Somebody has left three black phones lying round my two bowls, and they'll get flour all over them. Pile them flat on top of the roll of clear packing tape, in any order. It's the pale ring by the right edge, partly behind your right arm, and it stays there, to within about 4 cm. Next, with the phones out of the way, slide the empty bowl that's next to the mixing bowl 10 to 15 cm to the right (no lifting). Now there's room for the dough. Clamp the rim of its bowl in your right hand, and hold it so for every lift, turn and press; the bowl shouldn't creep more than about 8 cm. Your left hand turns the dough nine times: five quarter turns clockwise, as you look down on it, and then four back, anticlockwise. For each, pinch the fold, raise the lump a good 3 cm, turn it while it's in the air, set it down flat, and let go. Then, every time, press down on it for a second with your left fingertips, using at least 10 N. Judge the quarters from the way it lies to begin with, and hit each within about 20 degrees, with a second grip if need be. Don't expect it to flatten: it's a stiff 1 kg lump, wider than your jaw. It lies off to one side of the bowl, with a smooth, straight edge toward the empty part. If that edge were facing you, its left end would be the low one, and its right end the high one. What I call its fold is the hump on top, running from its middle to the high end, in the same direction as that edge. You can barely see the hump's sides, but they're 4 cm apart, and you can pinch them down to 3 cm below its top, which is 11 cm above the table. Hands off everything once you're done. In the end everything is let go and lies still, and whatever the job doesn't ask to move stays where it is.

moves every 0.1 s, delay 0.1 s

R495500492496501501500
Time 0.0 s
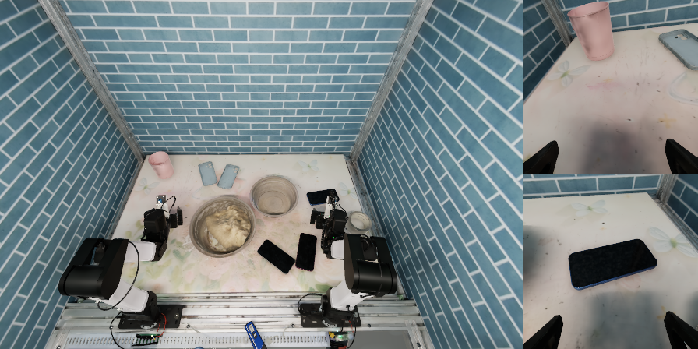C551 R571716376510547587599499489095 L400711375476541588597518518094

R491500483492502502500
R486498473488503502500
R482496466485504503500
R482502460481505503500
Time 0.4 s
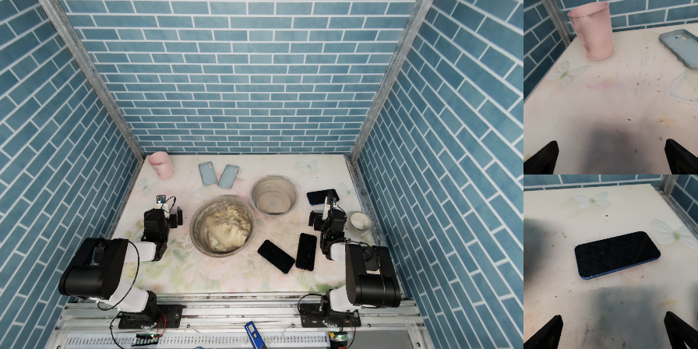C551 R568714372509553584599500489095 L400711375476541588597518518094

R484509456477506503500
R485511455476507503500
R485506457477508503500
R486503457478508502500
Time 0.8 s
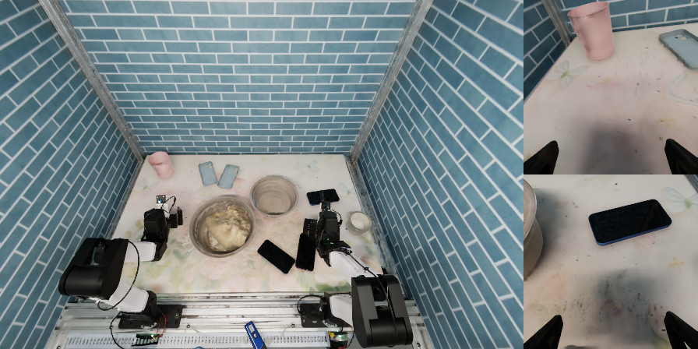C551 R560715361508568573599502488095 L400711375476541588597518518094

R487501456478508502500
R488501455478509502500
R488501456479509501500
R494500466484507500500
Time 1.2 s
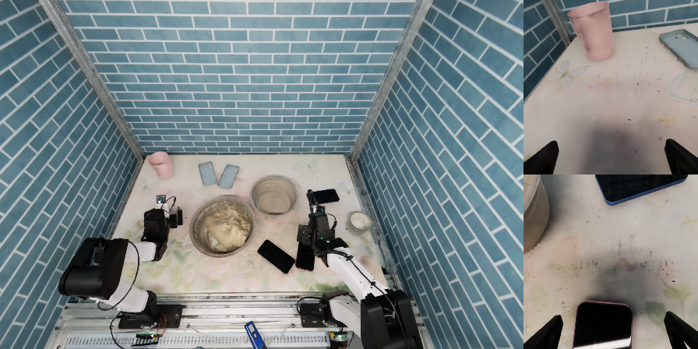C551 R553716349507582557599503484095 L400711375476541588597518518094

R497499470486507500500
R498497473488507500500
R495494477490505500500
R495493480492505499500
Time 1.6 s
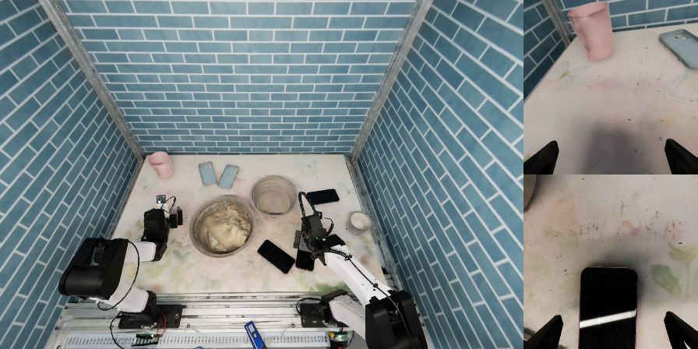C551 R550717341507590544598502480095 L400711375476541588597518518094

R497494483493504499500
R499494485494504499500
R500494487495503499500
R499494488495503499500
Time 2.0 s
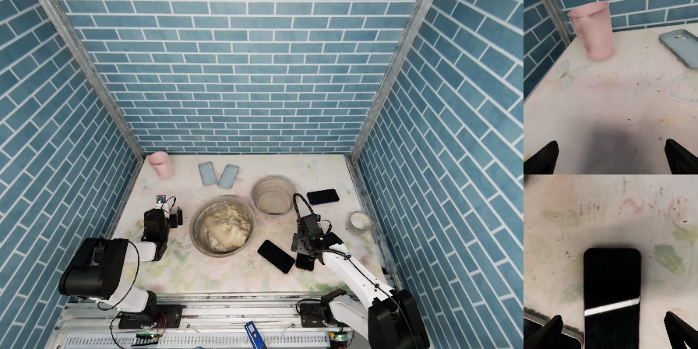C551 R548717336507593537597502477095 L400711375476541588597518518094

R497494489496502499500
R497494490496502499500
R499494492497502499500
R501495495497501499500
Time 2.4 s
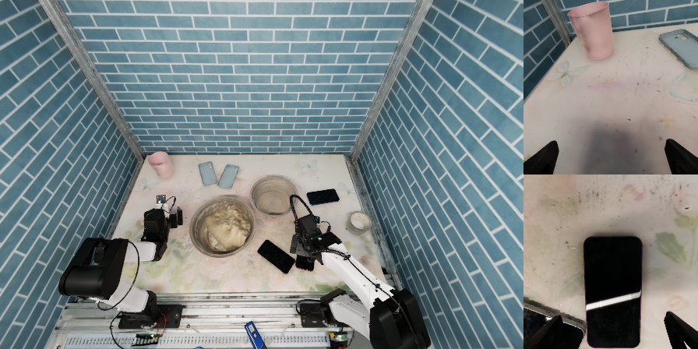C551 R546716334507594534597501476095 L400711375476541588597518518094

R501495496
R501495497
R501496497
R500496498
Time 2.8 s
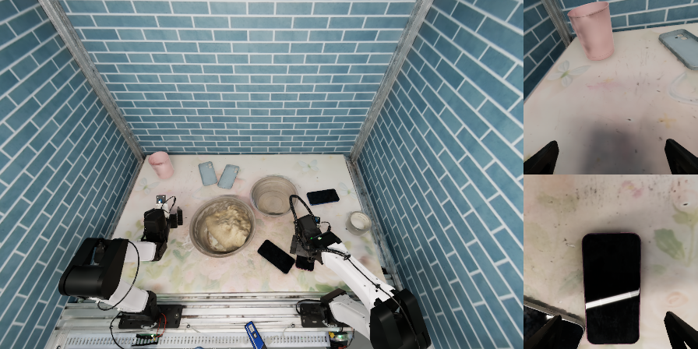C551 R547716333508594532597501475095 L400711375476541588597518518094

R500497498
R500498499
hold
hold
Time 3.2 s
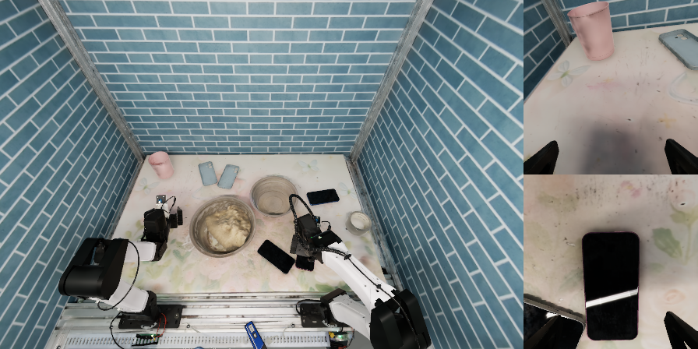C551 R547715333508595532597500475095 L400711375476541588597518518094

hold
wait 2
R501507503
R501515505
R501521507
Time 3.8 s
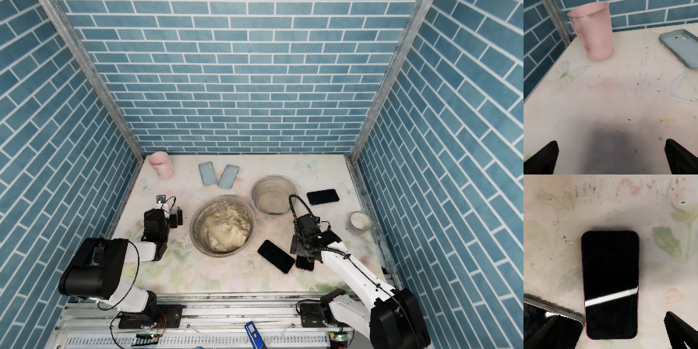C551 R546715333508595531597500475095 L400711375476541588597518518094

R502525506
R502523505
R502518505
R502515505
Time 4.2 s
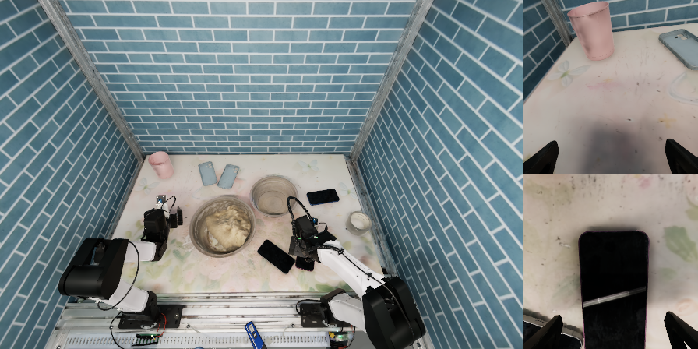C551 R546721334509595530597499476095 L400711375476541588597518518094

R502514504
R503514503
R503515502501499500500
R504515502
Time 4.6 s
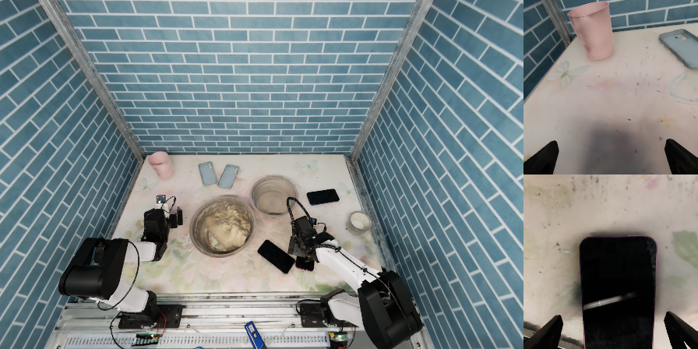C551 R546724335508595531597500476095 L400711375476541588597518518094

R504513501
R503510500
R503507499
R503506498
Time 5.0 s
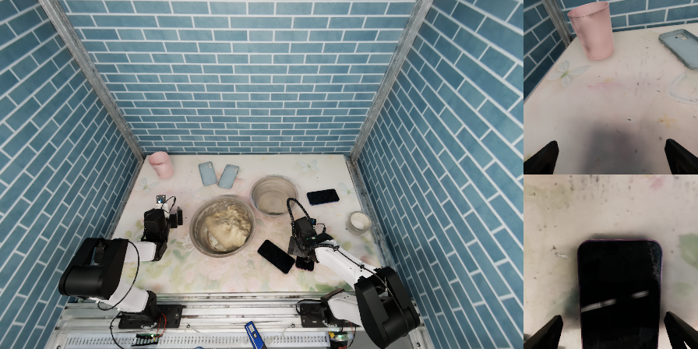C551 R546726336508594532597500476095 L400711375476541588597518518094

R504507497
R504507497
R503506497
R501503499
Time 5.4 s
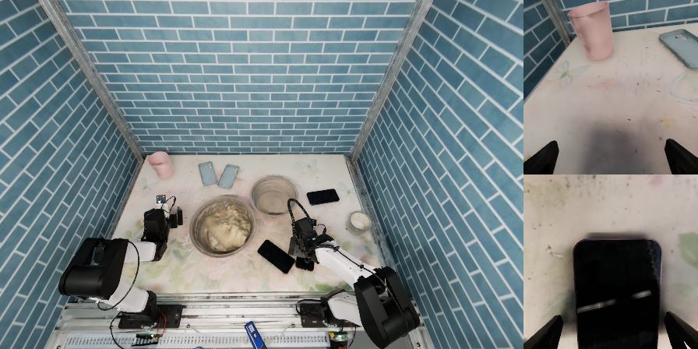C551 R547727336508594532597500476095 L400711375476541588597518518094

hold
R501501498
R501501498
R501501498
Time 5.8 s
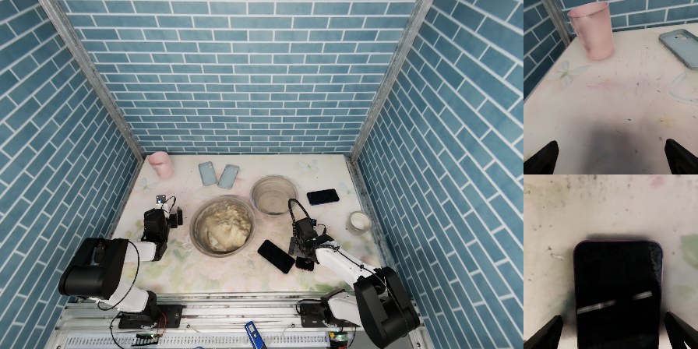C551 R546727336508594533597500477095 L400711375476541588597518518094

R501501498499500500460
R501501498499500500460
R500501497499500500460
R500501497499500500460
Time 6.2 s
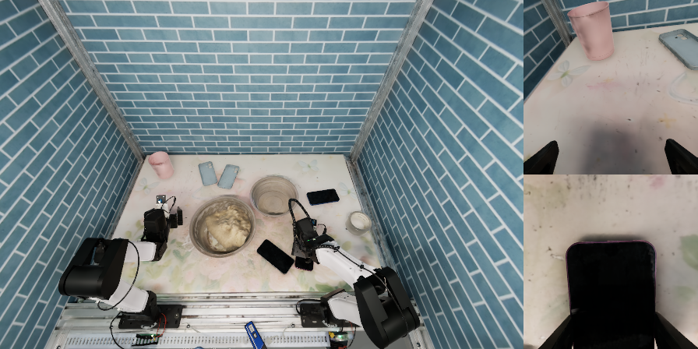C551 R547727336508594533597500477071 L400711375476541588597518518094

R501501497499500500460
R501501497499500500460
R501489498
R501477498
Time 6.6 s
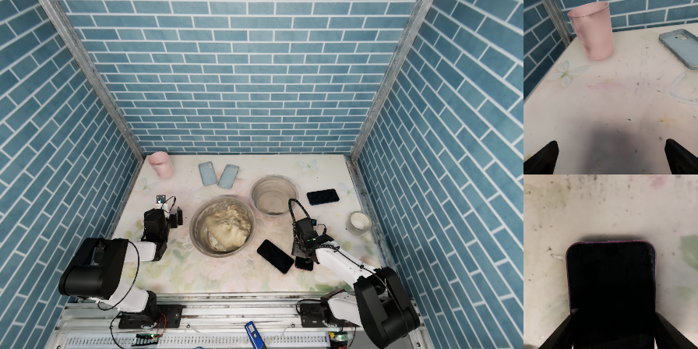C551 R547727336508594533597500477071 L400711375476541588597518518094

R503463499
R503450506
R508445514504499501490
R514448514503497500490
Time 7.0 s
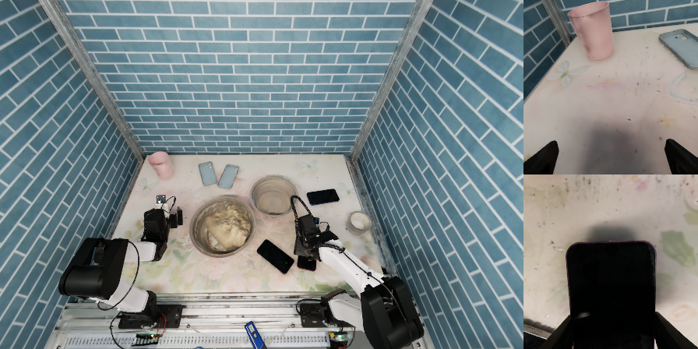C551 R548720335508595530597499476071 L400711375476541588597518518094

R523458513501496499490
R527464515501494499490
R530472519502492500490
R531477522503490500490
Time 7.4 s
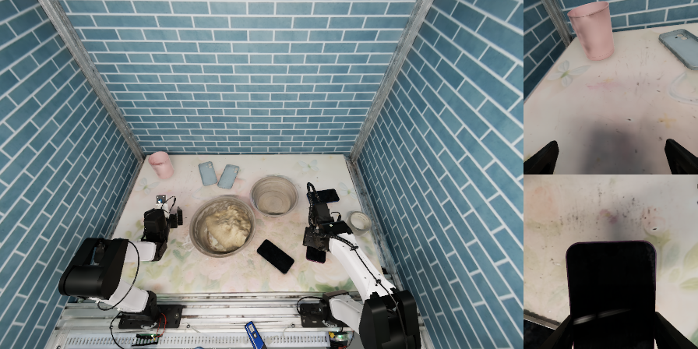C551 R557710339508595529597499475071 L400711375476541588597518518094

R532482525504489500490
R531485528504488500490
R532484531506487500490
R533483535507487500490
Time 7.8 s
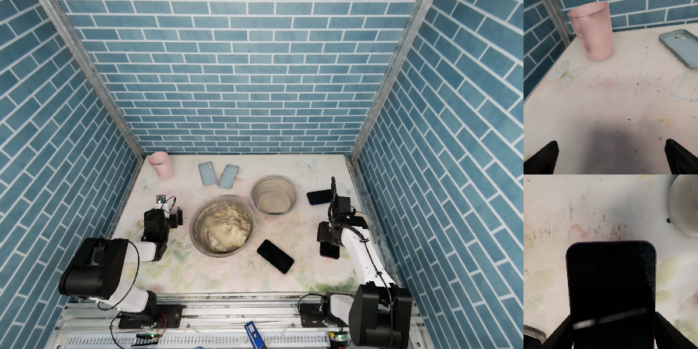C551 R569709342506597525598500479071 L400711375476541588597518518094

R534482537509488499490
R535482538509488499490
R536482538509488499490
R537482538509489499490
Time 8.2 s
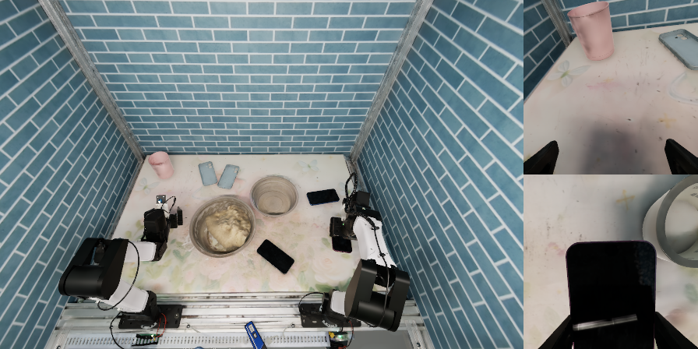C551 R581709347503597525599501485071 L400711375476541588597518518094

R538483537509489498490
R537483536509489498490
R538484535508490498490
R537485534508490498490
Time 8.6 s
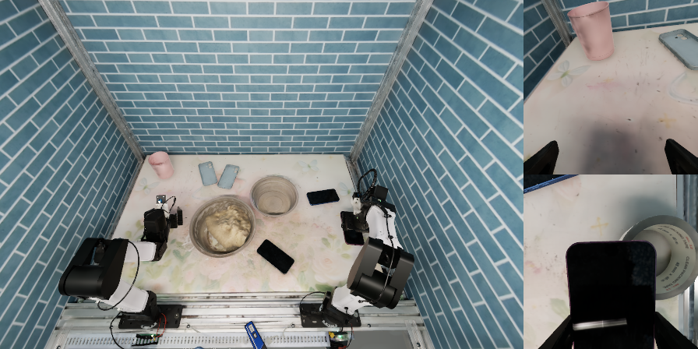C551 R593709354500596526600502491071 L400711375476541588597518518094

R526485528507492498490
R520492523506493499490
R515496520506494499490
R516499520506495499490
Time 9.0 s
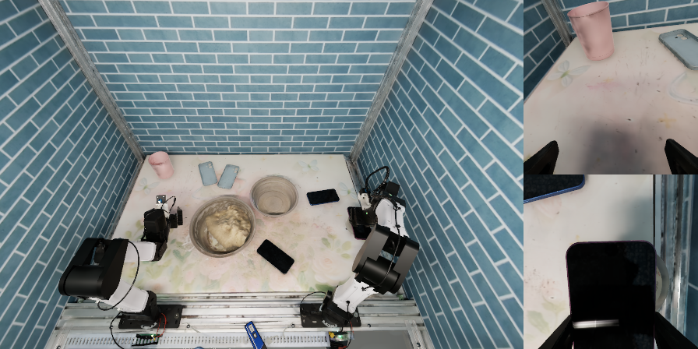C551 R601710359499596527600502497071 L400711375476541588597518518094

R515496519507496498490
R511494519507497498490
R508492519508497498490
R506494518508498498490
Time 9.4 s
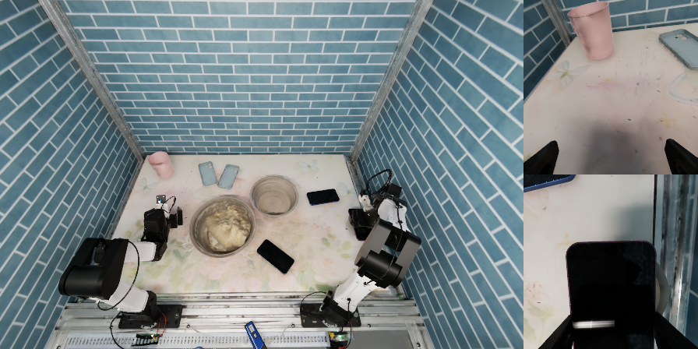C551 R604714360498596526600503499071 L400711375476541588597518518094

R506496516507499498490
R505498514506499499490
R503502511505499499490
R502503510504499500490
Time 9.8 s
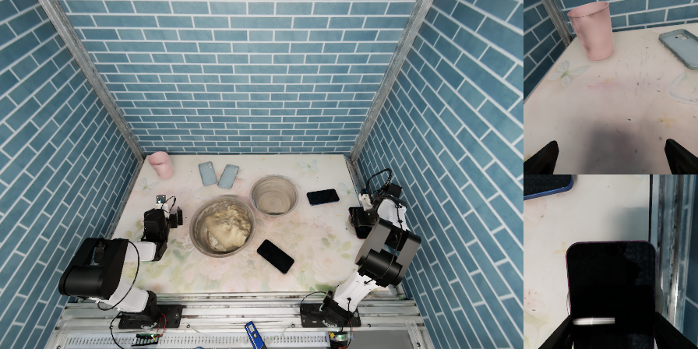C551 R605715362499596529600501500071 L400711375476541588597518518094

R501500509504499500490
R501499507503499500490
R500499506
R500499505
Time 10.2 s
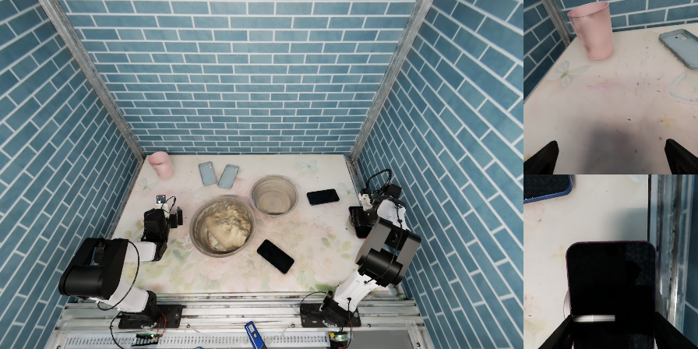C551 R606715363500595531600500501071 L400711375476541588597518518094

R500499505
R500499505
R500499505
R500499504
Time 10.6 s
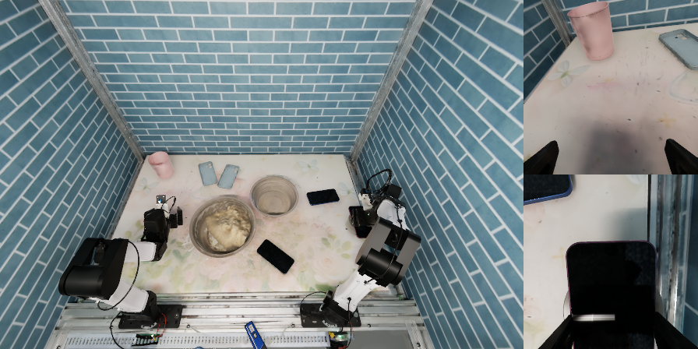C551 R606715363499595532600500501071 L400711375476541588597518518094

R500499503
R500498502
R500498502
R500499502
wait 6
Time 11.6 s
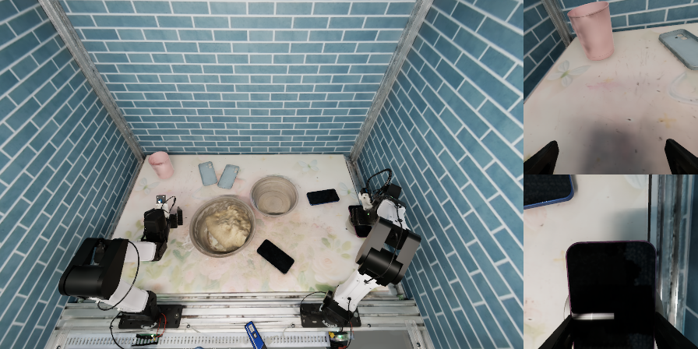C551 R606715364499594533600501501071 L400711375476541588597518518094

hold
R500499500500500500517
R500499500500500500517
R500499499500500500515
R500499499
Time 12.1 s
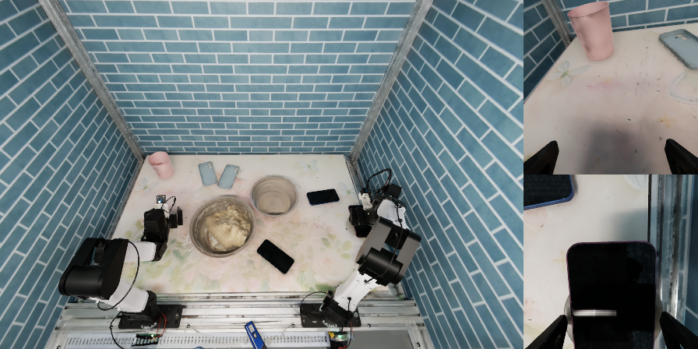C551 R606715364499594533600501501086 L400711375476541588597518518094

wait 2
R500487499
R500475499
R497464502500503500500
R493458502500506500500
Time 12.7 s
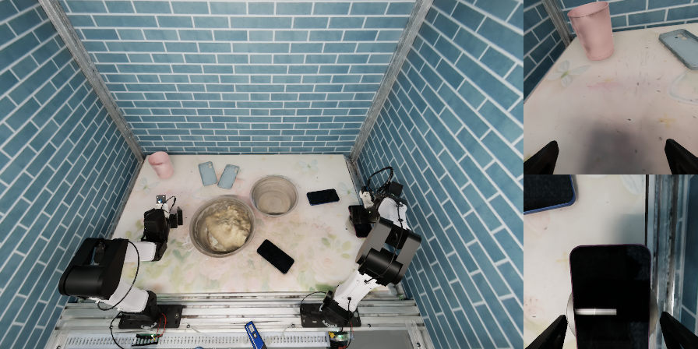C551 R606712365499594533600501501086 L400711375476541588597518518094

R485467505499514500500
R477476509499520499500
R473486512499525499500
R476490514499529499500
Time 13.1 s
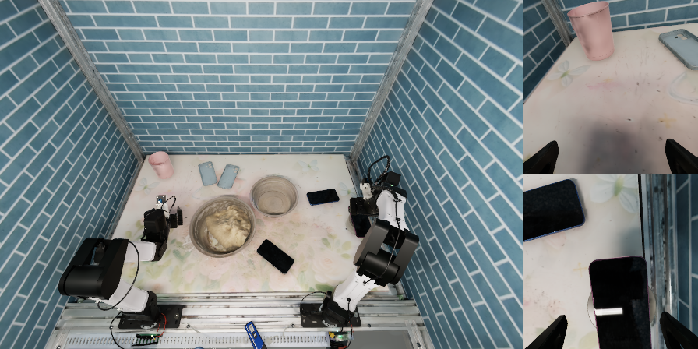C551 R601704369501595532600502492086 L400711375476541588597518518094

R481490515500533498508
R484490517501534497508
R484493518501534497500
R484498517500535497500
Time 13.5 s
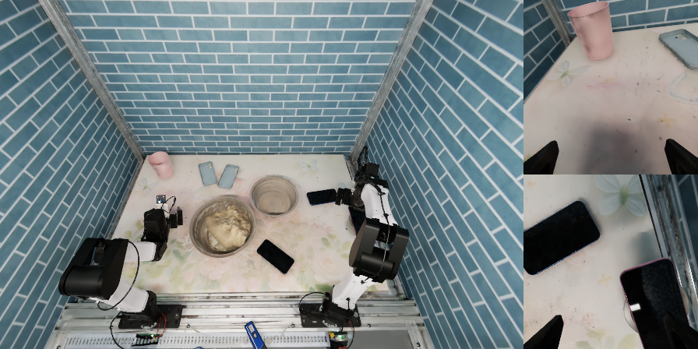C551 R592702375508595531595502468094 L400711375476541588597518518094

R485502517499535498500
R485502516499535498500
R485500515500535497500
R485499515500535496500
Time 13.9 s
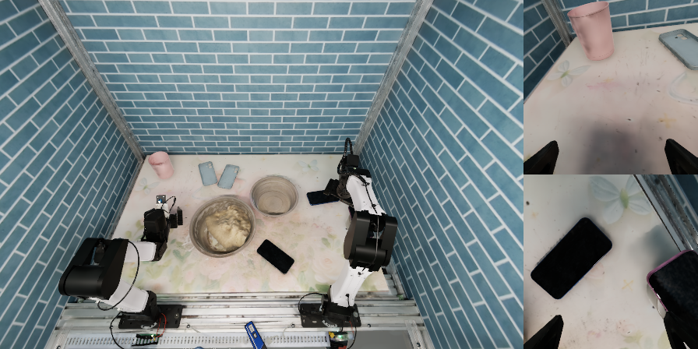C551 R584702383516595527582503443094 L400711375476541588597518518094

R484499514499534496500
R485500513499534496500
R485502511498534496500
R486503509498534496500
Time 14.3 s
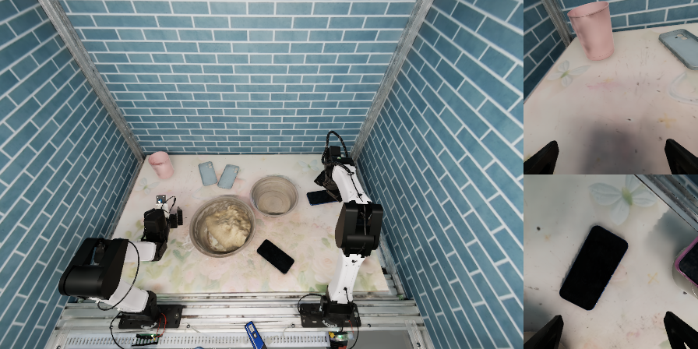C551 R576702391522595521563503422094 L400711375476541588597518518094

R487506509497534495500
R487510508497533495500
R494518505496529495500
R500523500496524495500
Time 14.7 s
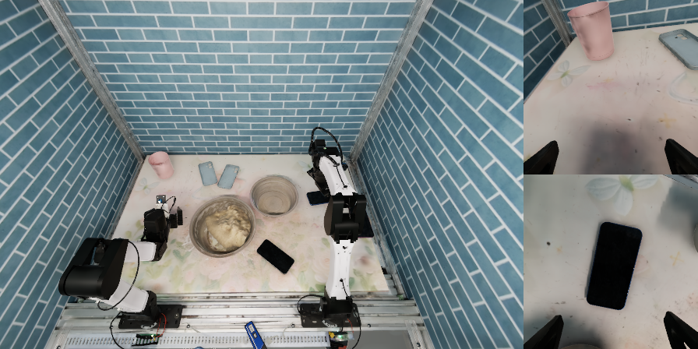C551 R569704399526595515538504408094 L400711375476541588597518518094

R506522497496519494500
R508514496497514494500
R509510497499509494500
R509508497499506494500
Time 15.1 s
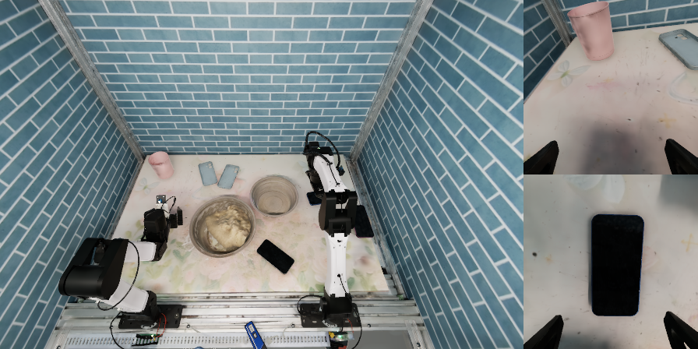C551 R568711400527596508522502402094 L400711375476541588597518518094

R510509497499504493500
R511512497498503493500
R512515496497502493500
R512516496497502494500
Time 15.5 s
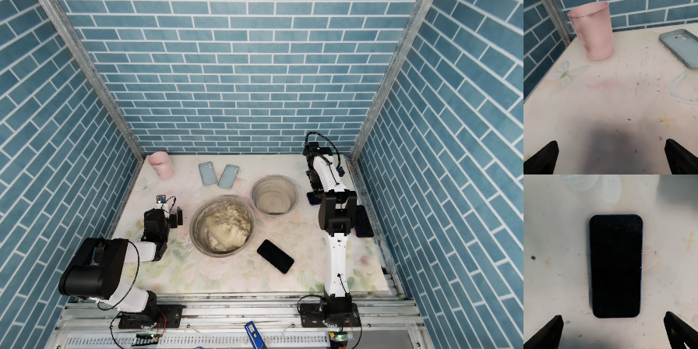C551 R568712401528596507519502402094 L400711375476541588597518518094

R513517496497502494500
R512515496498502494500
R510512496498502494500
R510509496498502494500
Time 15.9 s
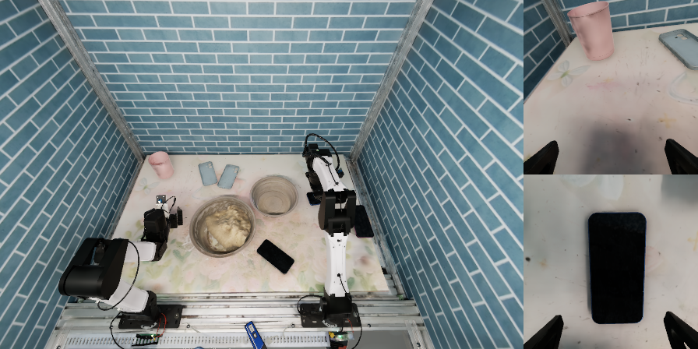C551 R568715401528596507519501402094 L400711375476541588597518518094

R510506496498502494500
R510506496498502494500
R510506495498502494500
R509506495498501495500
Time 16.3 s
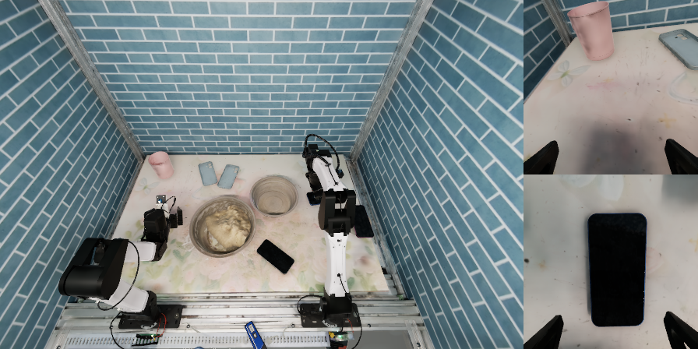C551 R568715401529595507519501402094 L400711375476541588597518518094

R507504496498501496500
R504501499
R503499500
hold
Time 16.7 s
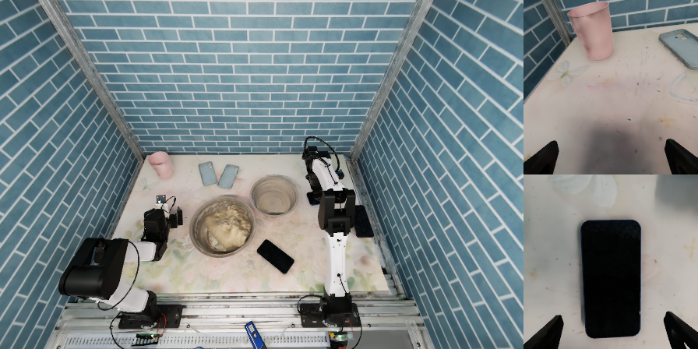C551 R570717400533594505518499402094 L400711375476541588597518518094

R500498501
hold
hold
hold
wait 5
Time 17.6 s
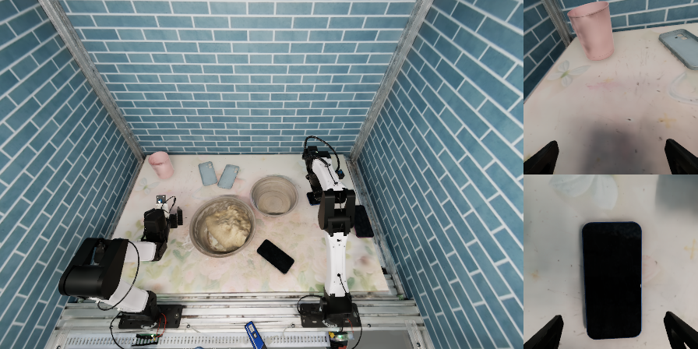C551 R570716400533594506518500402094 L400711375476541588597518518094

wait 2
R506508500
R511515501
R514520502499499501500
R510518500
R505519501499497501500
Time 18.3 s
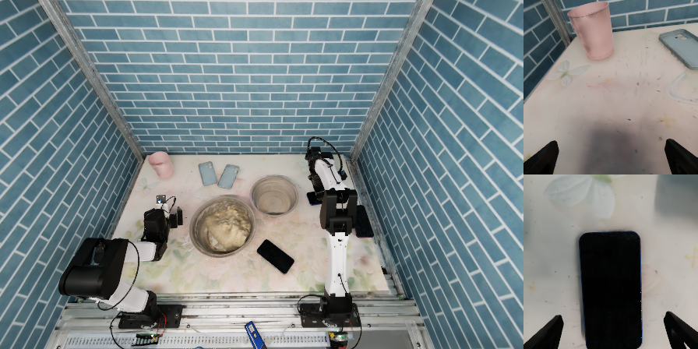C551 R574718400534594505516500401094 L400711375476541588597518518094

R500518500499496501500
R499518500499497501500
R500516501
R500515501
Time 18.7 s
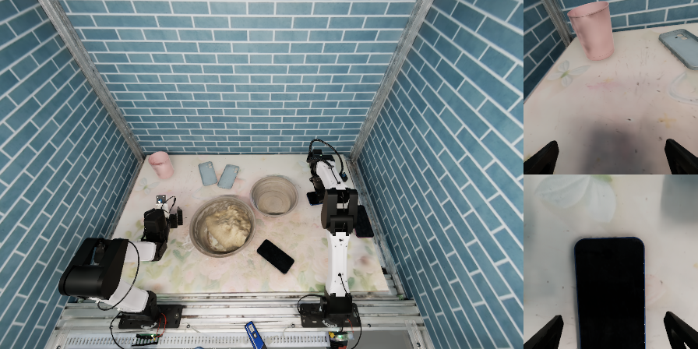C551 R576722401534594505517499401094 L400711375476541588597518518094

R501517499
R501518498
R500516498498498501500
R499512498
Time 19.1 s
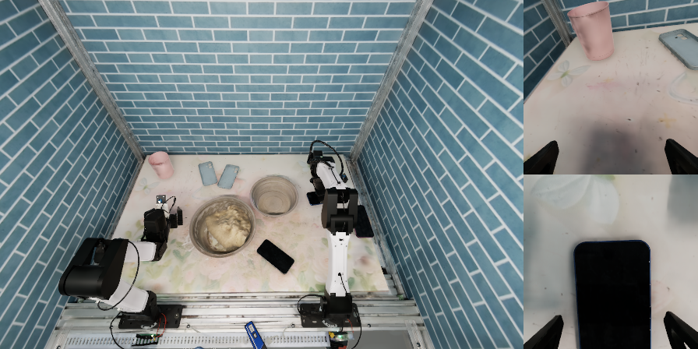C551 R577725401534594506517500401094 L400711375476541588597518518094

R498509498
R498508497
R498508497
R498508497
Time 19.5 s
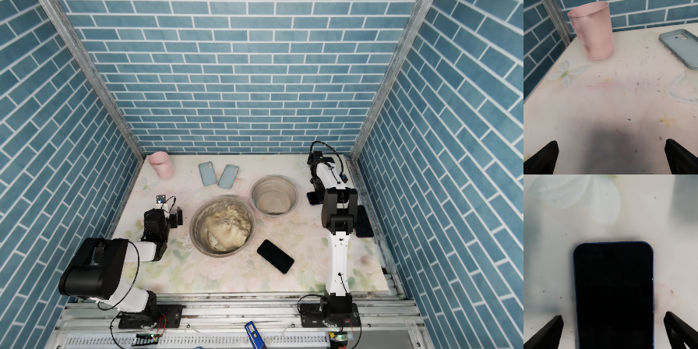C551 R577726401534594506517500402094 L400711375476541588597518518094

R498506497
R498504499
R498502499
R498501500
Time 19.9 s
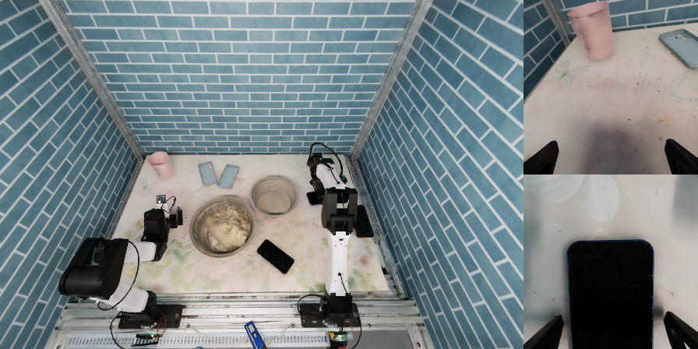C551 R577727401534594505518498402094 L400711375476541588597518518094

R498501500
R498501500500499501460
R498501500500499501460
R499501499500499501460
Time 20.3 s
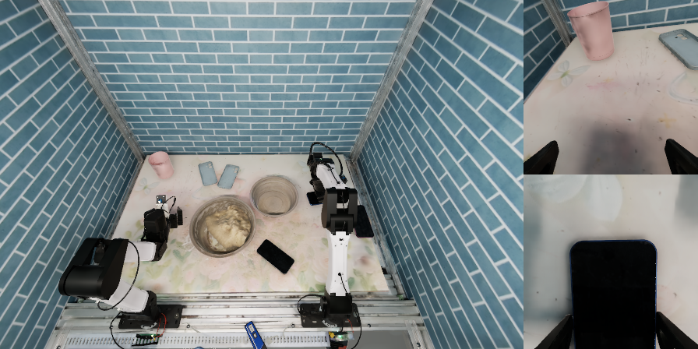C551 R577727401533594506519499402073 L400711375476541588597518518094

R499500498500500501460
R499501498499500501460
R499501498499500501460
R499488497
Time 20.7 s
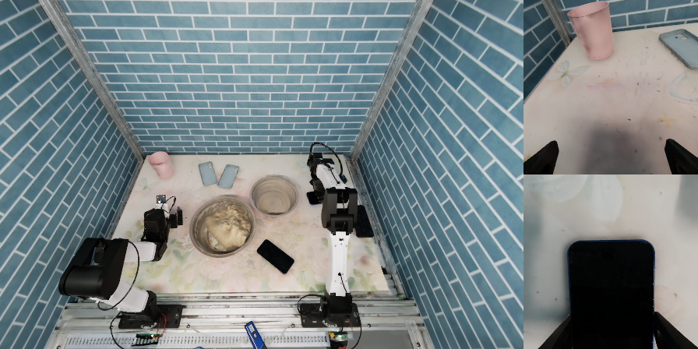C551 R577727401533594506519499402071 L400711375476541588597518518094

R499476498
R500462497500498501490
R502449496501497500490
R509441494503491499490
R514434490505487498490
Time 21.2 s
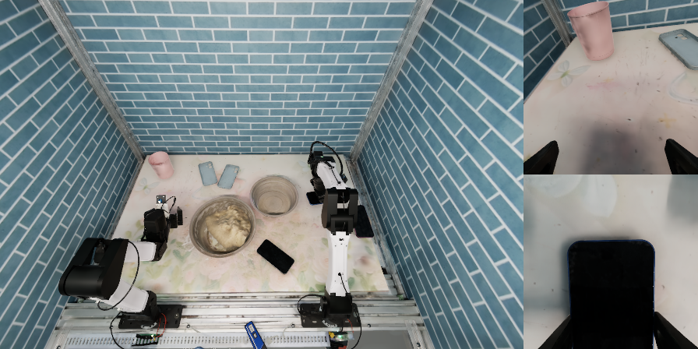C551 R576724399531595502522495403071 L400711375476541588597518518094

R519433486506481498490
R521437483507476498490
R522450485507473498490
R521461488508471498490
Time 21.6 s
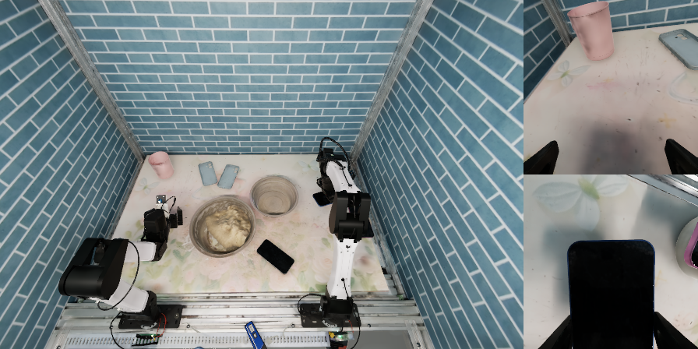C551 R581712391529596505538493408071 L400711375476541588597518518094

R520468492509470498490
R519470494509470498490
R519470497511469498490
R519470498512469498490
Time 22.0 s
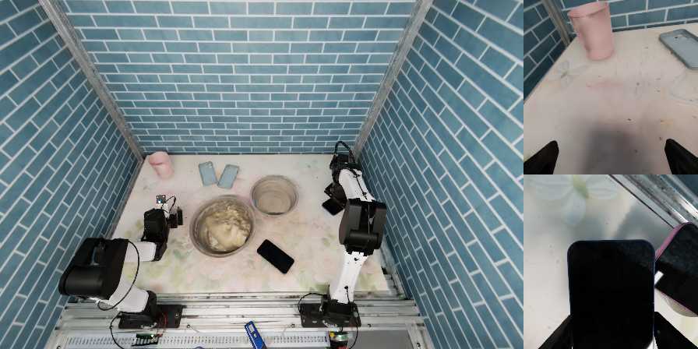C551 R587710382523597510562493421071 L400711375476541588597518518094

R519471497511469498490
R520471498511469498490
R519472498511469498490
R519474496511468498490
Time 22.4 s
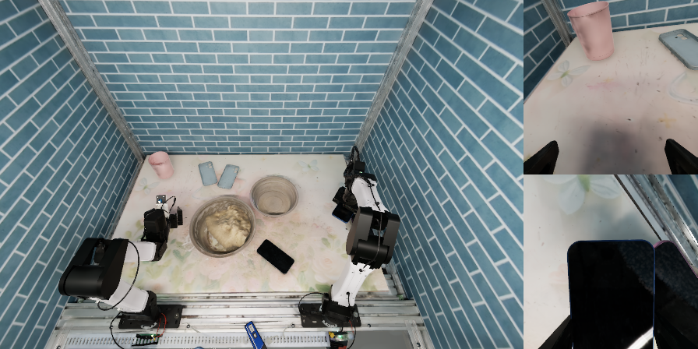C551 R593710375516597517581497441071 L400711375476541588597518518094

R518474495511468497490
R518474495512468497490
R518475495512468497490
R518476495511467497490
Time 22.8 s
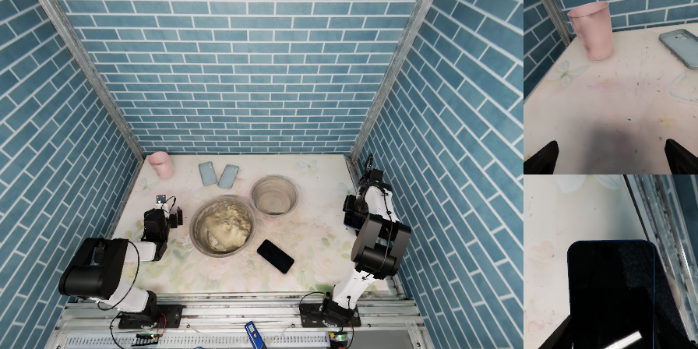C551 R600709368508597521594501465071 L400711375476541588597518518094

R516483497511470497490
R511488499510473497490
R507491500510478497490
R504486506510483496490
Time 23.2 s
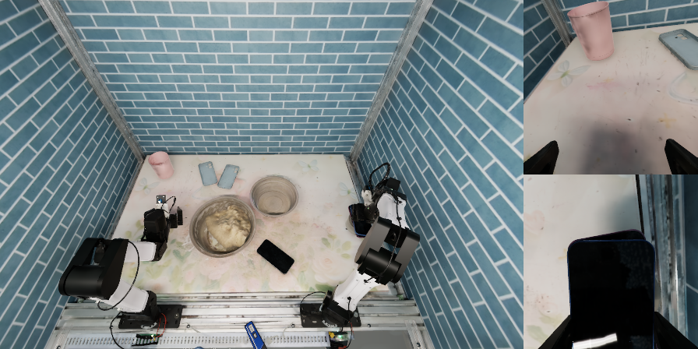C551 R605711363500597525599503489071 L400711375476541588597518518094

R502490507508489497490
R500492508507494498490
R499495508506496498490
R499496506505498499490
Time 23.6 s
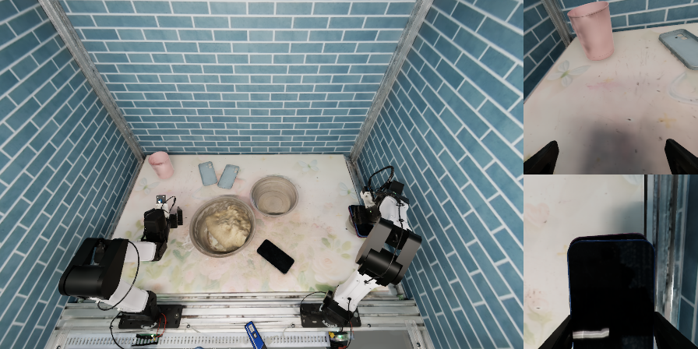C551 R606712363498596529600502500071 L400711375476541588597518518094

R499498505504499499490
R498500503
R498501501
R497500500
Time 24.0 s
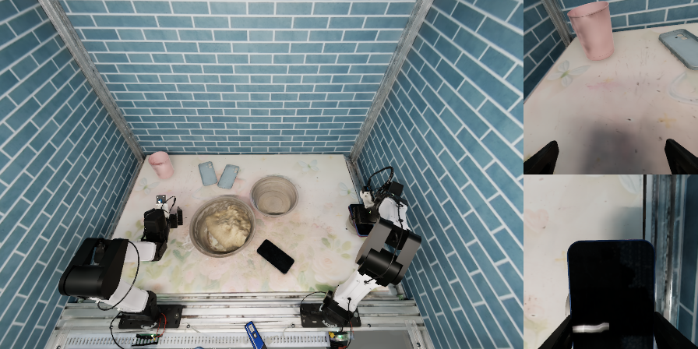C551 R606713365499595533600500501071 L400711375476541588597518518094

R497500498
R497499497
R497499497
R496499497
R497499497
R497499497
R497499497
R497499497
R497499498
R498499499
R499499498
R499499498
R499499499
hold
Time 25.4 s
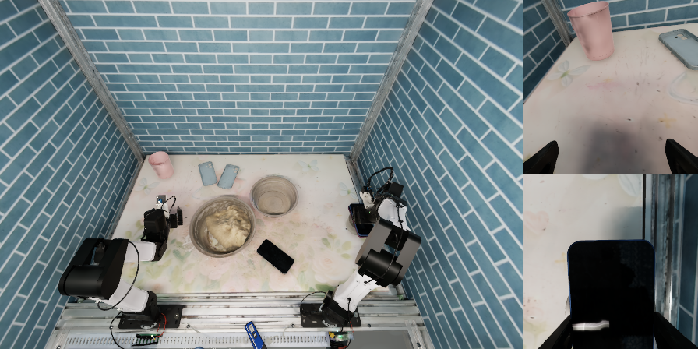C551 R606713365500594534600500501071 L400711375476541588597518518094

hold
hold
R500499500500500500517
R500499500500500500517
R500499500500500500515
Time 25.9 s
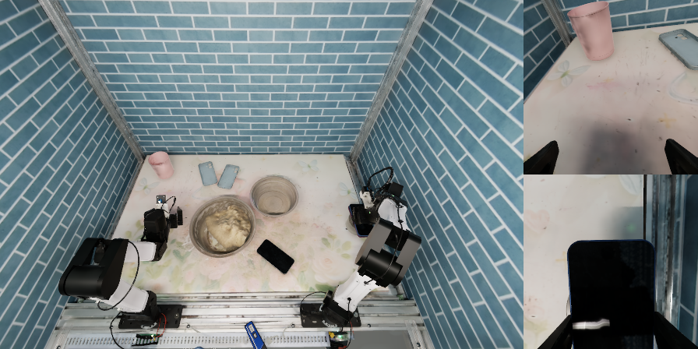C551 R605713363498595532600501501079 L400711375476541588597518518094

R504497506503500498500
R505496508504500498500
R505496508504500498500
R505483508504500498500
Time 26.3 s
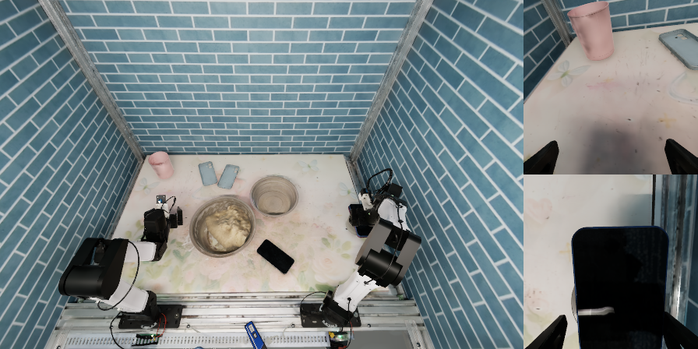C551 R604714362497595530600503501087 L400711375476541588597518518094

R504470508503500498500
R500458505503498498500
R494451501503497498500
R479463490501493499500
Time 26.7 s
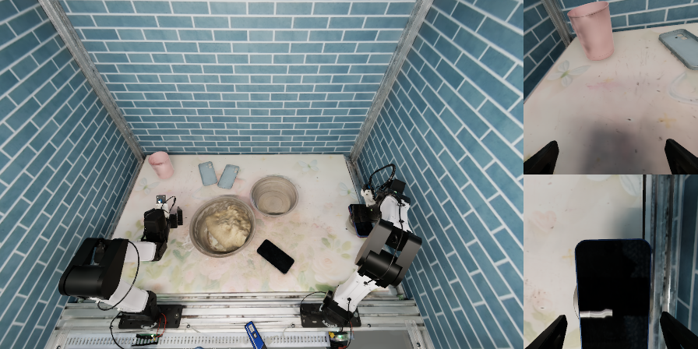C551 R606707364499595532600501501087 L400711375476541588597518518094

R466477483500490500500
R457490480499486501500
R453499477498485501500
R454502478498485501508
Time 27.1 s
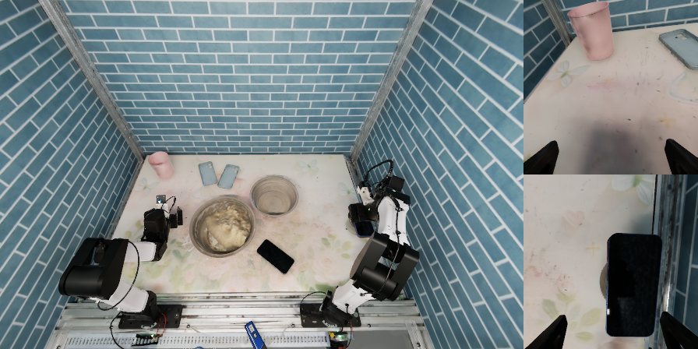C551 R597699359497594534600500508087 L400711375476541588597518518094

R455500480499484501508
R456499481500484501500
R457499481500485501500
R456500480500485501500
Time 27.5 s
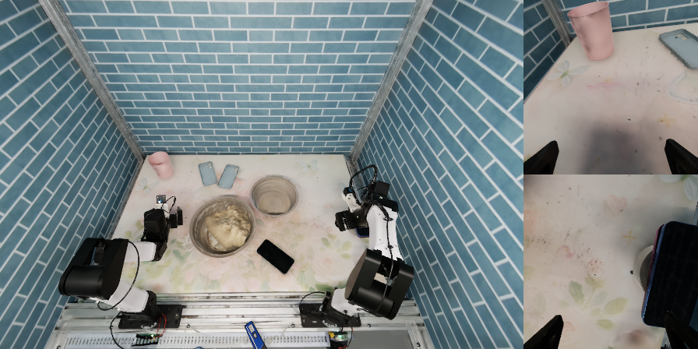C551 R583699353492594532597500523094 L400711375476541588597518518094

R456500480499485501500
R456501479499485501500
R457501479499485501500
R457502478499486501500
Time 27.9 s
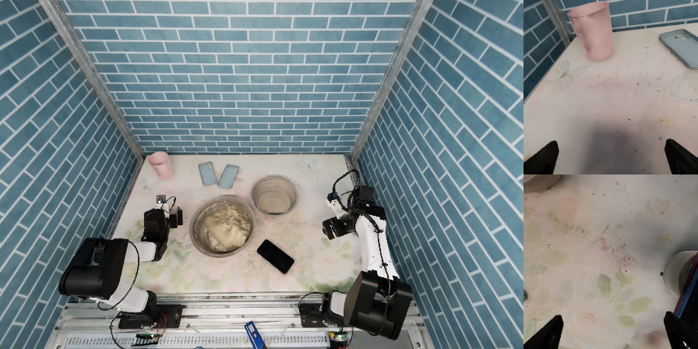C551 R569699347488594531593500538094 L400711375476541588597518518094

R458502478498487501500
R459502478498488501500
R460502478498489500500
R461503478498489500500
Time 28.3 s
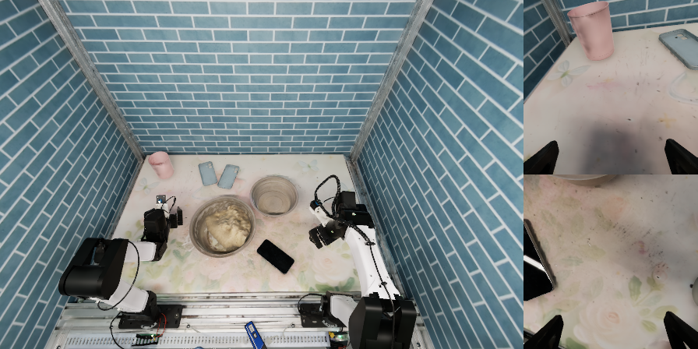C551 R555698341482594530585500553094 L400711375476541588597518518094

R462503478498490499500
R464504478497490499500
R465503479498491498500
R465505480498491498500
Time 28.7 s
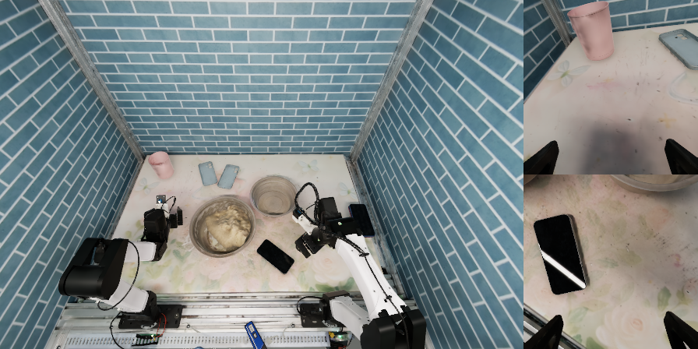C551 R540698334476594526576501566094 L400711375476541588597518518094

R465507481499492498500
R466514486499493498500
R467518491500494498500
R478514500
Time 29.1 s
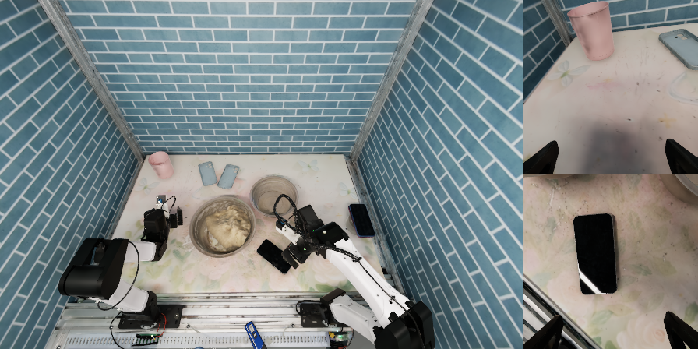C551 R528701326474594520566502576094 L400711375476541588597518518094

R483517506
R485519509503501500500
R484522508502499500500
R487517508
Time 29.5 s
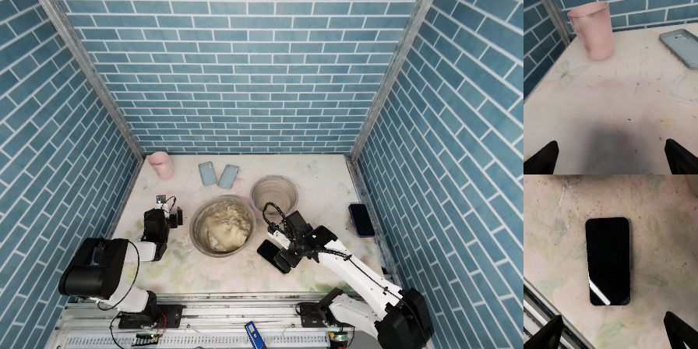C551 R522706324474595518564502577094 L400711375476541588597518518094

R489514511503500500500
R491512510504500500500
R492513509
R494512508
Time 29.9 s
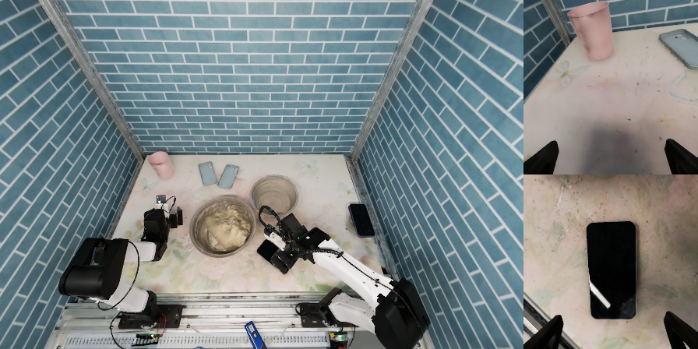C551 R520711325474595519563502577094 L400711375476541588597518518094

R494511508
R494511508
R494511507
R495510507
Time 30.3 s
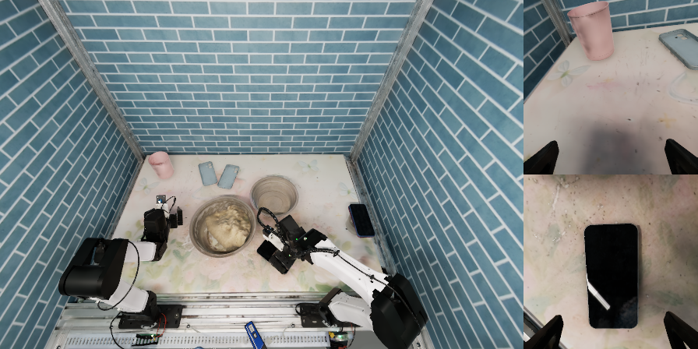C551 R519713326474595519563502577094 L400711375476541588597518518094

R496507506
R497504505
R498503504
R498503503
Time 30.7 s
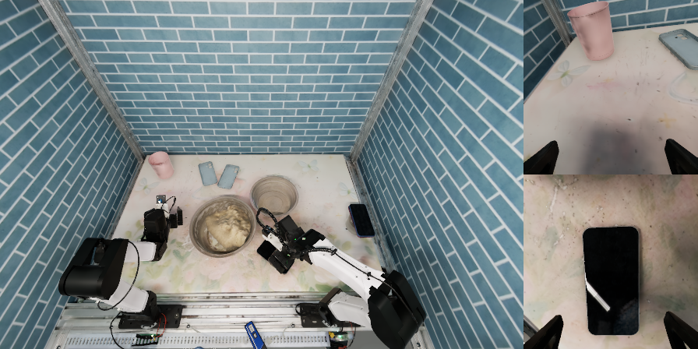C551 R518715327473594520563502577094 L400711375476541588597518518094

R498504503
R499503503
R500503502
hold
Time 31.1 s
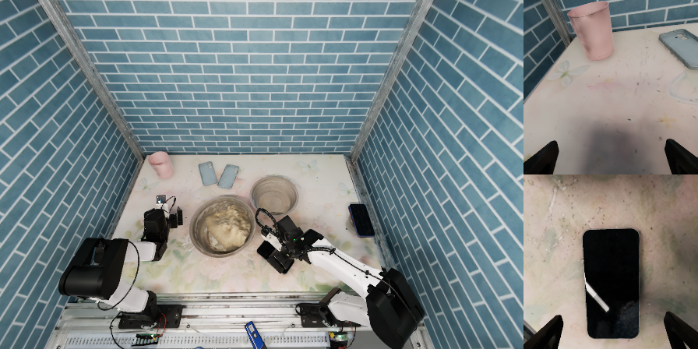C551 R518715328474594520563501578094 L400711375476541588597518518094

hold
hold
hold
R498507501
R496515502
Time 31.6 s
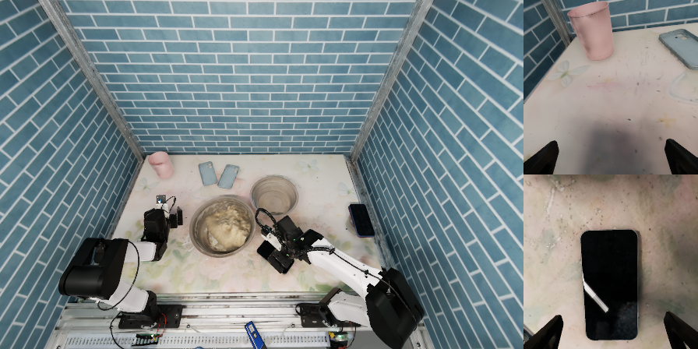C551 R518716328474594521563500578094 L400711375476541588597518518094

R494520503
R493518505
R492513507
R492508507502500502500
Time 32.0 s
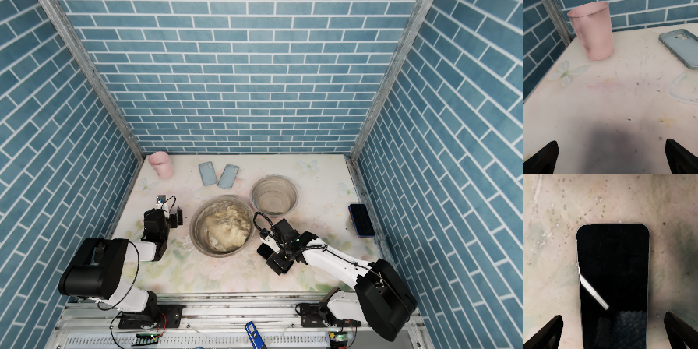C551 R517722328476595519563501578094 L400711375476541588597518518094

R493506506
R494506505
R495507504
R496508503
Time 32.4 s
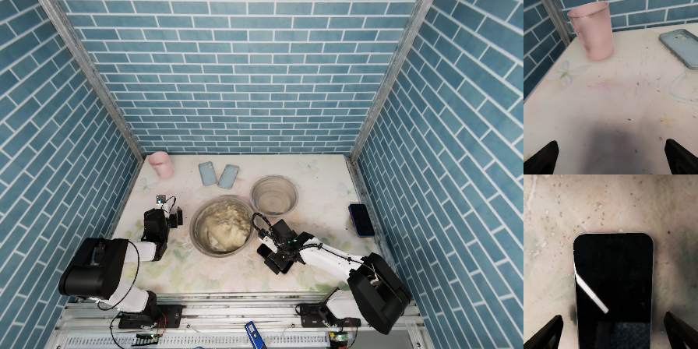C551 R515725329475595519562501578094 L400711375476541588597518518094

R496507503
R497505503
R497502503
R499501501
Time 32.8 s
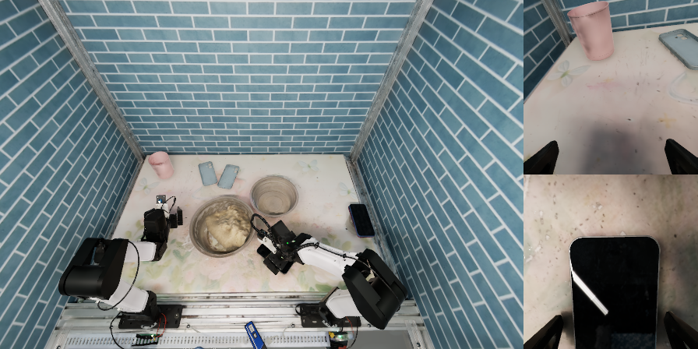C551 R514727330474595520562500578094 L400711375476541588597518518094

hold
hold
hold
R500501500500500500460
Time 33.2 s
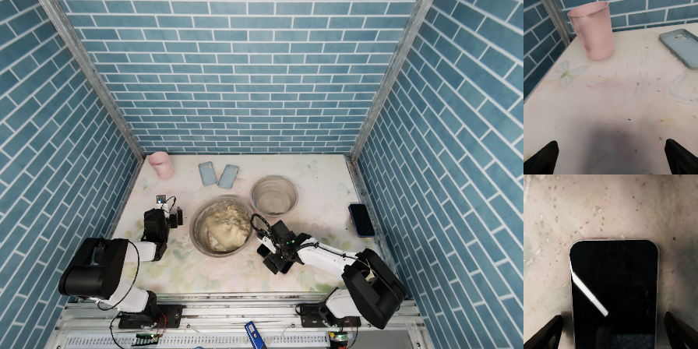C551 R514727330474594520562500578094 L400711375476541588597518518094

R500501500500500500460
R501501499499500500460
R501501499499500500460
R501501499499500500460
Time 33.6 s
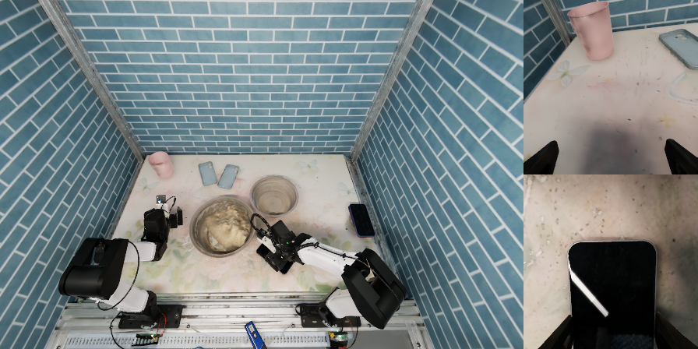C551 R514727330474594521562500578071 L400711375476541588597518518094

R502501499499500499460
R502489499
R502477499
R501463499
R499449501
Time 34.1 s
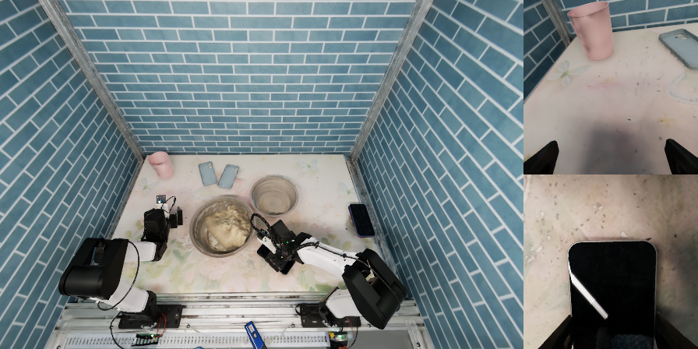C551 R515726329476595518562501578071 L400711375476541588597518518094

R498441505503500503490
R500439505503501503490
R511446505502503501490
R520452506501505500490
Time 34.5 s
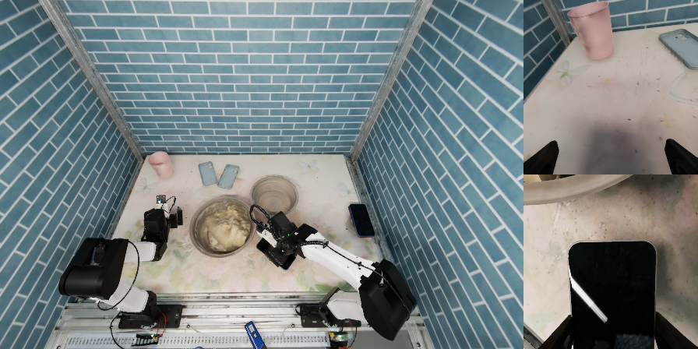C551 R514712330475595519563501578071 L400711375476541588597518518094

R532462510501508500490
R538470513502509501490
R540477514502509501490
R538480515503508502490
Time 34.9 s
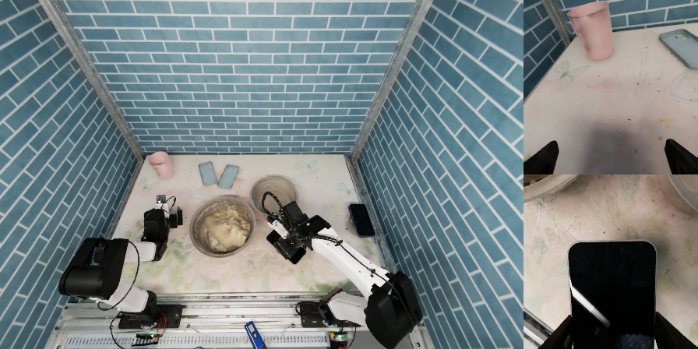C551 R525705334480596521572500570071 L400711375476541588597518518094

R536482516504507503490
R535481517505507504490
R534481518505507504490
R533482518505507504490
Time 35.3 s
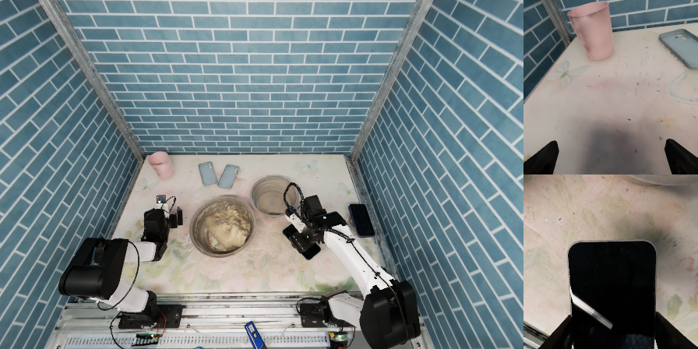C551 R539705338484596522581501559071 L400711375476541588597518518094

R533482519506506503490
R534483521506506503490
R534484521505506503490
R535485522505507503490
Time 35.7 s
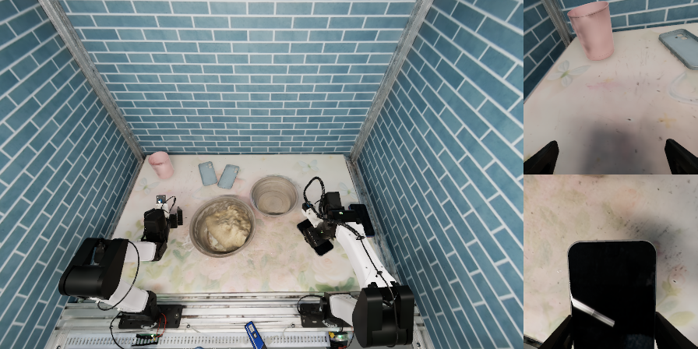C551 R553704342486596524588501548071 L400711375476541588597518518094

R535484523505507502490
R535484523506507502490
R536484524506507502490
R537484524507508501490
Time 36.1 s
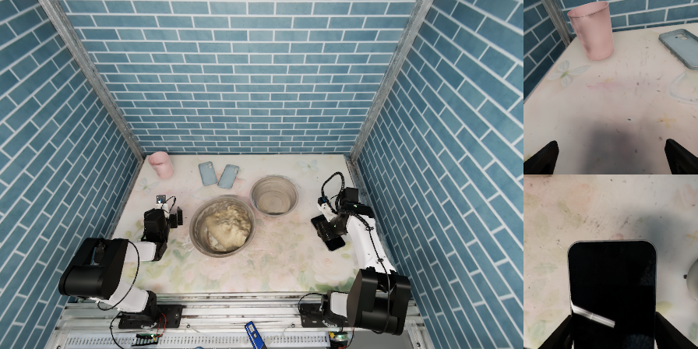C551 R566704347489596525593502536071 L400711375476541588597518518094

R538484525507508501490
R538483526507508501490
R539483527507508500490
R540483527507508500490
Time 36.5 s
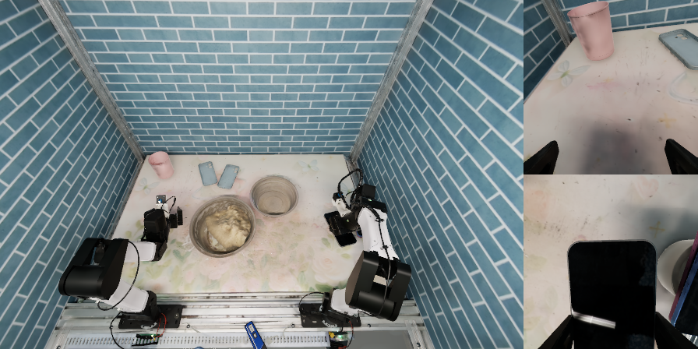C551 R579704351491596525597502524071 L400711375476541588597518518094

R540484526507509500490
R542484526507509500490
R542485526507509500490
R540485525507509499490
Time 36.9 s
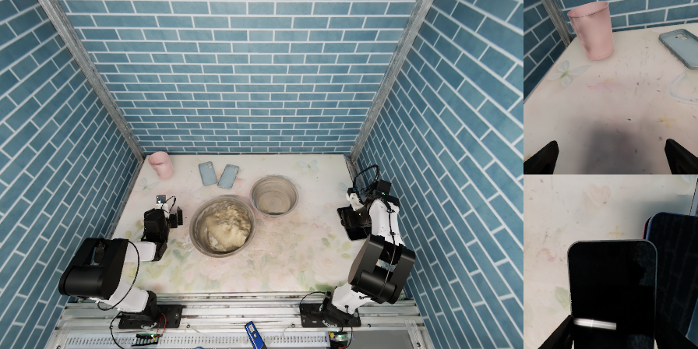C551 R592705357495596526599502513071 L400711375476541588597518518094

R529485520507506499490
R523490517507505499490
R520495515507505499490
R521497516506505499490
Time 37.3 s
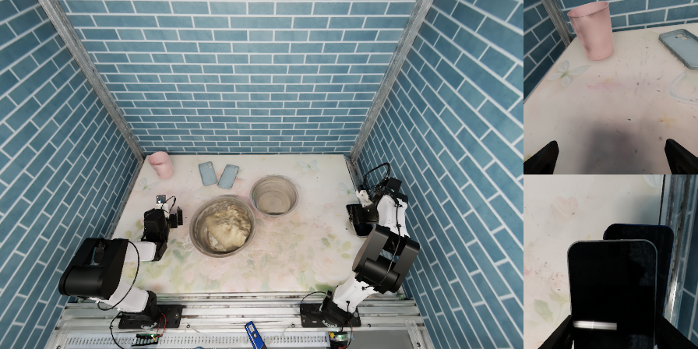C551 R600706360497596527600502506071 L400711375476541588597518518094

R519495516506505499490
R514494514507503499490
R510493513507502498490
R508493511507501498490
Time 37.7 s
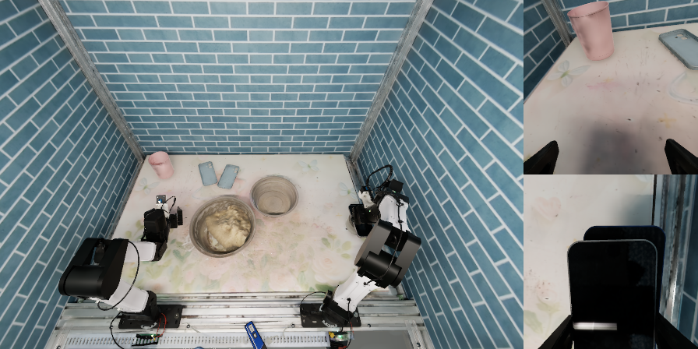C551 R604709362497596527600502502071 L400711375476541588597518518094

R506497509506501499490
R504500506505501500490
R504502505504501500490
R504501505504501500490
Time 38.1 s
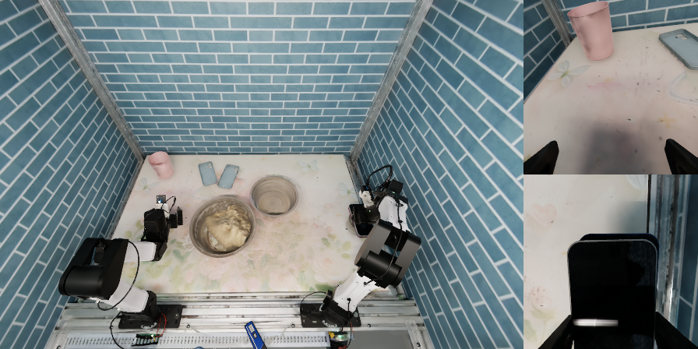C551 R605710363499595530600500502071 L400711375476541588597518518094

R503501503
R502500502
hold
hold
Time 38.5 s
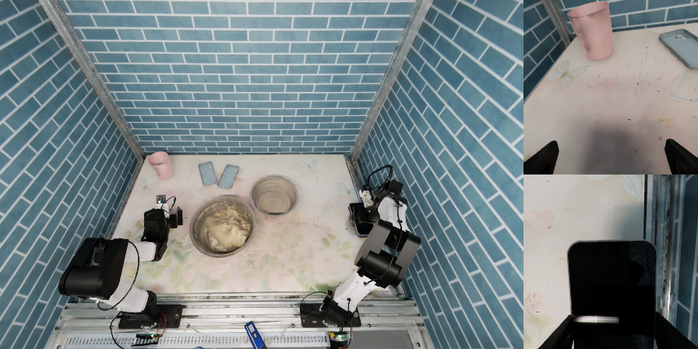C551 R605711364500595532600499502071 L400711375476541588597518518094

hold
R501499499501501502517
R501499499501501502517
R501499499500501501515
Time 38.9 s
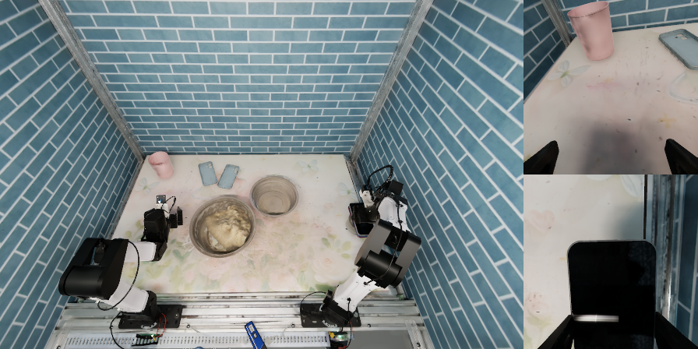C551 R606711364500595532600500502079 L400711375476541588597518518094

hold
R498499501
R498499501
R498486501
R499473501
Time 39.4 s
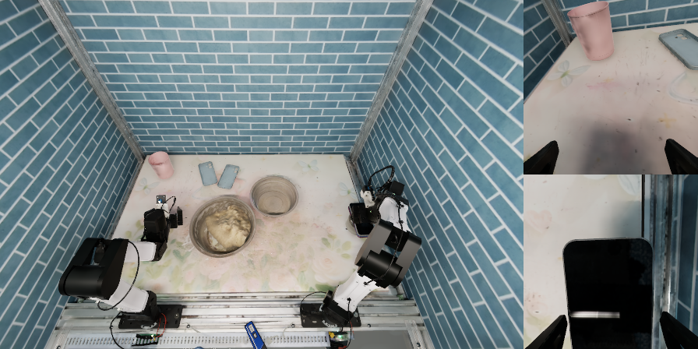C551 R606711364499595532600501500087 L400711375476541588597518518094

R495461503
R492453506
R477464507
R464474510
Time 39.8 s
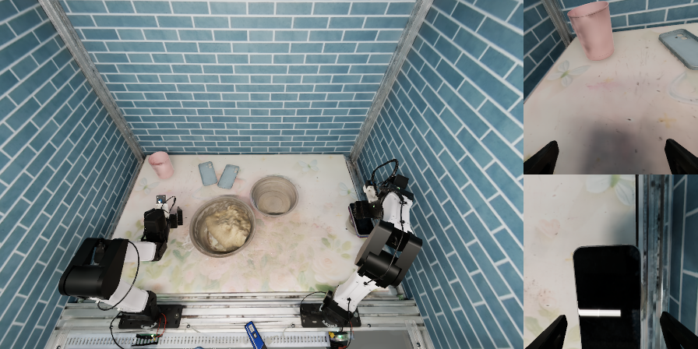C551 R606703365499595532600501500087 L400711375476541588597518518094

R456483512
R458484513
R462485513502503497460
R463486513502503497460
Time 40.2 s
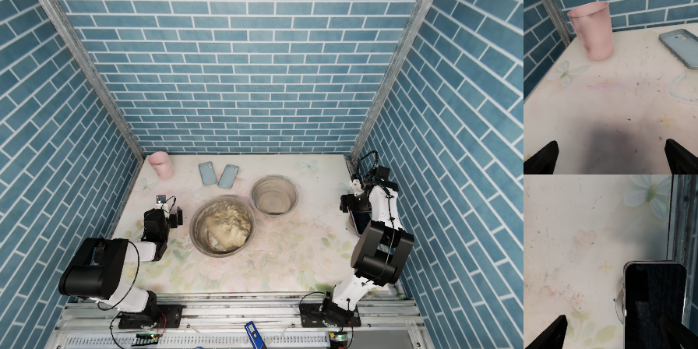C551 R591701370495595530600504503077 L400711375476541588597518518094

R464487514503503496460
R464487515503503496460
R465487517504504496470
R466486519504504496491
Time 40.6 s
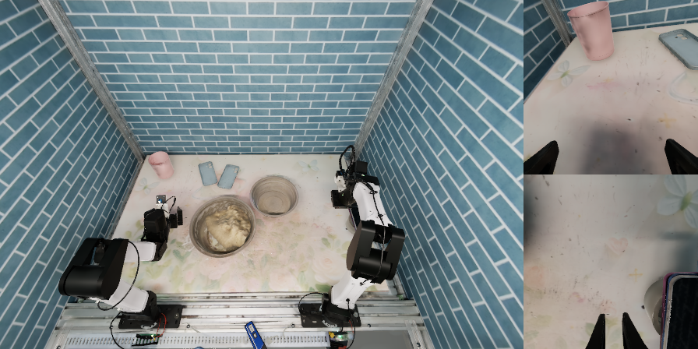C551 R577701374495596529600504504011 L400711375476541588597518518094

R466486522505504496500
R466487524505504496500
R466491524504504496500
R466493524503504497500
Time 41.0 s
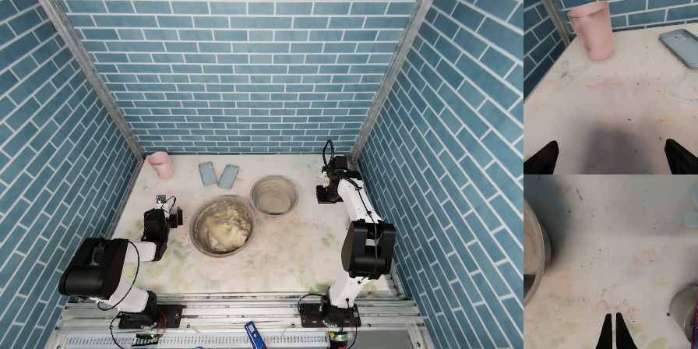C551 R563699379495595530600504504005 L400711375476541588597518518094

R466492524504504497500
R465491523504504497500
R465491521503504497500
R464491521503503497500
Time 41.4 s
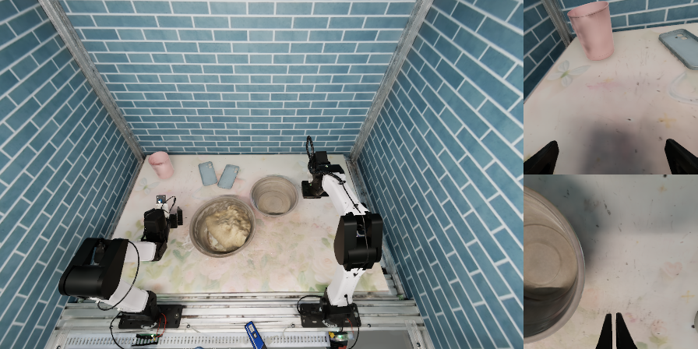C551 R550699385495595530600504504005 L400711375476541588597518518094

R465492520502503496500
R466493519502503496500
R478493514502503496500
R482494511502503497500
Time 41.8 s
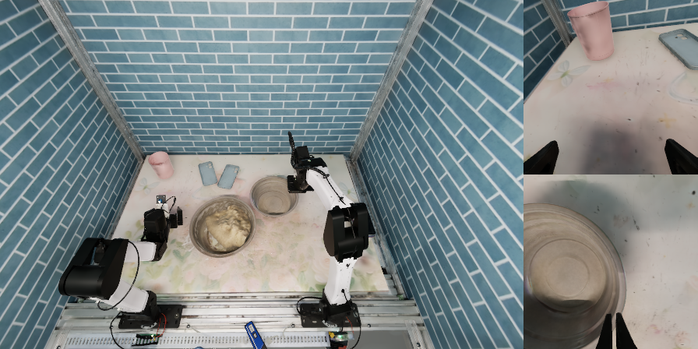C551 R537699391496595531600503504005 L400711375476541588597518518094

R485493510502503496500
R483492512503503496500
R483493510503502497500
R489497508502502497500
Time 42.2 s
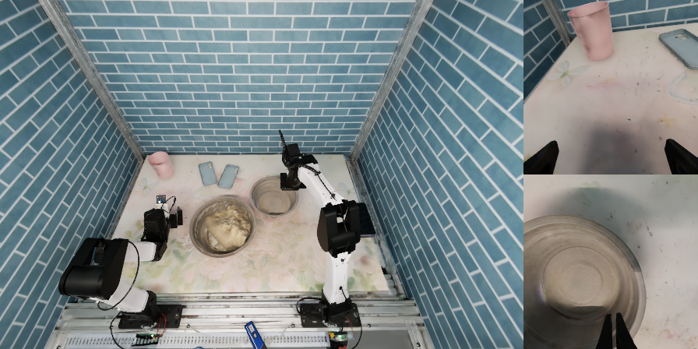C551 R531699394496595530600503502005 L400711375476541588597518518094

R495499509502502497500
R497500510503501496500
R497500509503501496500
R495499509504500497500
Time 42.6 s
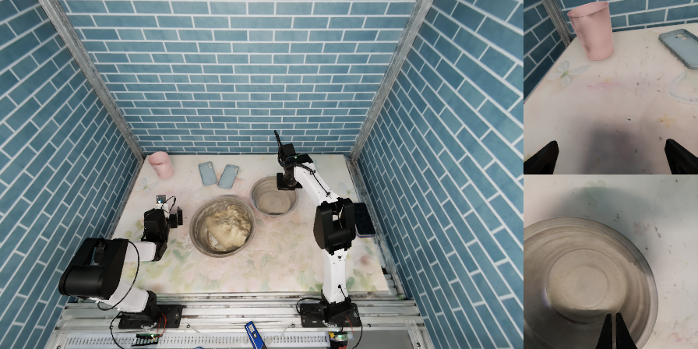C551 R528702395497596529600503501005 L400711375476541588597518518094

R495498511504500497500
R494498512505500497500
R495496512505500497500
R496494510505500497500
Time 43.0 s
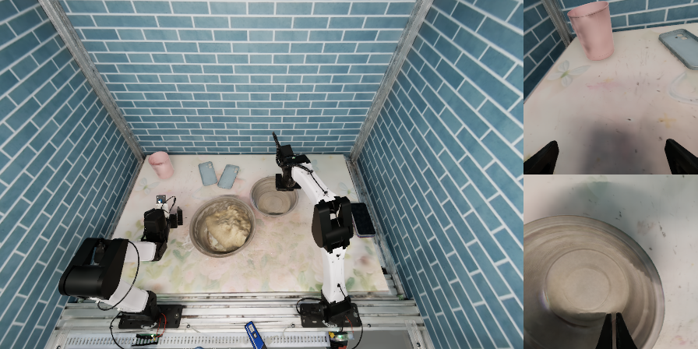C551 R527704395498596528600502501005 L400711375476541588597518518094

R498491510506500498500
R499490510506500498500
R499490510506500498500
R499490509506500498500
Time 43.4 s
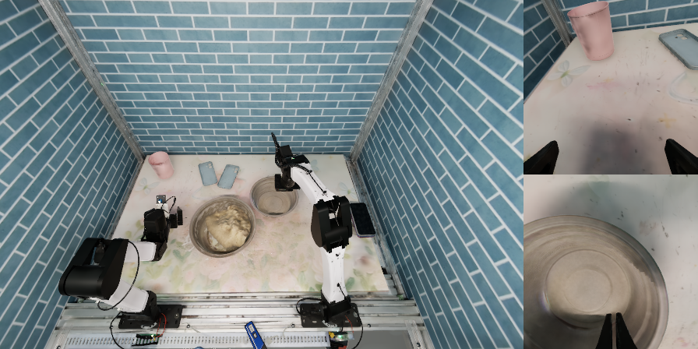C551 R527704396498596528600502501005 L400711375476541588597518518094

R499491508505500498500
R499492506504500498500
R499494504
R500497502
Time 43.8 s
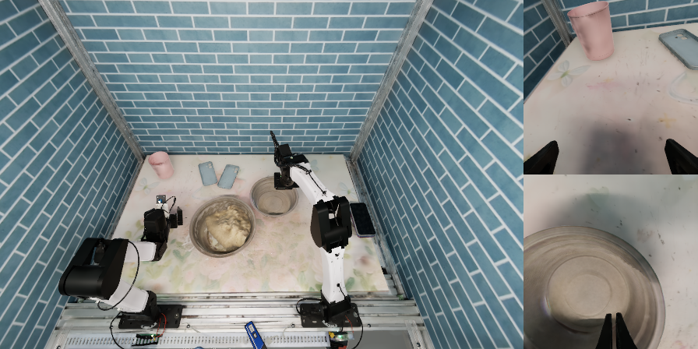C551 R527703398499595532600500501005 L400711375476541588597518518094

hold
hold
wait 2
R501512499
R501523499
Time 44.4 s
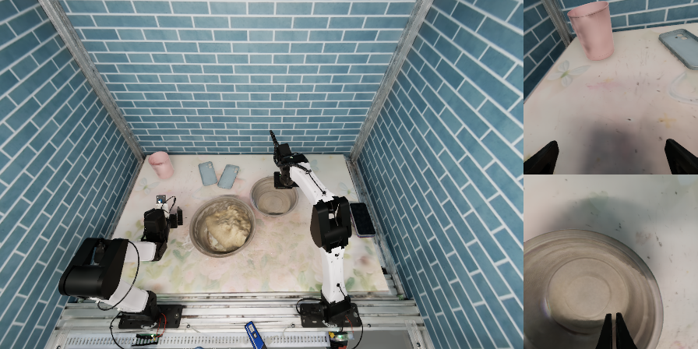C551 R527702398500595533600500501005 L400711375476541588597518518094

R502537498
R503544498
R506543501
R509543503
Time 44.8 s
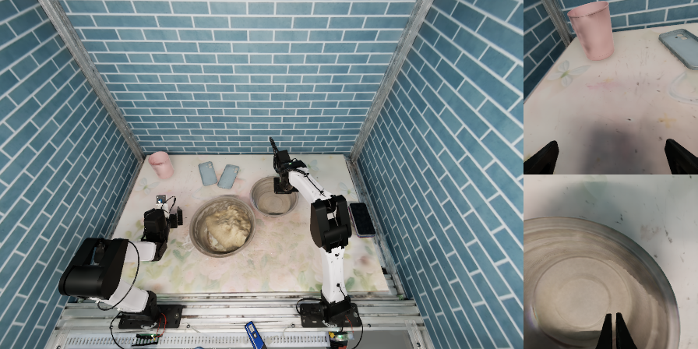C551 R527712397501595532600499501005 L400711375476541588597518518094

R517534503
R523525502
R533514503
R537508501
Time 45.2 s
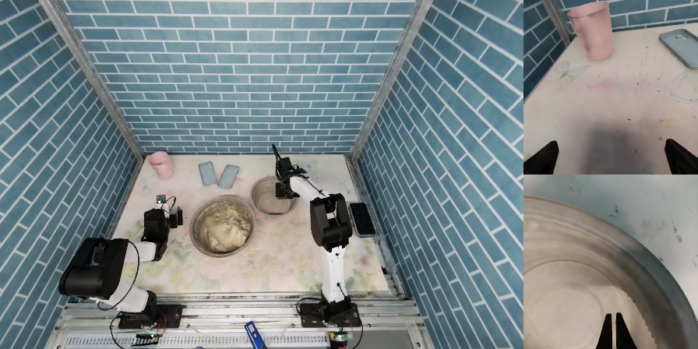C551 R531720398501594533600499500005 L400711375476541588597518518094

R540506498
R542503496
R545498497
R544495496
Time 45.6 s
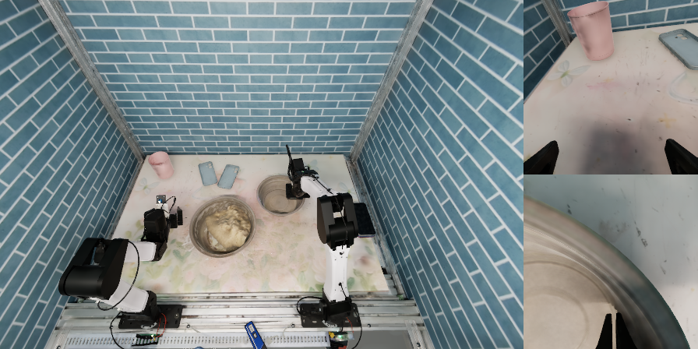C551 R543724399501595531600499499005 L400711375476541588597518518094

R531492496501497502500
R526492495501497502500
R522492495501497502500
R522493495501497502500
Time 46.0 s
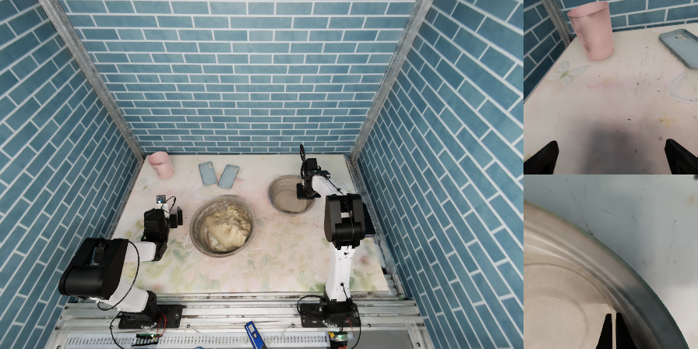C551 R553724399501595531600499499005 L400711375476541588597518518094

R522493495
R519493494
R515493494
R513493494
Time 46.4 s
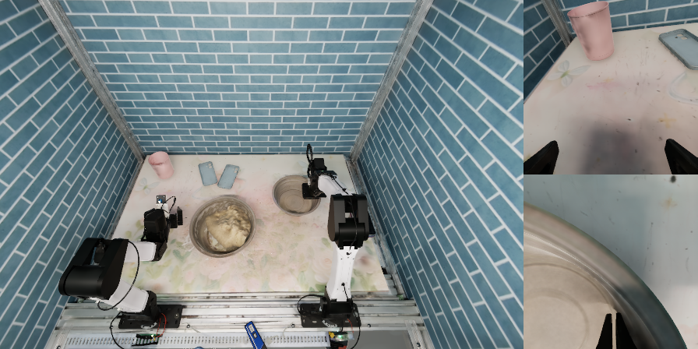C551 R559723399500595532600500500005 L400711375476541588597518518094

R513494494
R514494494
R514494494
R513494494
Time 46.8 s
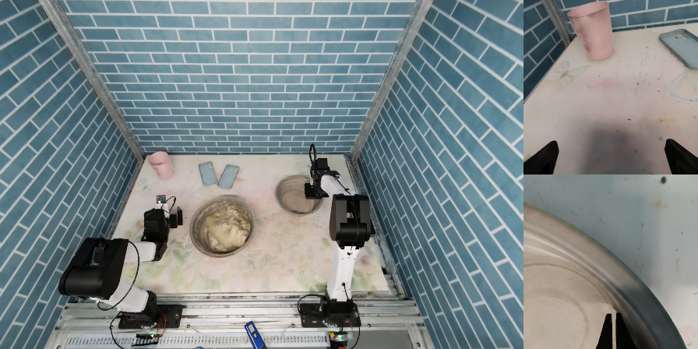C551 R562723400500595532600500501005 L400711375476541588597518518094

R510494494
R507494494
R505494494
R505494494
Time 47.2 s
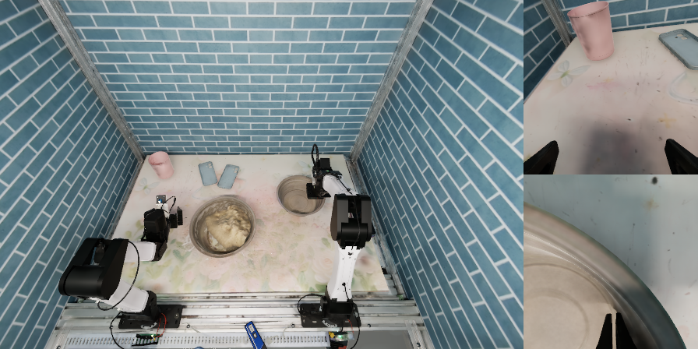C551 R563723399500595532600500501005 L400711375476541588597518518094

R504494494
R502496496
R500498498
hold
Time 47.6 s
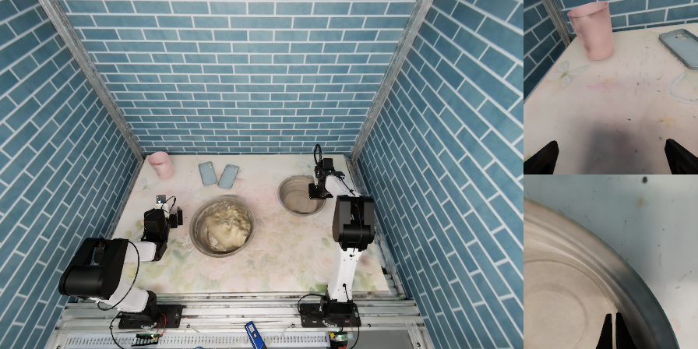C551 R565722398499595533600500501005 L400711375476541588597518518094

R498501499
R498501499
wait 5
R496489498 L509492497496497497500
R493477496 L519485495492495494500
R490463496 L528474493488492491500
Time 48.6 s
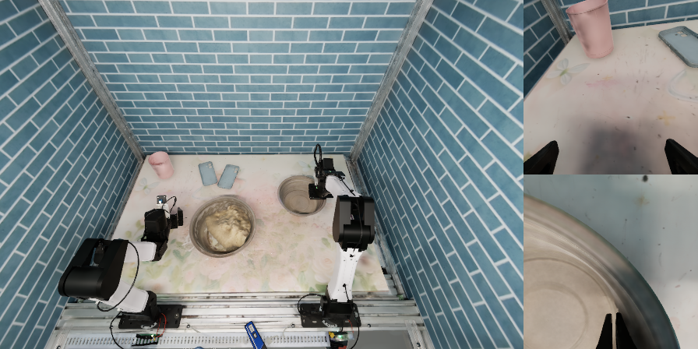C551 R565721397499595531600501501005 L402711375477544587597518517094

R488451499 L528472490485488489500
R482447499502501501531 L525484482479485489500
R479450494500501502531 L523496474474484489500
R473463484497500505516 L522501470472483490500
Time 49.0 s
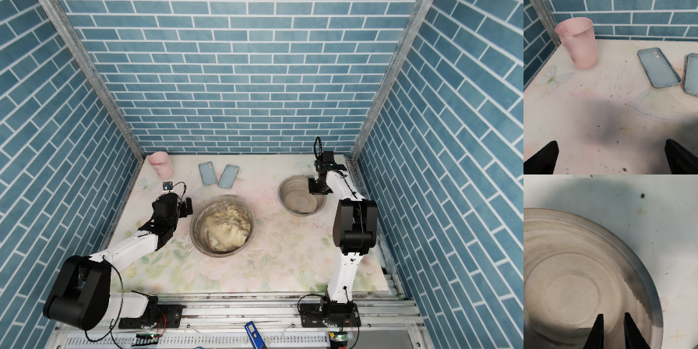C551 R562709397498594533600501502027 L415696377479551583598507520094

R469472478495500508500 L523500469472483490500
R463483473494499512500 L524502469472482491476
R460489473494499515500 L525506467471482491476
R458494472493498517500 L525509465472482492487
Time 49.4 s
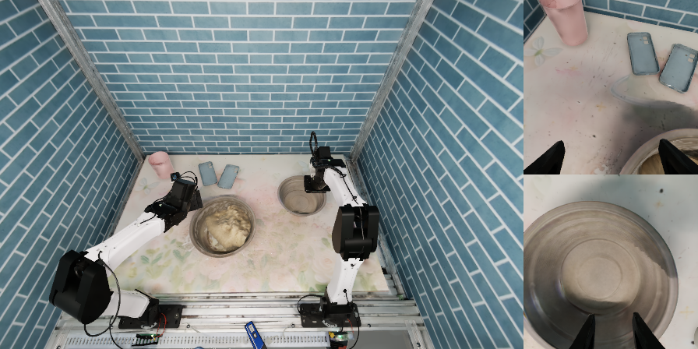C551 R553700391491595530600509503035 L428690374480570569596499530077

R457499470492498517500 L527508464472483492500
R456500470492498518500 L529509464473484491500
R455499470492498518500 L531510465473484491500
R455497472493498518500 L532511464473484491500
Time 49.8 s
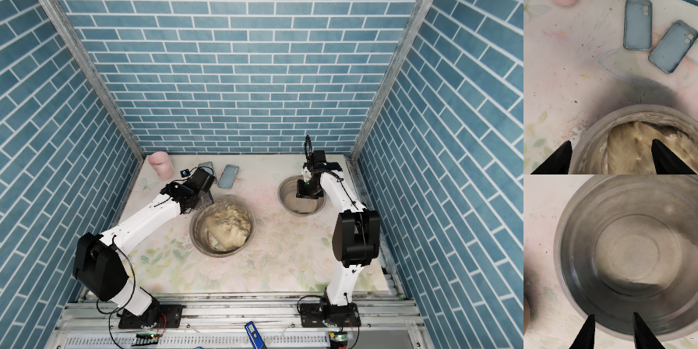C551 R541700382475594523597524504035 L441688370482584551591495541071

R455496473494498518500 L533512464473485491500
R454496473494498518500 L533512464473485491500
R454496474494498519500 L533511464473485492500
R454495477495498519500 L534509465473485492500
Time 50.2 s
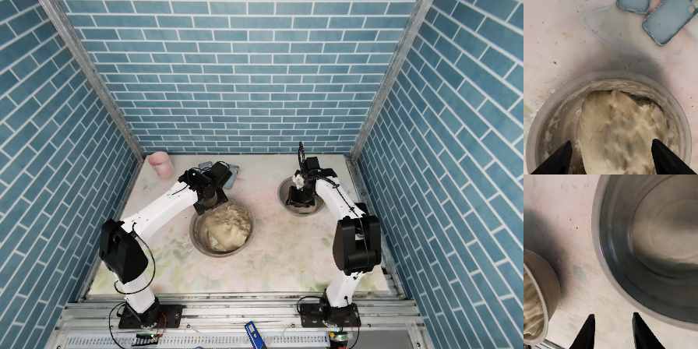C551 R529699372461591515592539504035 L455689366489594533585491552071

R454494477495498520500 L534509464472486492500
R454494478495498520500 L531508464473487493500
R455493478495498520500 L527508464474488494500
R466493487497499515500 L514507468479490498500
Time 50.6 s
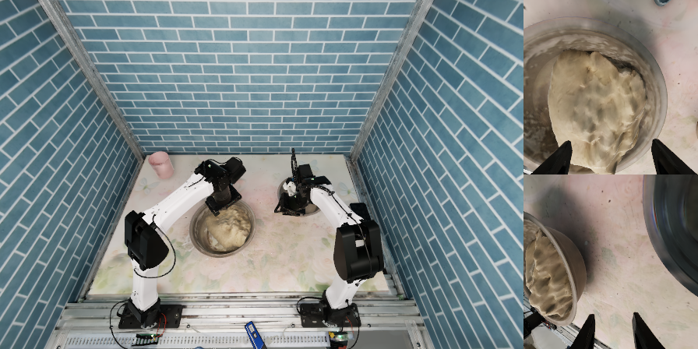C551 R517699363446584508584554503035 L469690363500599515578490562071

R469497490497498515500 L502506472483493502500
R471500493497498515500 L493506476487495504500
R471503491496498515500 L492505480490497505500
R475501493497498512500 L492505483491498505500
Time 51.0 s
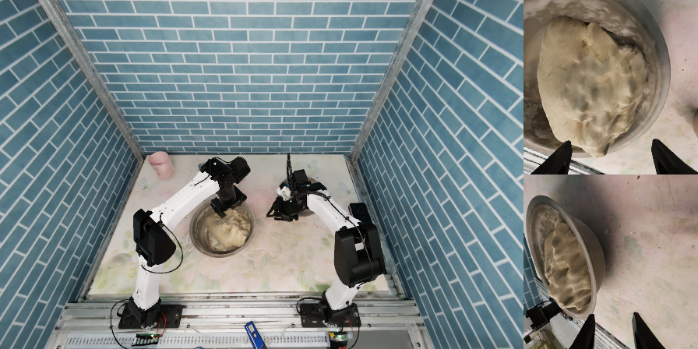C551 R510700358436577504577564501035 L473690360504600507574493567071

R479501498499498512500 L491505484491498505500
R482503501499498511500 L492505486493499505500
R484505501499498510500 L494504489494499504500
R485506501499498509500 L496502493496500503500
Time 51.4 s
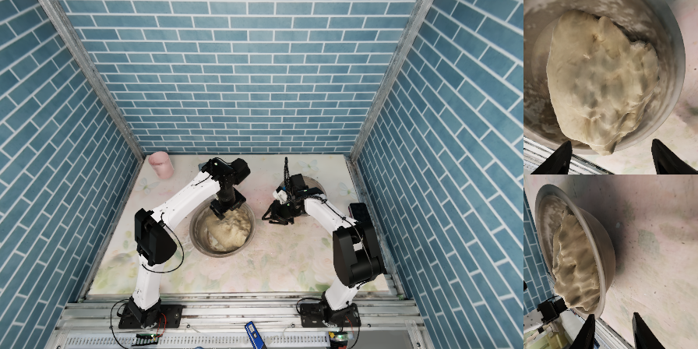C551 R505701357430571502571570500035 L472691357501600502573498568071

R486508501498498508500 L497501496
R486510500497498508500
R486511500497497508500
R487512500496497507500
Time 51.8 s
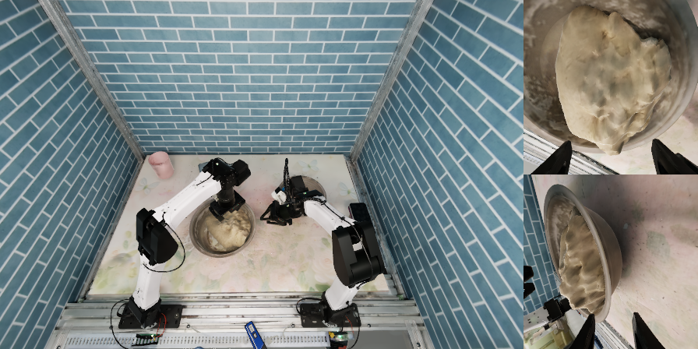C551 R504702357425567502567575500035 L471692355499600498573502569071

R489511500497497505500
R491509500497498504500
R492507499498498503500
R493507499497498502500
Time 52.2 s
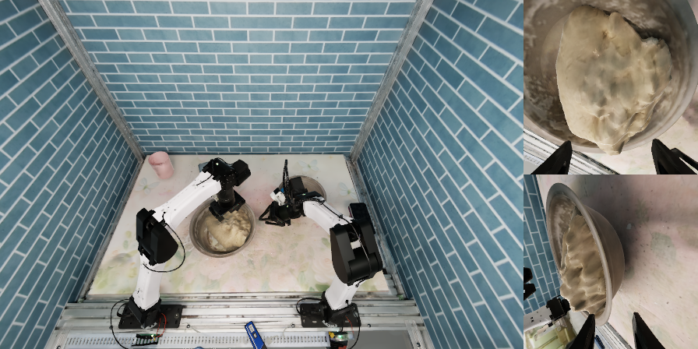C551 R502703357423564502564577500035 L471692355499600498573502569071

R493507499497498502500
R493507499497498502500
R494506500498498502500
R496503501
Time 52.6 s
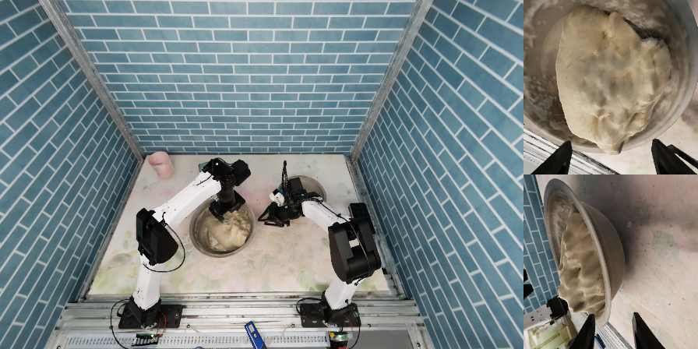C551 R501705356423564499564577499035 L471692355499600498573502569071

R498500501
R499498501
hold
hold
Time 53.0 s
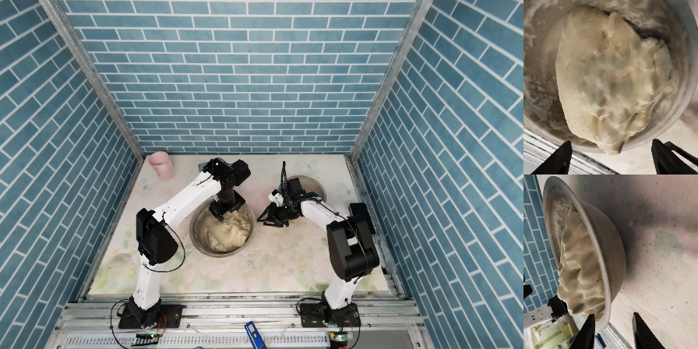C551 R501705356422563498563578499035 L471692355499600498573502569071

hold
R494504500
R489508499
R490509499
R492513499
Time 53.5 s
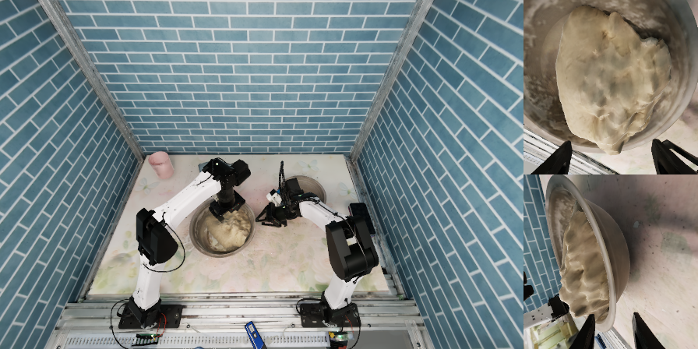C551 R498705356421562498562579501035 L471692355499600498573502569071

R494514500499502498500
R494513500499502498500
R496512500499502498500
R498511501499503498500
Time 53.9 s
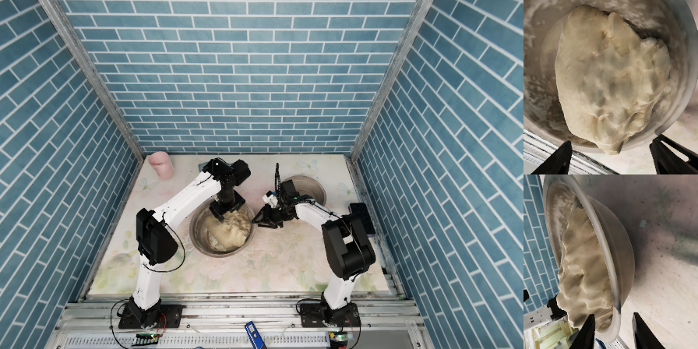C551 R495707356421561497561579501035 L471692355499600498573502569071

R499512501499503497500
R497513501499502497500
R497514501500502497500
R499513501500502497465
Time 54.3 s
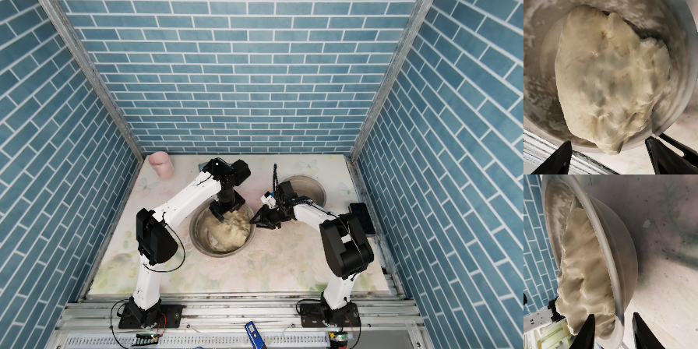C551 R493708356420560497560580500035 L471692355499600498573502568071

R502510502500502497465
R504508502501502497487
R503506502502501497493
R503505502502501497493
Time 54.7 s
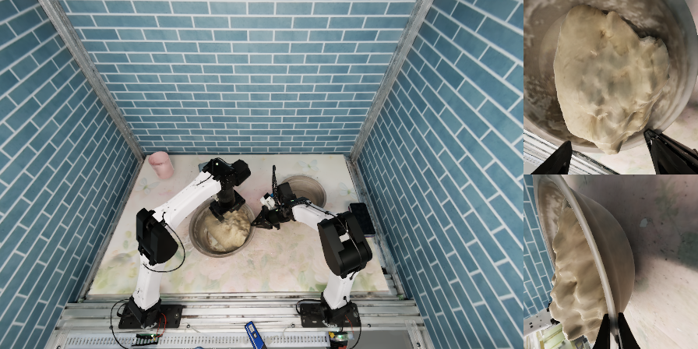C551 R492710355421561497561579498008 L471692355499600498573502568071

R503505502502501497493
R503505502502501497493
R502505502502501497493
R503505502502501497493
R502505502502501498493
R502504501
R502504502
R502504501502500498493
R502504501502500498493
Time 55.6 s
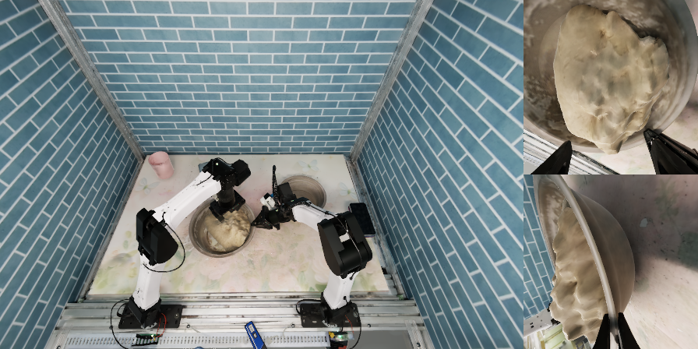C551 R492710355420561497561580498008 L471692355499600498573502568071

R501502500501500499493 L500511496
R500501500500500500493 L499521492
R501501500 L499531490
L501530492
L505527498504499497500
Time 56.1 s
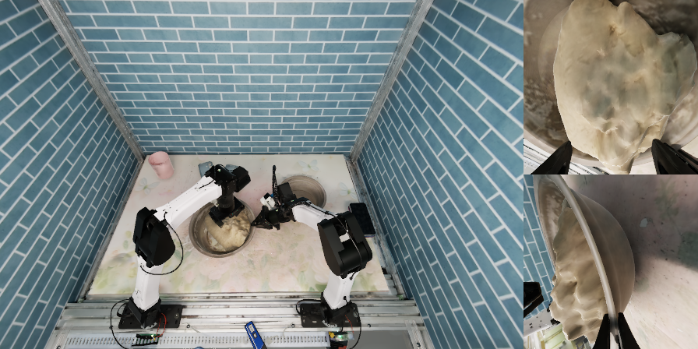C551 R492710355420561497561580498008 L470700353497600495573506568071

L505526501504499497500
L505516503504499497460
L505507503503498497460
L503500501503498498460
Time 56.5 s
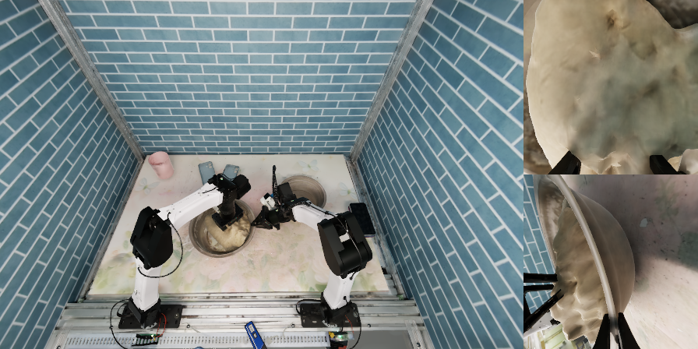C551 R492710355420560497561580498008 L470708353498600497574503568045

L500499498501498499463
L500499498501498499466
L501499498501499499468
L501500498501499499468
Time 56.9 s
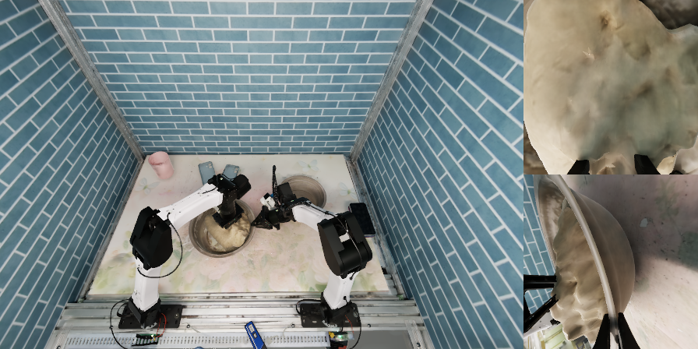C551 R492710355420560497560580498008 L471708353499600498574502568032

L501500499501499500469
L500485499502499499490
L499470499503499497490
L499457499504499496490
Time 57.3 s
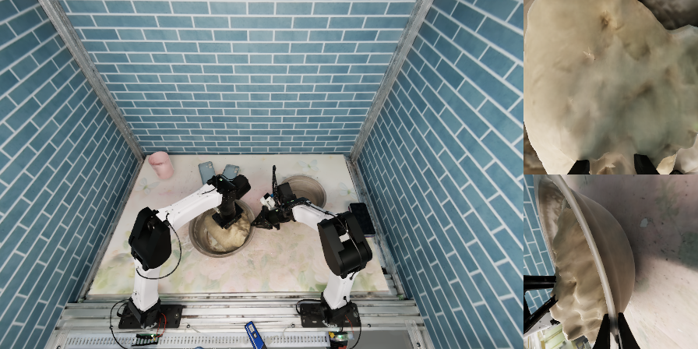C551 R492710355420560497560580498008 L471708353499600499573501568032

L498443499506499495490
L497429500508500494490
L497422502510500493490
L494433501510509494490
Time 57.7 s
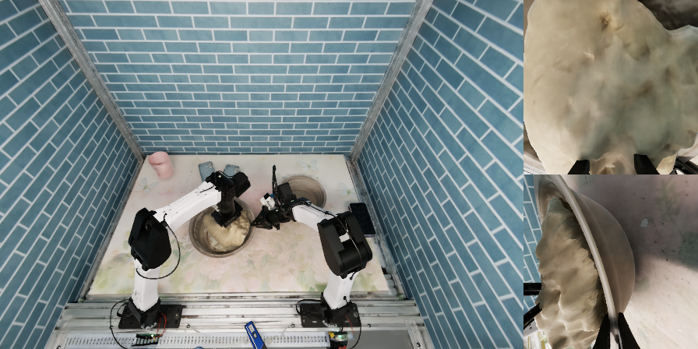C551 R492710355420560497560580498008 L471702352500600499572501569032

L489448497509518496490
L485463494507525498490
L483471493507529499490
L484475494507531499490
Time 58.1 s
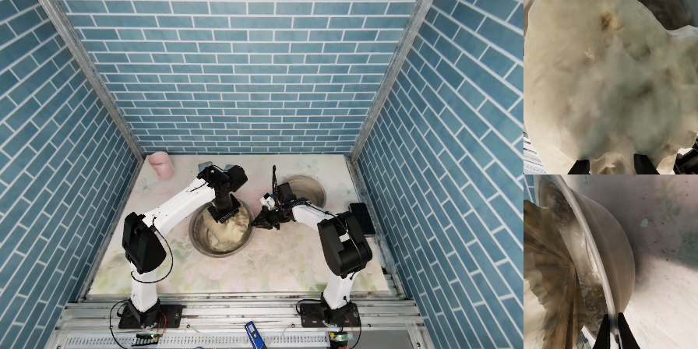C551 R492710355420560497560580498008 L470693351502600502581497559032

L485474497508532498490
L490472503509544498490
L494471506510557498490
L497471507511567498490
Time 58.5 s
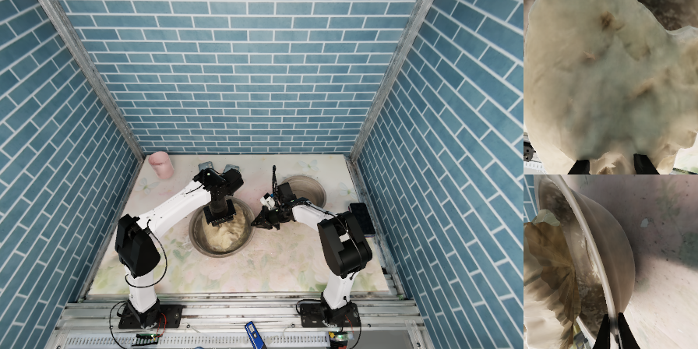C551 R492710355420560497560580498008 L466694348500600499596500530032

L498472507511572498490
L494472505510562498490
L491473504510551497490
L489473502510542497490
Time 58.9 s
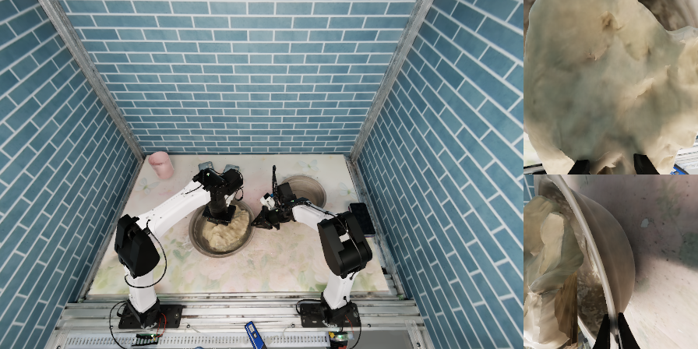C551 R492710356420560497560580498008 L466694347500600499595500470032

L488472502510537496490
L489472504510535496490
L490473505511534495490
L494489507509525495490
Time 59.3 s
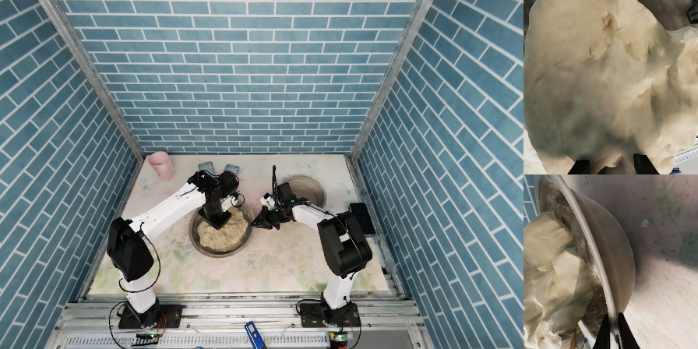C551 R492710356420560497560580498008 L462694345499600498580499440032

L498504508507517496490
L503517510506510497490
L506509513507506496490
L509506515506504496490
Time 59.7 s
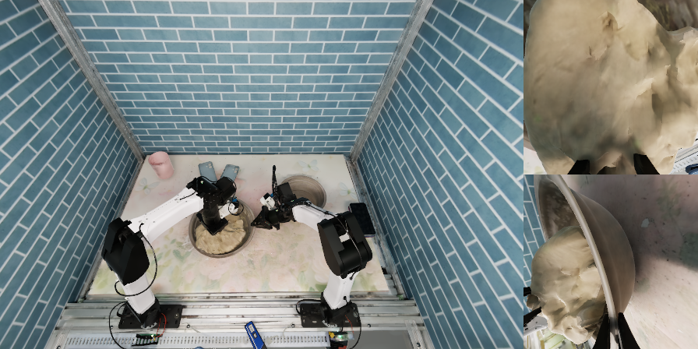C551 R492710355420560497560580498008 L459701343498600497570499428032

L508506514503503498490
L507511512502503499490
L507516511501503499490
L505509509501503499533
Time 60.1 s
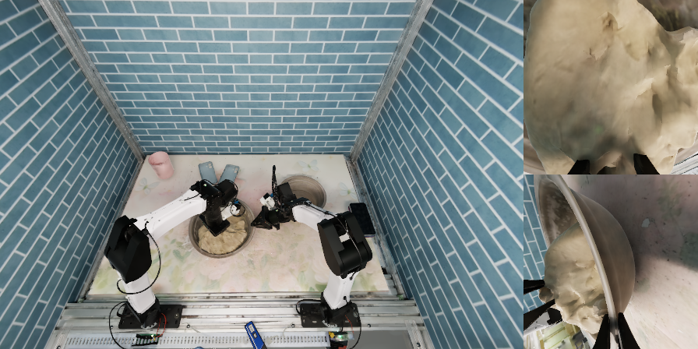C551 R492710355420560497560580498008 L460706345498600498569500428032

L503501508501503499533
L502500506501503499528
L502500505
L502500505
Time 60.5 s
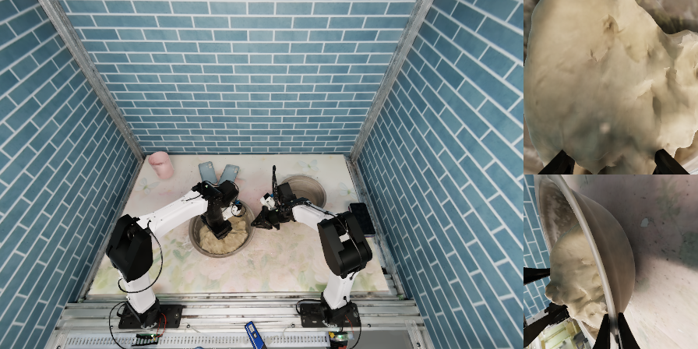C551 R492710355420560497560580498008 L461707345499600499569500428063

L501500504
L501500503
L498489501
L495479498
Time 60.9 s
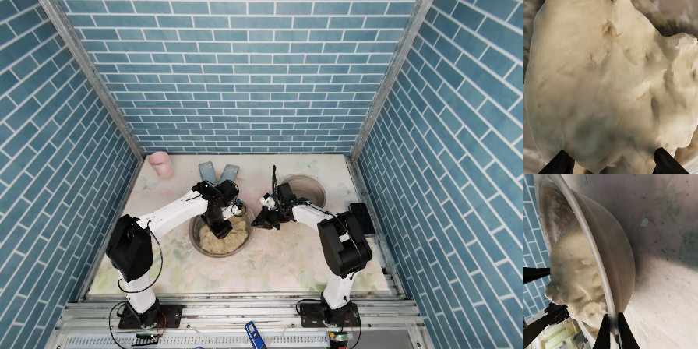C551 R492710355420560497560580498008 L461707346500600500568500426064

L492467495
L488460491
L488467491498499501489
L489478491498499501489
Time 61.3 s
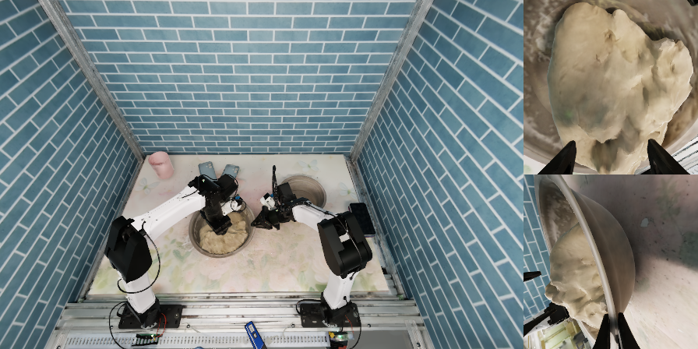C551 R492710355420560497560580498008 L462698347501600501567500425061

L491504491497499502460
L492520493497499502460
L494524494498499501476
L496523498
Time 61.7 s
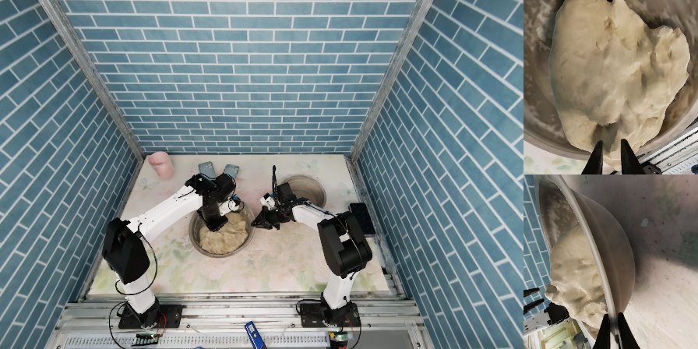C551 R492710355420560497560580498008 L459698344499600498567500425016

L499519501
L499523501
L499527501
L498529501
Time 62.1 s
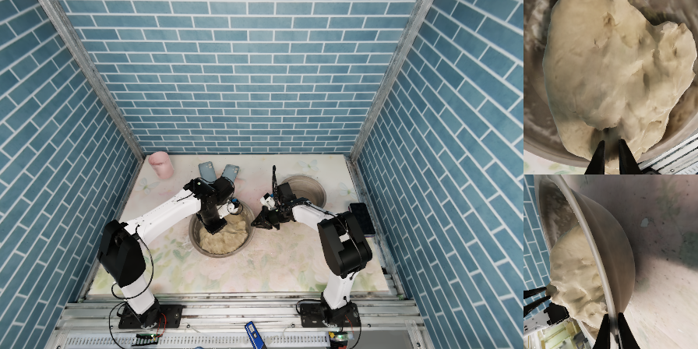C551 R492710355420560497560580498008 L459700344501600501567500425014

L498532501497499502500
L498535501496499503500
L498537501496499503500
L499540501496499503500
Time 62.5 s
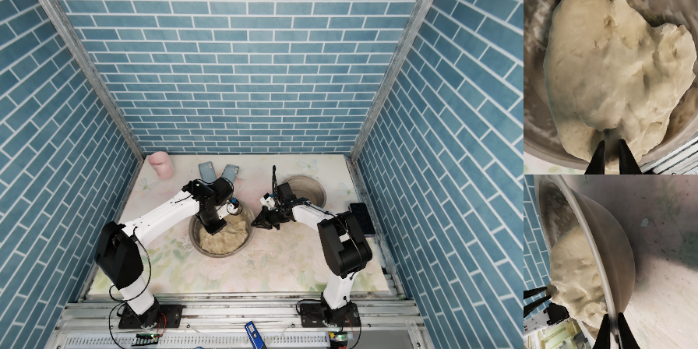C551 R492710355420560497560580498008 L459700344502600503567501425014

L499539501496499503500
L499539501495499504500
L499539500494499504500
L499539500494499504500
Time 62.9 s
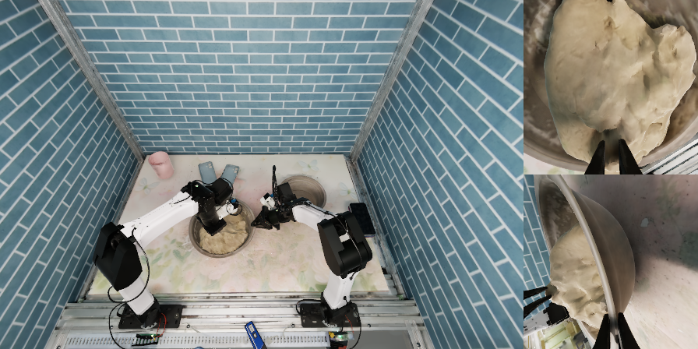C551 R492710355420560497560580498008 L459700344503600504567501425014

L499539500494499504500
L498539501494499504500
L498539501494499504500
L498539500494499504500
L498539501494499504500
L498539501494499504500
L498539501495499504500
L498539501495499504500
L498539501494499504500
L499539500494499504500
L499539500494499504500
L498518500494499504500
L498496501494499504500
L500487502494499504540
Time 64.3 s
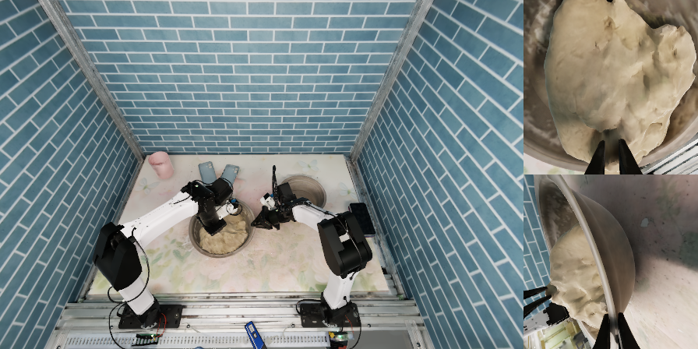C551 R492710355420560497560580498008 L459700344502600503567501425014

L502479502496499503540
L499485499497499503538
L497495495495498504517
L495520493494498504509
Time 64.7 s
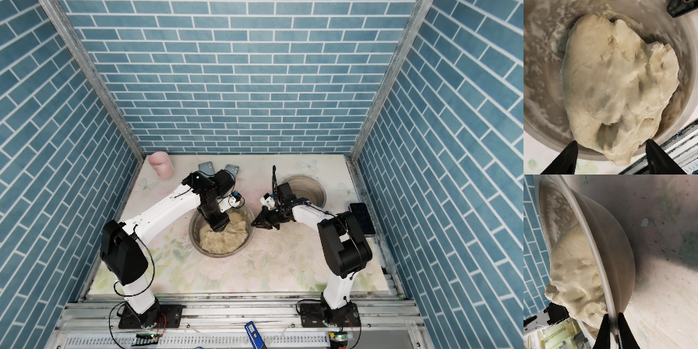C551 R492710355420560497560580498008 L461693347503600504567501425065

L496538494495498504500
L497548495496498503500
L499540498498498501500
L502528503
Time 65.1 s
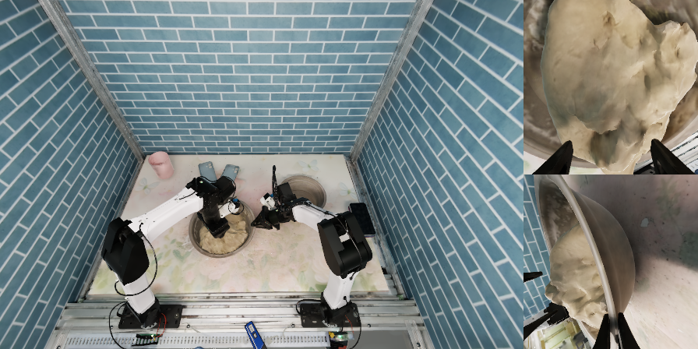C551 R492710355420560497560580498008 L459702344499600498567500425069

L503517504501498499460
L502513502500498500460
L500510500499498501460
L498510500499498502464
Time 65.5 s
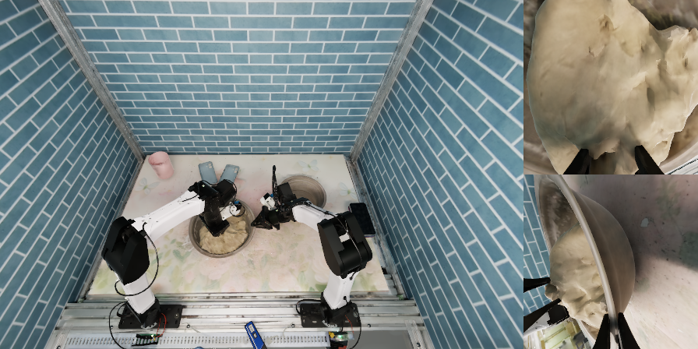C551 R492710355420560497560580498008 L460705345501600500566499425036

L498510500499498502466
L498510501499498502468
L498510500499498502469
L498510500499498502469
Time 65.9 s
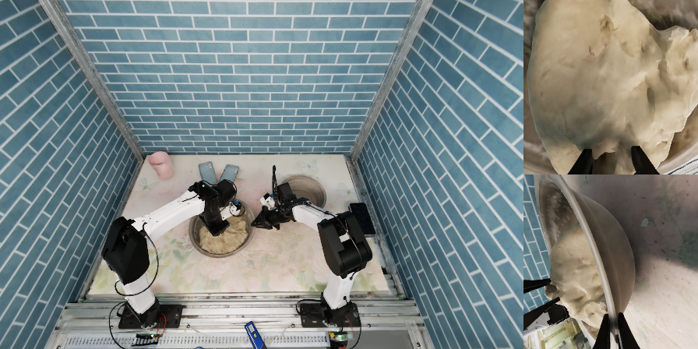C551 R492710355420560497560580498008 L460705345501600500567499426032

L498509500
L497489501501498500490
L496469501504498498490
L495450501506498497490
L495431502508498495490
L495433507509507495490
L495444511510515494490
L495457514510523494490
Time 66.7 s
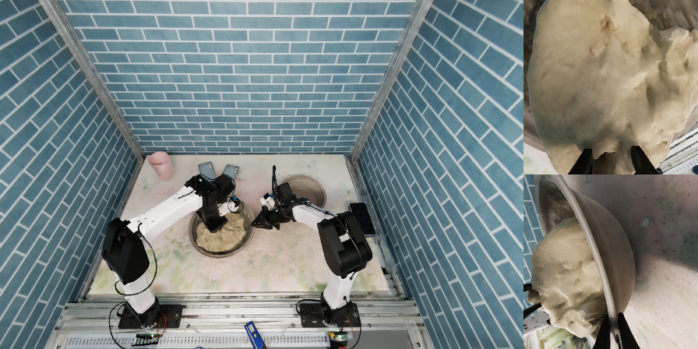C551 R492710355420560497560580499008 L459697345499600499566500425031

L495463513509528495490
L497464515509531495490
L500465517509532495490
L503467515509544495490
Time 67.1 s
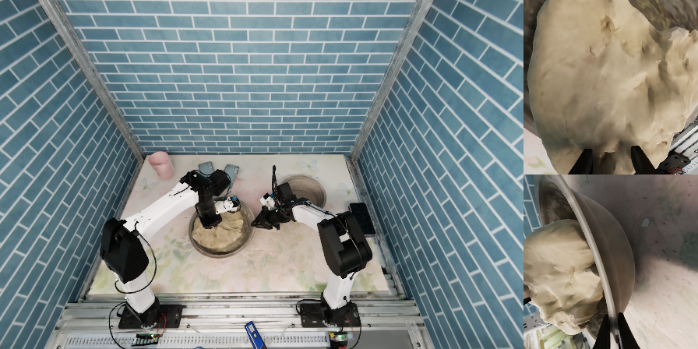C551 R492710355420560497560580499008 L456695348498600500546501411031

L505469511509556496490
L506469507509565497490
L506469505509570497490
L505469509509561496490
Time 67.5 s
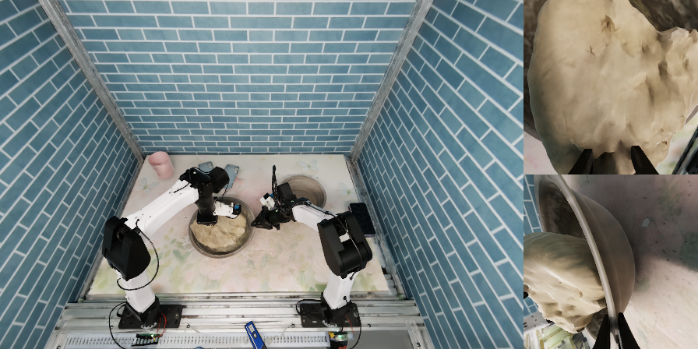C551 R492710355420560497560580499008 L455695350498600500498500400031

L504468513509550495490
L503468516508541495490
L501468518508536495490
L501469517508534495490
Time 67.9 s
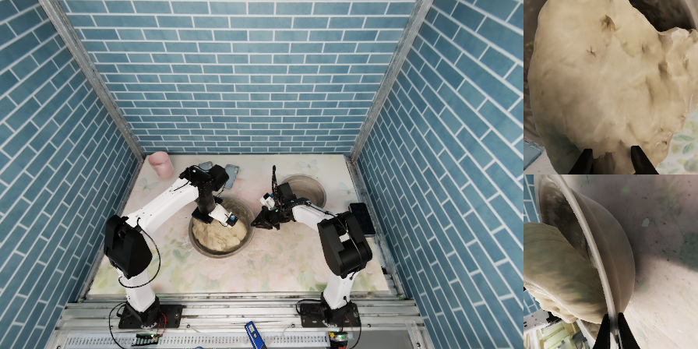C551 R492710355420560497560580499008 L455695353498600502452501412031

L500469515507534495490
L503484510505525495490
L505499506503516495490
L507512502502509496490
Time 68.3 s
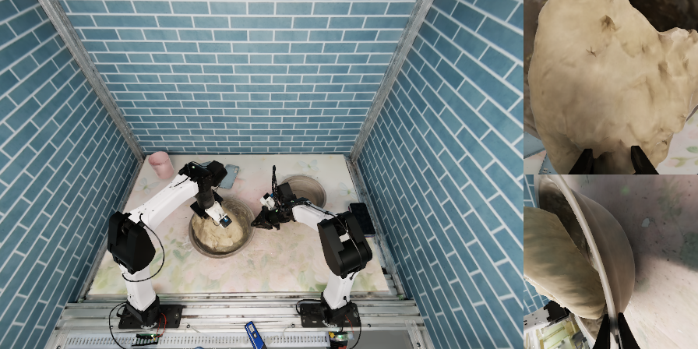C551 R492710355420560497560580499008 L453696357498600503430501428031

L506508499501506496490
L507505500500504496490
L509500502501503496490
L509505502500502497490
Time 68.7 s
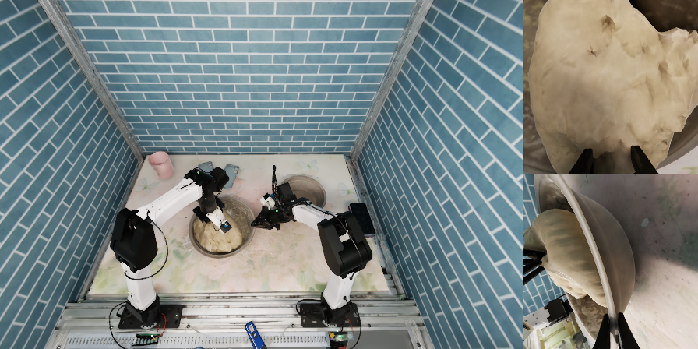C551 R492710355420560497560580499008 L453704356497600500427497432031

L508513501
L507513501499501498534
L507511500499501498534
L507510500499501499528
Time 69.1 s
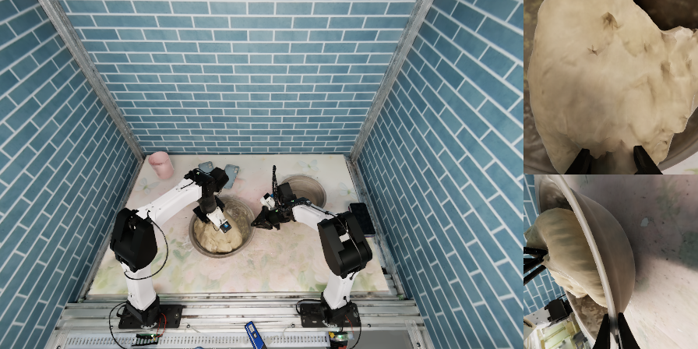C551 R492710355420560497560580498008 L454705357498600501427499432049

L505504497
L504499495
L502498494
L502498494
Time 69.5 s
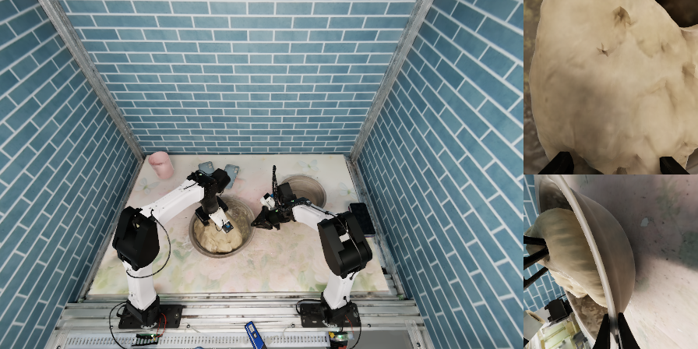C551 R492710355420560497560580498008 L455708359498600502426500432063

L498487497
L495476499
L493463503
L491457504
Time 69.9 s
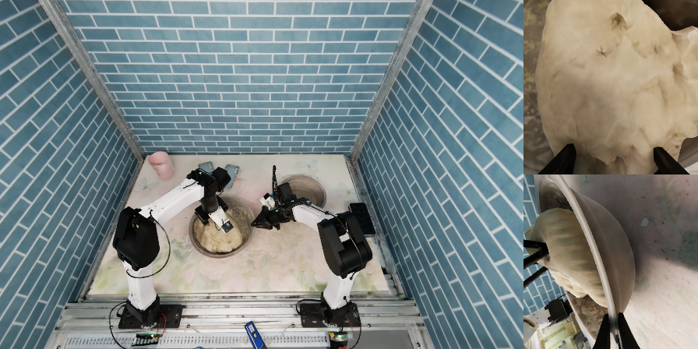C551 R492710355420560497560580498008 L455704358498600502426500433063

L490470501497478499490
L491486497496455499490
L493498493495437500460
L496501495496427499460
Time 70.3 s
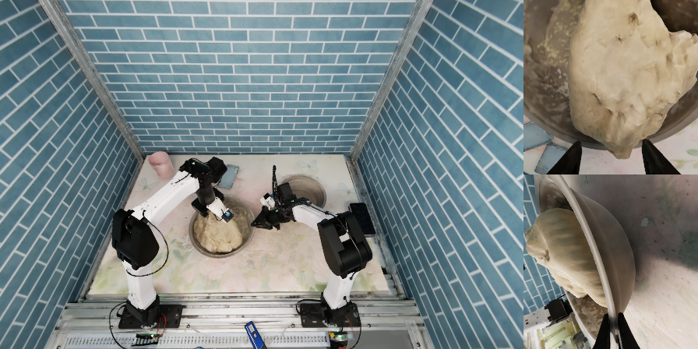C551 R492710355420560497560580498008 L454695360499600502443502418046

L497500498498421499475
L498499499499419499495
L498499500499417499500
L499499500499417499500
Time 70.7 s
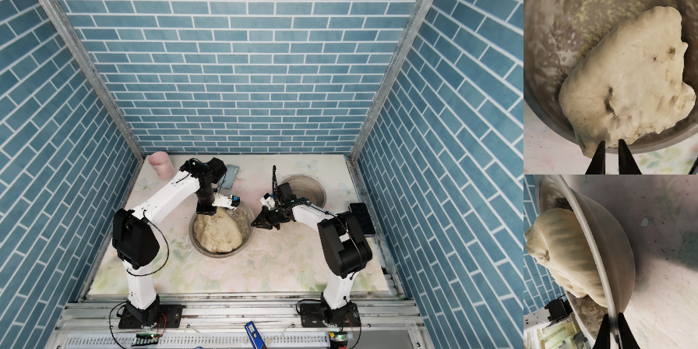C551 R492710355420560497560580498008 L453695359498600500512501401013

L499512501499439499500
L499522502500462499500
L498523502500480499500
L500521505502489499500
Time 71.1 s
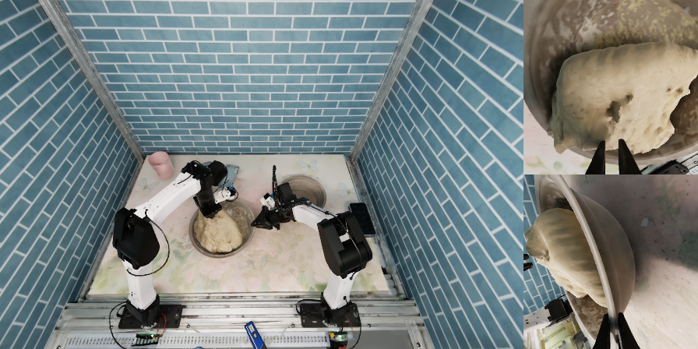C551 R492710355420560497560580498008 L453699358498600497562499421013

L500520506502493499500
L500525506501495499500
L500528506500497500500
L500530506
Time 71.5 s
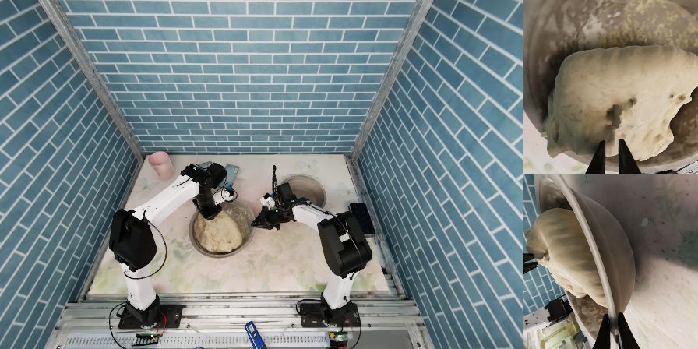C551 R492710355420560497560580498008 L453700358499600500566500425013

L500533506
L500536506
L500538506498498501500
L500541506497498501500
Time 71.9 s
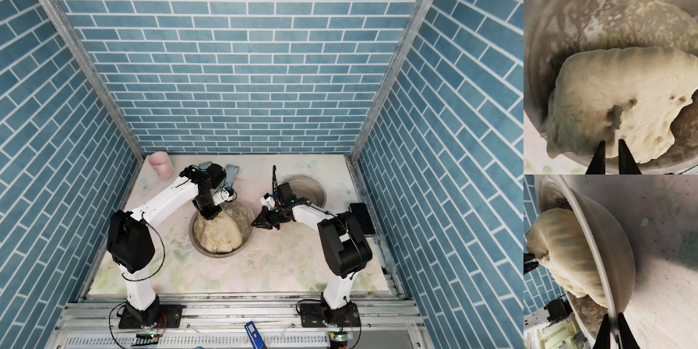C551 R492710355420560497560580498008 L453700358500600502567501425013

L500541506497498502500
L500540506496498502500
L500540506496498502500
L500540506496498502500
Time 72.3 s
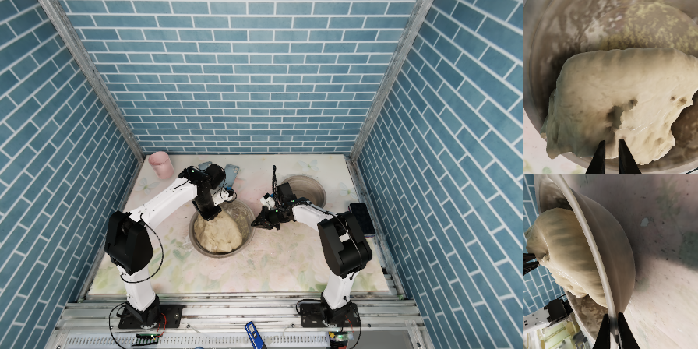C551 R492710355420560497560580498008 L453700358501600503567502426013

L500540506496498502500
L500540506496499502500
L500540506495499502500
L500540506495499502500
L500540506495499502500
L500540506495499502500
L500540506495499502500
L500540506495499502500
L500540506495499502500
L500518506495499502500
L500497506495499502500
L500488504496499502540
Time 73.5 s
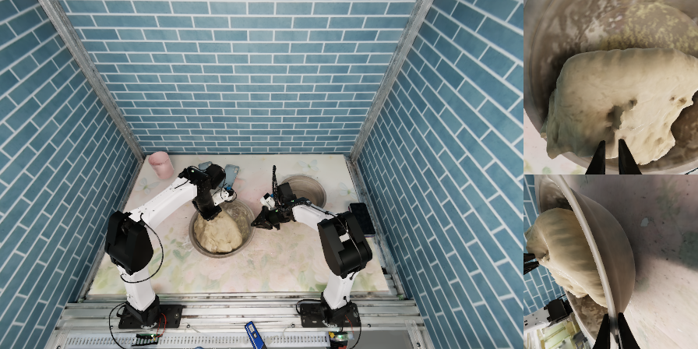C551 R492710355420560497560580498008 L453700358500600502567501426013

L500479502498499501540
L499484501499476501539
L497488499499453501518
L496495499499435501509
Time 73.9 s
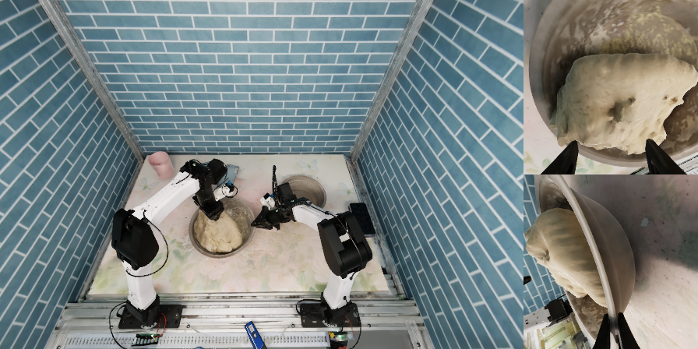C551 R492710355420560497560580498008 L454696359500600500574500432065

L497498500499426501500
L498498501500421500500
L498498502500418500500
L498498503501417500500
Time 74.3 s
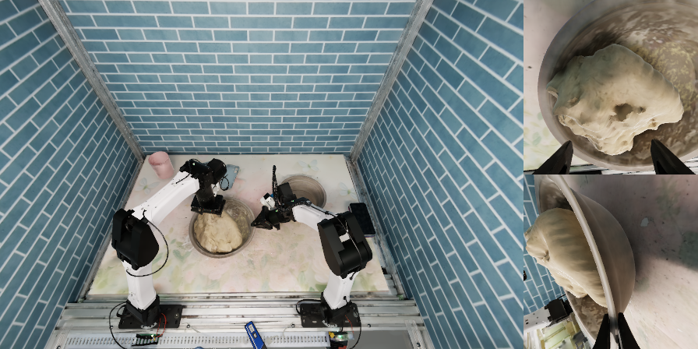C551 R492710355420560497560580498008 L454695358500600498600500493069

L498498503501417501500
L498513502501440501500
L498528502501462501500
L497539501501480501500
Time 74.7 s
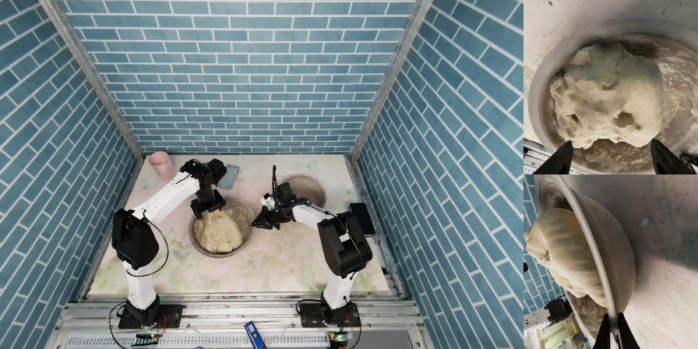C551 R492710355420560497560580498008 L453698358500600498581502558069

L499529504503489500500
L501517509505494498500
L502505510505497498460
L501501508504498499460
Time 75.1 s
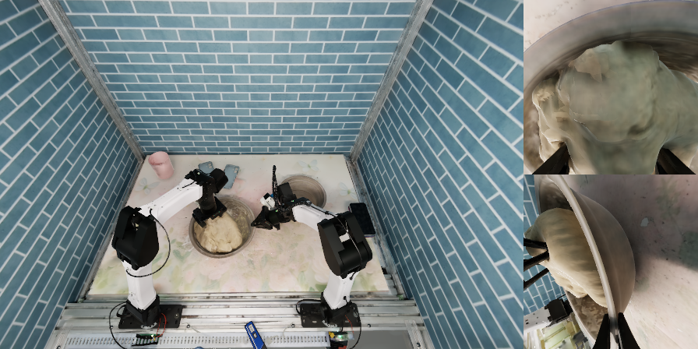C551 R492710355420560497560580498008 L453707357499600497574503567060

L497500503502498501460
L498500503502498500464
L498500503502498500466
L498500504502498500468
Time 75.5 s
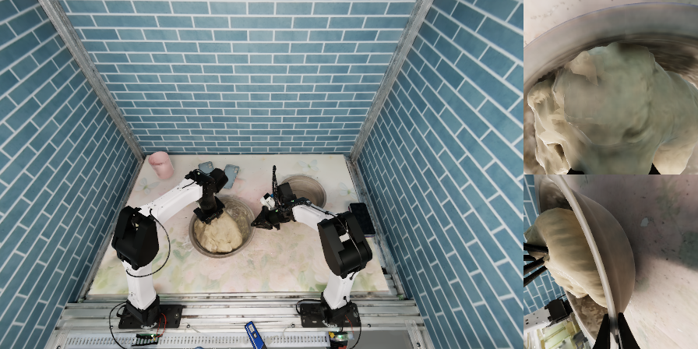C551 R492710355420560497560580498008 L453708358499600497574503568032

L498500503502498500469
L499500503502498500469
L498479503504499498490
L497458503506499497490
L497438503509499495490
L496418504511499493490
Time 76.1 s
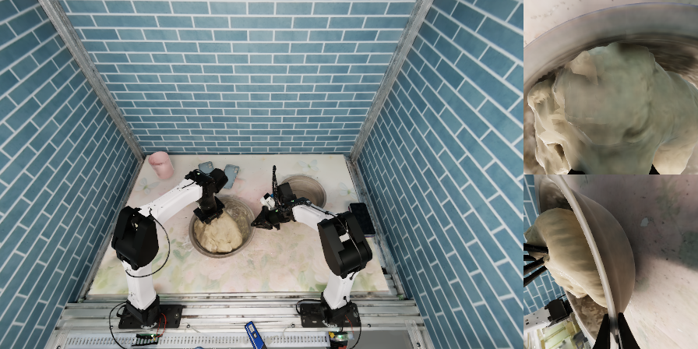C551 R492710355420560497560580498008 L453707358499600497573502568032

L496424504511500493490
L501436502510509494490
L505452498508518496490
L509460496506526497490
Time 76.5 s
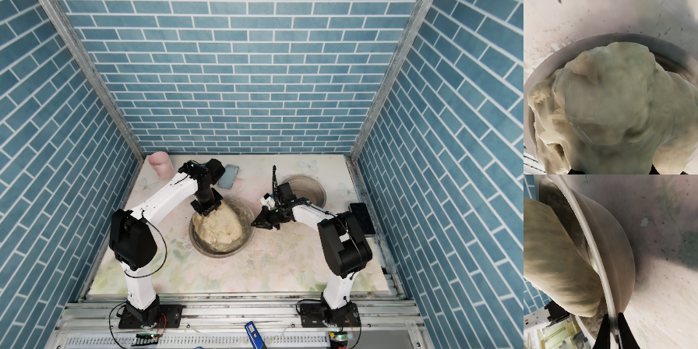C551 R492710355420560497560580498008 L453696361501600502574498568032

L513463499506530497490
L517465502507532496490
L519469505507534497490
L514472504507546498490
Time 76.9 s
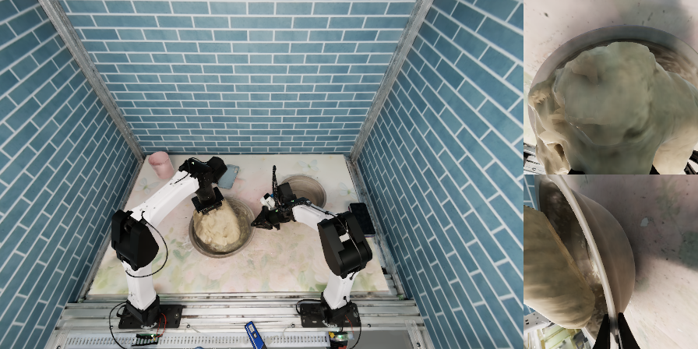C551 R492710355420560497560580498008 L455693360501600503587498549032

L509473502507558499490
L505472500507567500490
L504472500507572500490
L508471502507564499490
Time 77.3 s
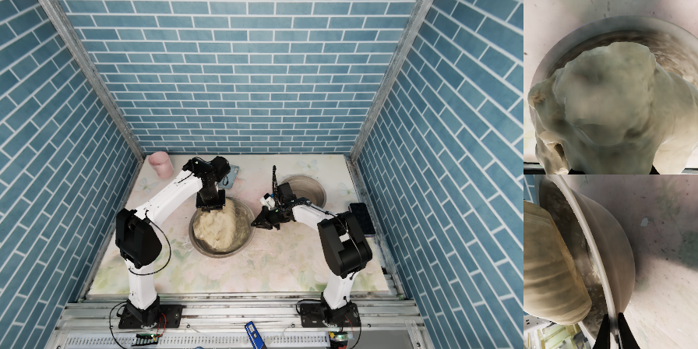C551 R492710355420560497560580498008 L457694361501600503600499501032

L513471503507553498490
L516470505507544498490
L518470505507540498490
L518470504507538498490
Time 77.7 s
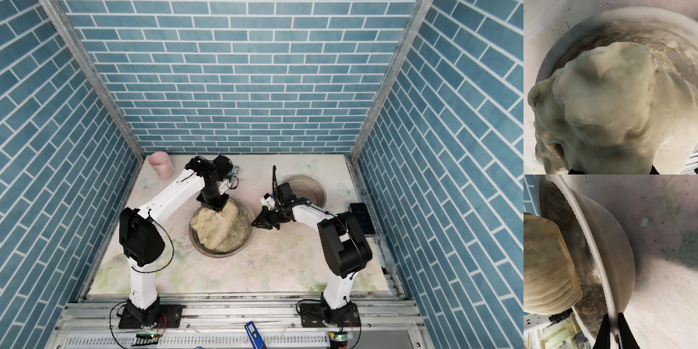C551 R492710355420560497560580498008 L460693362501600503589500455032

L516470503506536498490
L511486501504527498490
L506501499503518499490
L504515498501511499490
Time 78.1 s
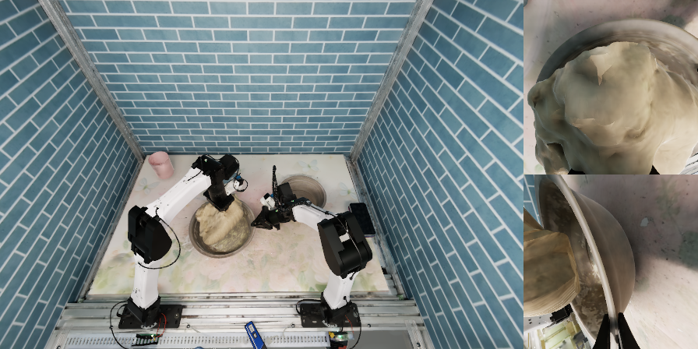C551 R492710355420560497560580498008 L464694363501600503573501432032

L503508498502507499490
L506501501502506498490
L509497505503505498490
L509503505502505498490
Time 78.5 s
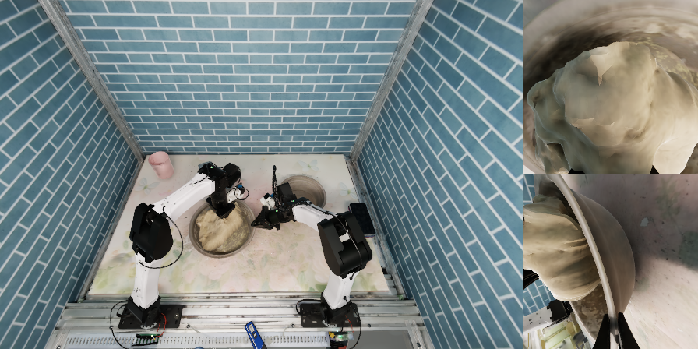C551 R492710355420560497560580498008 L464705362498600498571500429032

L506511501500505499490
L503504499500505499533
L501500498500504500533
L500498497499504500528
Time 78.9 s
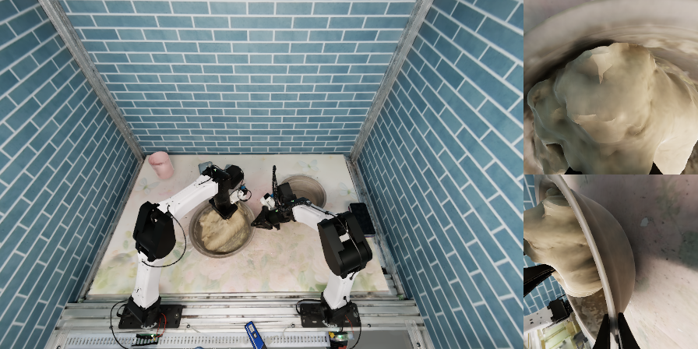C551 R492710355420560497560580498008 L465708363498600500570501429049

L501499495498504500500
L501498495498504500500
L501498495498504500500
L501498495499504499500
L503487498499503499500
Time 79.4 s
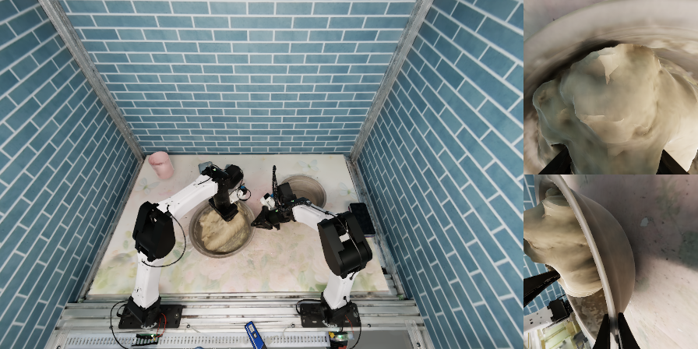C551 R492710355420560497560580498008 L465708364498600500569501428063

L504476500
L505463503
L505458506
L500474502498500502490
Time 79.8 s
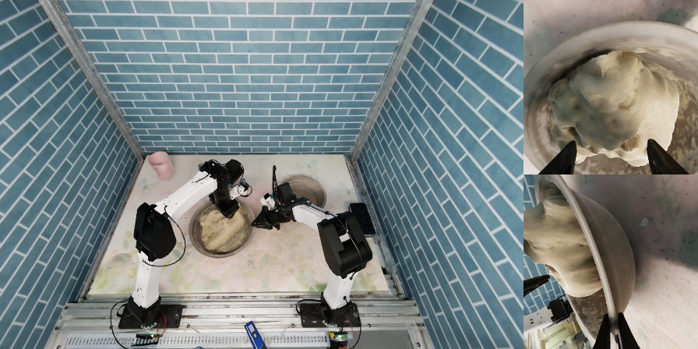C551 R492710355420560497560580498008 L467699365501600502568501426063

L496491496496500503490
L494515493495499504460
L497527497496499503460
L498529499498499502476
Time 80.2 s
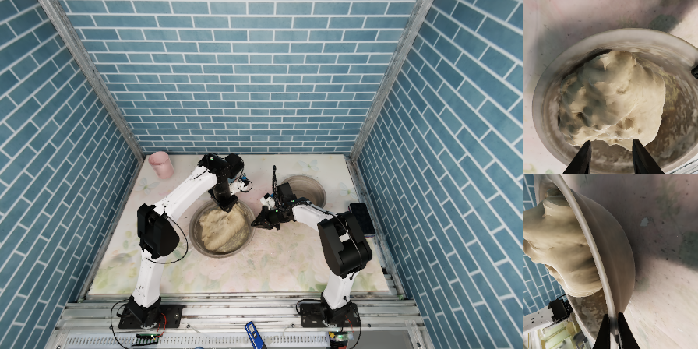C551 R492710355420560497560580498008 L467696364499600499567500426027

L502523504
L504519507503499498500
L504523507
L504526507
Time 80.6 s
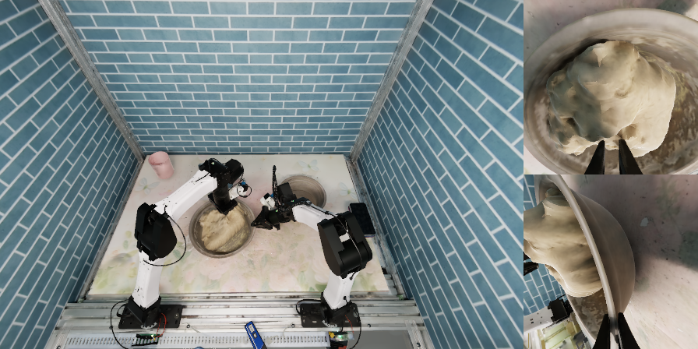C551 R492710355420560497560580498008 L466700363499600499567500426014

L504529507
L503532507
L503534507
L503537507
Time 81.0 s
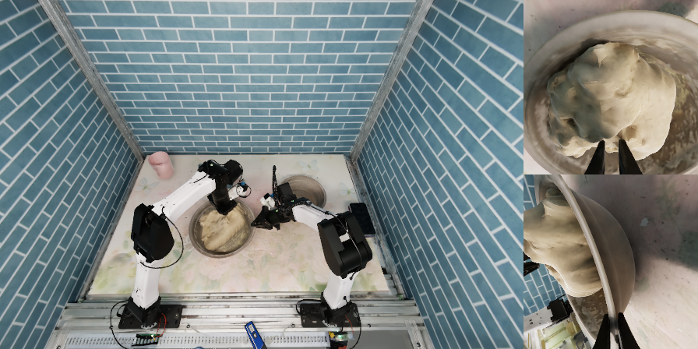C551 R492710355420560497560580498008 L466700363500600501567501426014

L503539507497499502500
L503539507497499502500
L503539507497499503500
L503538507497499503500
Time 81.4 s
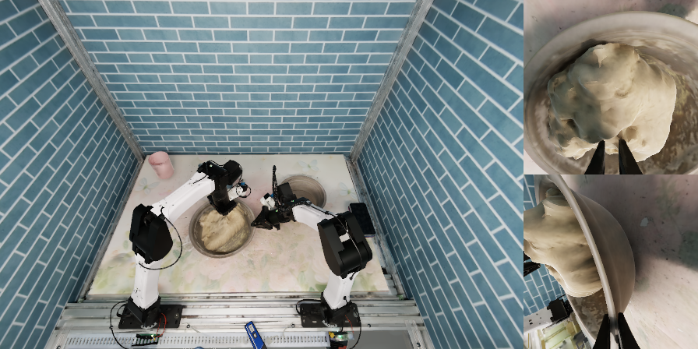C551 R492710355420560497560580498008 L466700363501600502567501426014

L503538507496499503500
L503538507496499503500
L503538507496499503500
L503538507496499503500
L503538507496499503500
L503538507496499503500
L503538507496499503500
L503538507496499503500
L503538507496499503500
L503517507496499503500
L503497507496499503500
L502488505497499503540
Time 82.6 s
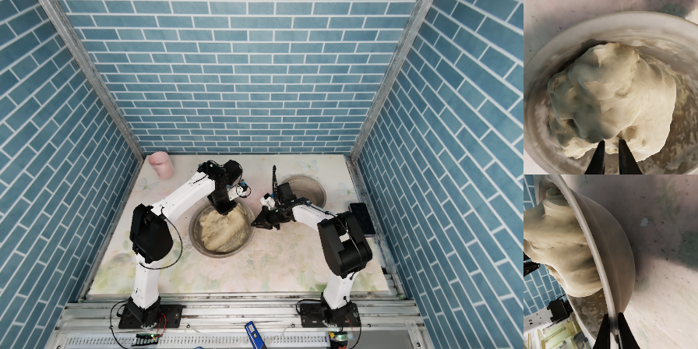C551 R492710355420560497560580498008 L466700363500600501567500426014

L500480502499499501540
L497483498500500501537
L495489495499500501517
L496510497499501501509
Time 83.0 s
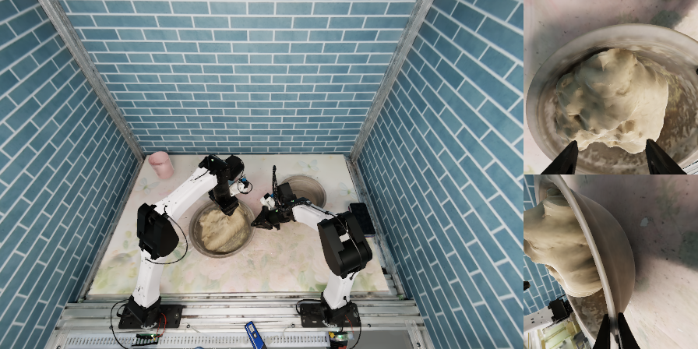C551 R492710355420560497560580498008 L467696364499600500567500426065

L498525499
L499535501
L503523506504500497500
L506509511507500495500
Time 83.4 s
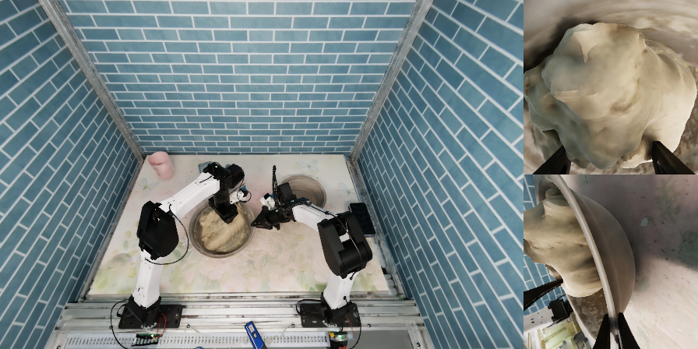C551 R492710355420560497560580498008 L464707360495600493566498425069

L506499512507500495460
L506499511506500496460
L506500508504500497460
L505499506503500497464
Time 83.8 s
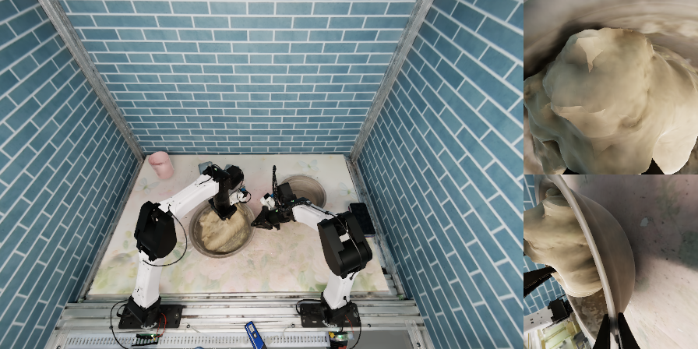C551 R492710355420560497560580498008 L464708362496600496566500425036

L505499506503500497466
L505499506503500497467
L505499506503500497468
L505499506503500497468
L504477506505500496490
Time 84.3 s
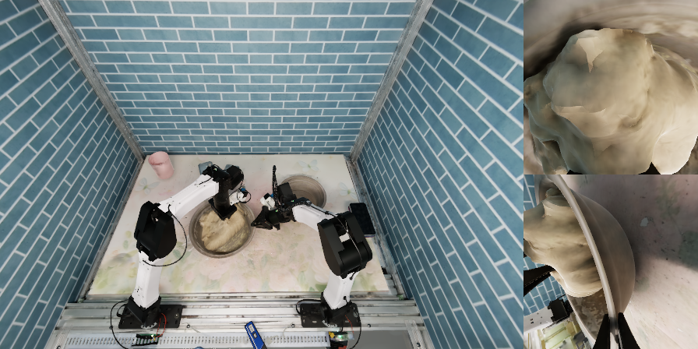C551 R492710355420560497560580498008 L464708362496600496566500425032

L503455506507500494490
L502433506510500492490
L501413507512500491490
L497421504511499493490
L495439495508507496490
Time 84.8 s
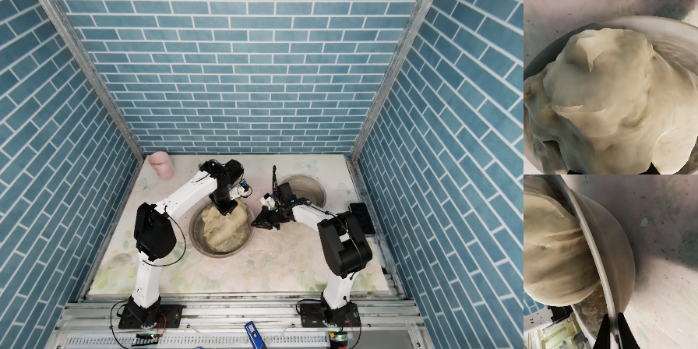C551 R492710355420560497560580498008 L467699365502600502565500424032

L493460485505516499490
L492466480504523501490
L495466480506526500490
L499462482508528499490
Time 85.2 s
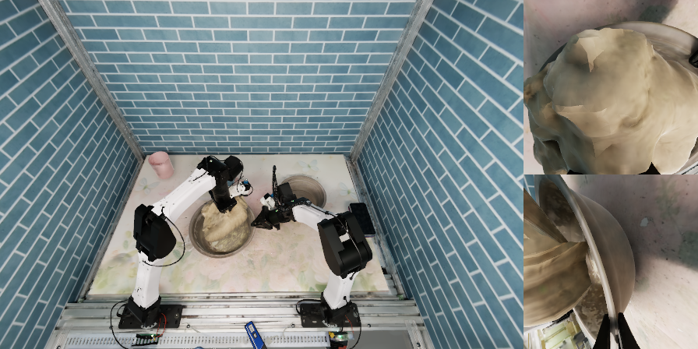C551 R492710355420560497560580498008 L467697363501600501554500416032

L500457484509529497490
L498456490511540497490
L495458495511550498490
L493460497511559499490
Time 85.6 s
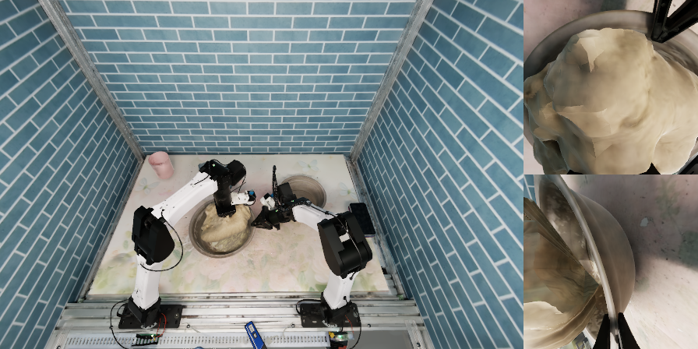C551 R492710355420560497560580498008 L469696359501600500523500403032

L493462499511564500490
L495462495510556499490
L497462491510546499490
L498462488510538498490
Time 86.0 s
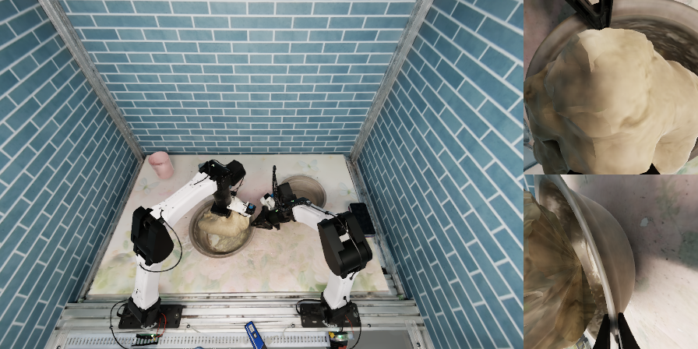C551 R492710355420560497560580498008 L469696358501600500468500405032

L499462486510534498490
L499460487510532497490
L499461489510530497490
L498476493508521498490
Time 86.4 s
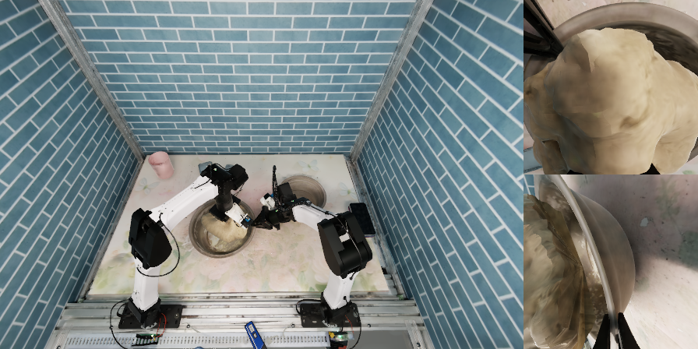C551 R492710355420560497560580498008 L470696354501600500437500422032

L497492497507513498490
L497506499505506499490
L497497502506502498490
L501491506506501498490
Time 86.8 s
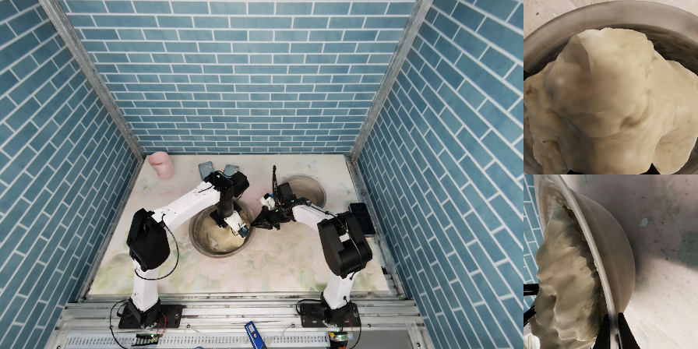C551 R492710355420560497560580498008 L470704350499600497427497432032

L504490508505500498490
L503498507504500499490
L501507504501500501490
L498505501500500502532
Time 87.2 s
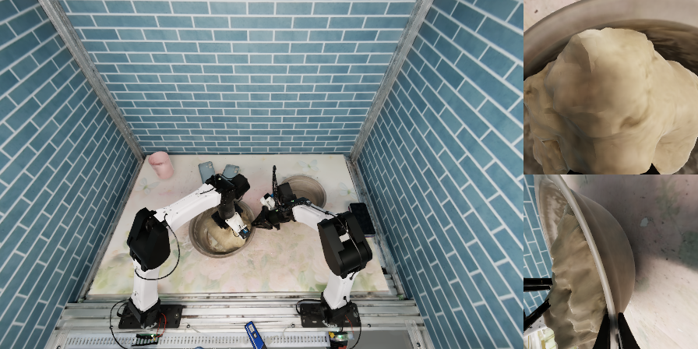C551 R492710355420560497560580498008 L471706352500600499426500433032

L497503501500499501532
L497503501499499501528
L495502499
L494500498498499502500
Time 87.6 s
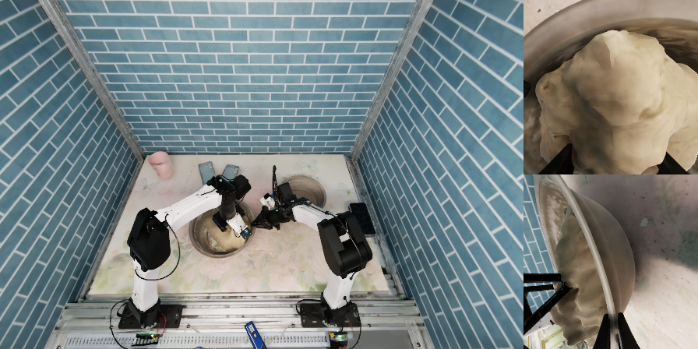C551 R492710355420560497560580498008 L472707353501600502426502433063

L494500497498499503500
L495501497498499503500
L496489495498499502500
L499478494
L502465494
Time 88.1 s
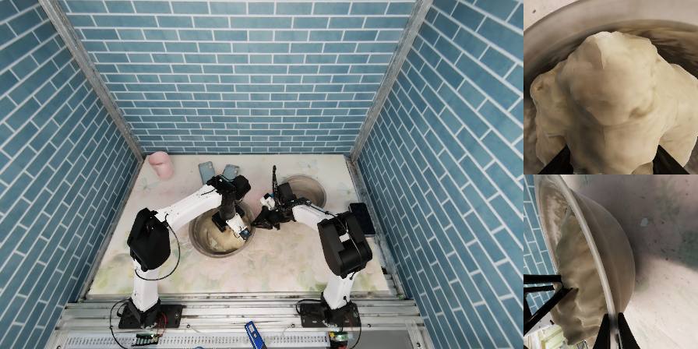C551 R492710355420560497560580498008 L471706352500600500426500433063

L503458493
L501470492499476501489
L498484491497454502489
L496496492496435502460
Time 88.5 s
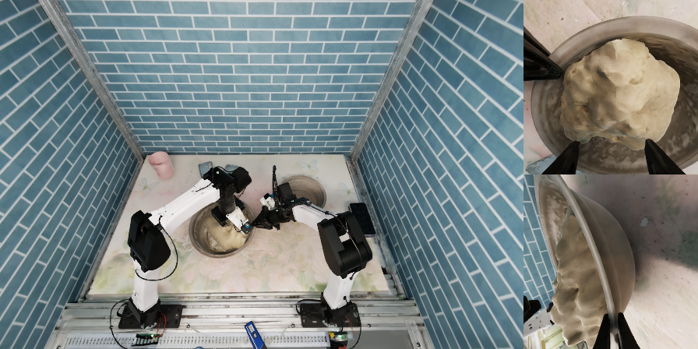C551 R492710355420560497560580498008 L473696352501600502432502427056

L498498496498426501460
L501498499500421501476
L502498500500418500500
L502498501500417500500
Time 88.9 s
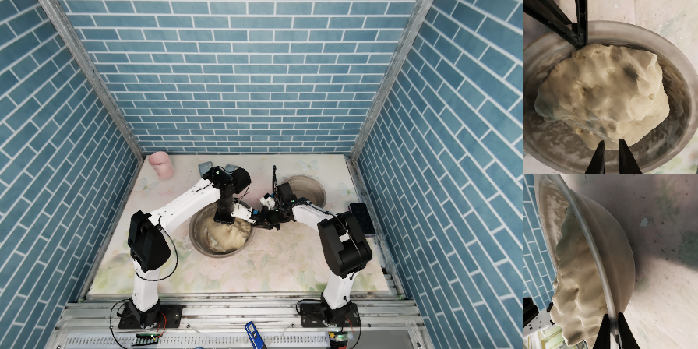C551 R492710355420560497560580498008 L472695350499600499492499400014

L503498501501416500500
L503511501501439500500
L503522502501461500500
L502523501501480500500
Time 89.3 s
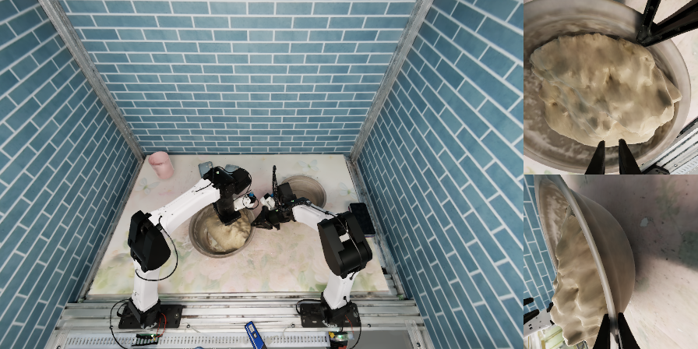C551 R492710355420560497560580498008 L471697350498600498558499418014

L504521503502489499500
L505521504503493499500
L505525504502496499500
L505529504501497500500
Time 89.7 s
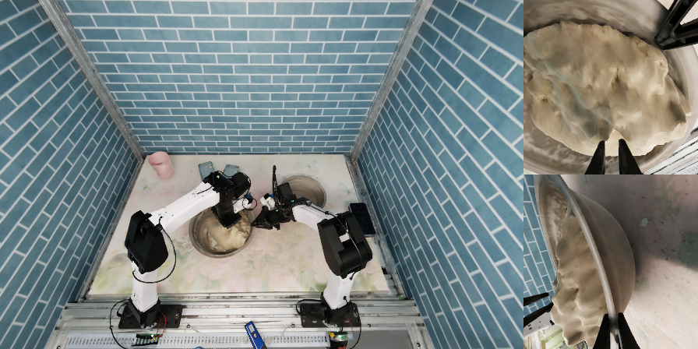C551 R492710355420560497560580498008 L471700349499600499566500425014

L505531504
L505534504
L505536504499498502500
L505539504498498502500
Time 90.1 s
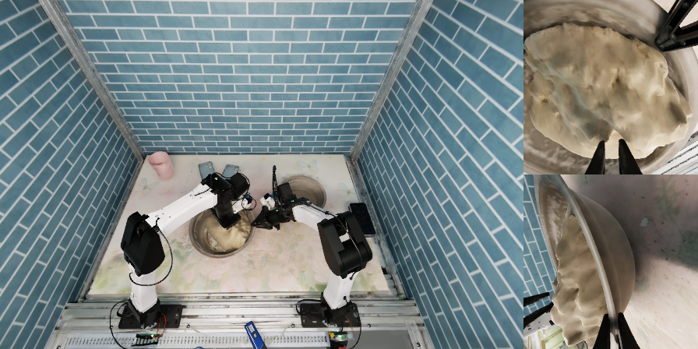C551 R492710355420560497560580498008 L471700349501600501567500426014

L505542504498498503500
L505542504497498503500
L505542504497498503500
L505542504497498504500
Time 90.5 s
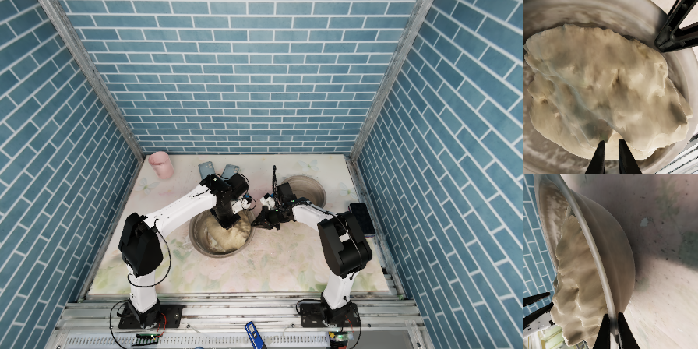C551 R492710355420560497560580498008 L471700349502600502567500426014

L505542504497498504500
L505542504497498504500
L505542504497498504500
L505541504497498504500
L505542504497498504500
L505541504497498504500
L505541504497498504500
L505542504497498504500
L505542504497498504500
L505542504497498504500
L505519504497498504500
L505497504497498504500
L506487504497498504540
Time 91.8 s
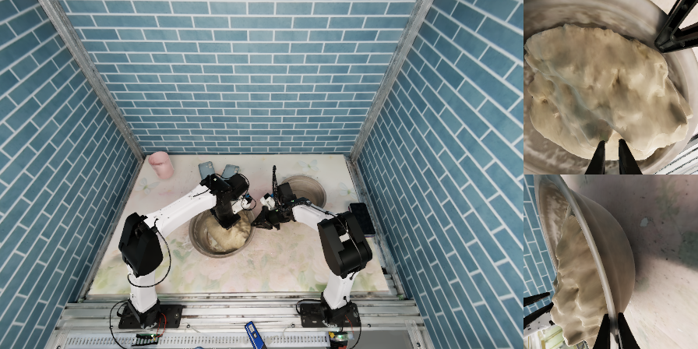C551 R492710355420560497560580498008 L471700349501600501567500426014

L507479504498499502540
L504484502499476501538
L500491498499453502517
L498499496498434502509
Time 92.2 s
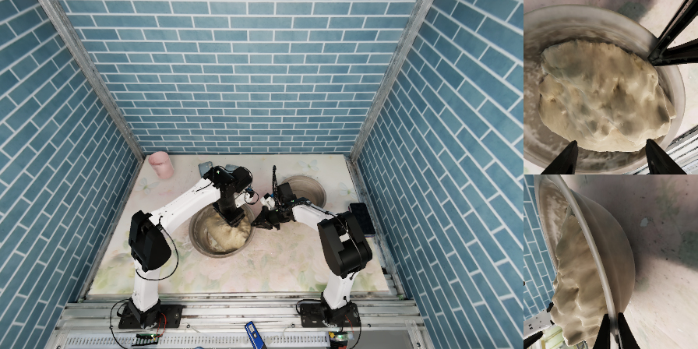C551 R492710355420560497560580498008 L473695351501600501574500433065

L499501498499425502500
L500501500500420501500
L501501501500418501500
L501501500500417501500
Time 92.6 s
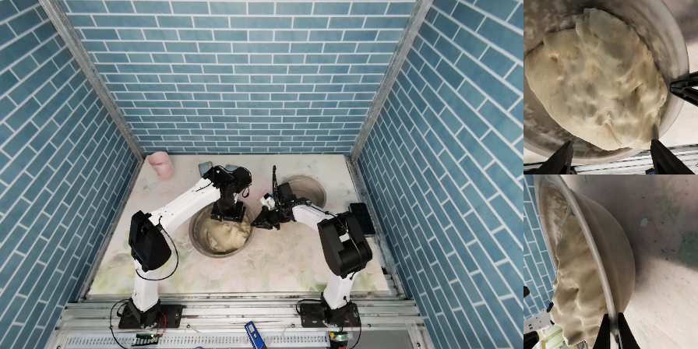C551 R492710355420560497560580498008 L473695351500600499600500494069

L501501501500416501500
L502516501500439501500
L502531501500461501500
L502543501500480501500
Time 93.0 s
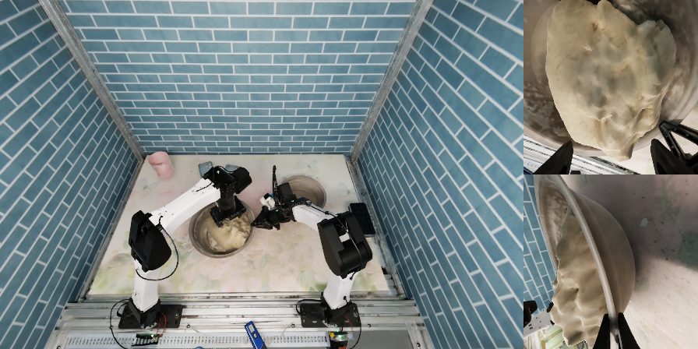C551 R492710355420560497560580498008 L472697351500600498581501559069

L504533503502489500500
L507521506504494498500
L507509507504496498460
L505505504503497499460
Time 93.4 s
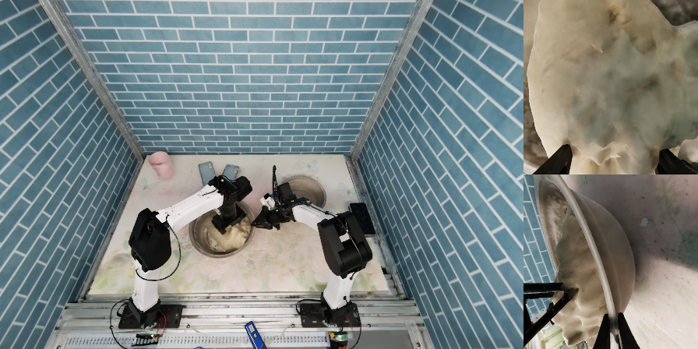C551 R492710355420560497560580498008 L472707350499600497573503568060

L503502503502498500460
L502502501501498500464
L502502501501498500467
L502502501501498500469
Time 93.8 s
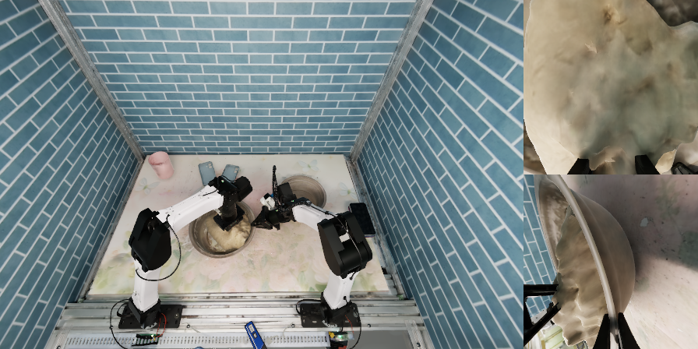C551 R492710355420560497560580498008 L472707350500600498573502568032

L502502501501498500469
L501502501501498500469
L500480501503498499490
L499459501505498497490
L498438502508498495490
L498418502510500493490
L497425503511501494490
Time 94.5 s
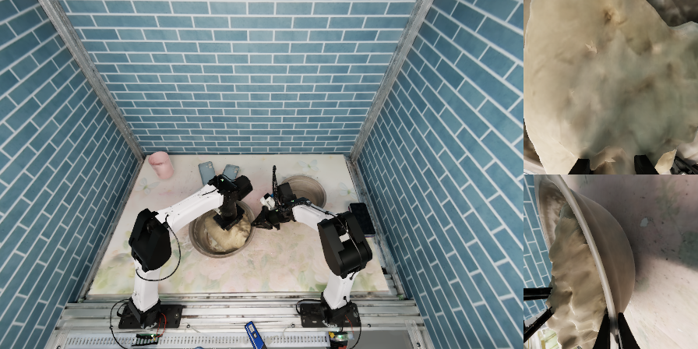C551 R492710355420560497560580498008 L473704350500600498571502570031

L491440501511510495490
L484456497509518497490
L479462494508526499490
L478462495509530498490
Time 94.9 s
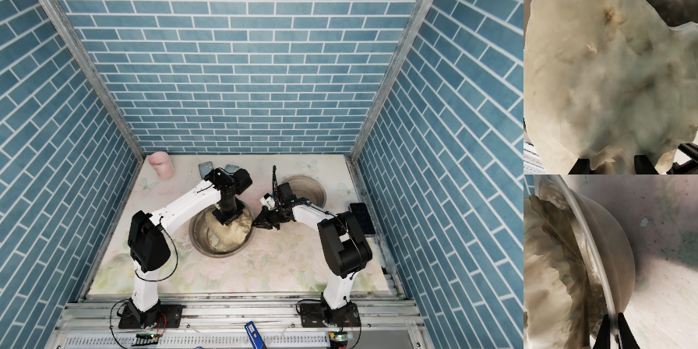C551 R492710355420560497560580498008 L473697351502600500575499566031

L479460497510533497490
L479459500511533496490
L483459503512546496490
L488460505512558496490
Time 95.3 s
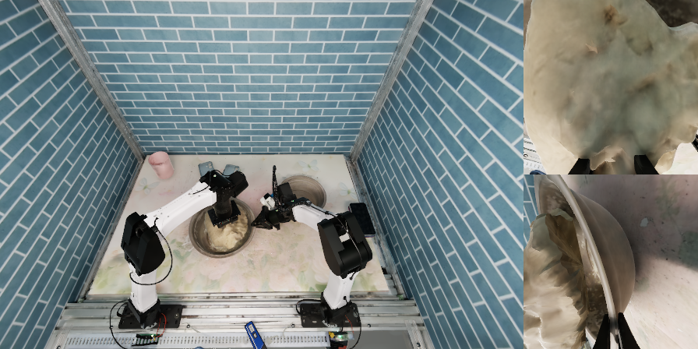C551 R492710355420560497560580498008 L469697348500600497591501542031

L493462506513569497490
L495463506513574497490
L491463505513564496490
L487463504512553496490
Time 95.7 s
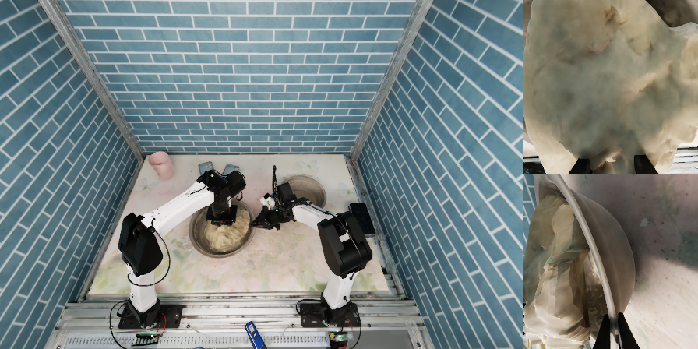C551 R492710355420560497560580498008 L468697347500600497599500485031

L484462504512544495490
L482461504513539495490
L483461504513536494490
L484462504513535494490
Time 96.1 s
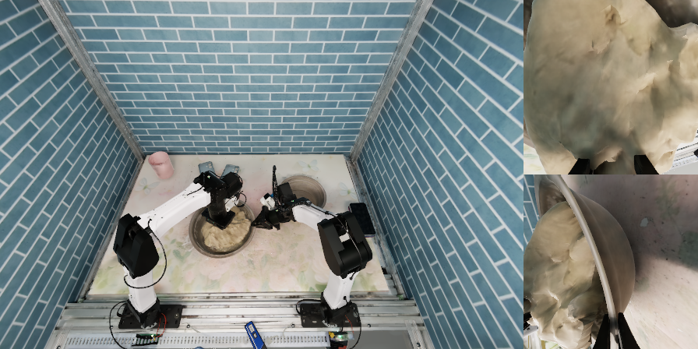C551 R492710355420560497560580498008 L464697345498600496585499447031

L490477507511527494490
L496493508510518495490
L500507510509511495490
L502499512509507494490
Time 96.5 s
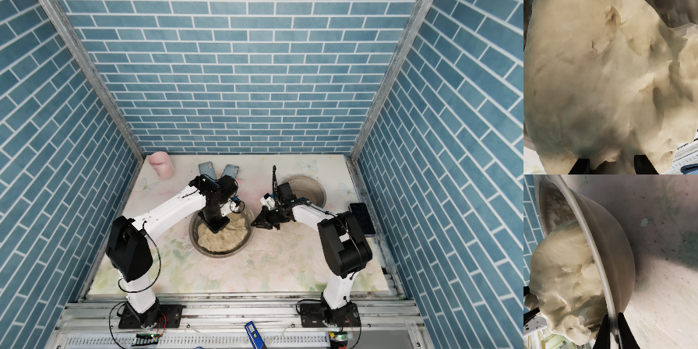C551 R492710355420560497560580498008 L460701343497600495571499430031

L506495514509506494490
L506495513506505496490
L505500511504504497490
L504506511503504498490
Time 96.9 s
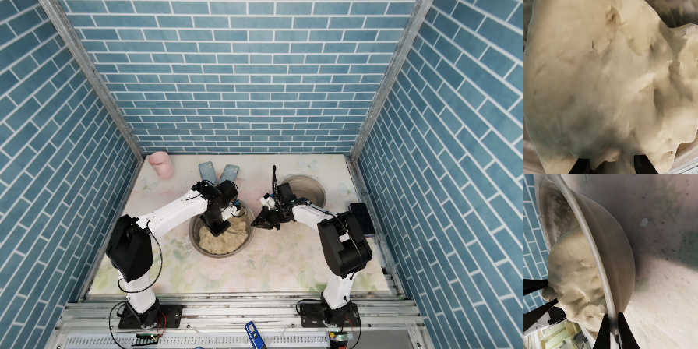C551 R492710355420560497560580498008 L460706344498600496570499429031

L504505511503504498534
L504505511503504498534
L504504511503504498528
L501501507502504499500
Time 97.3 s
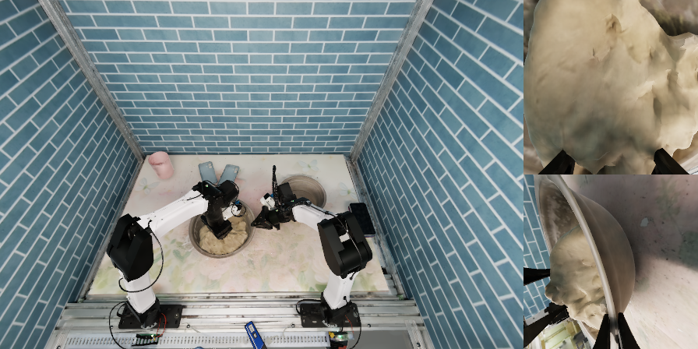C551 R492710355420560497560580498008 L461707345499600498570499429063

L499501504501504500500
L498501502500503501500
L498501501
L495489499
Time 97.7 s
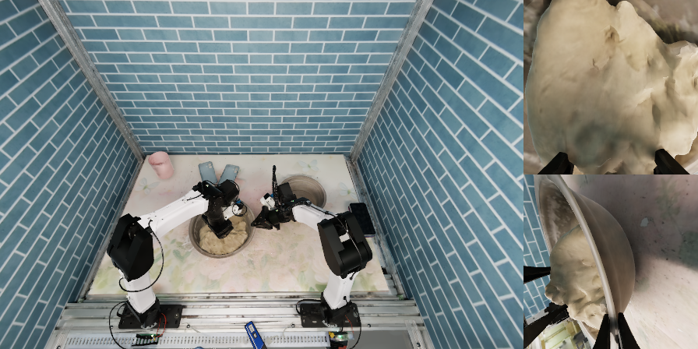C551 R492710355420560497560580498008 L462707346500600499568499426063

L492477497
L490463496
L489452494
L491459494501500499489
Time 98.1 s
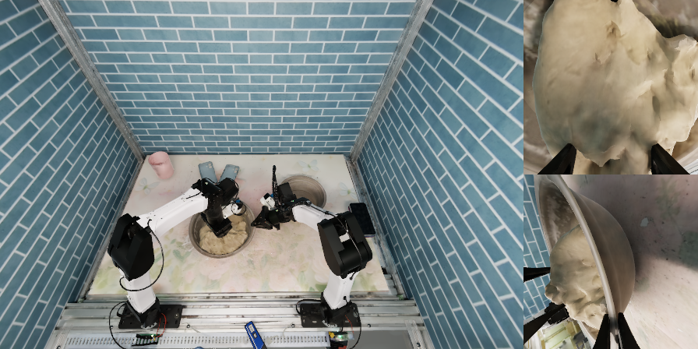C551 R492710355420560497560580498008 L461704346499600498567499426063

L492468493501500499489
L493493493501499500460
L495509495501499500460
L497512497502499499476
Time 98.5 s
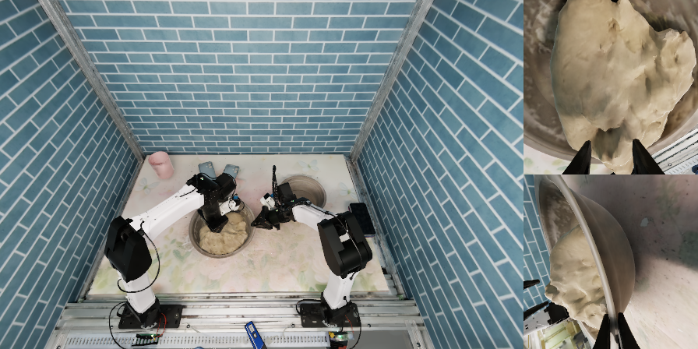C551 R492710355420560497560580498008 L459699345499600497567499425027

L498514499
L498520499
L497524498
L497528498498499502500
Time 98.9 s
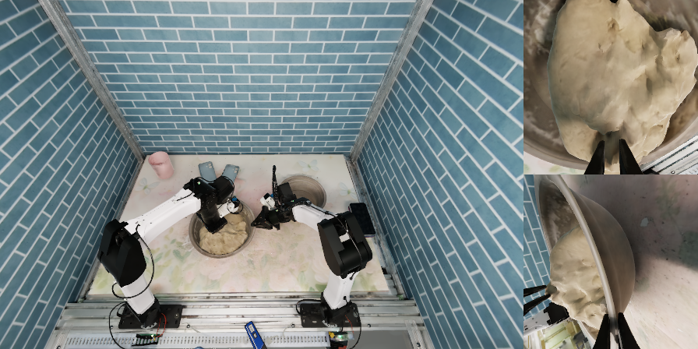C551 R492710355420560497560580498008 L459700345502600501567500425015

L497531498496499503500
L497533498496499504500
L497536498495499504500
L497538498495499504500
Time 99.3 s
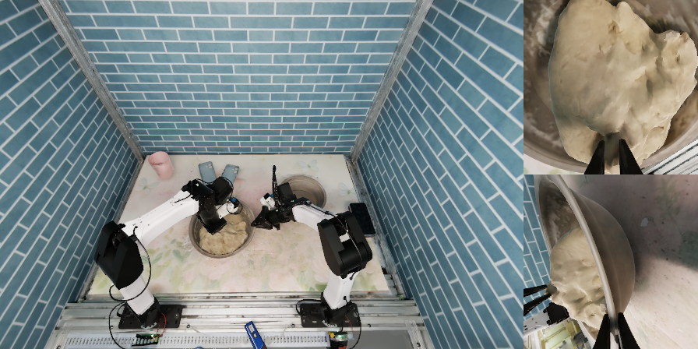C551 R492710355420560497560580498008 L459700345503600504567500425014

L497541498494499505500
L497541498494499505500
L498540499494499505500
L498539499494499505500
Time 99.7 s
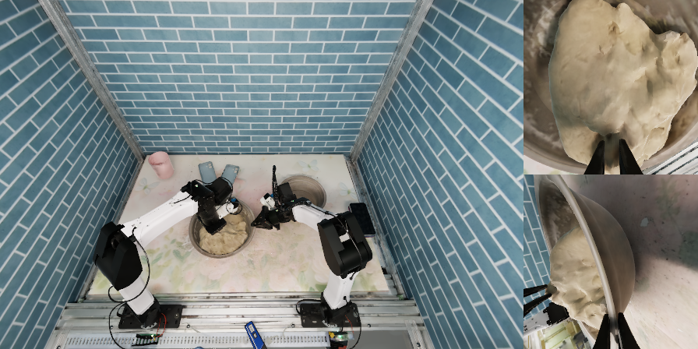C551 R492710355420560497560580498008 L459700345504600504566501425014

L498539499494499505500
L498539499494499505500
L498539499494499505500
L498539499494499505500
L498539499494499505500
L498539499494499505500
L498539499494499505500
L498539499494499505500
L498539499494499505500
L498539499494499505500
L498517499494499505500
L498495499494499505500
L498487499494499505540
L500479499496499504540
L502482496496499501538
L502488494497498500516
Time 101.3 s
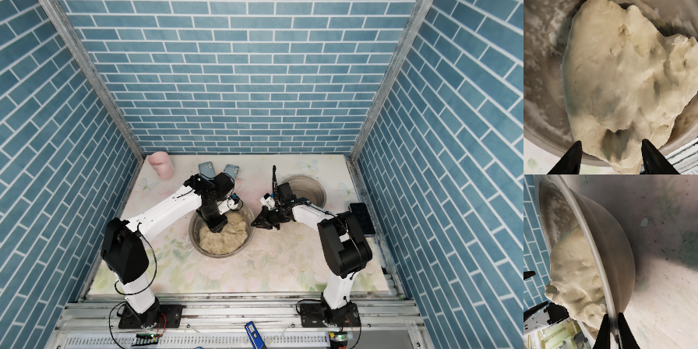C551 R492710355420560497560580498008 L459697348499600502567502426057

L501509493497498500509
L502526494498498500500
L502537494498497499500
L505530498500497498500
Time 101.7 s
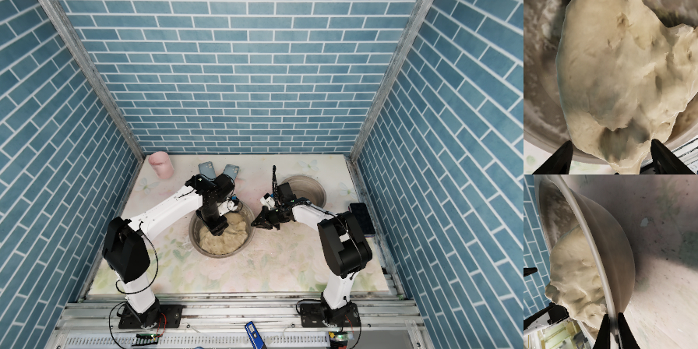C551 R492710355420560497560580498008 L457701346496600499567501426070

L508519502502497497500
L509508504502498496460
L507503502501498497460
L504501502501498499460
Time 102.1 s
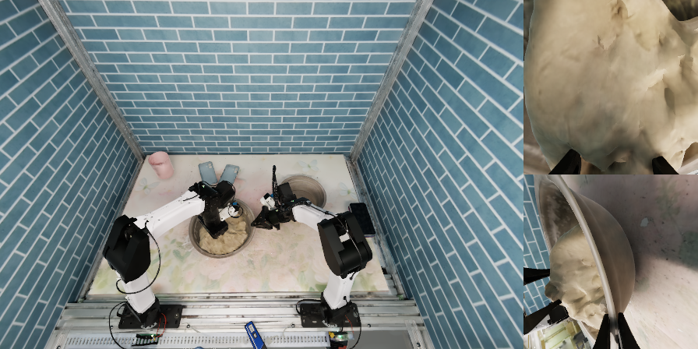C551 R492710355420560497560580498008 L458708344498600497567499426044

L501500505502497499464
L502500505502497499467
L502500505502497499468
L502500504502497499469
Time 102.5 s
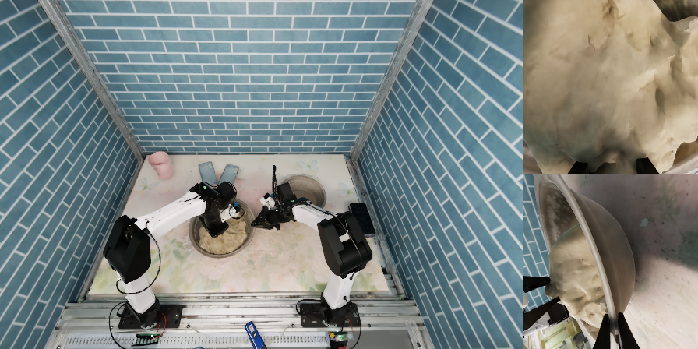C551 R492710355420560497560580498008 L459708344498600497567499425032

L502500504502497499469
L501480504504497498490
L500460505507497496490
L498440505509497494490
L498421505511499492490
L500427504511501492490
L506439503511493492490
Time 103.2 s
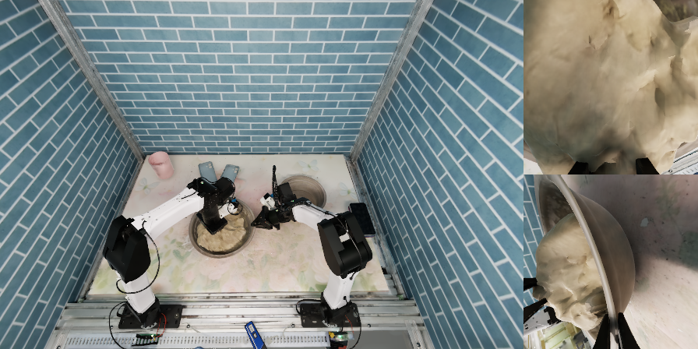C551 R492710355420560497560580498008 L458701346498600498570500428031

L508453501508486492490
L511459501507479493490
L513462504506475493490
L517465507507474492490
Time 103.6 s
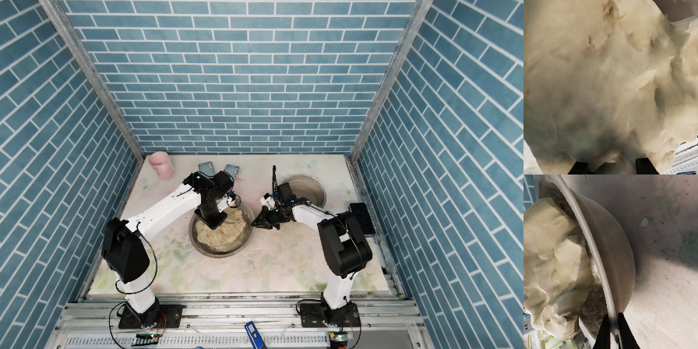C551 R492710355420560497560580498008 L459696347499600500580501440031

L520468508507473492490
L516470505506461492490
L512469503505450492490
L508469501505440491490
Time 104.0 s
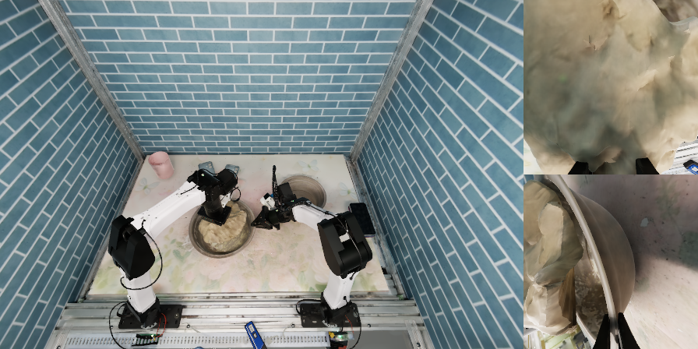C551 R492710355420560497560580498008 L462695349500600501595500470031

L506468501505435491490
L509468502505444492490
L513467505505454492490
L515467508506463493490
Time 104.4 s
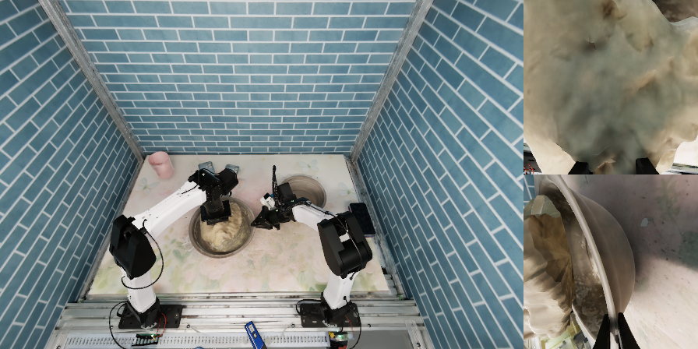C551 R492710355420560497560580498008 L463695349501600500596499528031

L515469508506467494490
L514470505505470495490
L514469504505471495490
L510483501504481497490
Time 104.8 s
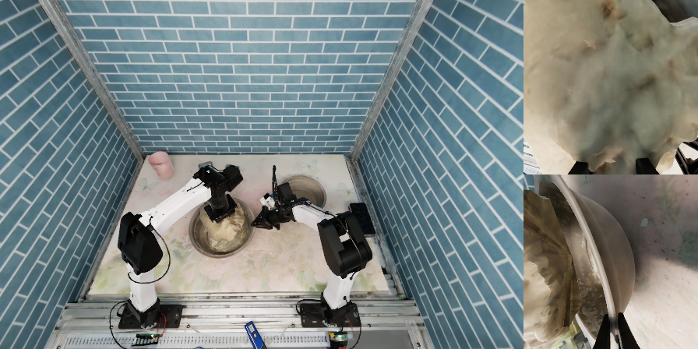C551 R492710355420560497560580498008 L467695353503600502580497560031

L506498498503489498490
L502512496502496500490
L501508495
L503504497501501501490
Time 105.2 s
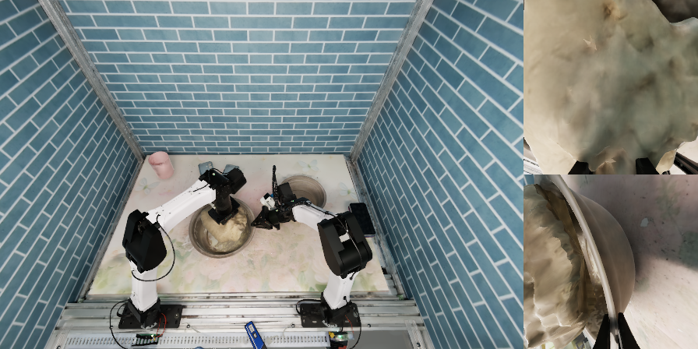C551 R492710355420560497560580498008 L469701353502600501571498571031

L503502499500502501490
L502504500
L499508499501503502490
L497502500501503502533
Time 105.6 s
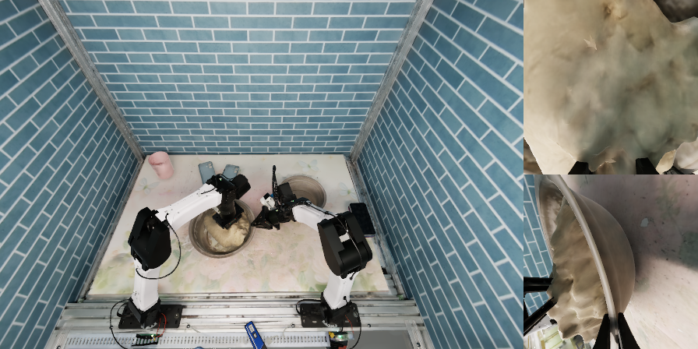C551 R492710355420560497560580498008 L472707352501600498570501571031

L495500500501502502533
L495499501501502502528
L494499495499503503500
L493499492497503503500
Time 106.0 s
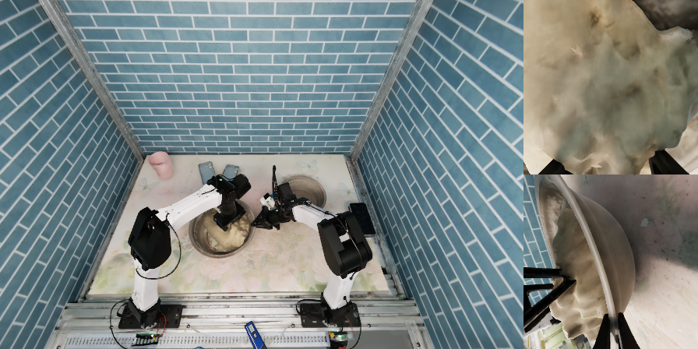C551 R492710355420560497560580498008 L472708354502600502570497571063

L493499491497503503500
L493499491497503503500
L495488489497503503500
L497477488497502502500
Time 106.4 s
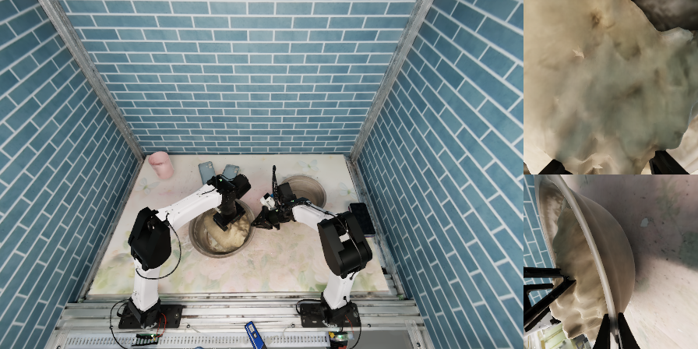C551 R492710355420560497560580498008 L472708354501600501571498571063

L500463489
L505452492
L505463492501524499490
L502478491500546500490
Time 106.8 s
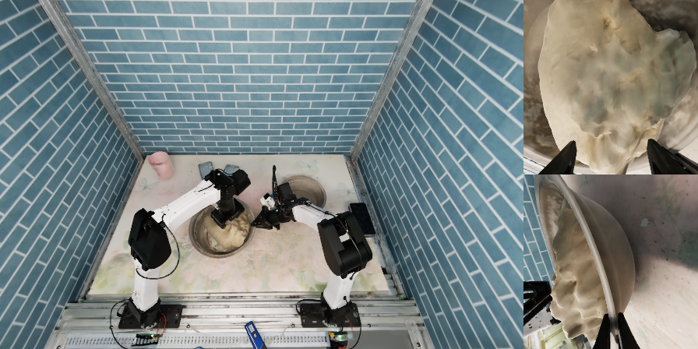C551 R492710355420560497560580498008 L471699353500600500572500569061

L499491491499564501460
L500492495500574500460
L502492497500579499475
L503492499501581498495
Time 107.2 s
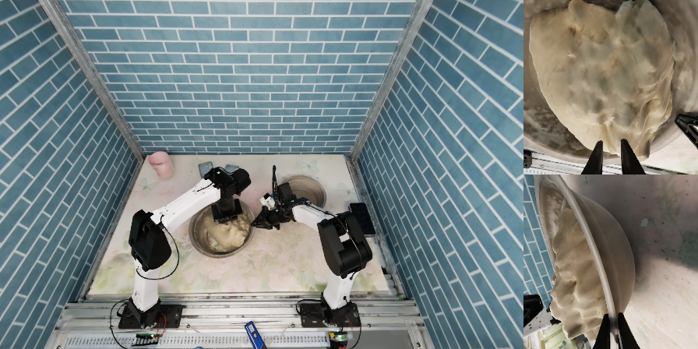C551 R492710355420560497560580498008 L471697351498600498598502521016

L504492499501582498500
L505492500501583497500
L505504501502561497500
L506514501502539497500
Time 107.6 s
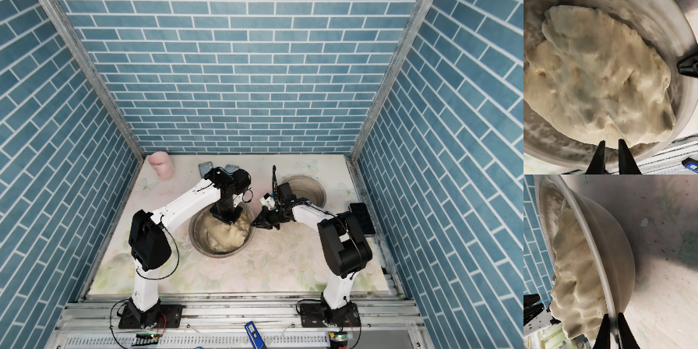C551 R492710355420560497560580498008 L471697350497600497585501448013

L506516501502520497500
L508514504504511496500
L508519503502506497500
L507523502501504498500
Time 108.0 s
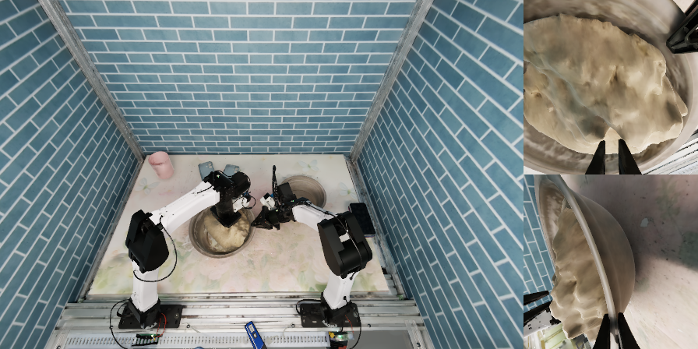C551 R492710355420560497560580498008 L470700349498600498572500430013

L508526502500503499500
L508529502
L507531502
L507534502
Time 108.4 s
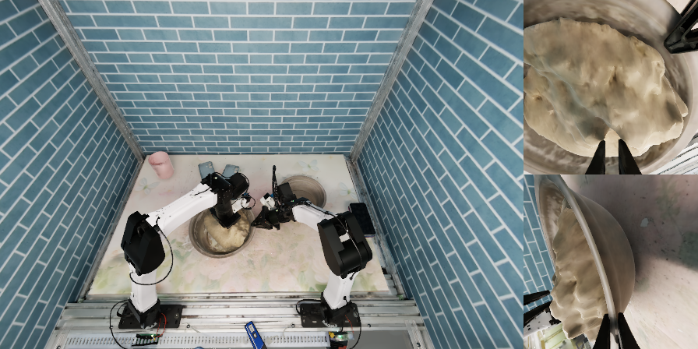C551 R492710355420560497560580498008 L470700349500600501571500429013

L507536502498502501500
L507538502497502502500
L507538502497502502500
L507538502496502502500
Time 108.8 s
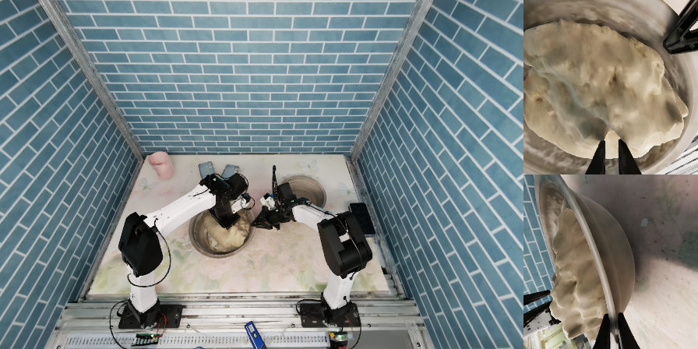C551 R492710355420560497560580498008 L470701349501600502571501429013

L507538502496502502500
L507538502496502503500
L507538502496502503500
L507538502496502503500
L507538502496502503500
L507538502496502503500
L507538502496502503500
L507538502496502503500
L507538502496502503500
L507538502496502503500
L507517502496502503500
L507496502496502503500
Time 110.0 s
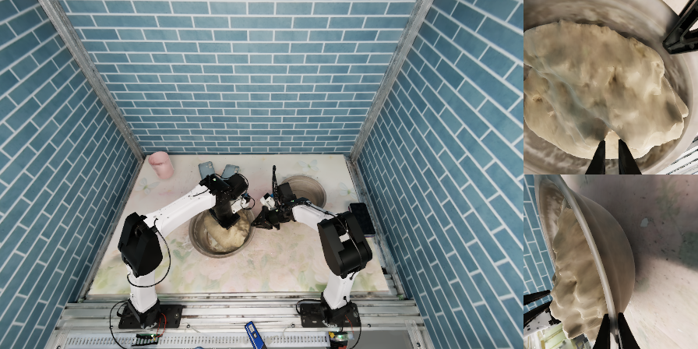C551 R492710355420560497560580498008 L470701349501600502570501429013

L505487506496501503540
L503479509498501501540
L502483507500524500539
L500489502499547500518
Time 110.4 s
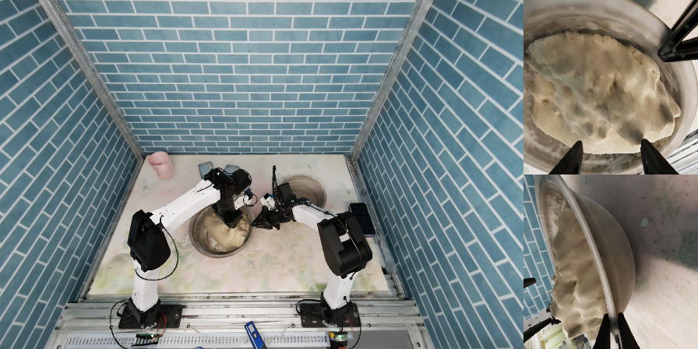C551 R492710355420560497560580498008 L472697352499600500568500427056

L500496500499564500509
L502497502499573499500
L504498504500578498500
L505498504500580498500
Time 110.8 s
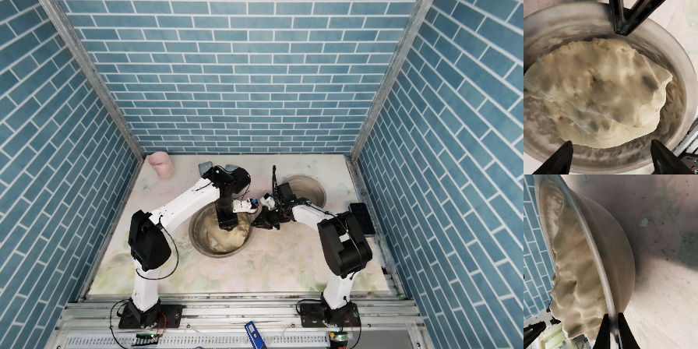C551 R492710355420560497560580498008 L470696351497600498518499402069

L505498505500581497500
L505498504500582497500
L505513505500560497500
L505528506500537497500
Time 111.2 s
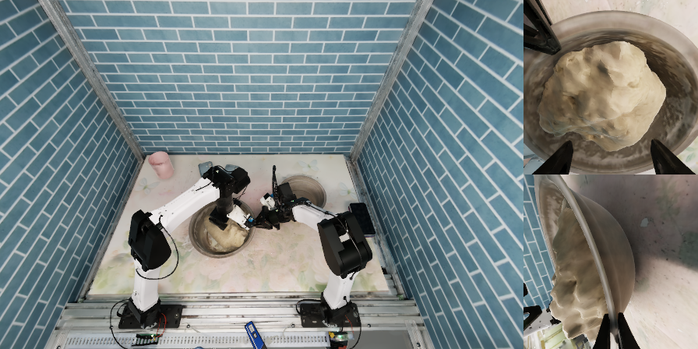C551 R492710355420560497560580498008 L470696351496600499446497416069

L504539507501519497500
L507530509502510496500
L510518511504505494500
L512507511504503494460
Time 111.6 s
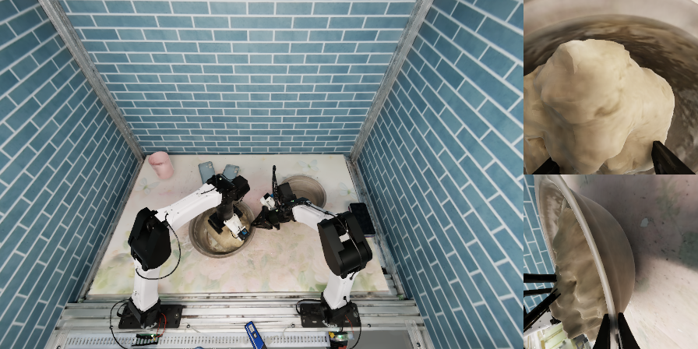C551 R492710355420560497560580498008 L468707350494600497429493430069

L509504508503501495460
L507500506502501496460
L502500501500501498464
L502500501500501499466
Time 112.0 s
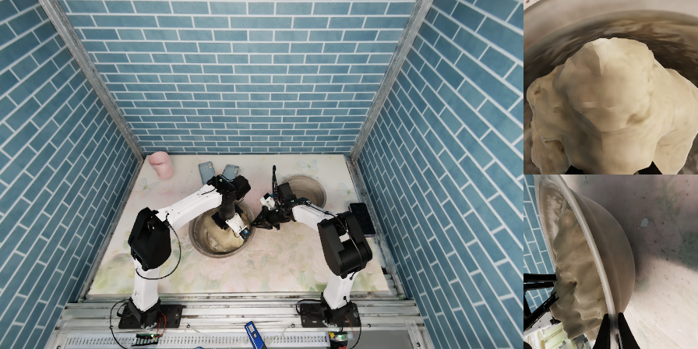C551 R492710355420560497560580498008 L470708352498600500428498431034

L502500501500501499468
L502500501500501498468
L502500501500501498469
L502500501
L501479501502501497490
L500457501505501495490
L499436502507501494490
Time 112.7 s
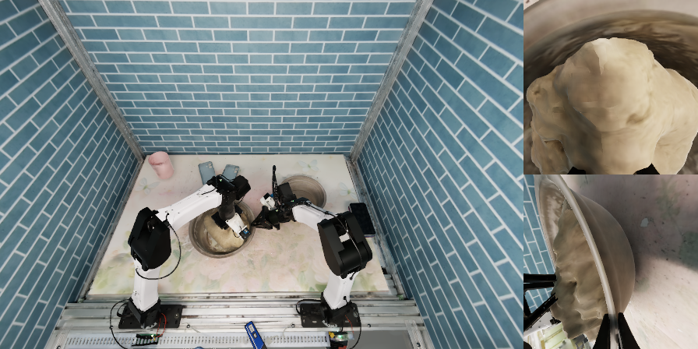C551 R492710355420560497560580498008 L470708352498600499427498431032

L498416502510500492490
L500423504511499492490
L499439506510490493490
L495454505508481494490
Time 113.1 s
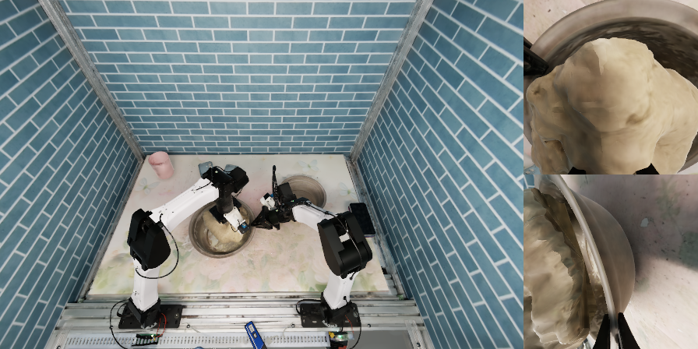C551 R492710355420560497560580498008 L470698353500600501426500432031

L492459506506474494490
L493461510507470494490
L496461513508468493490
L499463514509467493490
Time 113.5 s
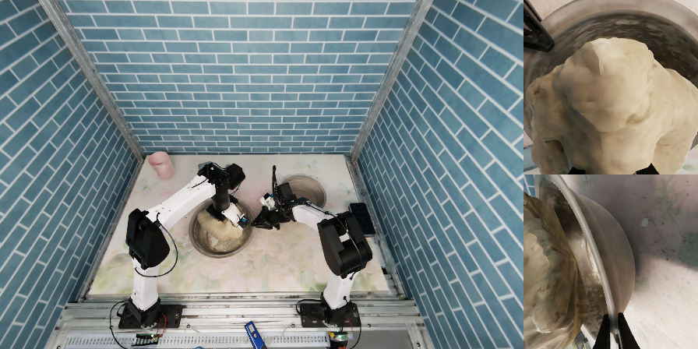C551 R492710355420560497560580498008 L467695354500600499441499419031

L501466511508455493490
L503469507506443493490
L503471505505433493490
L503471505505428492490
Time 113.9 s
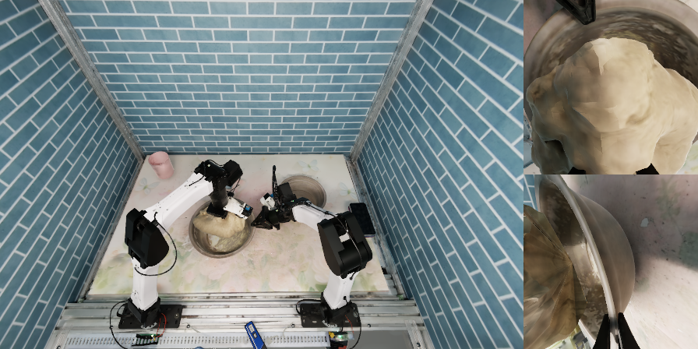C551 R492710355420560497560580498008 L466694356501600501477501403031

L502471509505437493490
L500471512506447493490
L499471515506456494490
L498471515507461494490
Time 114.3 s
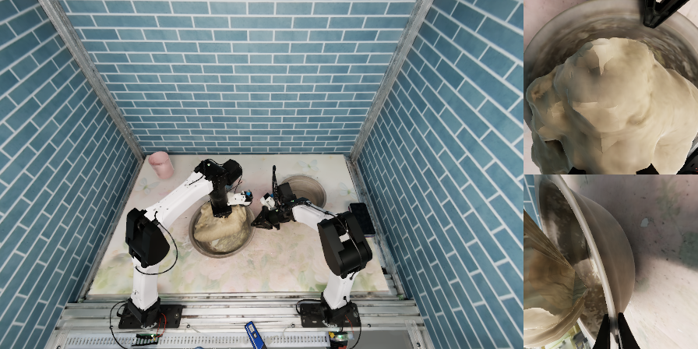C551 R492710355420560497560580498008 L466694357501600500532500405031

L499470515507463494490
L498470514506465494490
L501485511505474496490
L502501507504482497490
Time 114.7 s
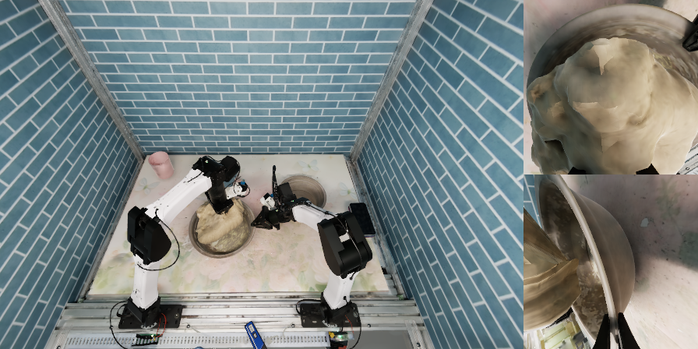C551 R492710355420560497560580498008 L464693361501600501560500420031

L504515503503489499490
L505510502504493499490
L507504504504495499490
L509499508504496498490
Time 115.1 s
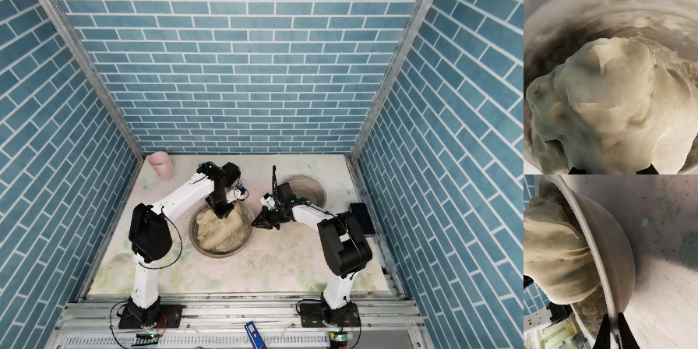C551 R492710355420560497560580498008 L463703361498600497567499426031

L509504507504496499490
L507511503502496500490
L505504501502496500533
L504500500502497500533
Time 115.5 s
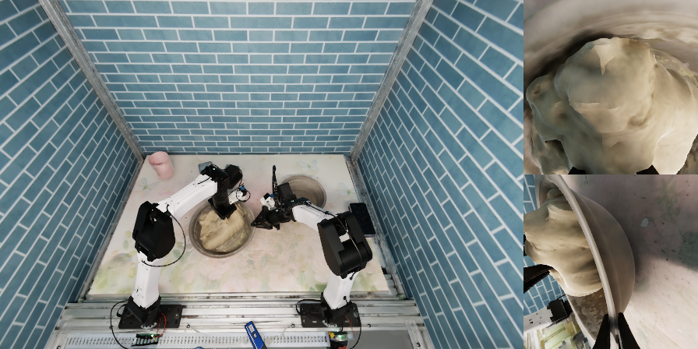C551 R492710355420560497560580498008 L464708362498600497568499426033

L503500500502497500528
L502499501502496500500
L502499501502497500500
L502499501502497500500
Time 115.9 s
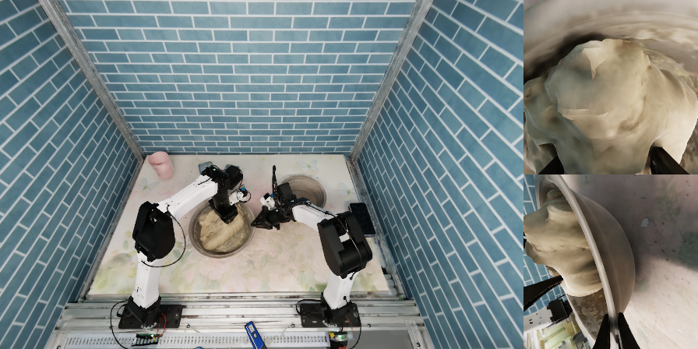C551 R492710355420560497560580498008 L465708362499600496567498426063

L502499501502497500500
L502488504502497501500
L503477506
L504463508
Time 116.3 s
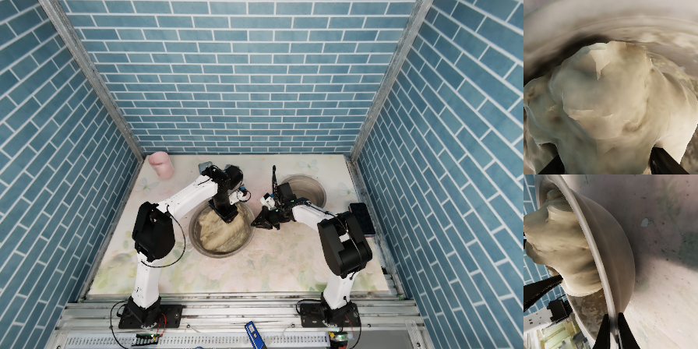C551 R492710355420560497560580498008 L466707362500600498570499428063

L505457506
L501473498497501502490
L497490492494501503490
L494515488493501504460
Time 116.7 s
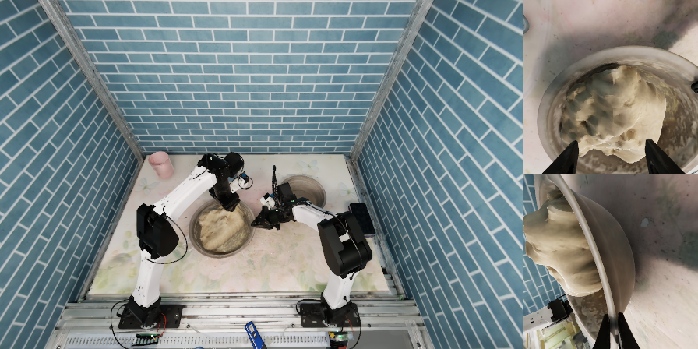C551 R492710355420560497560580498008 L468694367503600504570501429057

L497527492495501503460
L499528495496501502475
L502520500500501500495
L504520502
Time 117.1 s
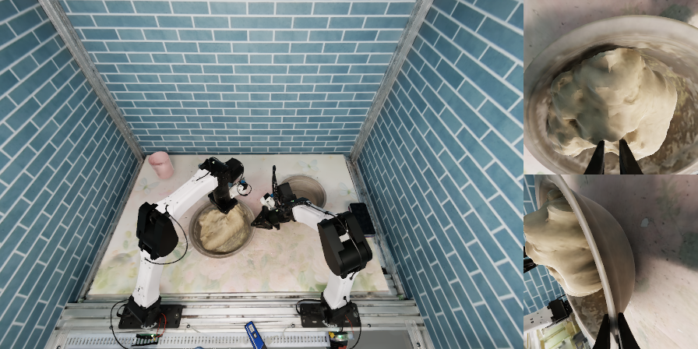C551 R492710355420560497560580498008 L466700364499600499570500429014

L504525502
L504528502
L503530502
L503533502497501502500
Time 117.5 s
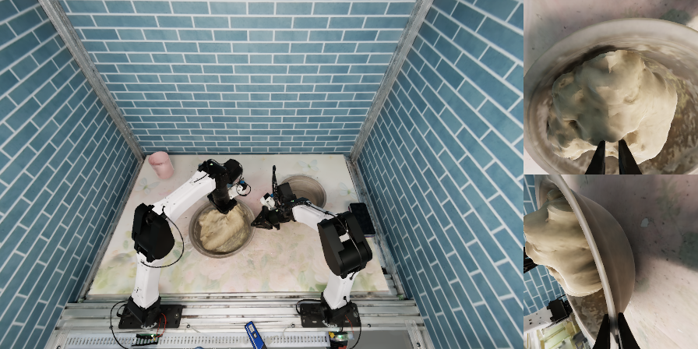C551 R492710355420560497560580498008 L466700364501600502571501429013

L503536502496501502500
L503539502496501502500
L503541502495501503500
L503541502495501503500
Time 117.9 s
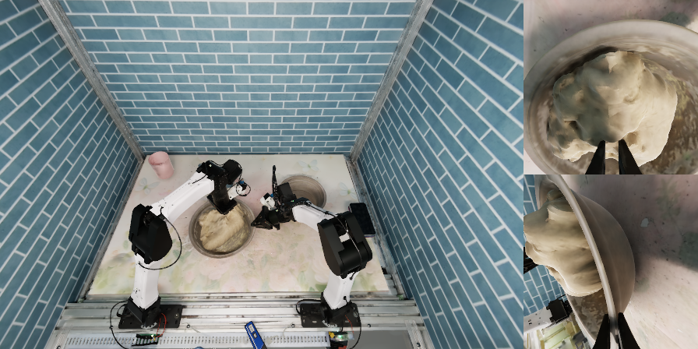C551 R492710355420560497560580498008 L466700364502600504571501429013

L503541502494501504500
L503540502494501504500
L503540501494501504500
L503540501494501504500
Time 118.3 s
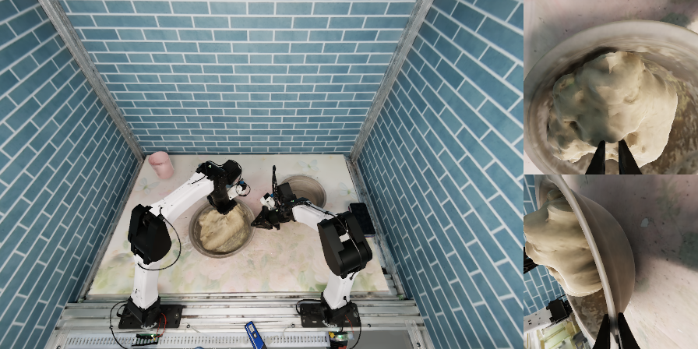C551 R492710355420560497560580498008 L466700364502600504571501429013

L503540501494501504500
L503540501494501504500
L503540502494501504500
L503540502494501504500
L503540501494501504500
L503540501494501504500
L503540502494501504500
L503519501494501504500
L503497501494501504500
L501488499494501504540
L498480495496501502540
L495484491497502502539
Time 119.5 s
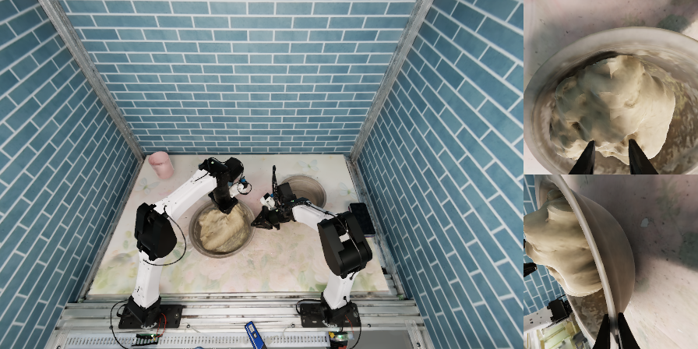C551 R492710355420560497560580498008 L467699365501600502571501429041

L493489489497502502518
L496506492498503501509
L498521495499503500500
L499531496500504500500
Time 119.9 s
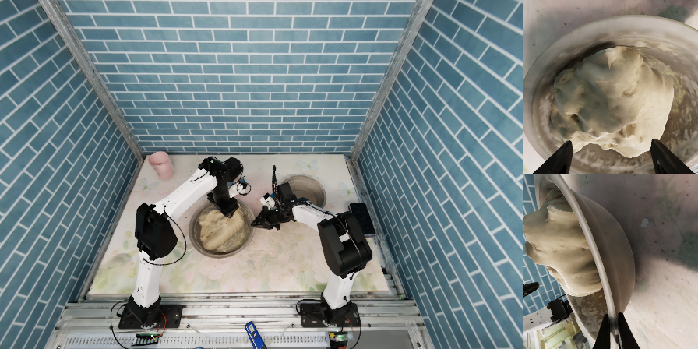C551 R492710355420560497560580498008 L465700363498600498570500429070

L502522502502504498500
L506509507505503496500
L506500507504503496460
L506499507504503496460
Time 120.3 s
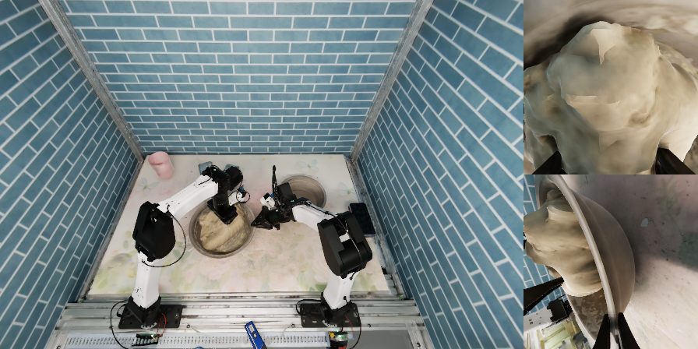C551 R492710355420560497560580498008 L464708361496600496570500429061

L505499504502503497460
L505500502501503498464
L505500503501503498467
L504499503501503498468
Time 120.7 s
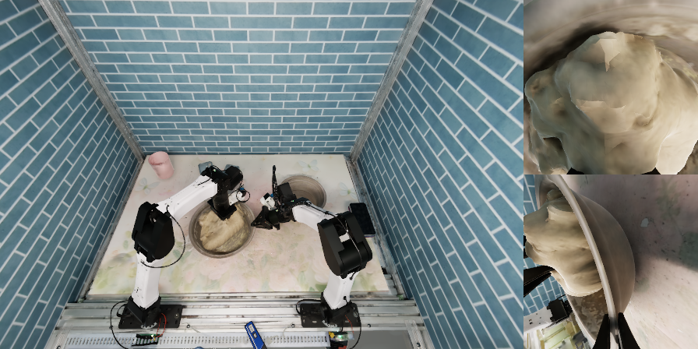C551 R492710355420560497560580498008 L464708362497600498570501429032

L504499503501503498469
L504500503501503498469
L503477503503503496490
L502455503506503495490
L501434503508503493490
L500414504511501492490
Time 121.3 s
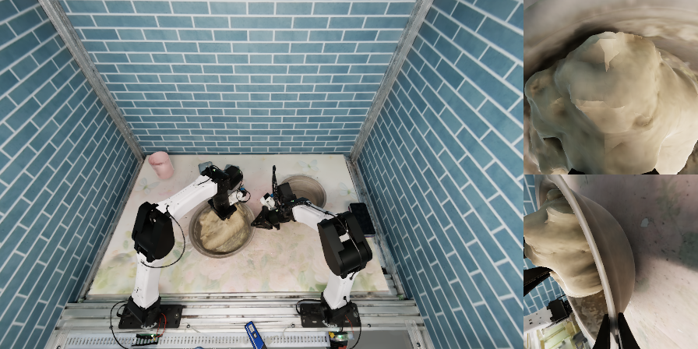C551 R492710355420560497560580498008 L465707362498600499568500426031

L497423499509499494490
L489442492505489496490
L482461484501480497490
L478466481500473497490
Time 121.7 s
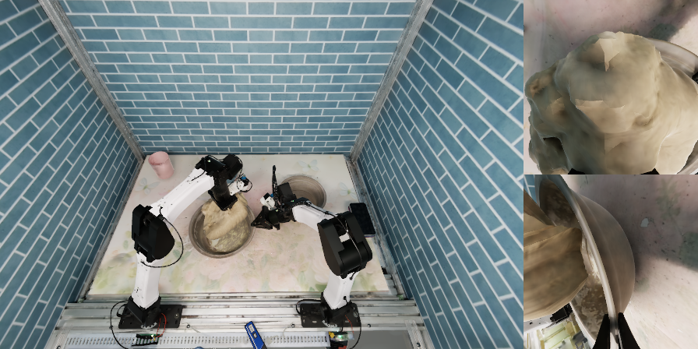C551 R492710355420560497560580498008 L467695366503600505568501426031

L479465483502468496490
L481461486504466495490
L483458488506465494490
L487458491506453493490
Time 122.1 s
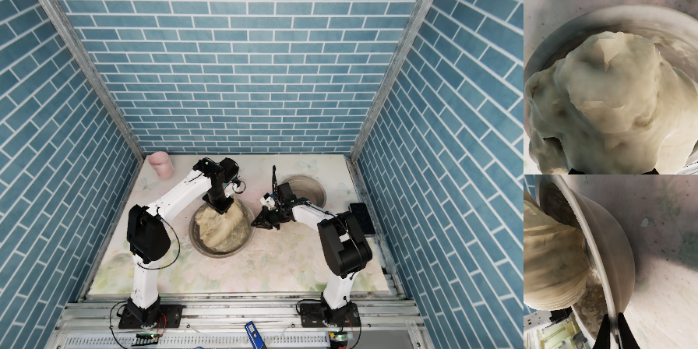C551 R492710355420560497560580498008 L462697362500600500583500445031

L491460493505440493490
L493463495504430493490
L494464495503425492490
L491465493503435493490
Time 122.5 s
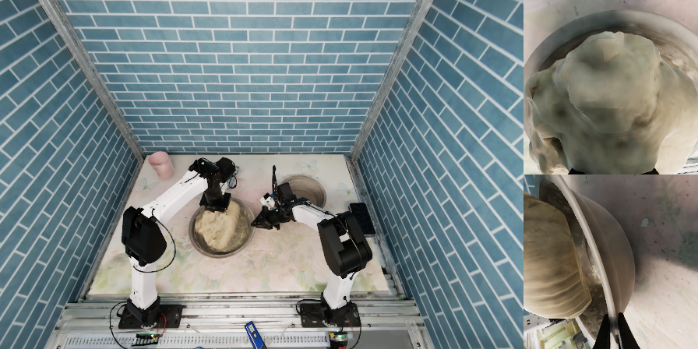C551 R492710355420560497560580498008 L461696361501600502600499492031

L488465491503446493490
L485465489504455494490
L483464488504459494490
L483463487505462494490
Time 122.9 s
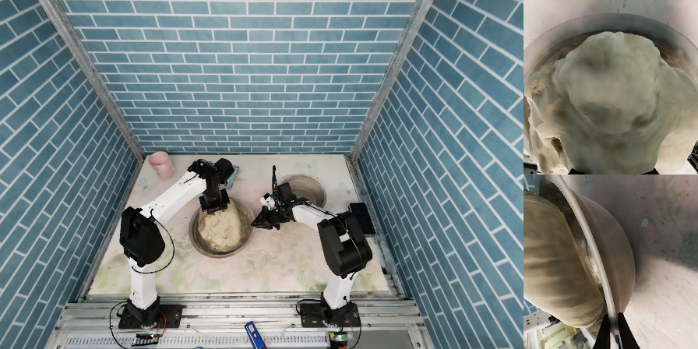C551 R492710355420560497560580498008 L459697361501600501592498539031

L485463488505463494490
L489479491504472495490
L494495493503481496490
L497509495502488498490
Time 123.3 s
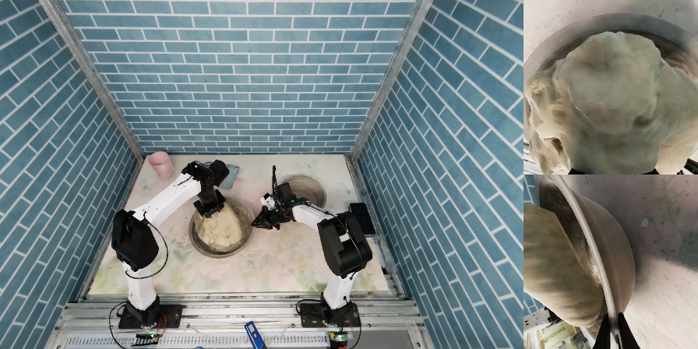C551 R492710355420560497560580498008 L456697359501600501578498562031

L499501497503491498490
L502495500503493498490
L504496503502494499490
L503502502501494500490
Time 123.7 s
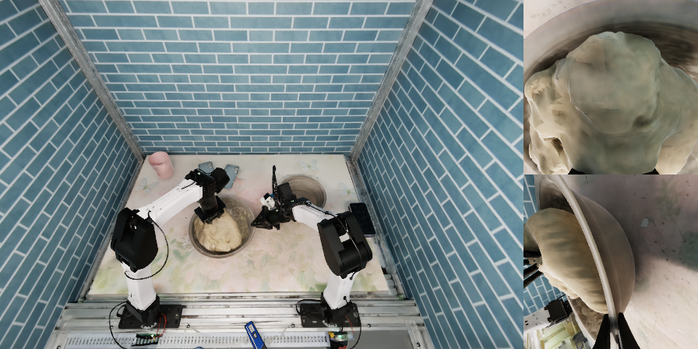C551 R492710355420560497560580498008 L455705357500600500575500566031

L501510499498494501490
L499505496498495501533
L498500497499495501533
L497500497498494501528
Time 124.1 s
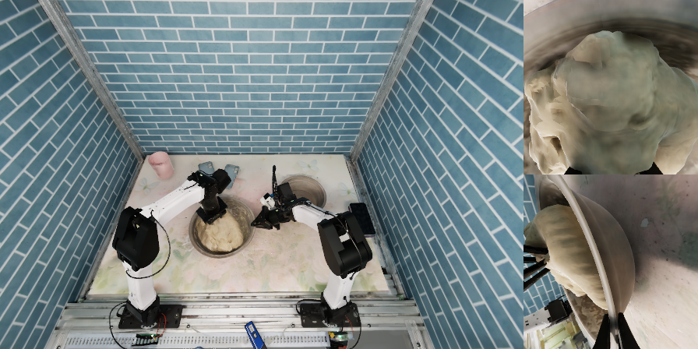C551 R492710355420560497560580498008 L456708359501600501575499566049

L495500494497494502500
L494500492496495503500
L495500491496495503500
L494500491496496503500
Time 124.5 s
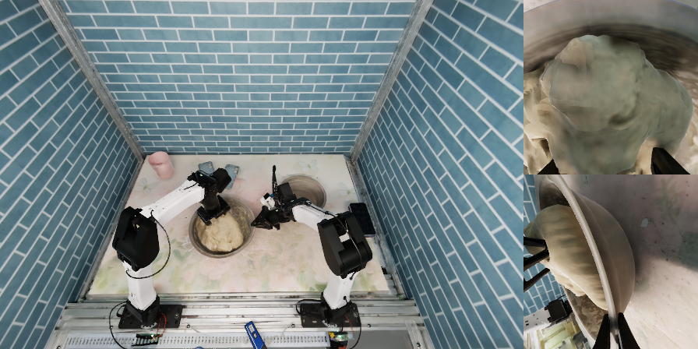C551 R492710355420560497560580498008 L457708360502600502574497567064

L492489495496497503500
L490478499498498502500
L491465504
L489459506
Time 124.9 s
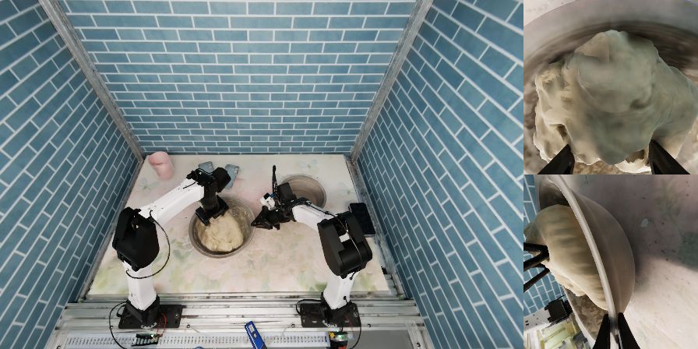C551 R492710355420560497560580498008 L456704358501600500572500569064

L490470503499523501489
L492485499498547503489
L494498495497566504460
L496501498498575503460
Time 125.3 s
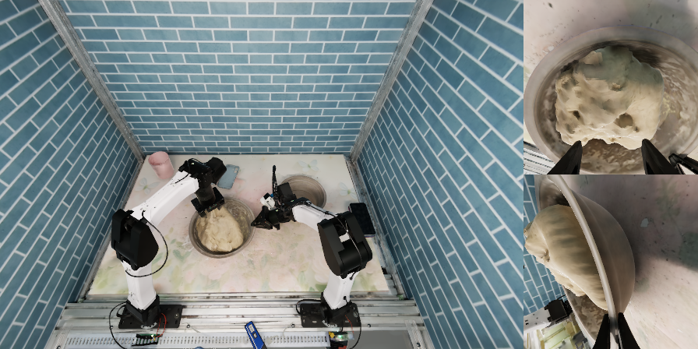C551 R492710355420560497560580498008 L454695360501600501585499553045

L498501502500580502476
L499501504500583501500
L500501504501584500500
L500501505501584500500
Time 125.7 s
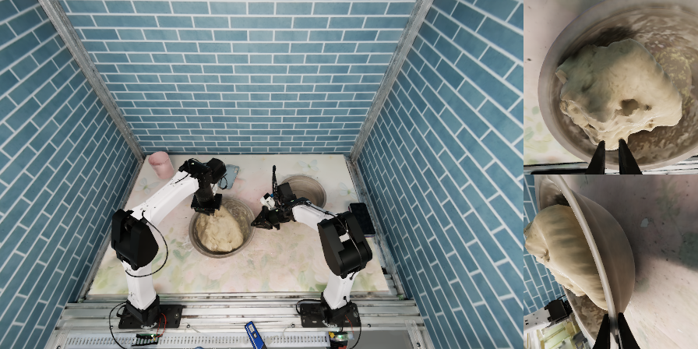C551 R492710355420560497560580498008 L453695358500600499599500483014

L500514505501562500500
L500524505501539500500
L500526505501521500500
L501523508502512499500
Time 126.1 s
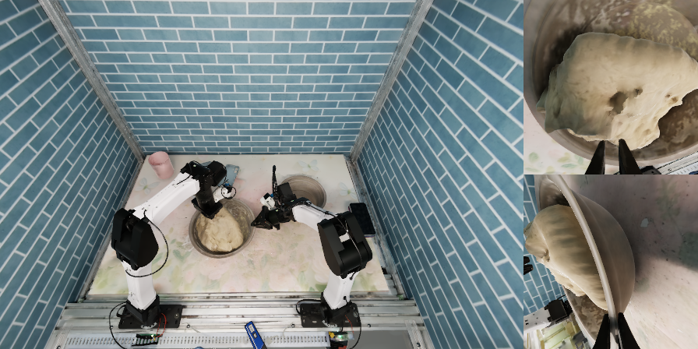C551 R492710355420560497560580498008 L453699357499600496575498434014

L503521510503508499500
L503525510503506499500
L503529510502504500500
L503531510501504500500
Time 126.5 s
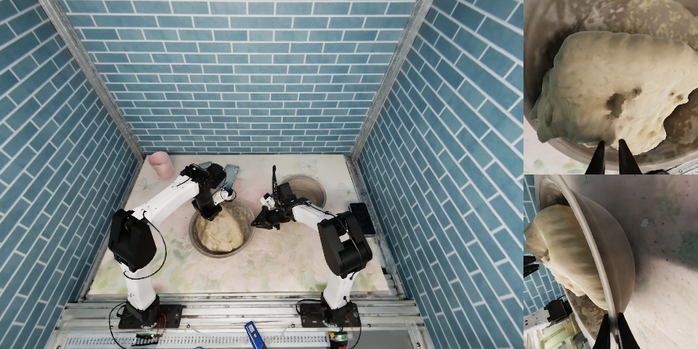C551 R492710355420560497560580498008 L453700356500600498571499430014

L503534510500503500500
L503537510500503501500
L503539510499503501500
L503542510499503501500
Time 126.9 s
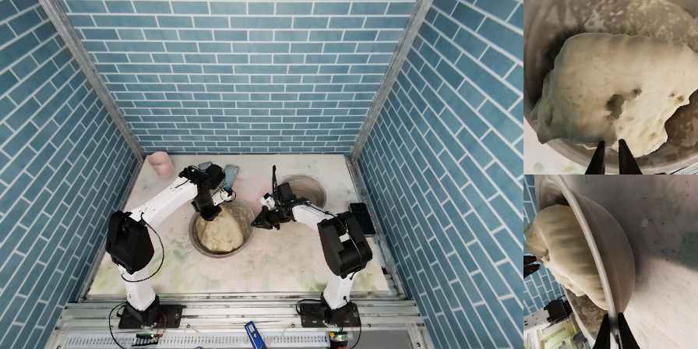C551 R492710355420560497560580498008 L453700356501600500571500429014

L503542510498503502500
L503542510498503502500
L503542509497503502500
L503541509497503502500
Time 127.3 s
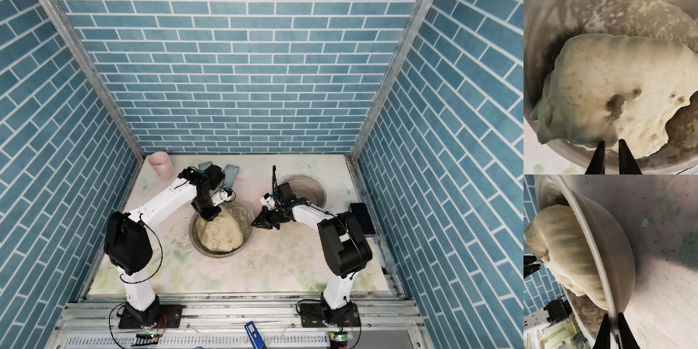C551 R492710355420560497560580498008 L453700356501600501571500429014

L503541509497503502500
L502541509497503502500
L502541510497503502500
L502541510497503503500
L502541510497503503500
L502541510497503503500
L503541509497503502500
L503541509497503502500
L503541509497503502500
L503519509497503502500
L503497509497502503500
L505487510497502503540
L508479511499502501540
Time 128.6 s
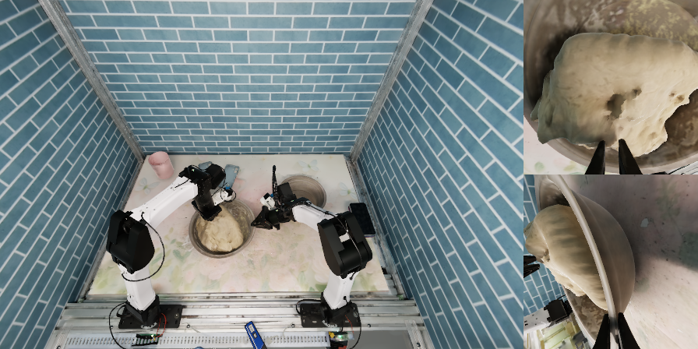C551 R492710355420560497560580498008 L453700357500600498571499429022

L507484510501526500538
L502492502500549501517
L499500499499567502509
L500502500500577501500
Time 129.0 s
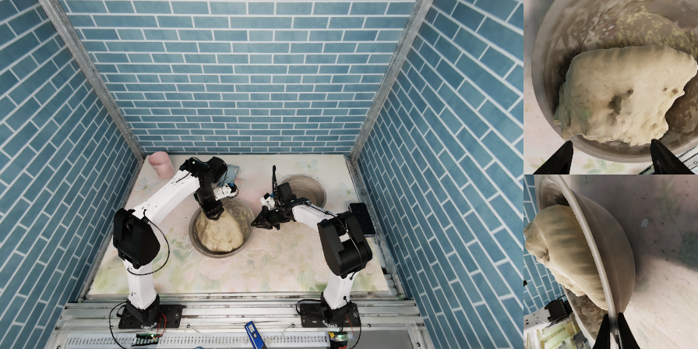C551 R492710355420560497560580498008 L454694360500600500553499415069

L501502502500582501500
L501502503500585501500
L501502503500586500500
L502502503501587500500
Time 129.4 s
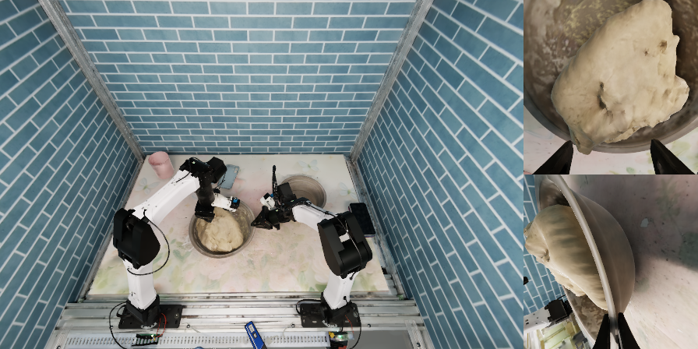C551 R492710355420560497560580498008 L454695359499600499481499402069

L503517504501564500500
L504532504501541500500
L504542504501522500500
L506533507503513499500
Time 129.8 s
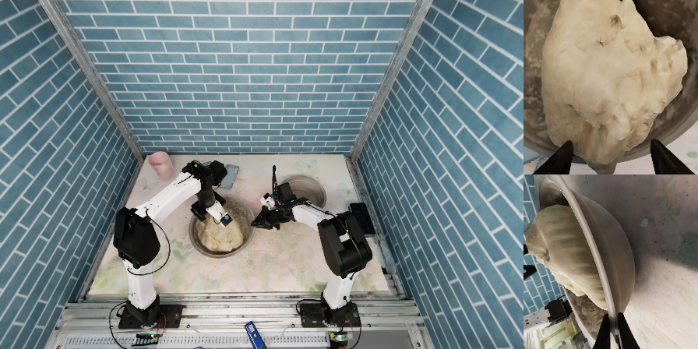C551 R492710355420560497560580498008 L453700358498600497432496427069

L508522511504508498500
L508511511504506498460
L507507507503505498460
L505507504501504499460
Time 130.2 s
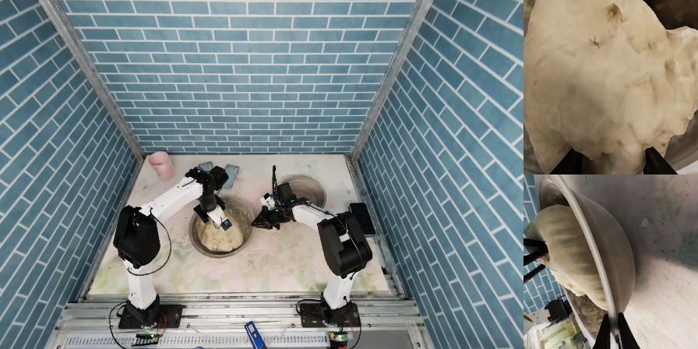C551 R492710355420560497560580498008 L453706359499600499428498431044

L503507502500504500464
L503507502500504500466
L503507502500504500468
L503507502500504500469
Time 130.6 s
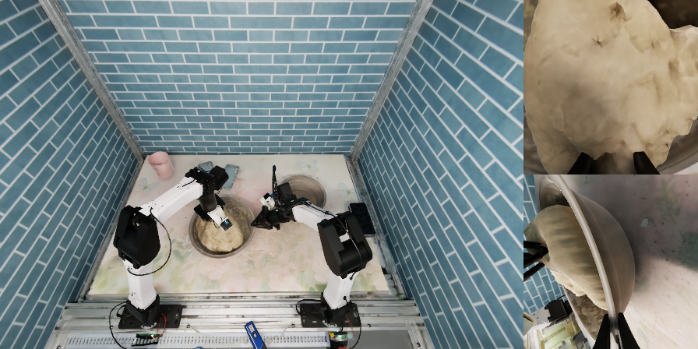C551 R492710355420560497560580498008 L453706359499600499428499431032

L503506501500504500469
L501485501502504498490
L500464501505504497490
L499443502507503495490
L498423503510502493490
L499427502510500493490
L503440496508490492490
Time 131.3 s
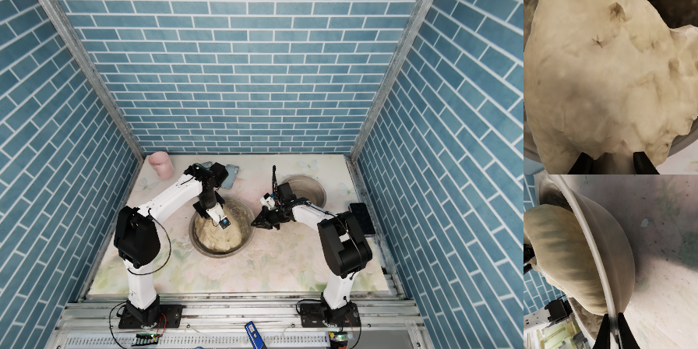C551 R492710355420560497560580498008 L454700360498600501424499435032

L503455487506481493490
L503459481504473493490
L505459481506469492490
L507458480507466491490
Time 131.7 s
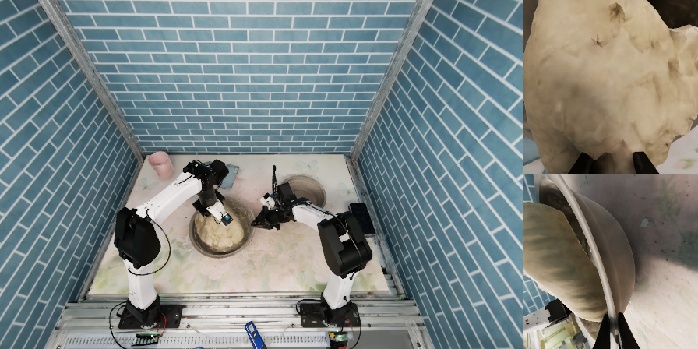C551 R492710355420560497560580498008 L454698359497600500432499426032

L507456481508465490490
L505454488509451489490
L503455494509438489490
L502456499508428488490
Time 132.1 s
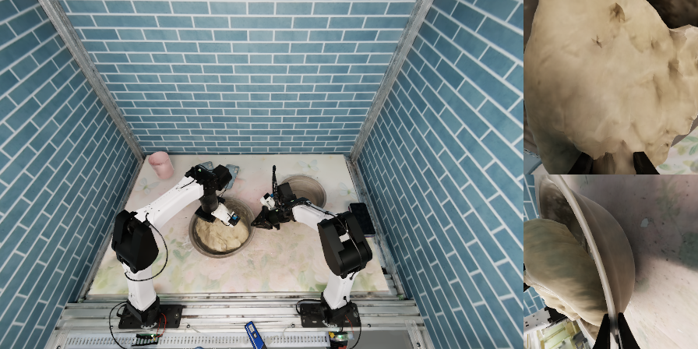C551 R492710355420560497560580498008 L456698354496600499460498408032

L502457500508423488490
L504458496508433489490
L506458491508444489490
L507458487509454489490
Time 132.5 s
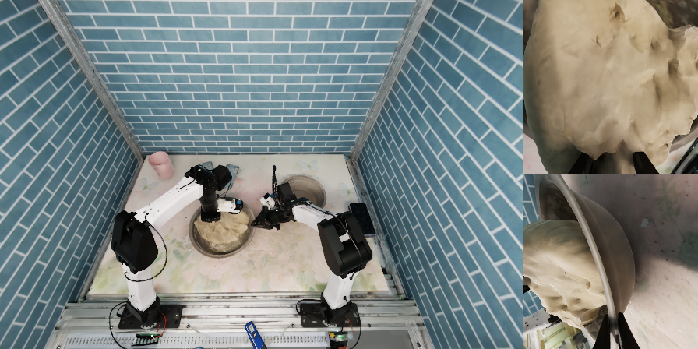C551 R492710355420560497560580498008 L456698354496600499521499402032

L509458485509460489490
L510456488511462489490
L511456490511463489490
L509471495510471490490
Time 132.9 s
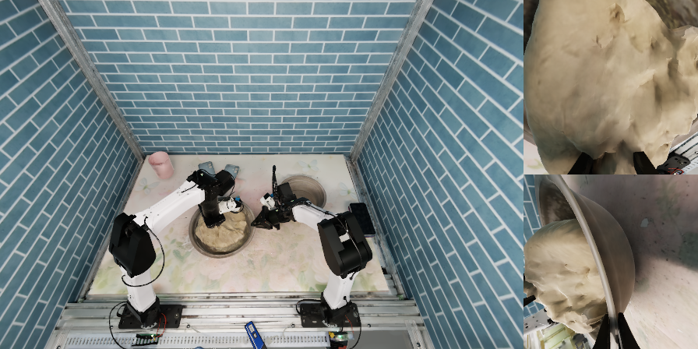C551 R492710355420560497560580498008 L457699348495600497553500415032

L507487499509480491490
L505501503508487492490
L506493507509491492490
L510488511509492492490
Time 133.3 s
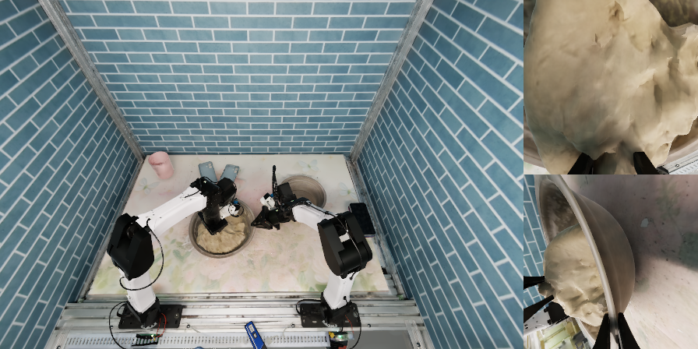C551 R492710355420560497560580498008 L457705345495600495565499424032

L510495511507493495490
L511502511506493496490
L511509511505494496490
L510508512505494496533
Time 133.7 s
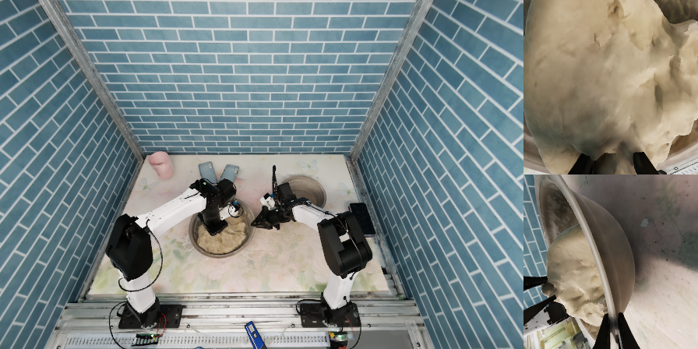C551 R492710355420560497560580498008 L458706344495600495566499425031

L510505512505494496533
L510504512505494497528
L506499506503495498500
L504498505502495498500
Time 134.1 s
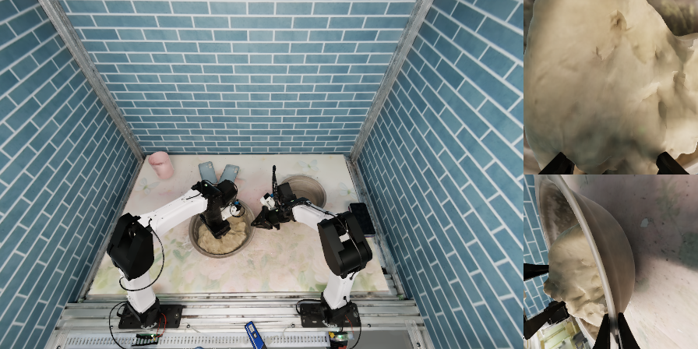C551 R492710355420560497560580498008 L459708346497600497567500426063

L504498505502495498500
L504498505502496498500
L500487502502497499500
L497476500
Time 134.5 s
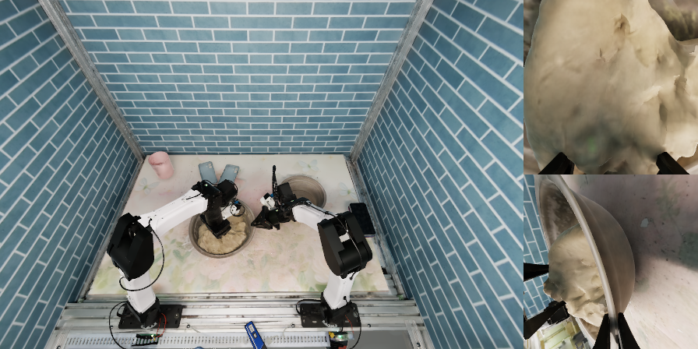C551 R492710355420560497560580498008 L460708346498600498569500428063

L494462497
L490451494
L488459491500500500490
L487469489499500501490
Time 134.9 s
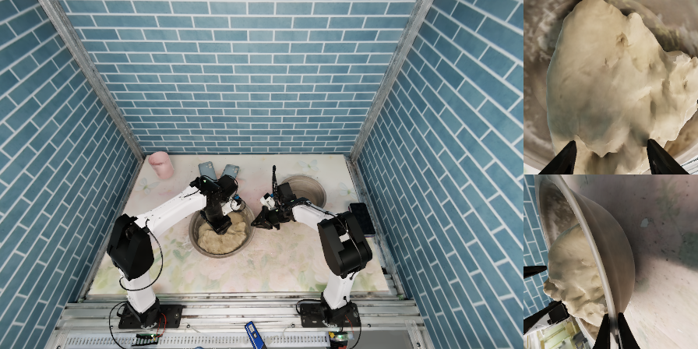C551 R492710355420560497560580498008 L461701348500600501570501428061

L488492488498500501460
L490506490499500501460
L491510492499500500476
L491514493499500501494
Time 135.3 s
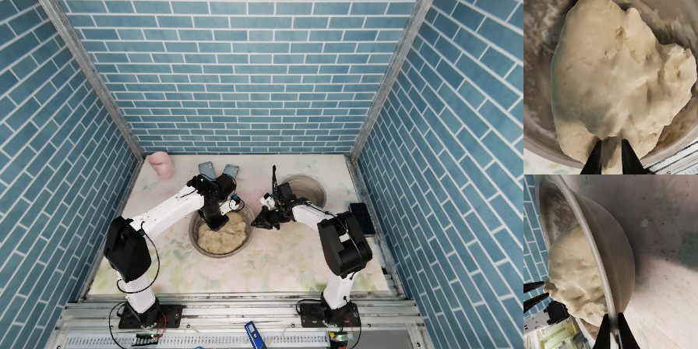C551 R492710355420560497560580498008 L460700347500600501570501428017

L493520493497501502500
L492524492496501502500
L492528492495500503500
L492530492494500504500
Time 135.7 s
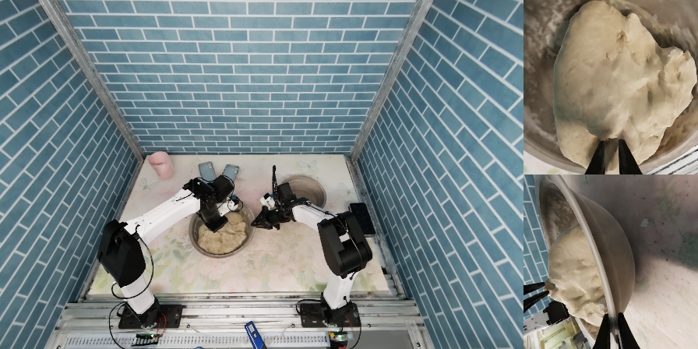C551 R492710355420560497560580498008 L460700347503600505570502428014

L492533492492501505500
L492536492492501505500
L492538492492501506500
L492541492492500506500
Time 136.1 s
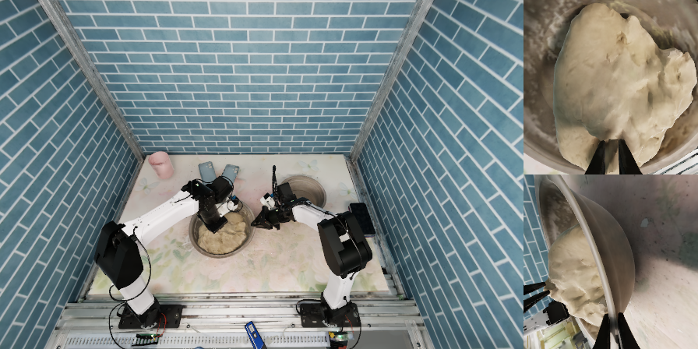C551 R492710355420560497560580498008 L460700347504600507570502428013

L492540492491500506500
L492539493491500506500
L493538493491500506500
L493538493491501506500
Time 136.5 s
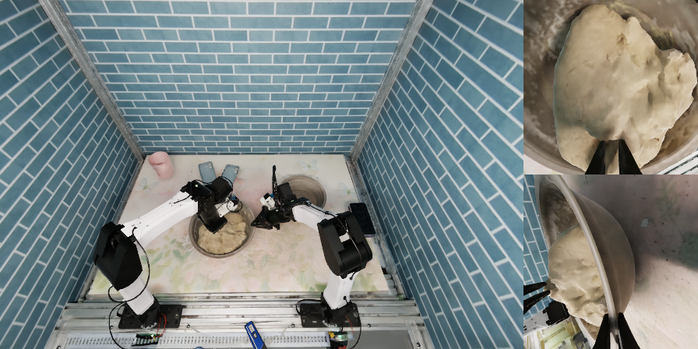C551 R492710355420560497560580498008 L460700347504600508570502428013

L493538493491501506500
L493539493491501506500
L493538493491500506500
L493538493491500506500
L493538493491501506500
L493538493491501506500
L493538493491501506500
L493538493491500506500
L493538493491500506500
L493523493491500506500
L493508493491500506500
L492500492490501506500
L491489492491501506540
L491478491493501504540
R500500499500500500528 L483471490494500504540
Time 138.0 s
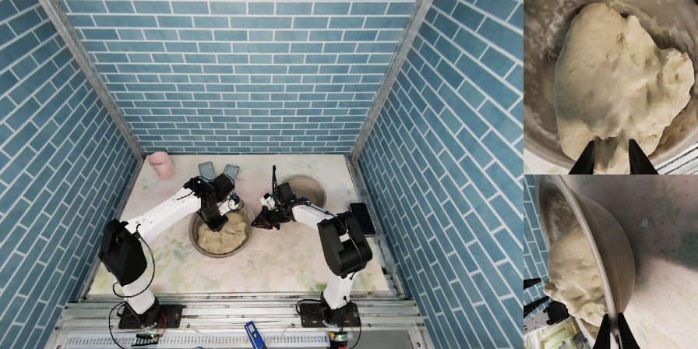C551 R492710355420560497560580498008 L460699347502600504570502428042

R500500499500500500528 L474463490496500503540
R498498499499500501520 L462469491496501502533
R493490499498499506500 L452476490497501502513
R503482499498499506500 L448481488498502501500
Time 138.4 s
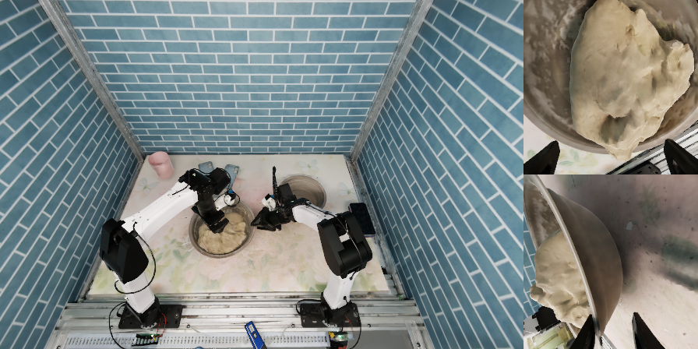C551 R494713356424565499565576499035 L455693348500600501571501430093

R513475499498499506500 L447484486499503501500
R522467494498501506540 L449487486498504501500
R530460492499504505540 L452490488498505501500
R520461493501503506539 L466491488498505501500
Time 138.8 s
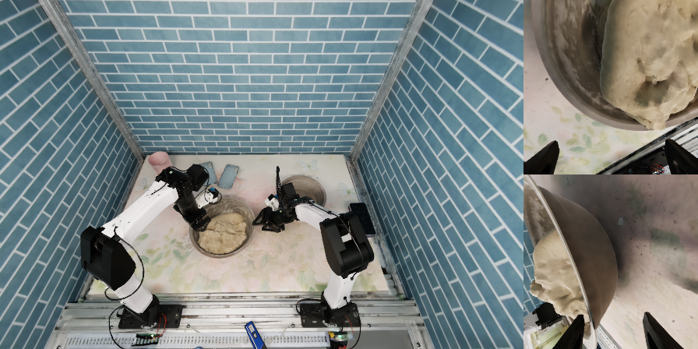C551 R499711355425566498566575495065 L440691348500600501573501431093

R510464483503505506520 L470491488499505501500
R505472478502508506510 L472491488499505500500
R505475477501510505500 L471491488499505500500
R501472490504509506500 L475490489500503500500
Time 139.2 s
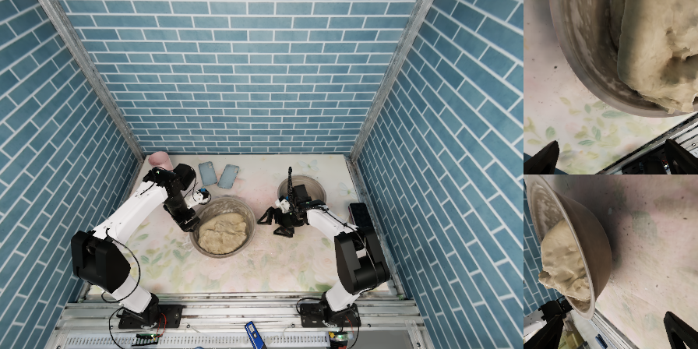C551 R507706349426567504566574489094 L431691348499600500572500430093

R498472497505508507500 L481490489500504500500
R497477496504507507500 L484491488500504500500
R496479494504507507500 L484491489499503500500
R495477496504506507500 L485491489
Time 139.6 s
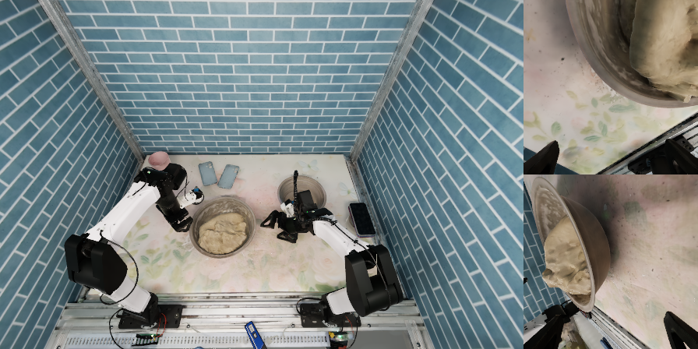C551 R509704346427567511566574484094 L426691348499600500571500430093

R494476497505505507500 L486491489
R494477498505504507500 L487491489
R494478496505504506500 L487491488
R493479497505503507500 L489491487
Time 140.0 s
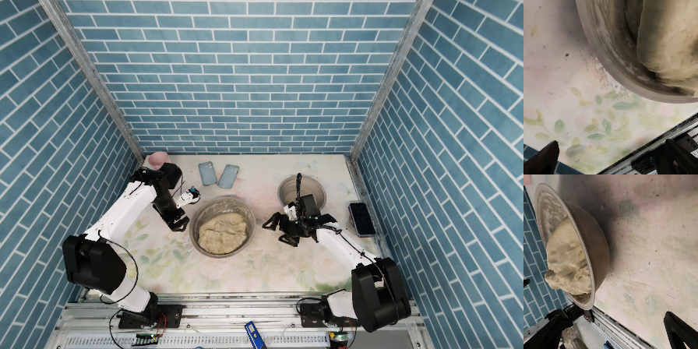C551 R511702344428568516565573480094 L423691348499600500571500430093

R492480500505501507500 L491491487
R491481502504500507500 L494491488
R490482503504499507500 L495491488
R490481503505499507500 L495491488
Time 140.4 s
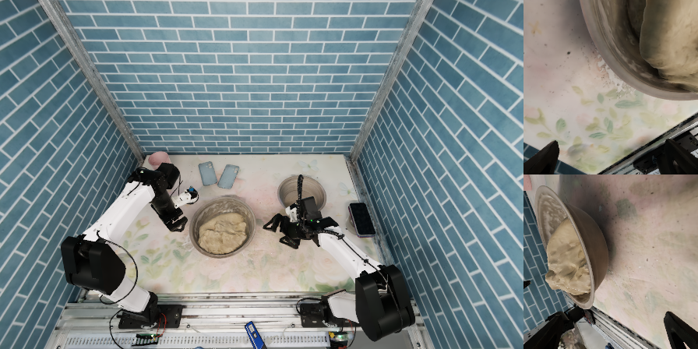C551 R511702342429568519565573478094 L422691348499600500571500429093

R490481503505498507500 L495491488
R491482502504498507500 L495493489
R493486501503498506500 L497496492
R494490501502498505500 L499499495
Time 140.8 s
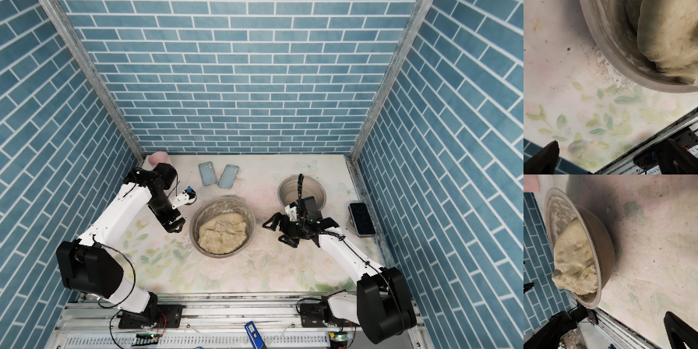C551 R510699343427566520562575480094 L421689346499600500570501429093

R496493501501499503500 L500501498
R498496501
R499498500
hold
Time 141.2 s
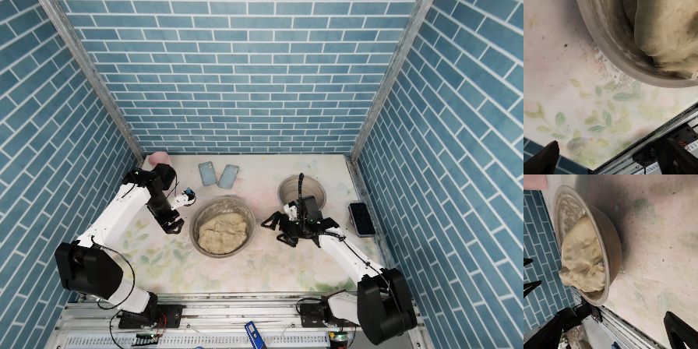C551 R509698343425563520560578481094 L420688345499600499570500428093

hold
hold
hold
hold
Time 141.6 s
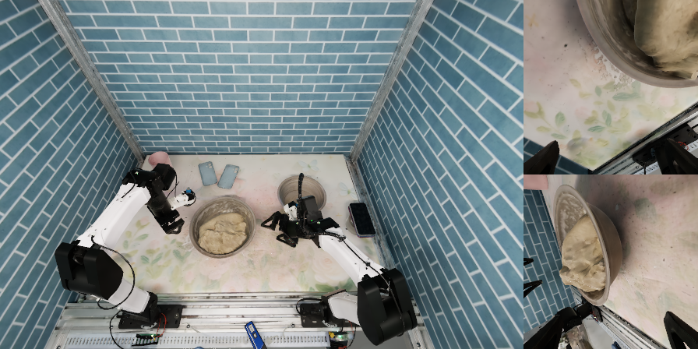C551 R509698343425563520560578481094 L420688345499600499570500428093

hold
hold
hold
hold
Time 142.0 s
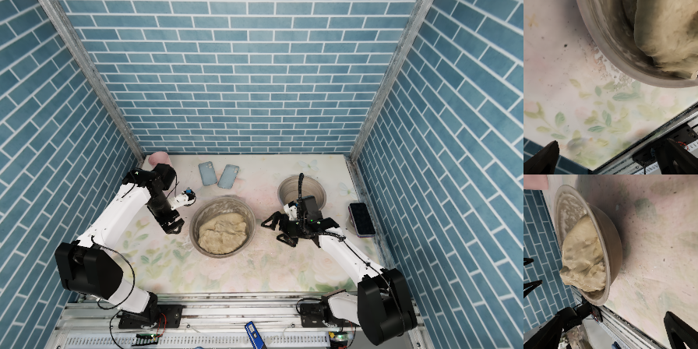C551 R509697343425563520560578481094 L420688345499600499570500428093

hold
hold
hold
hold
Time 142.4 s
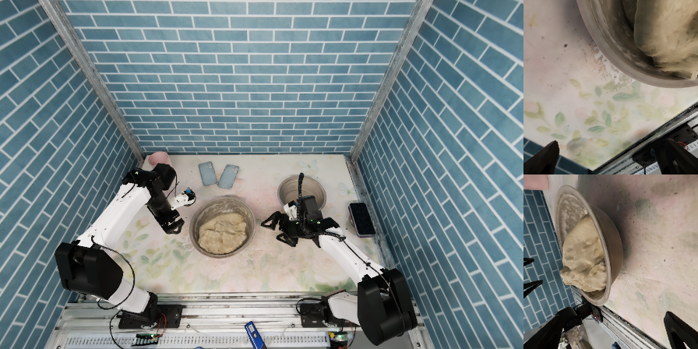C551 R509697343425563520560578481094 L420688345499600499570500428093

done
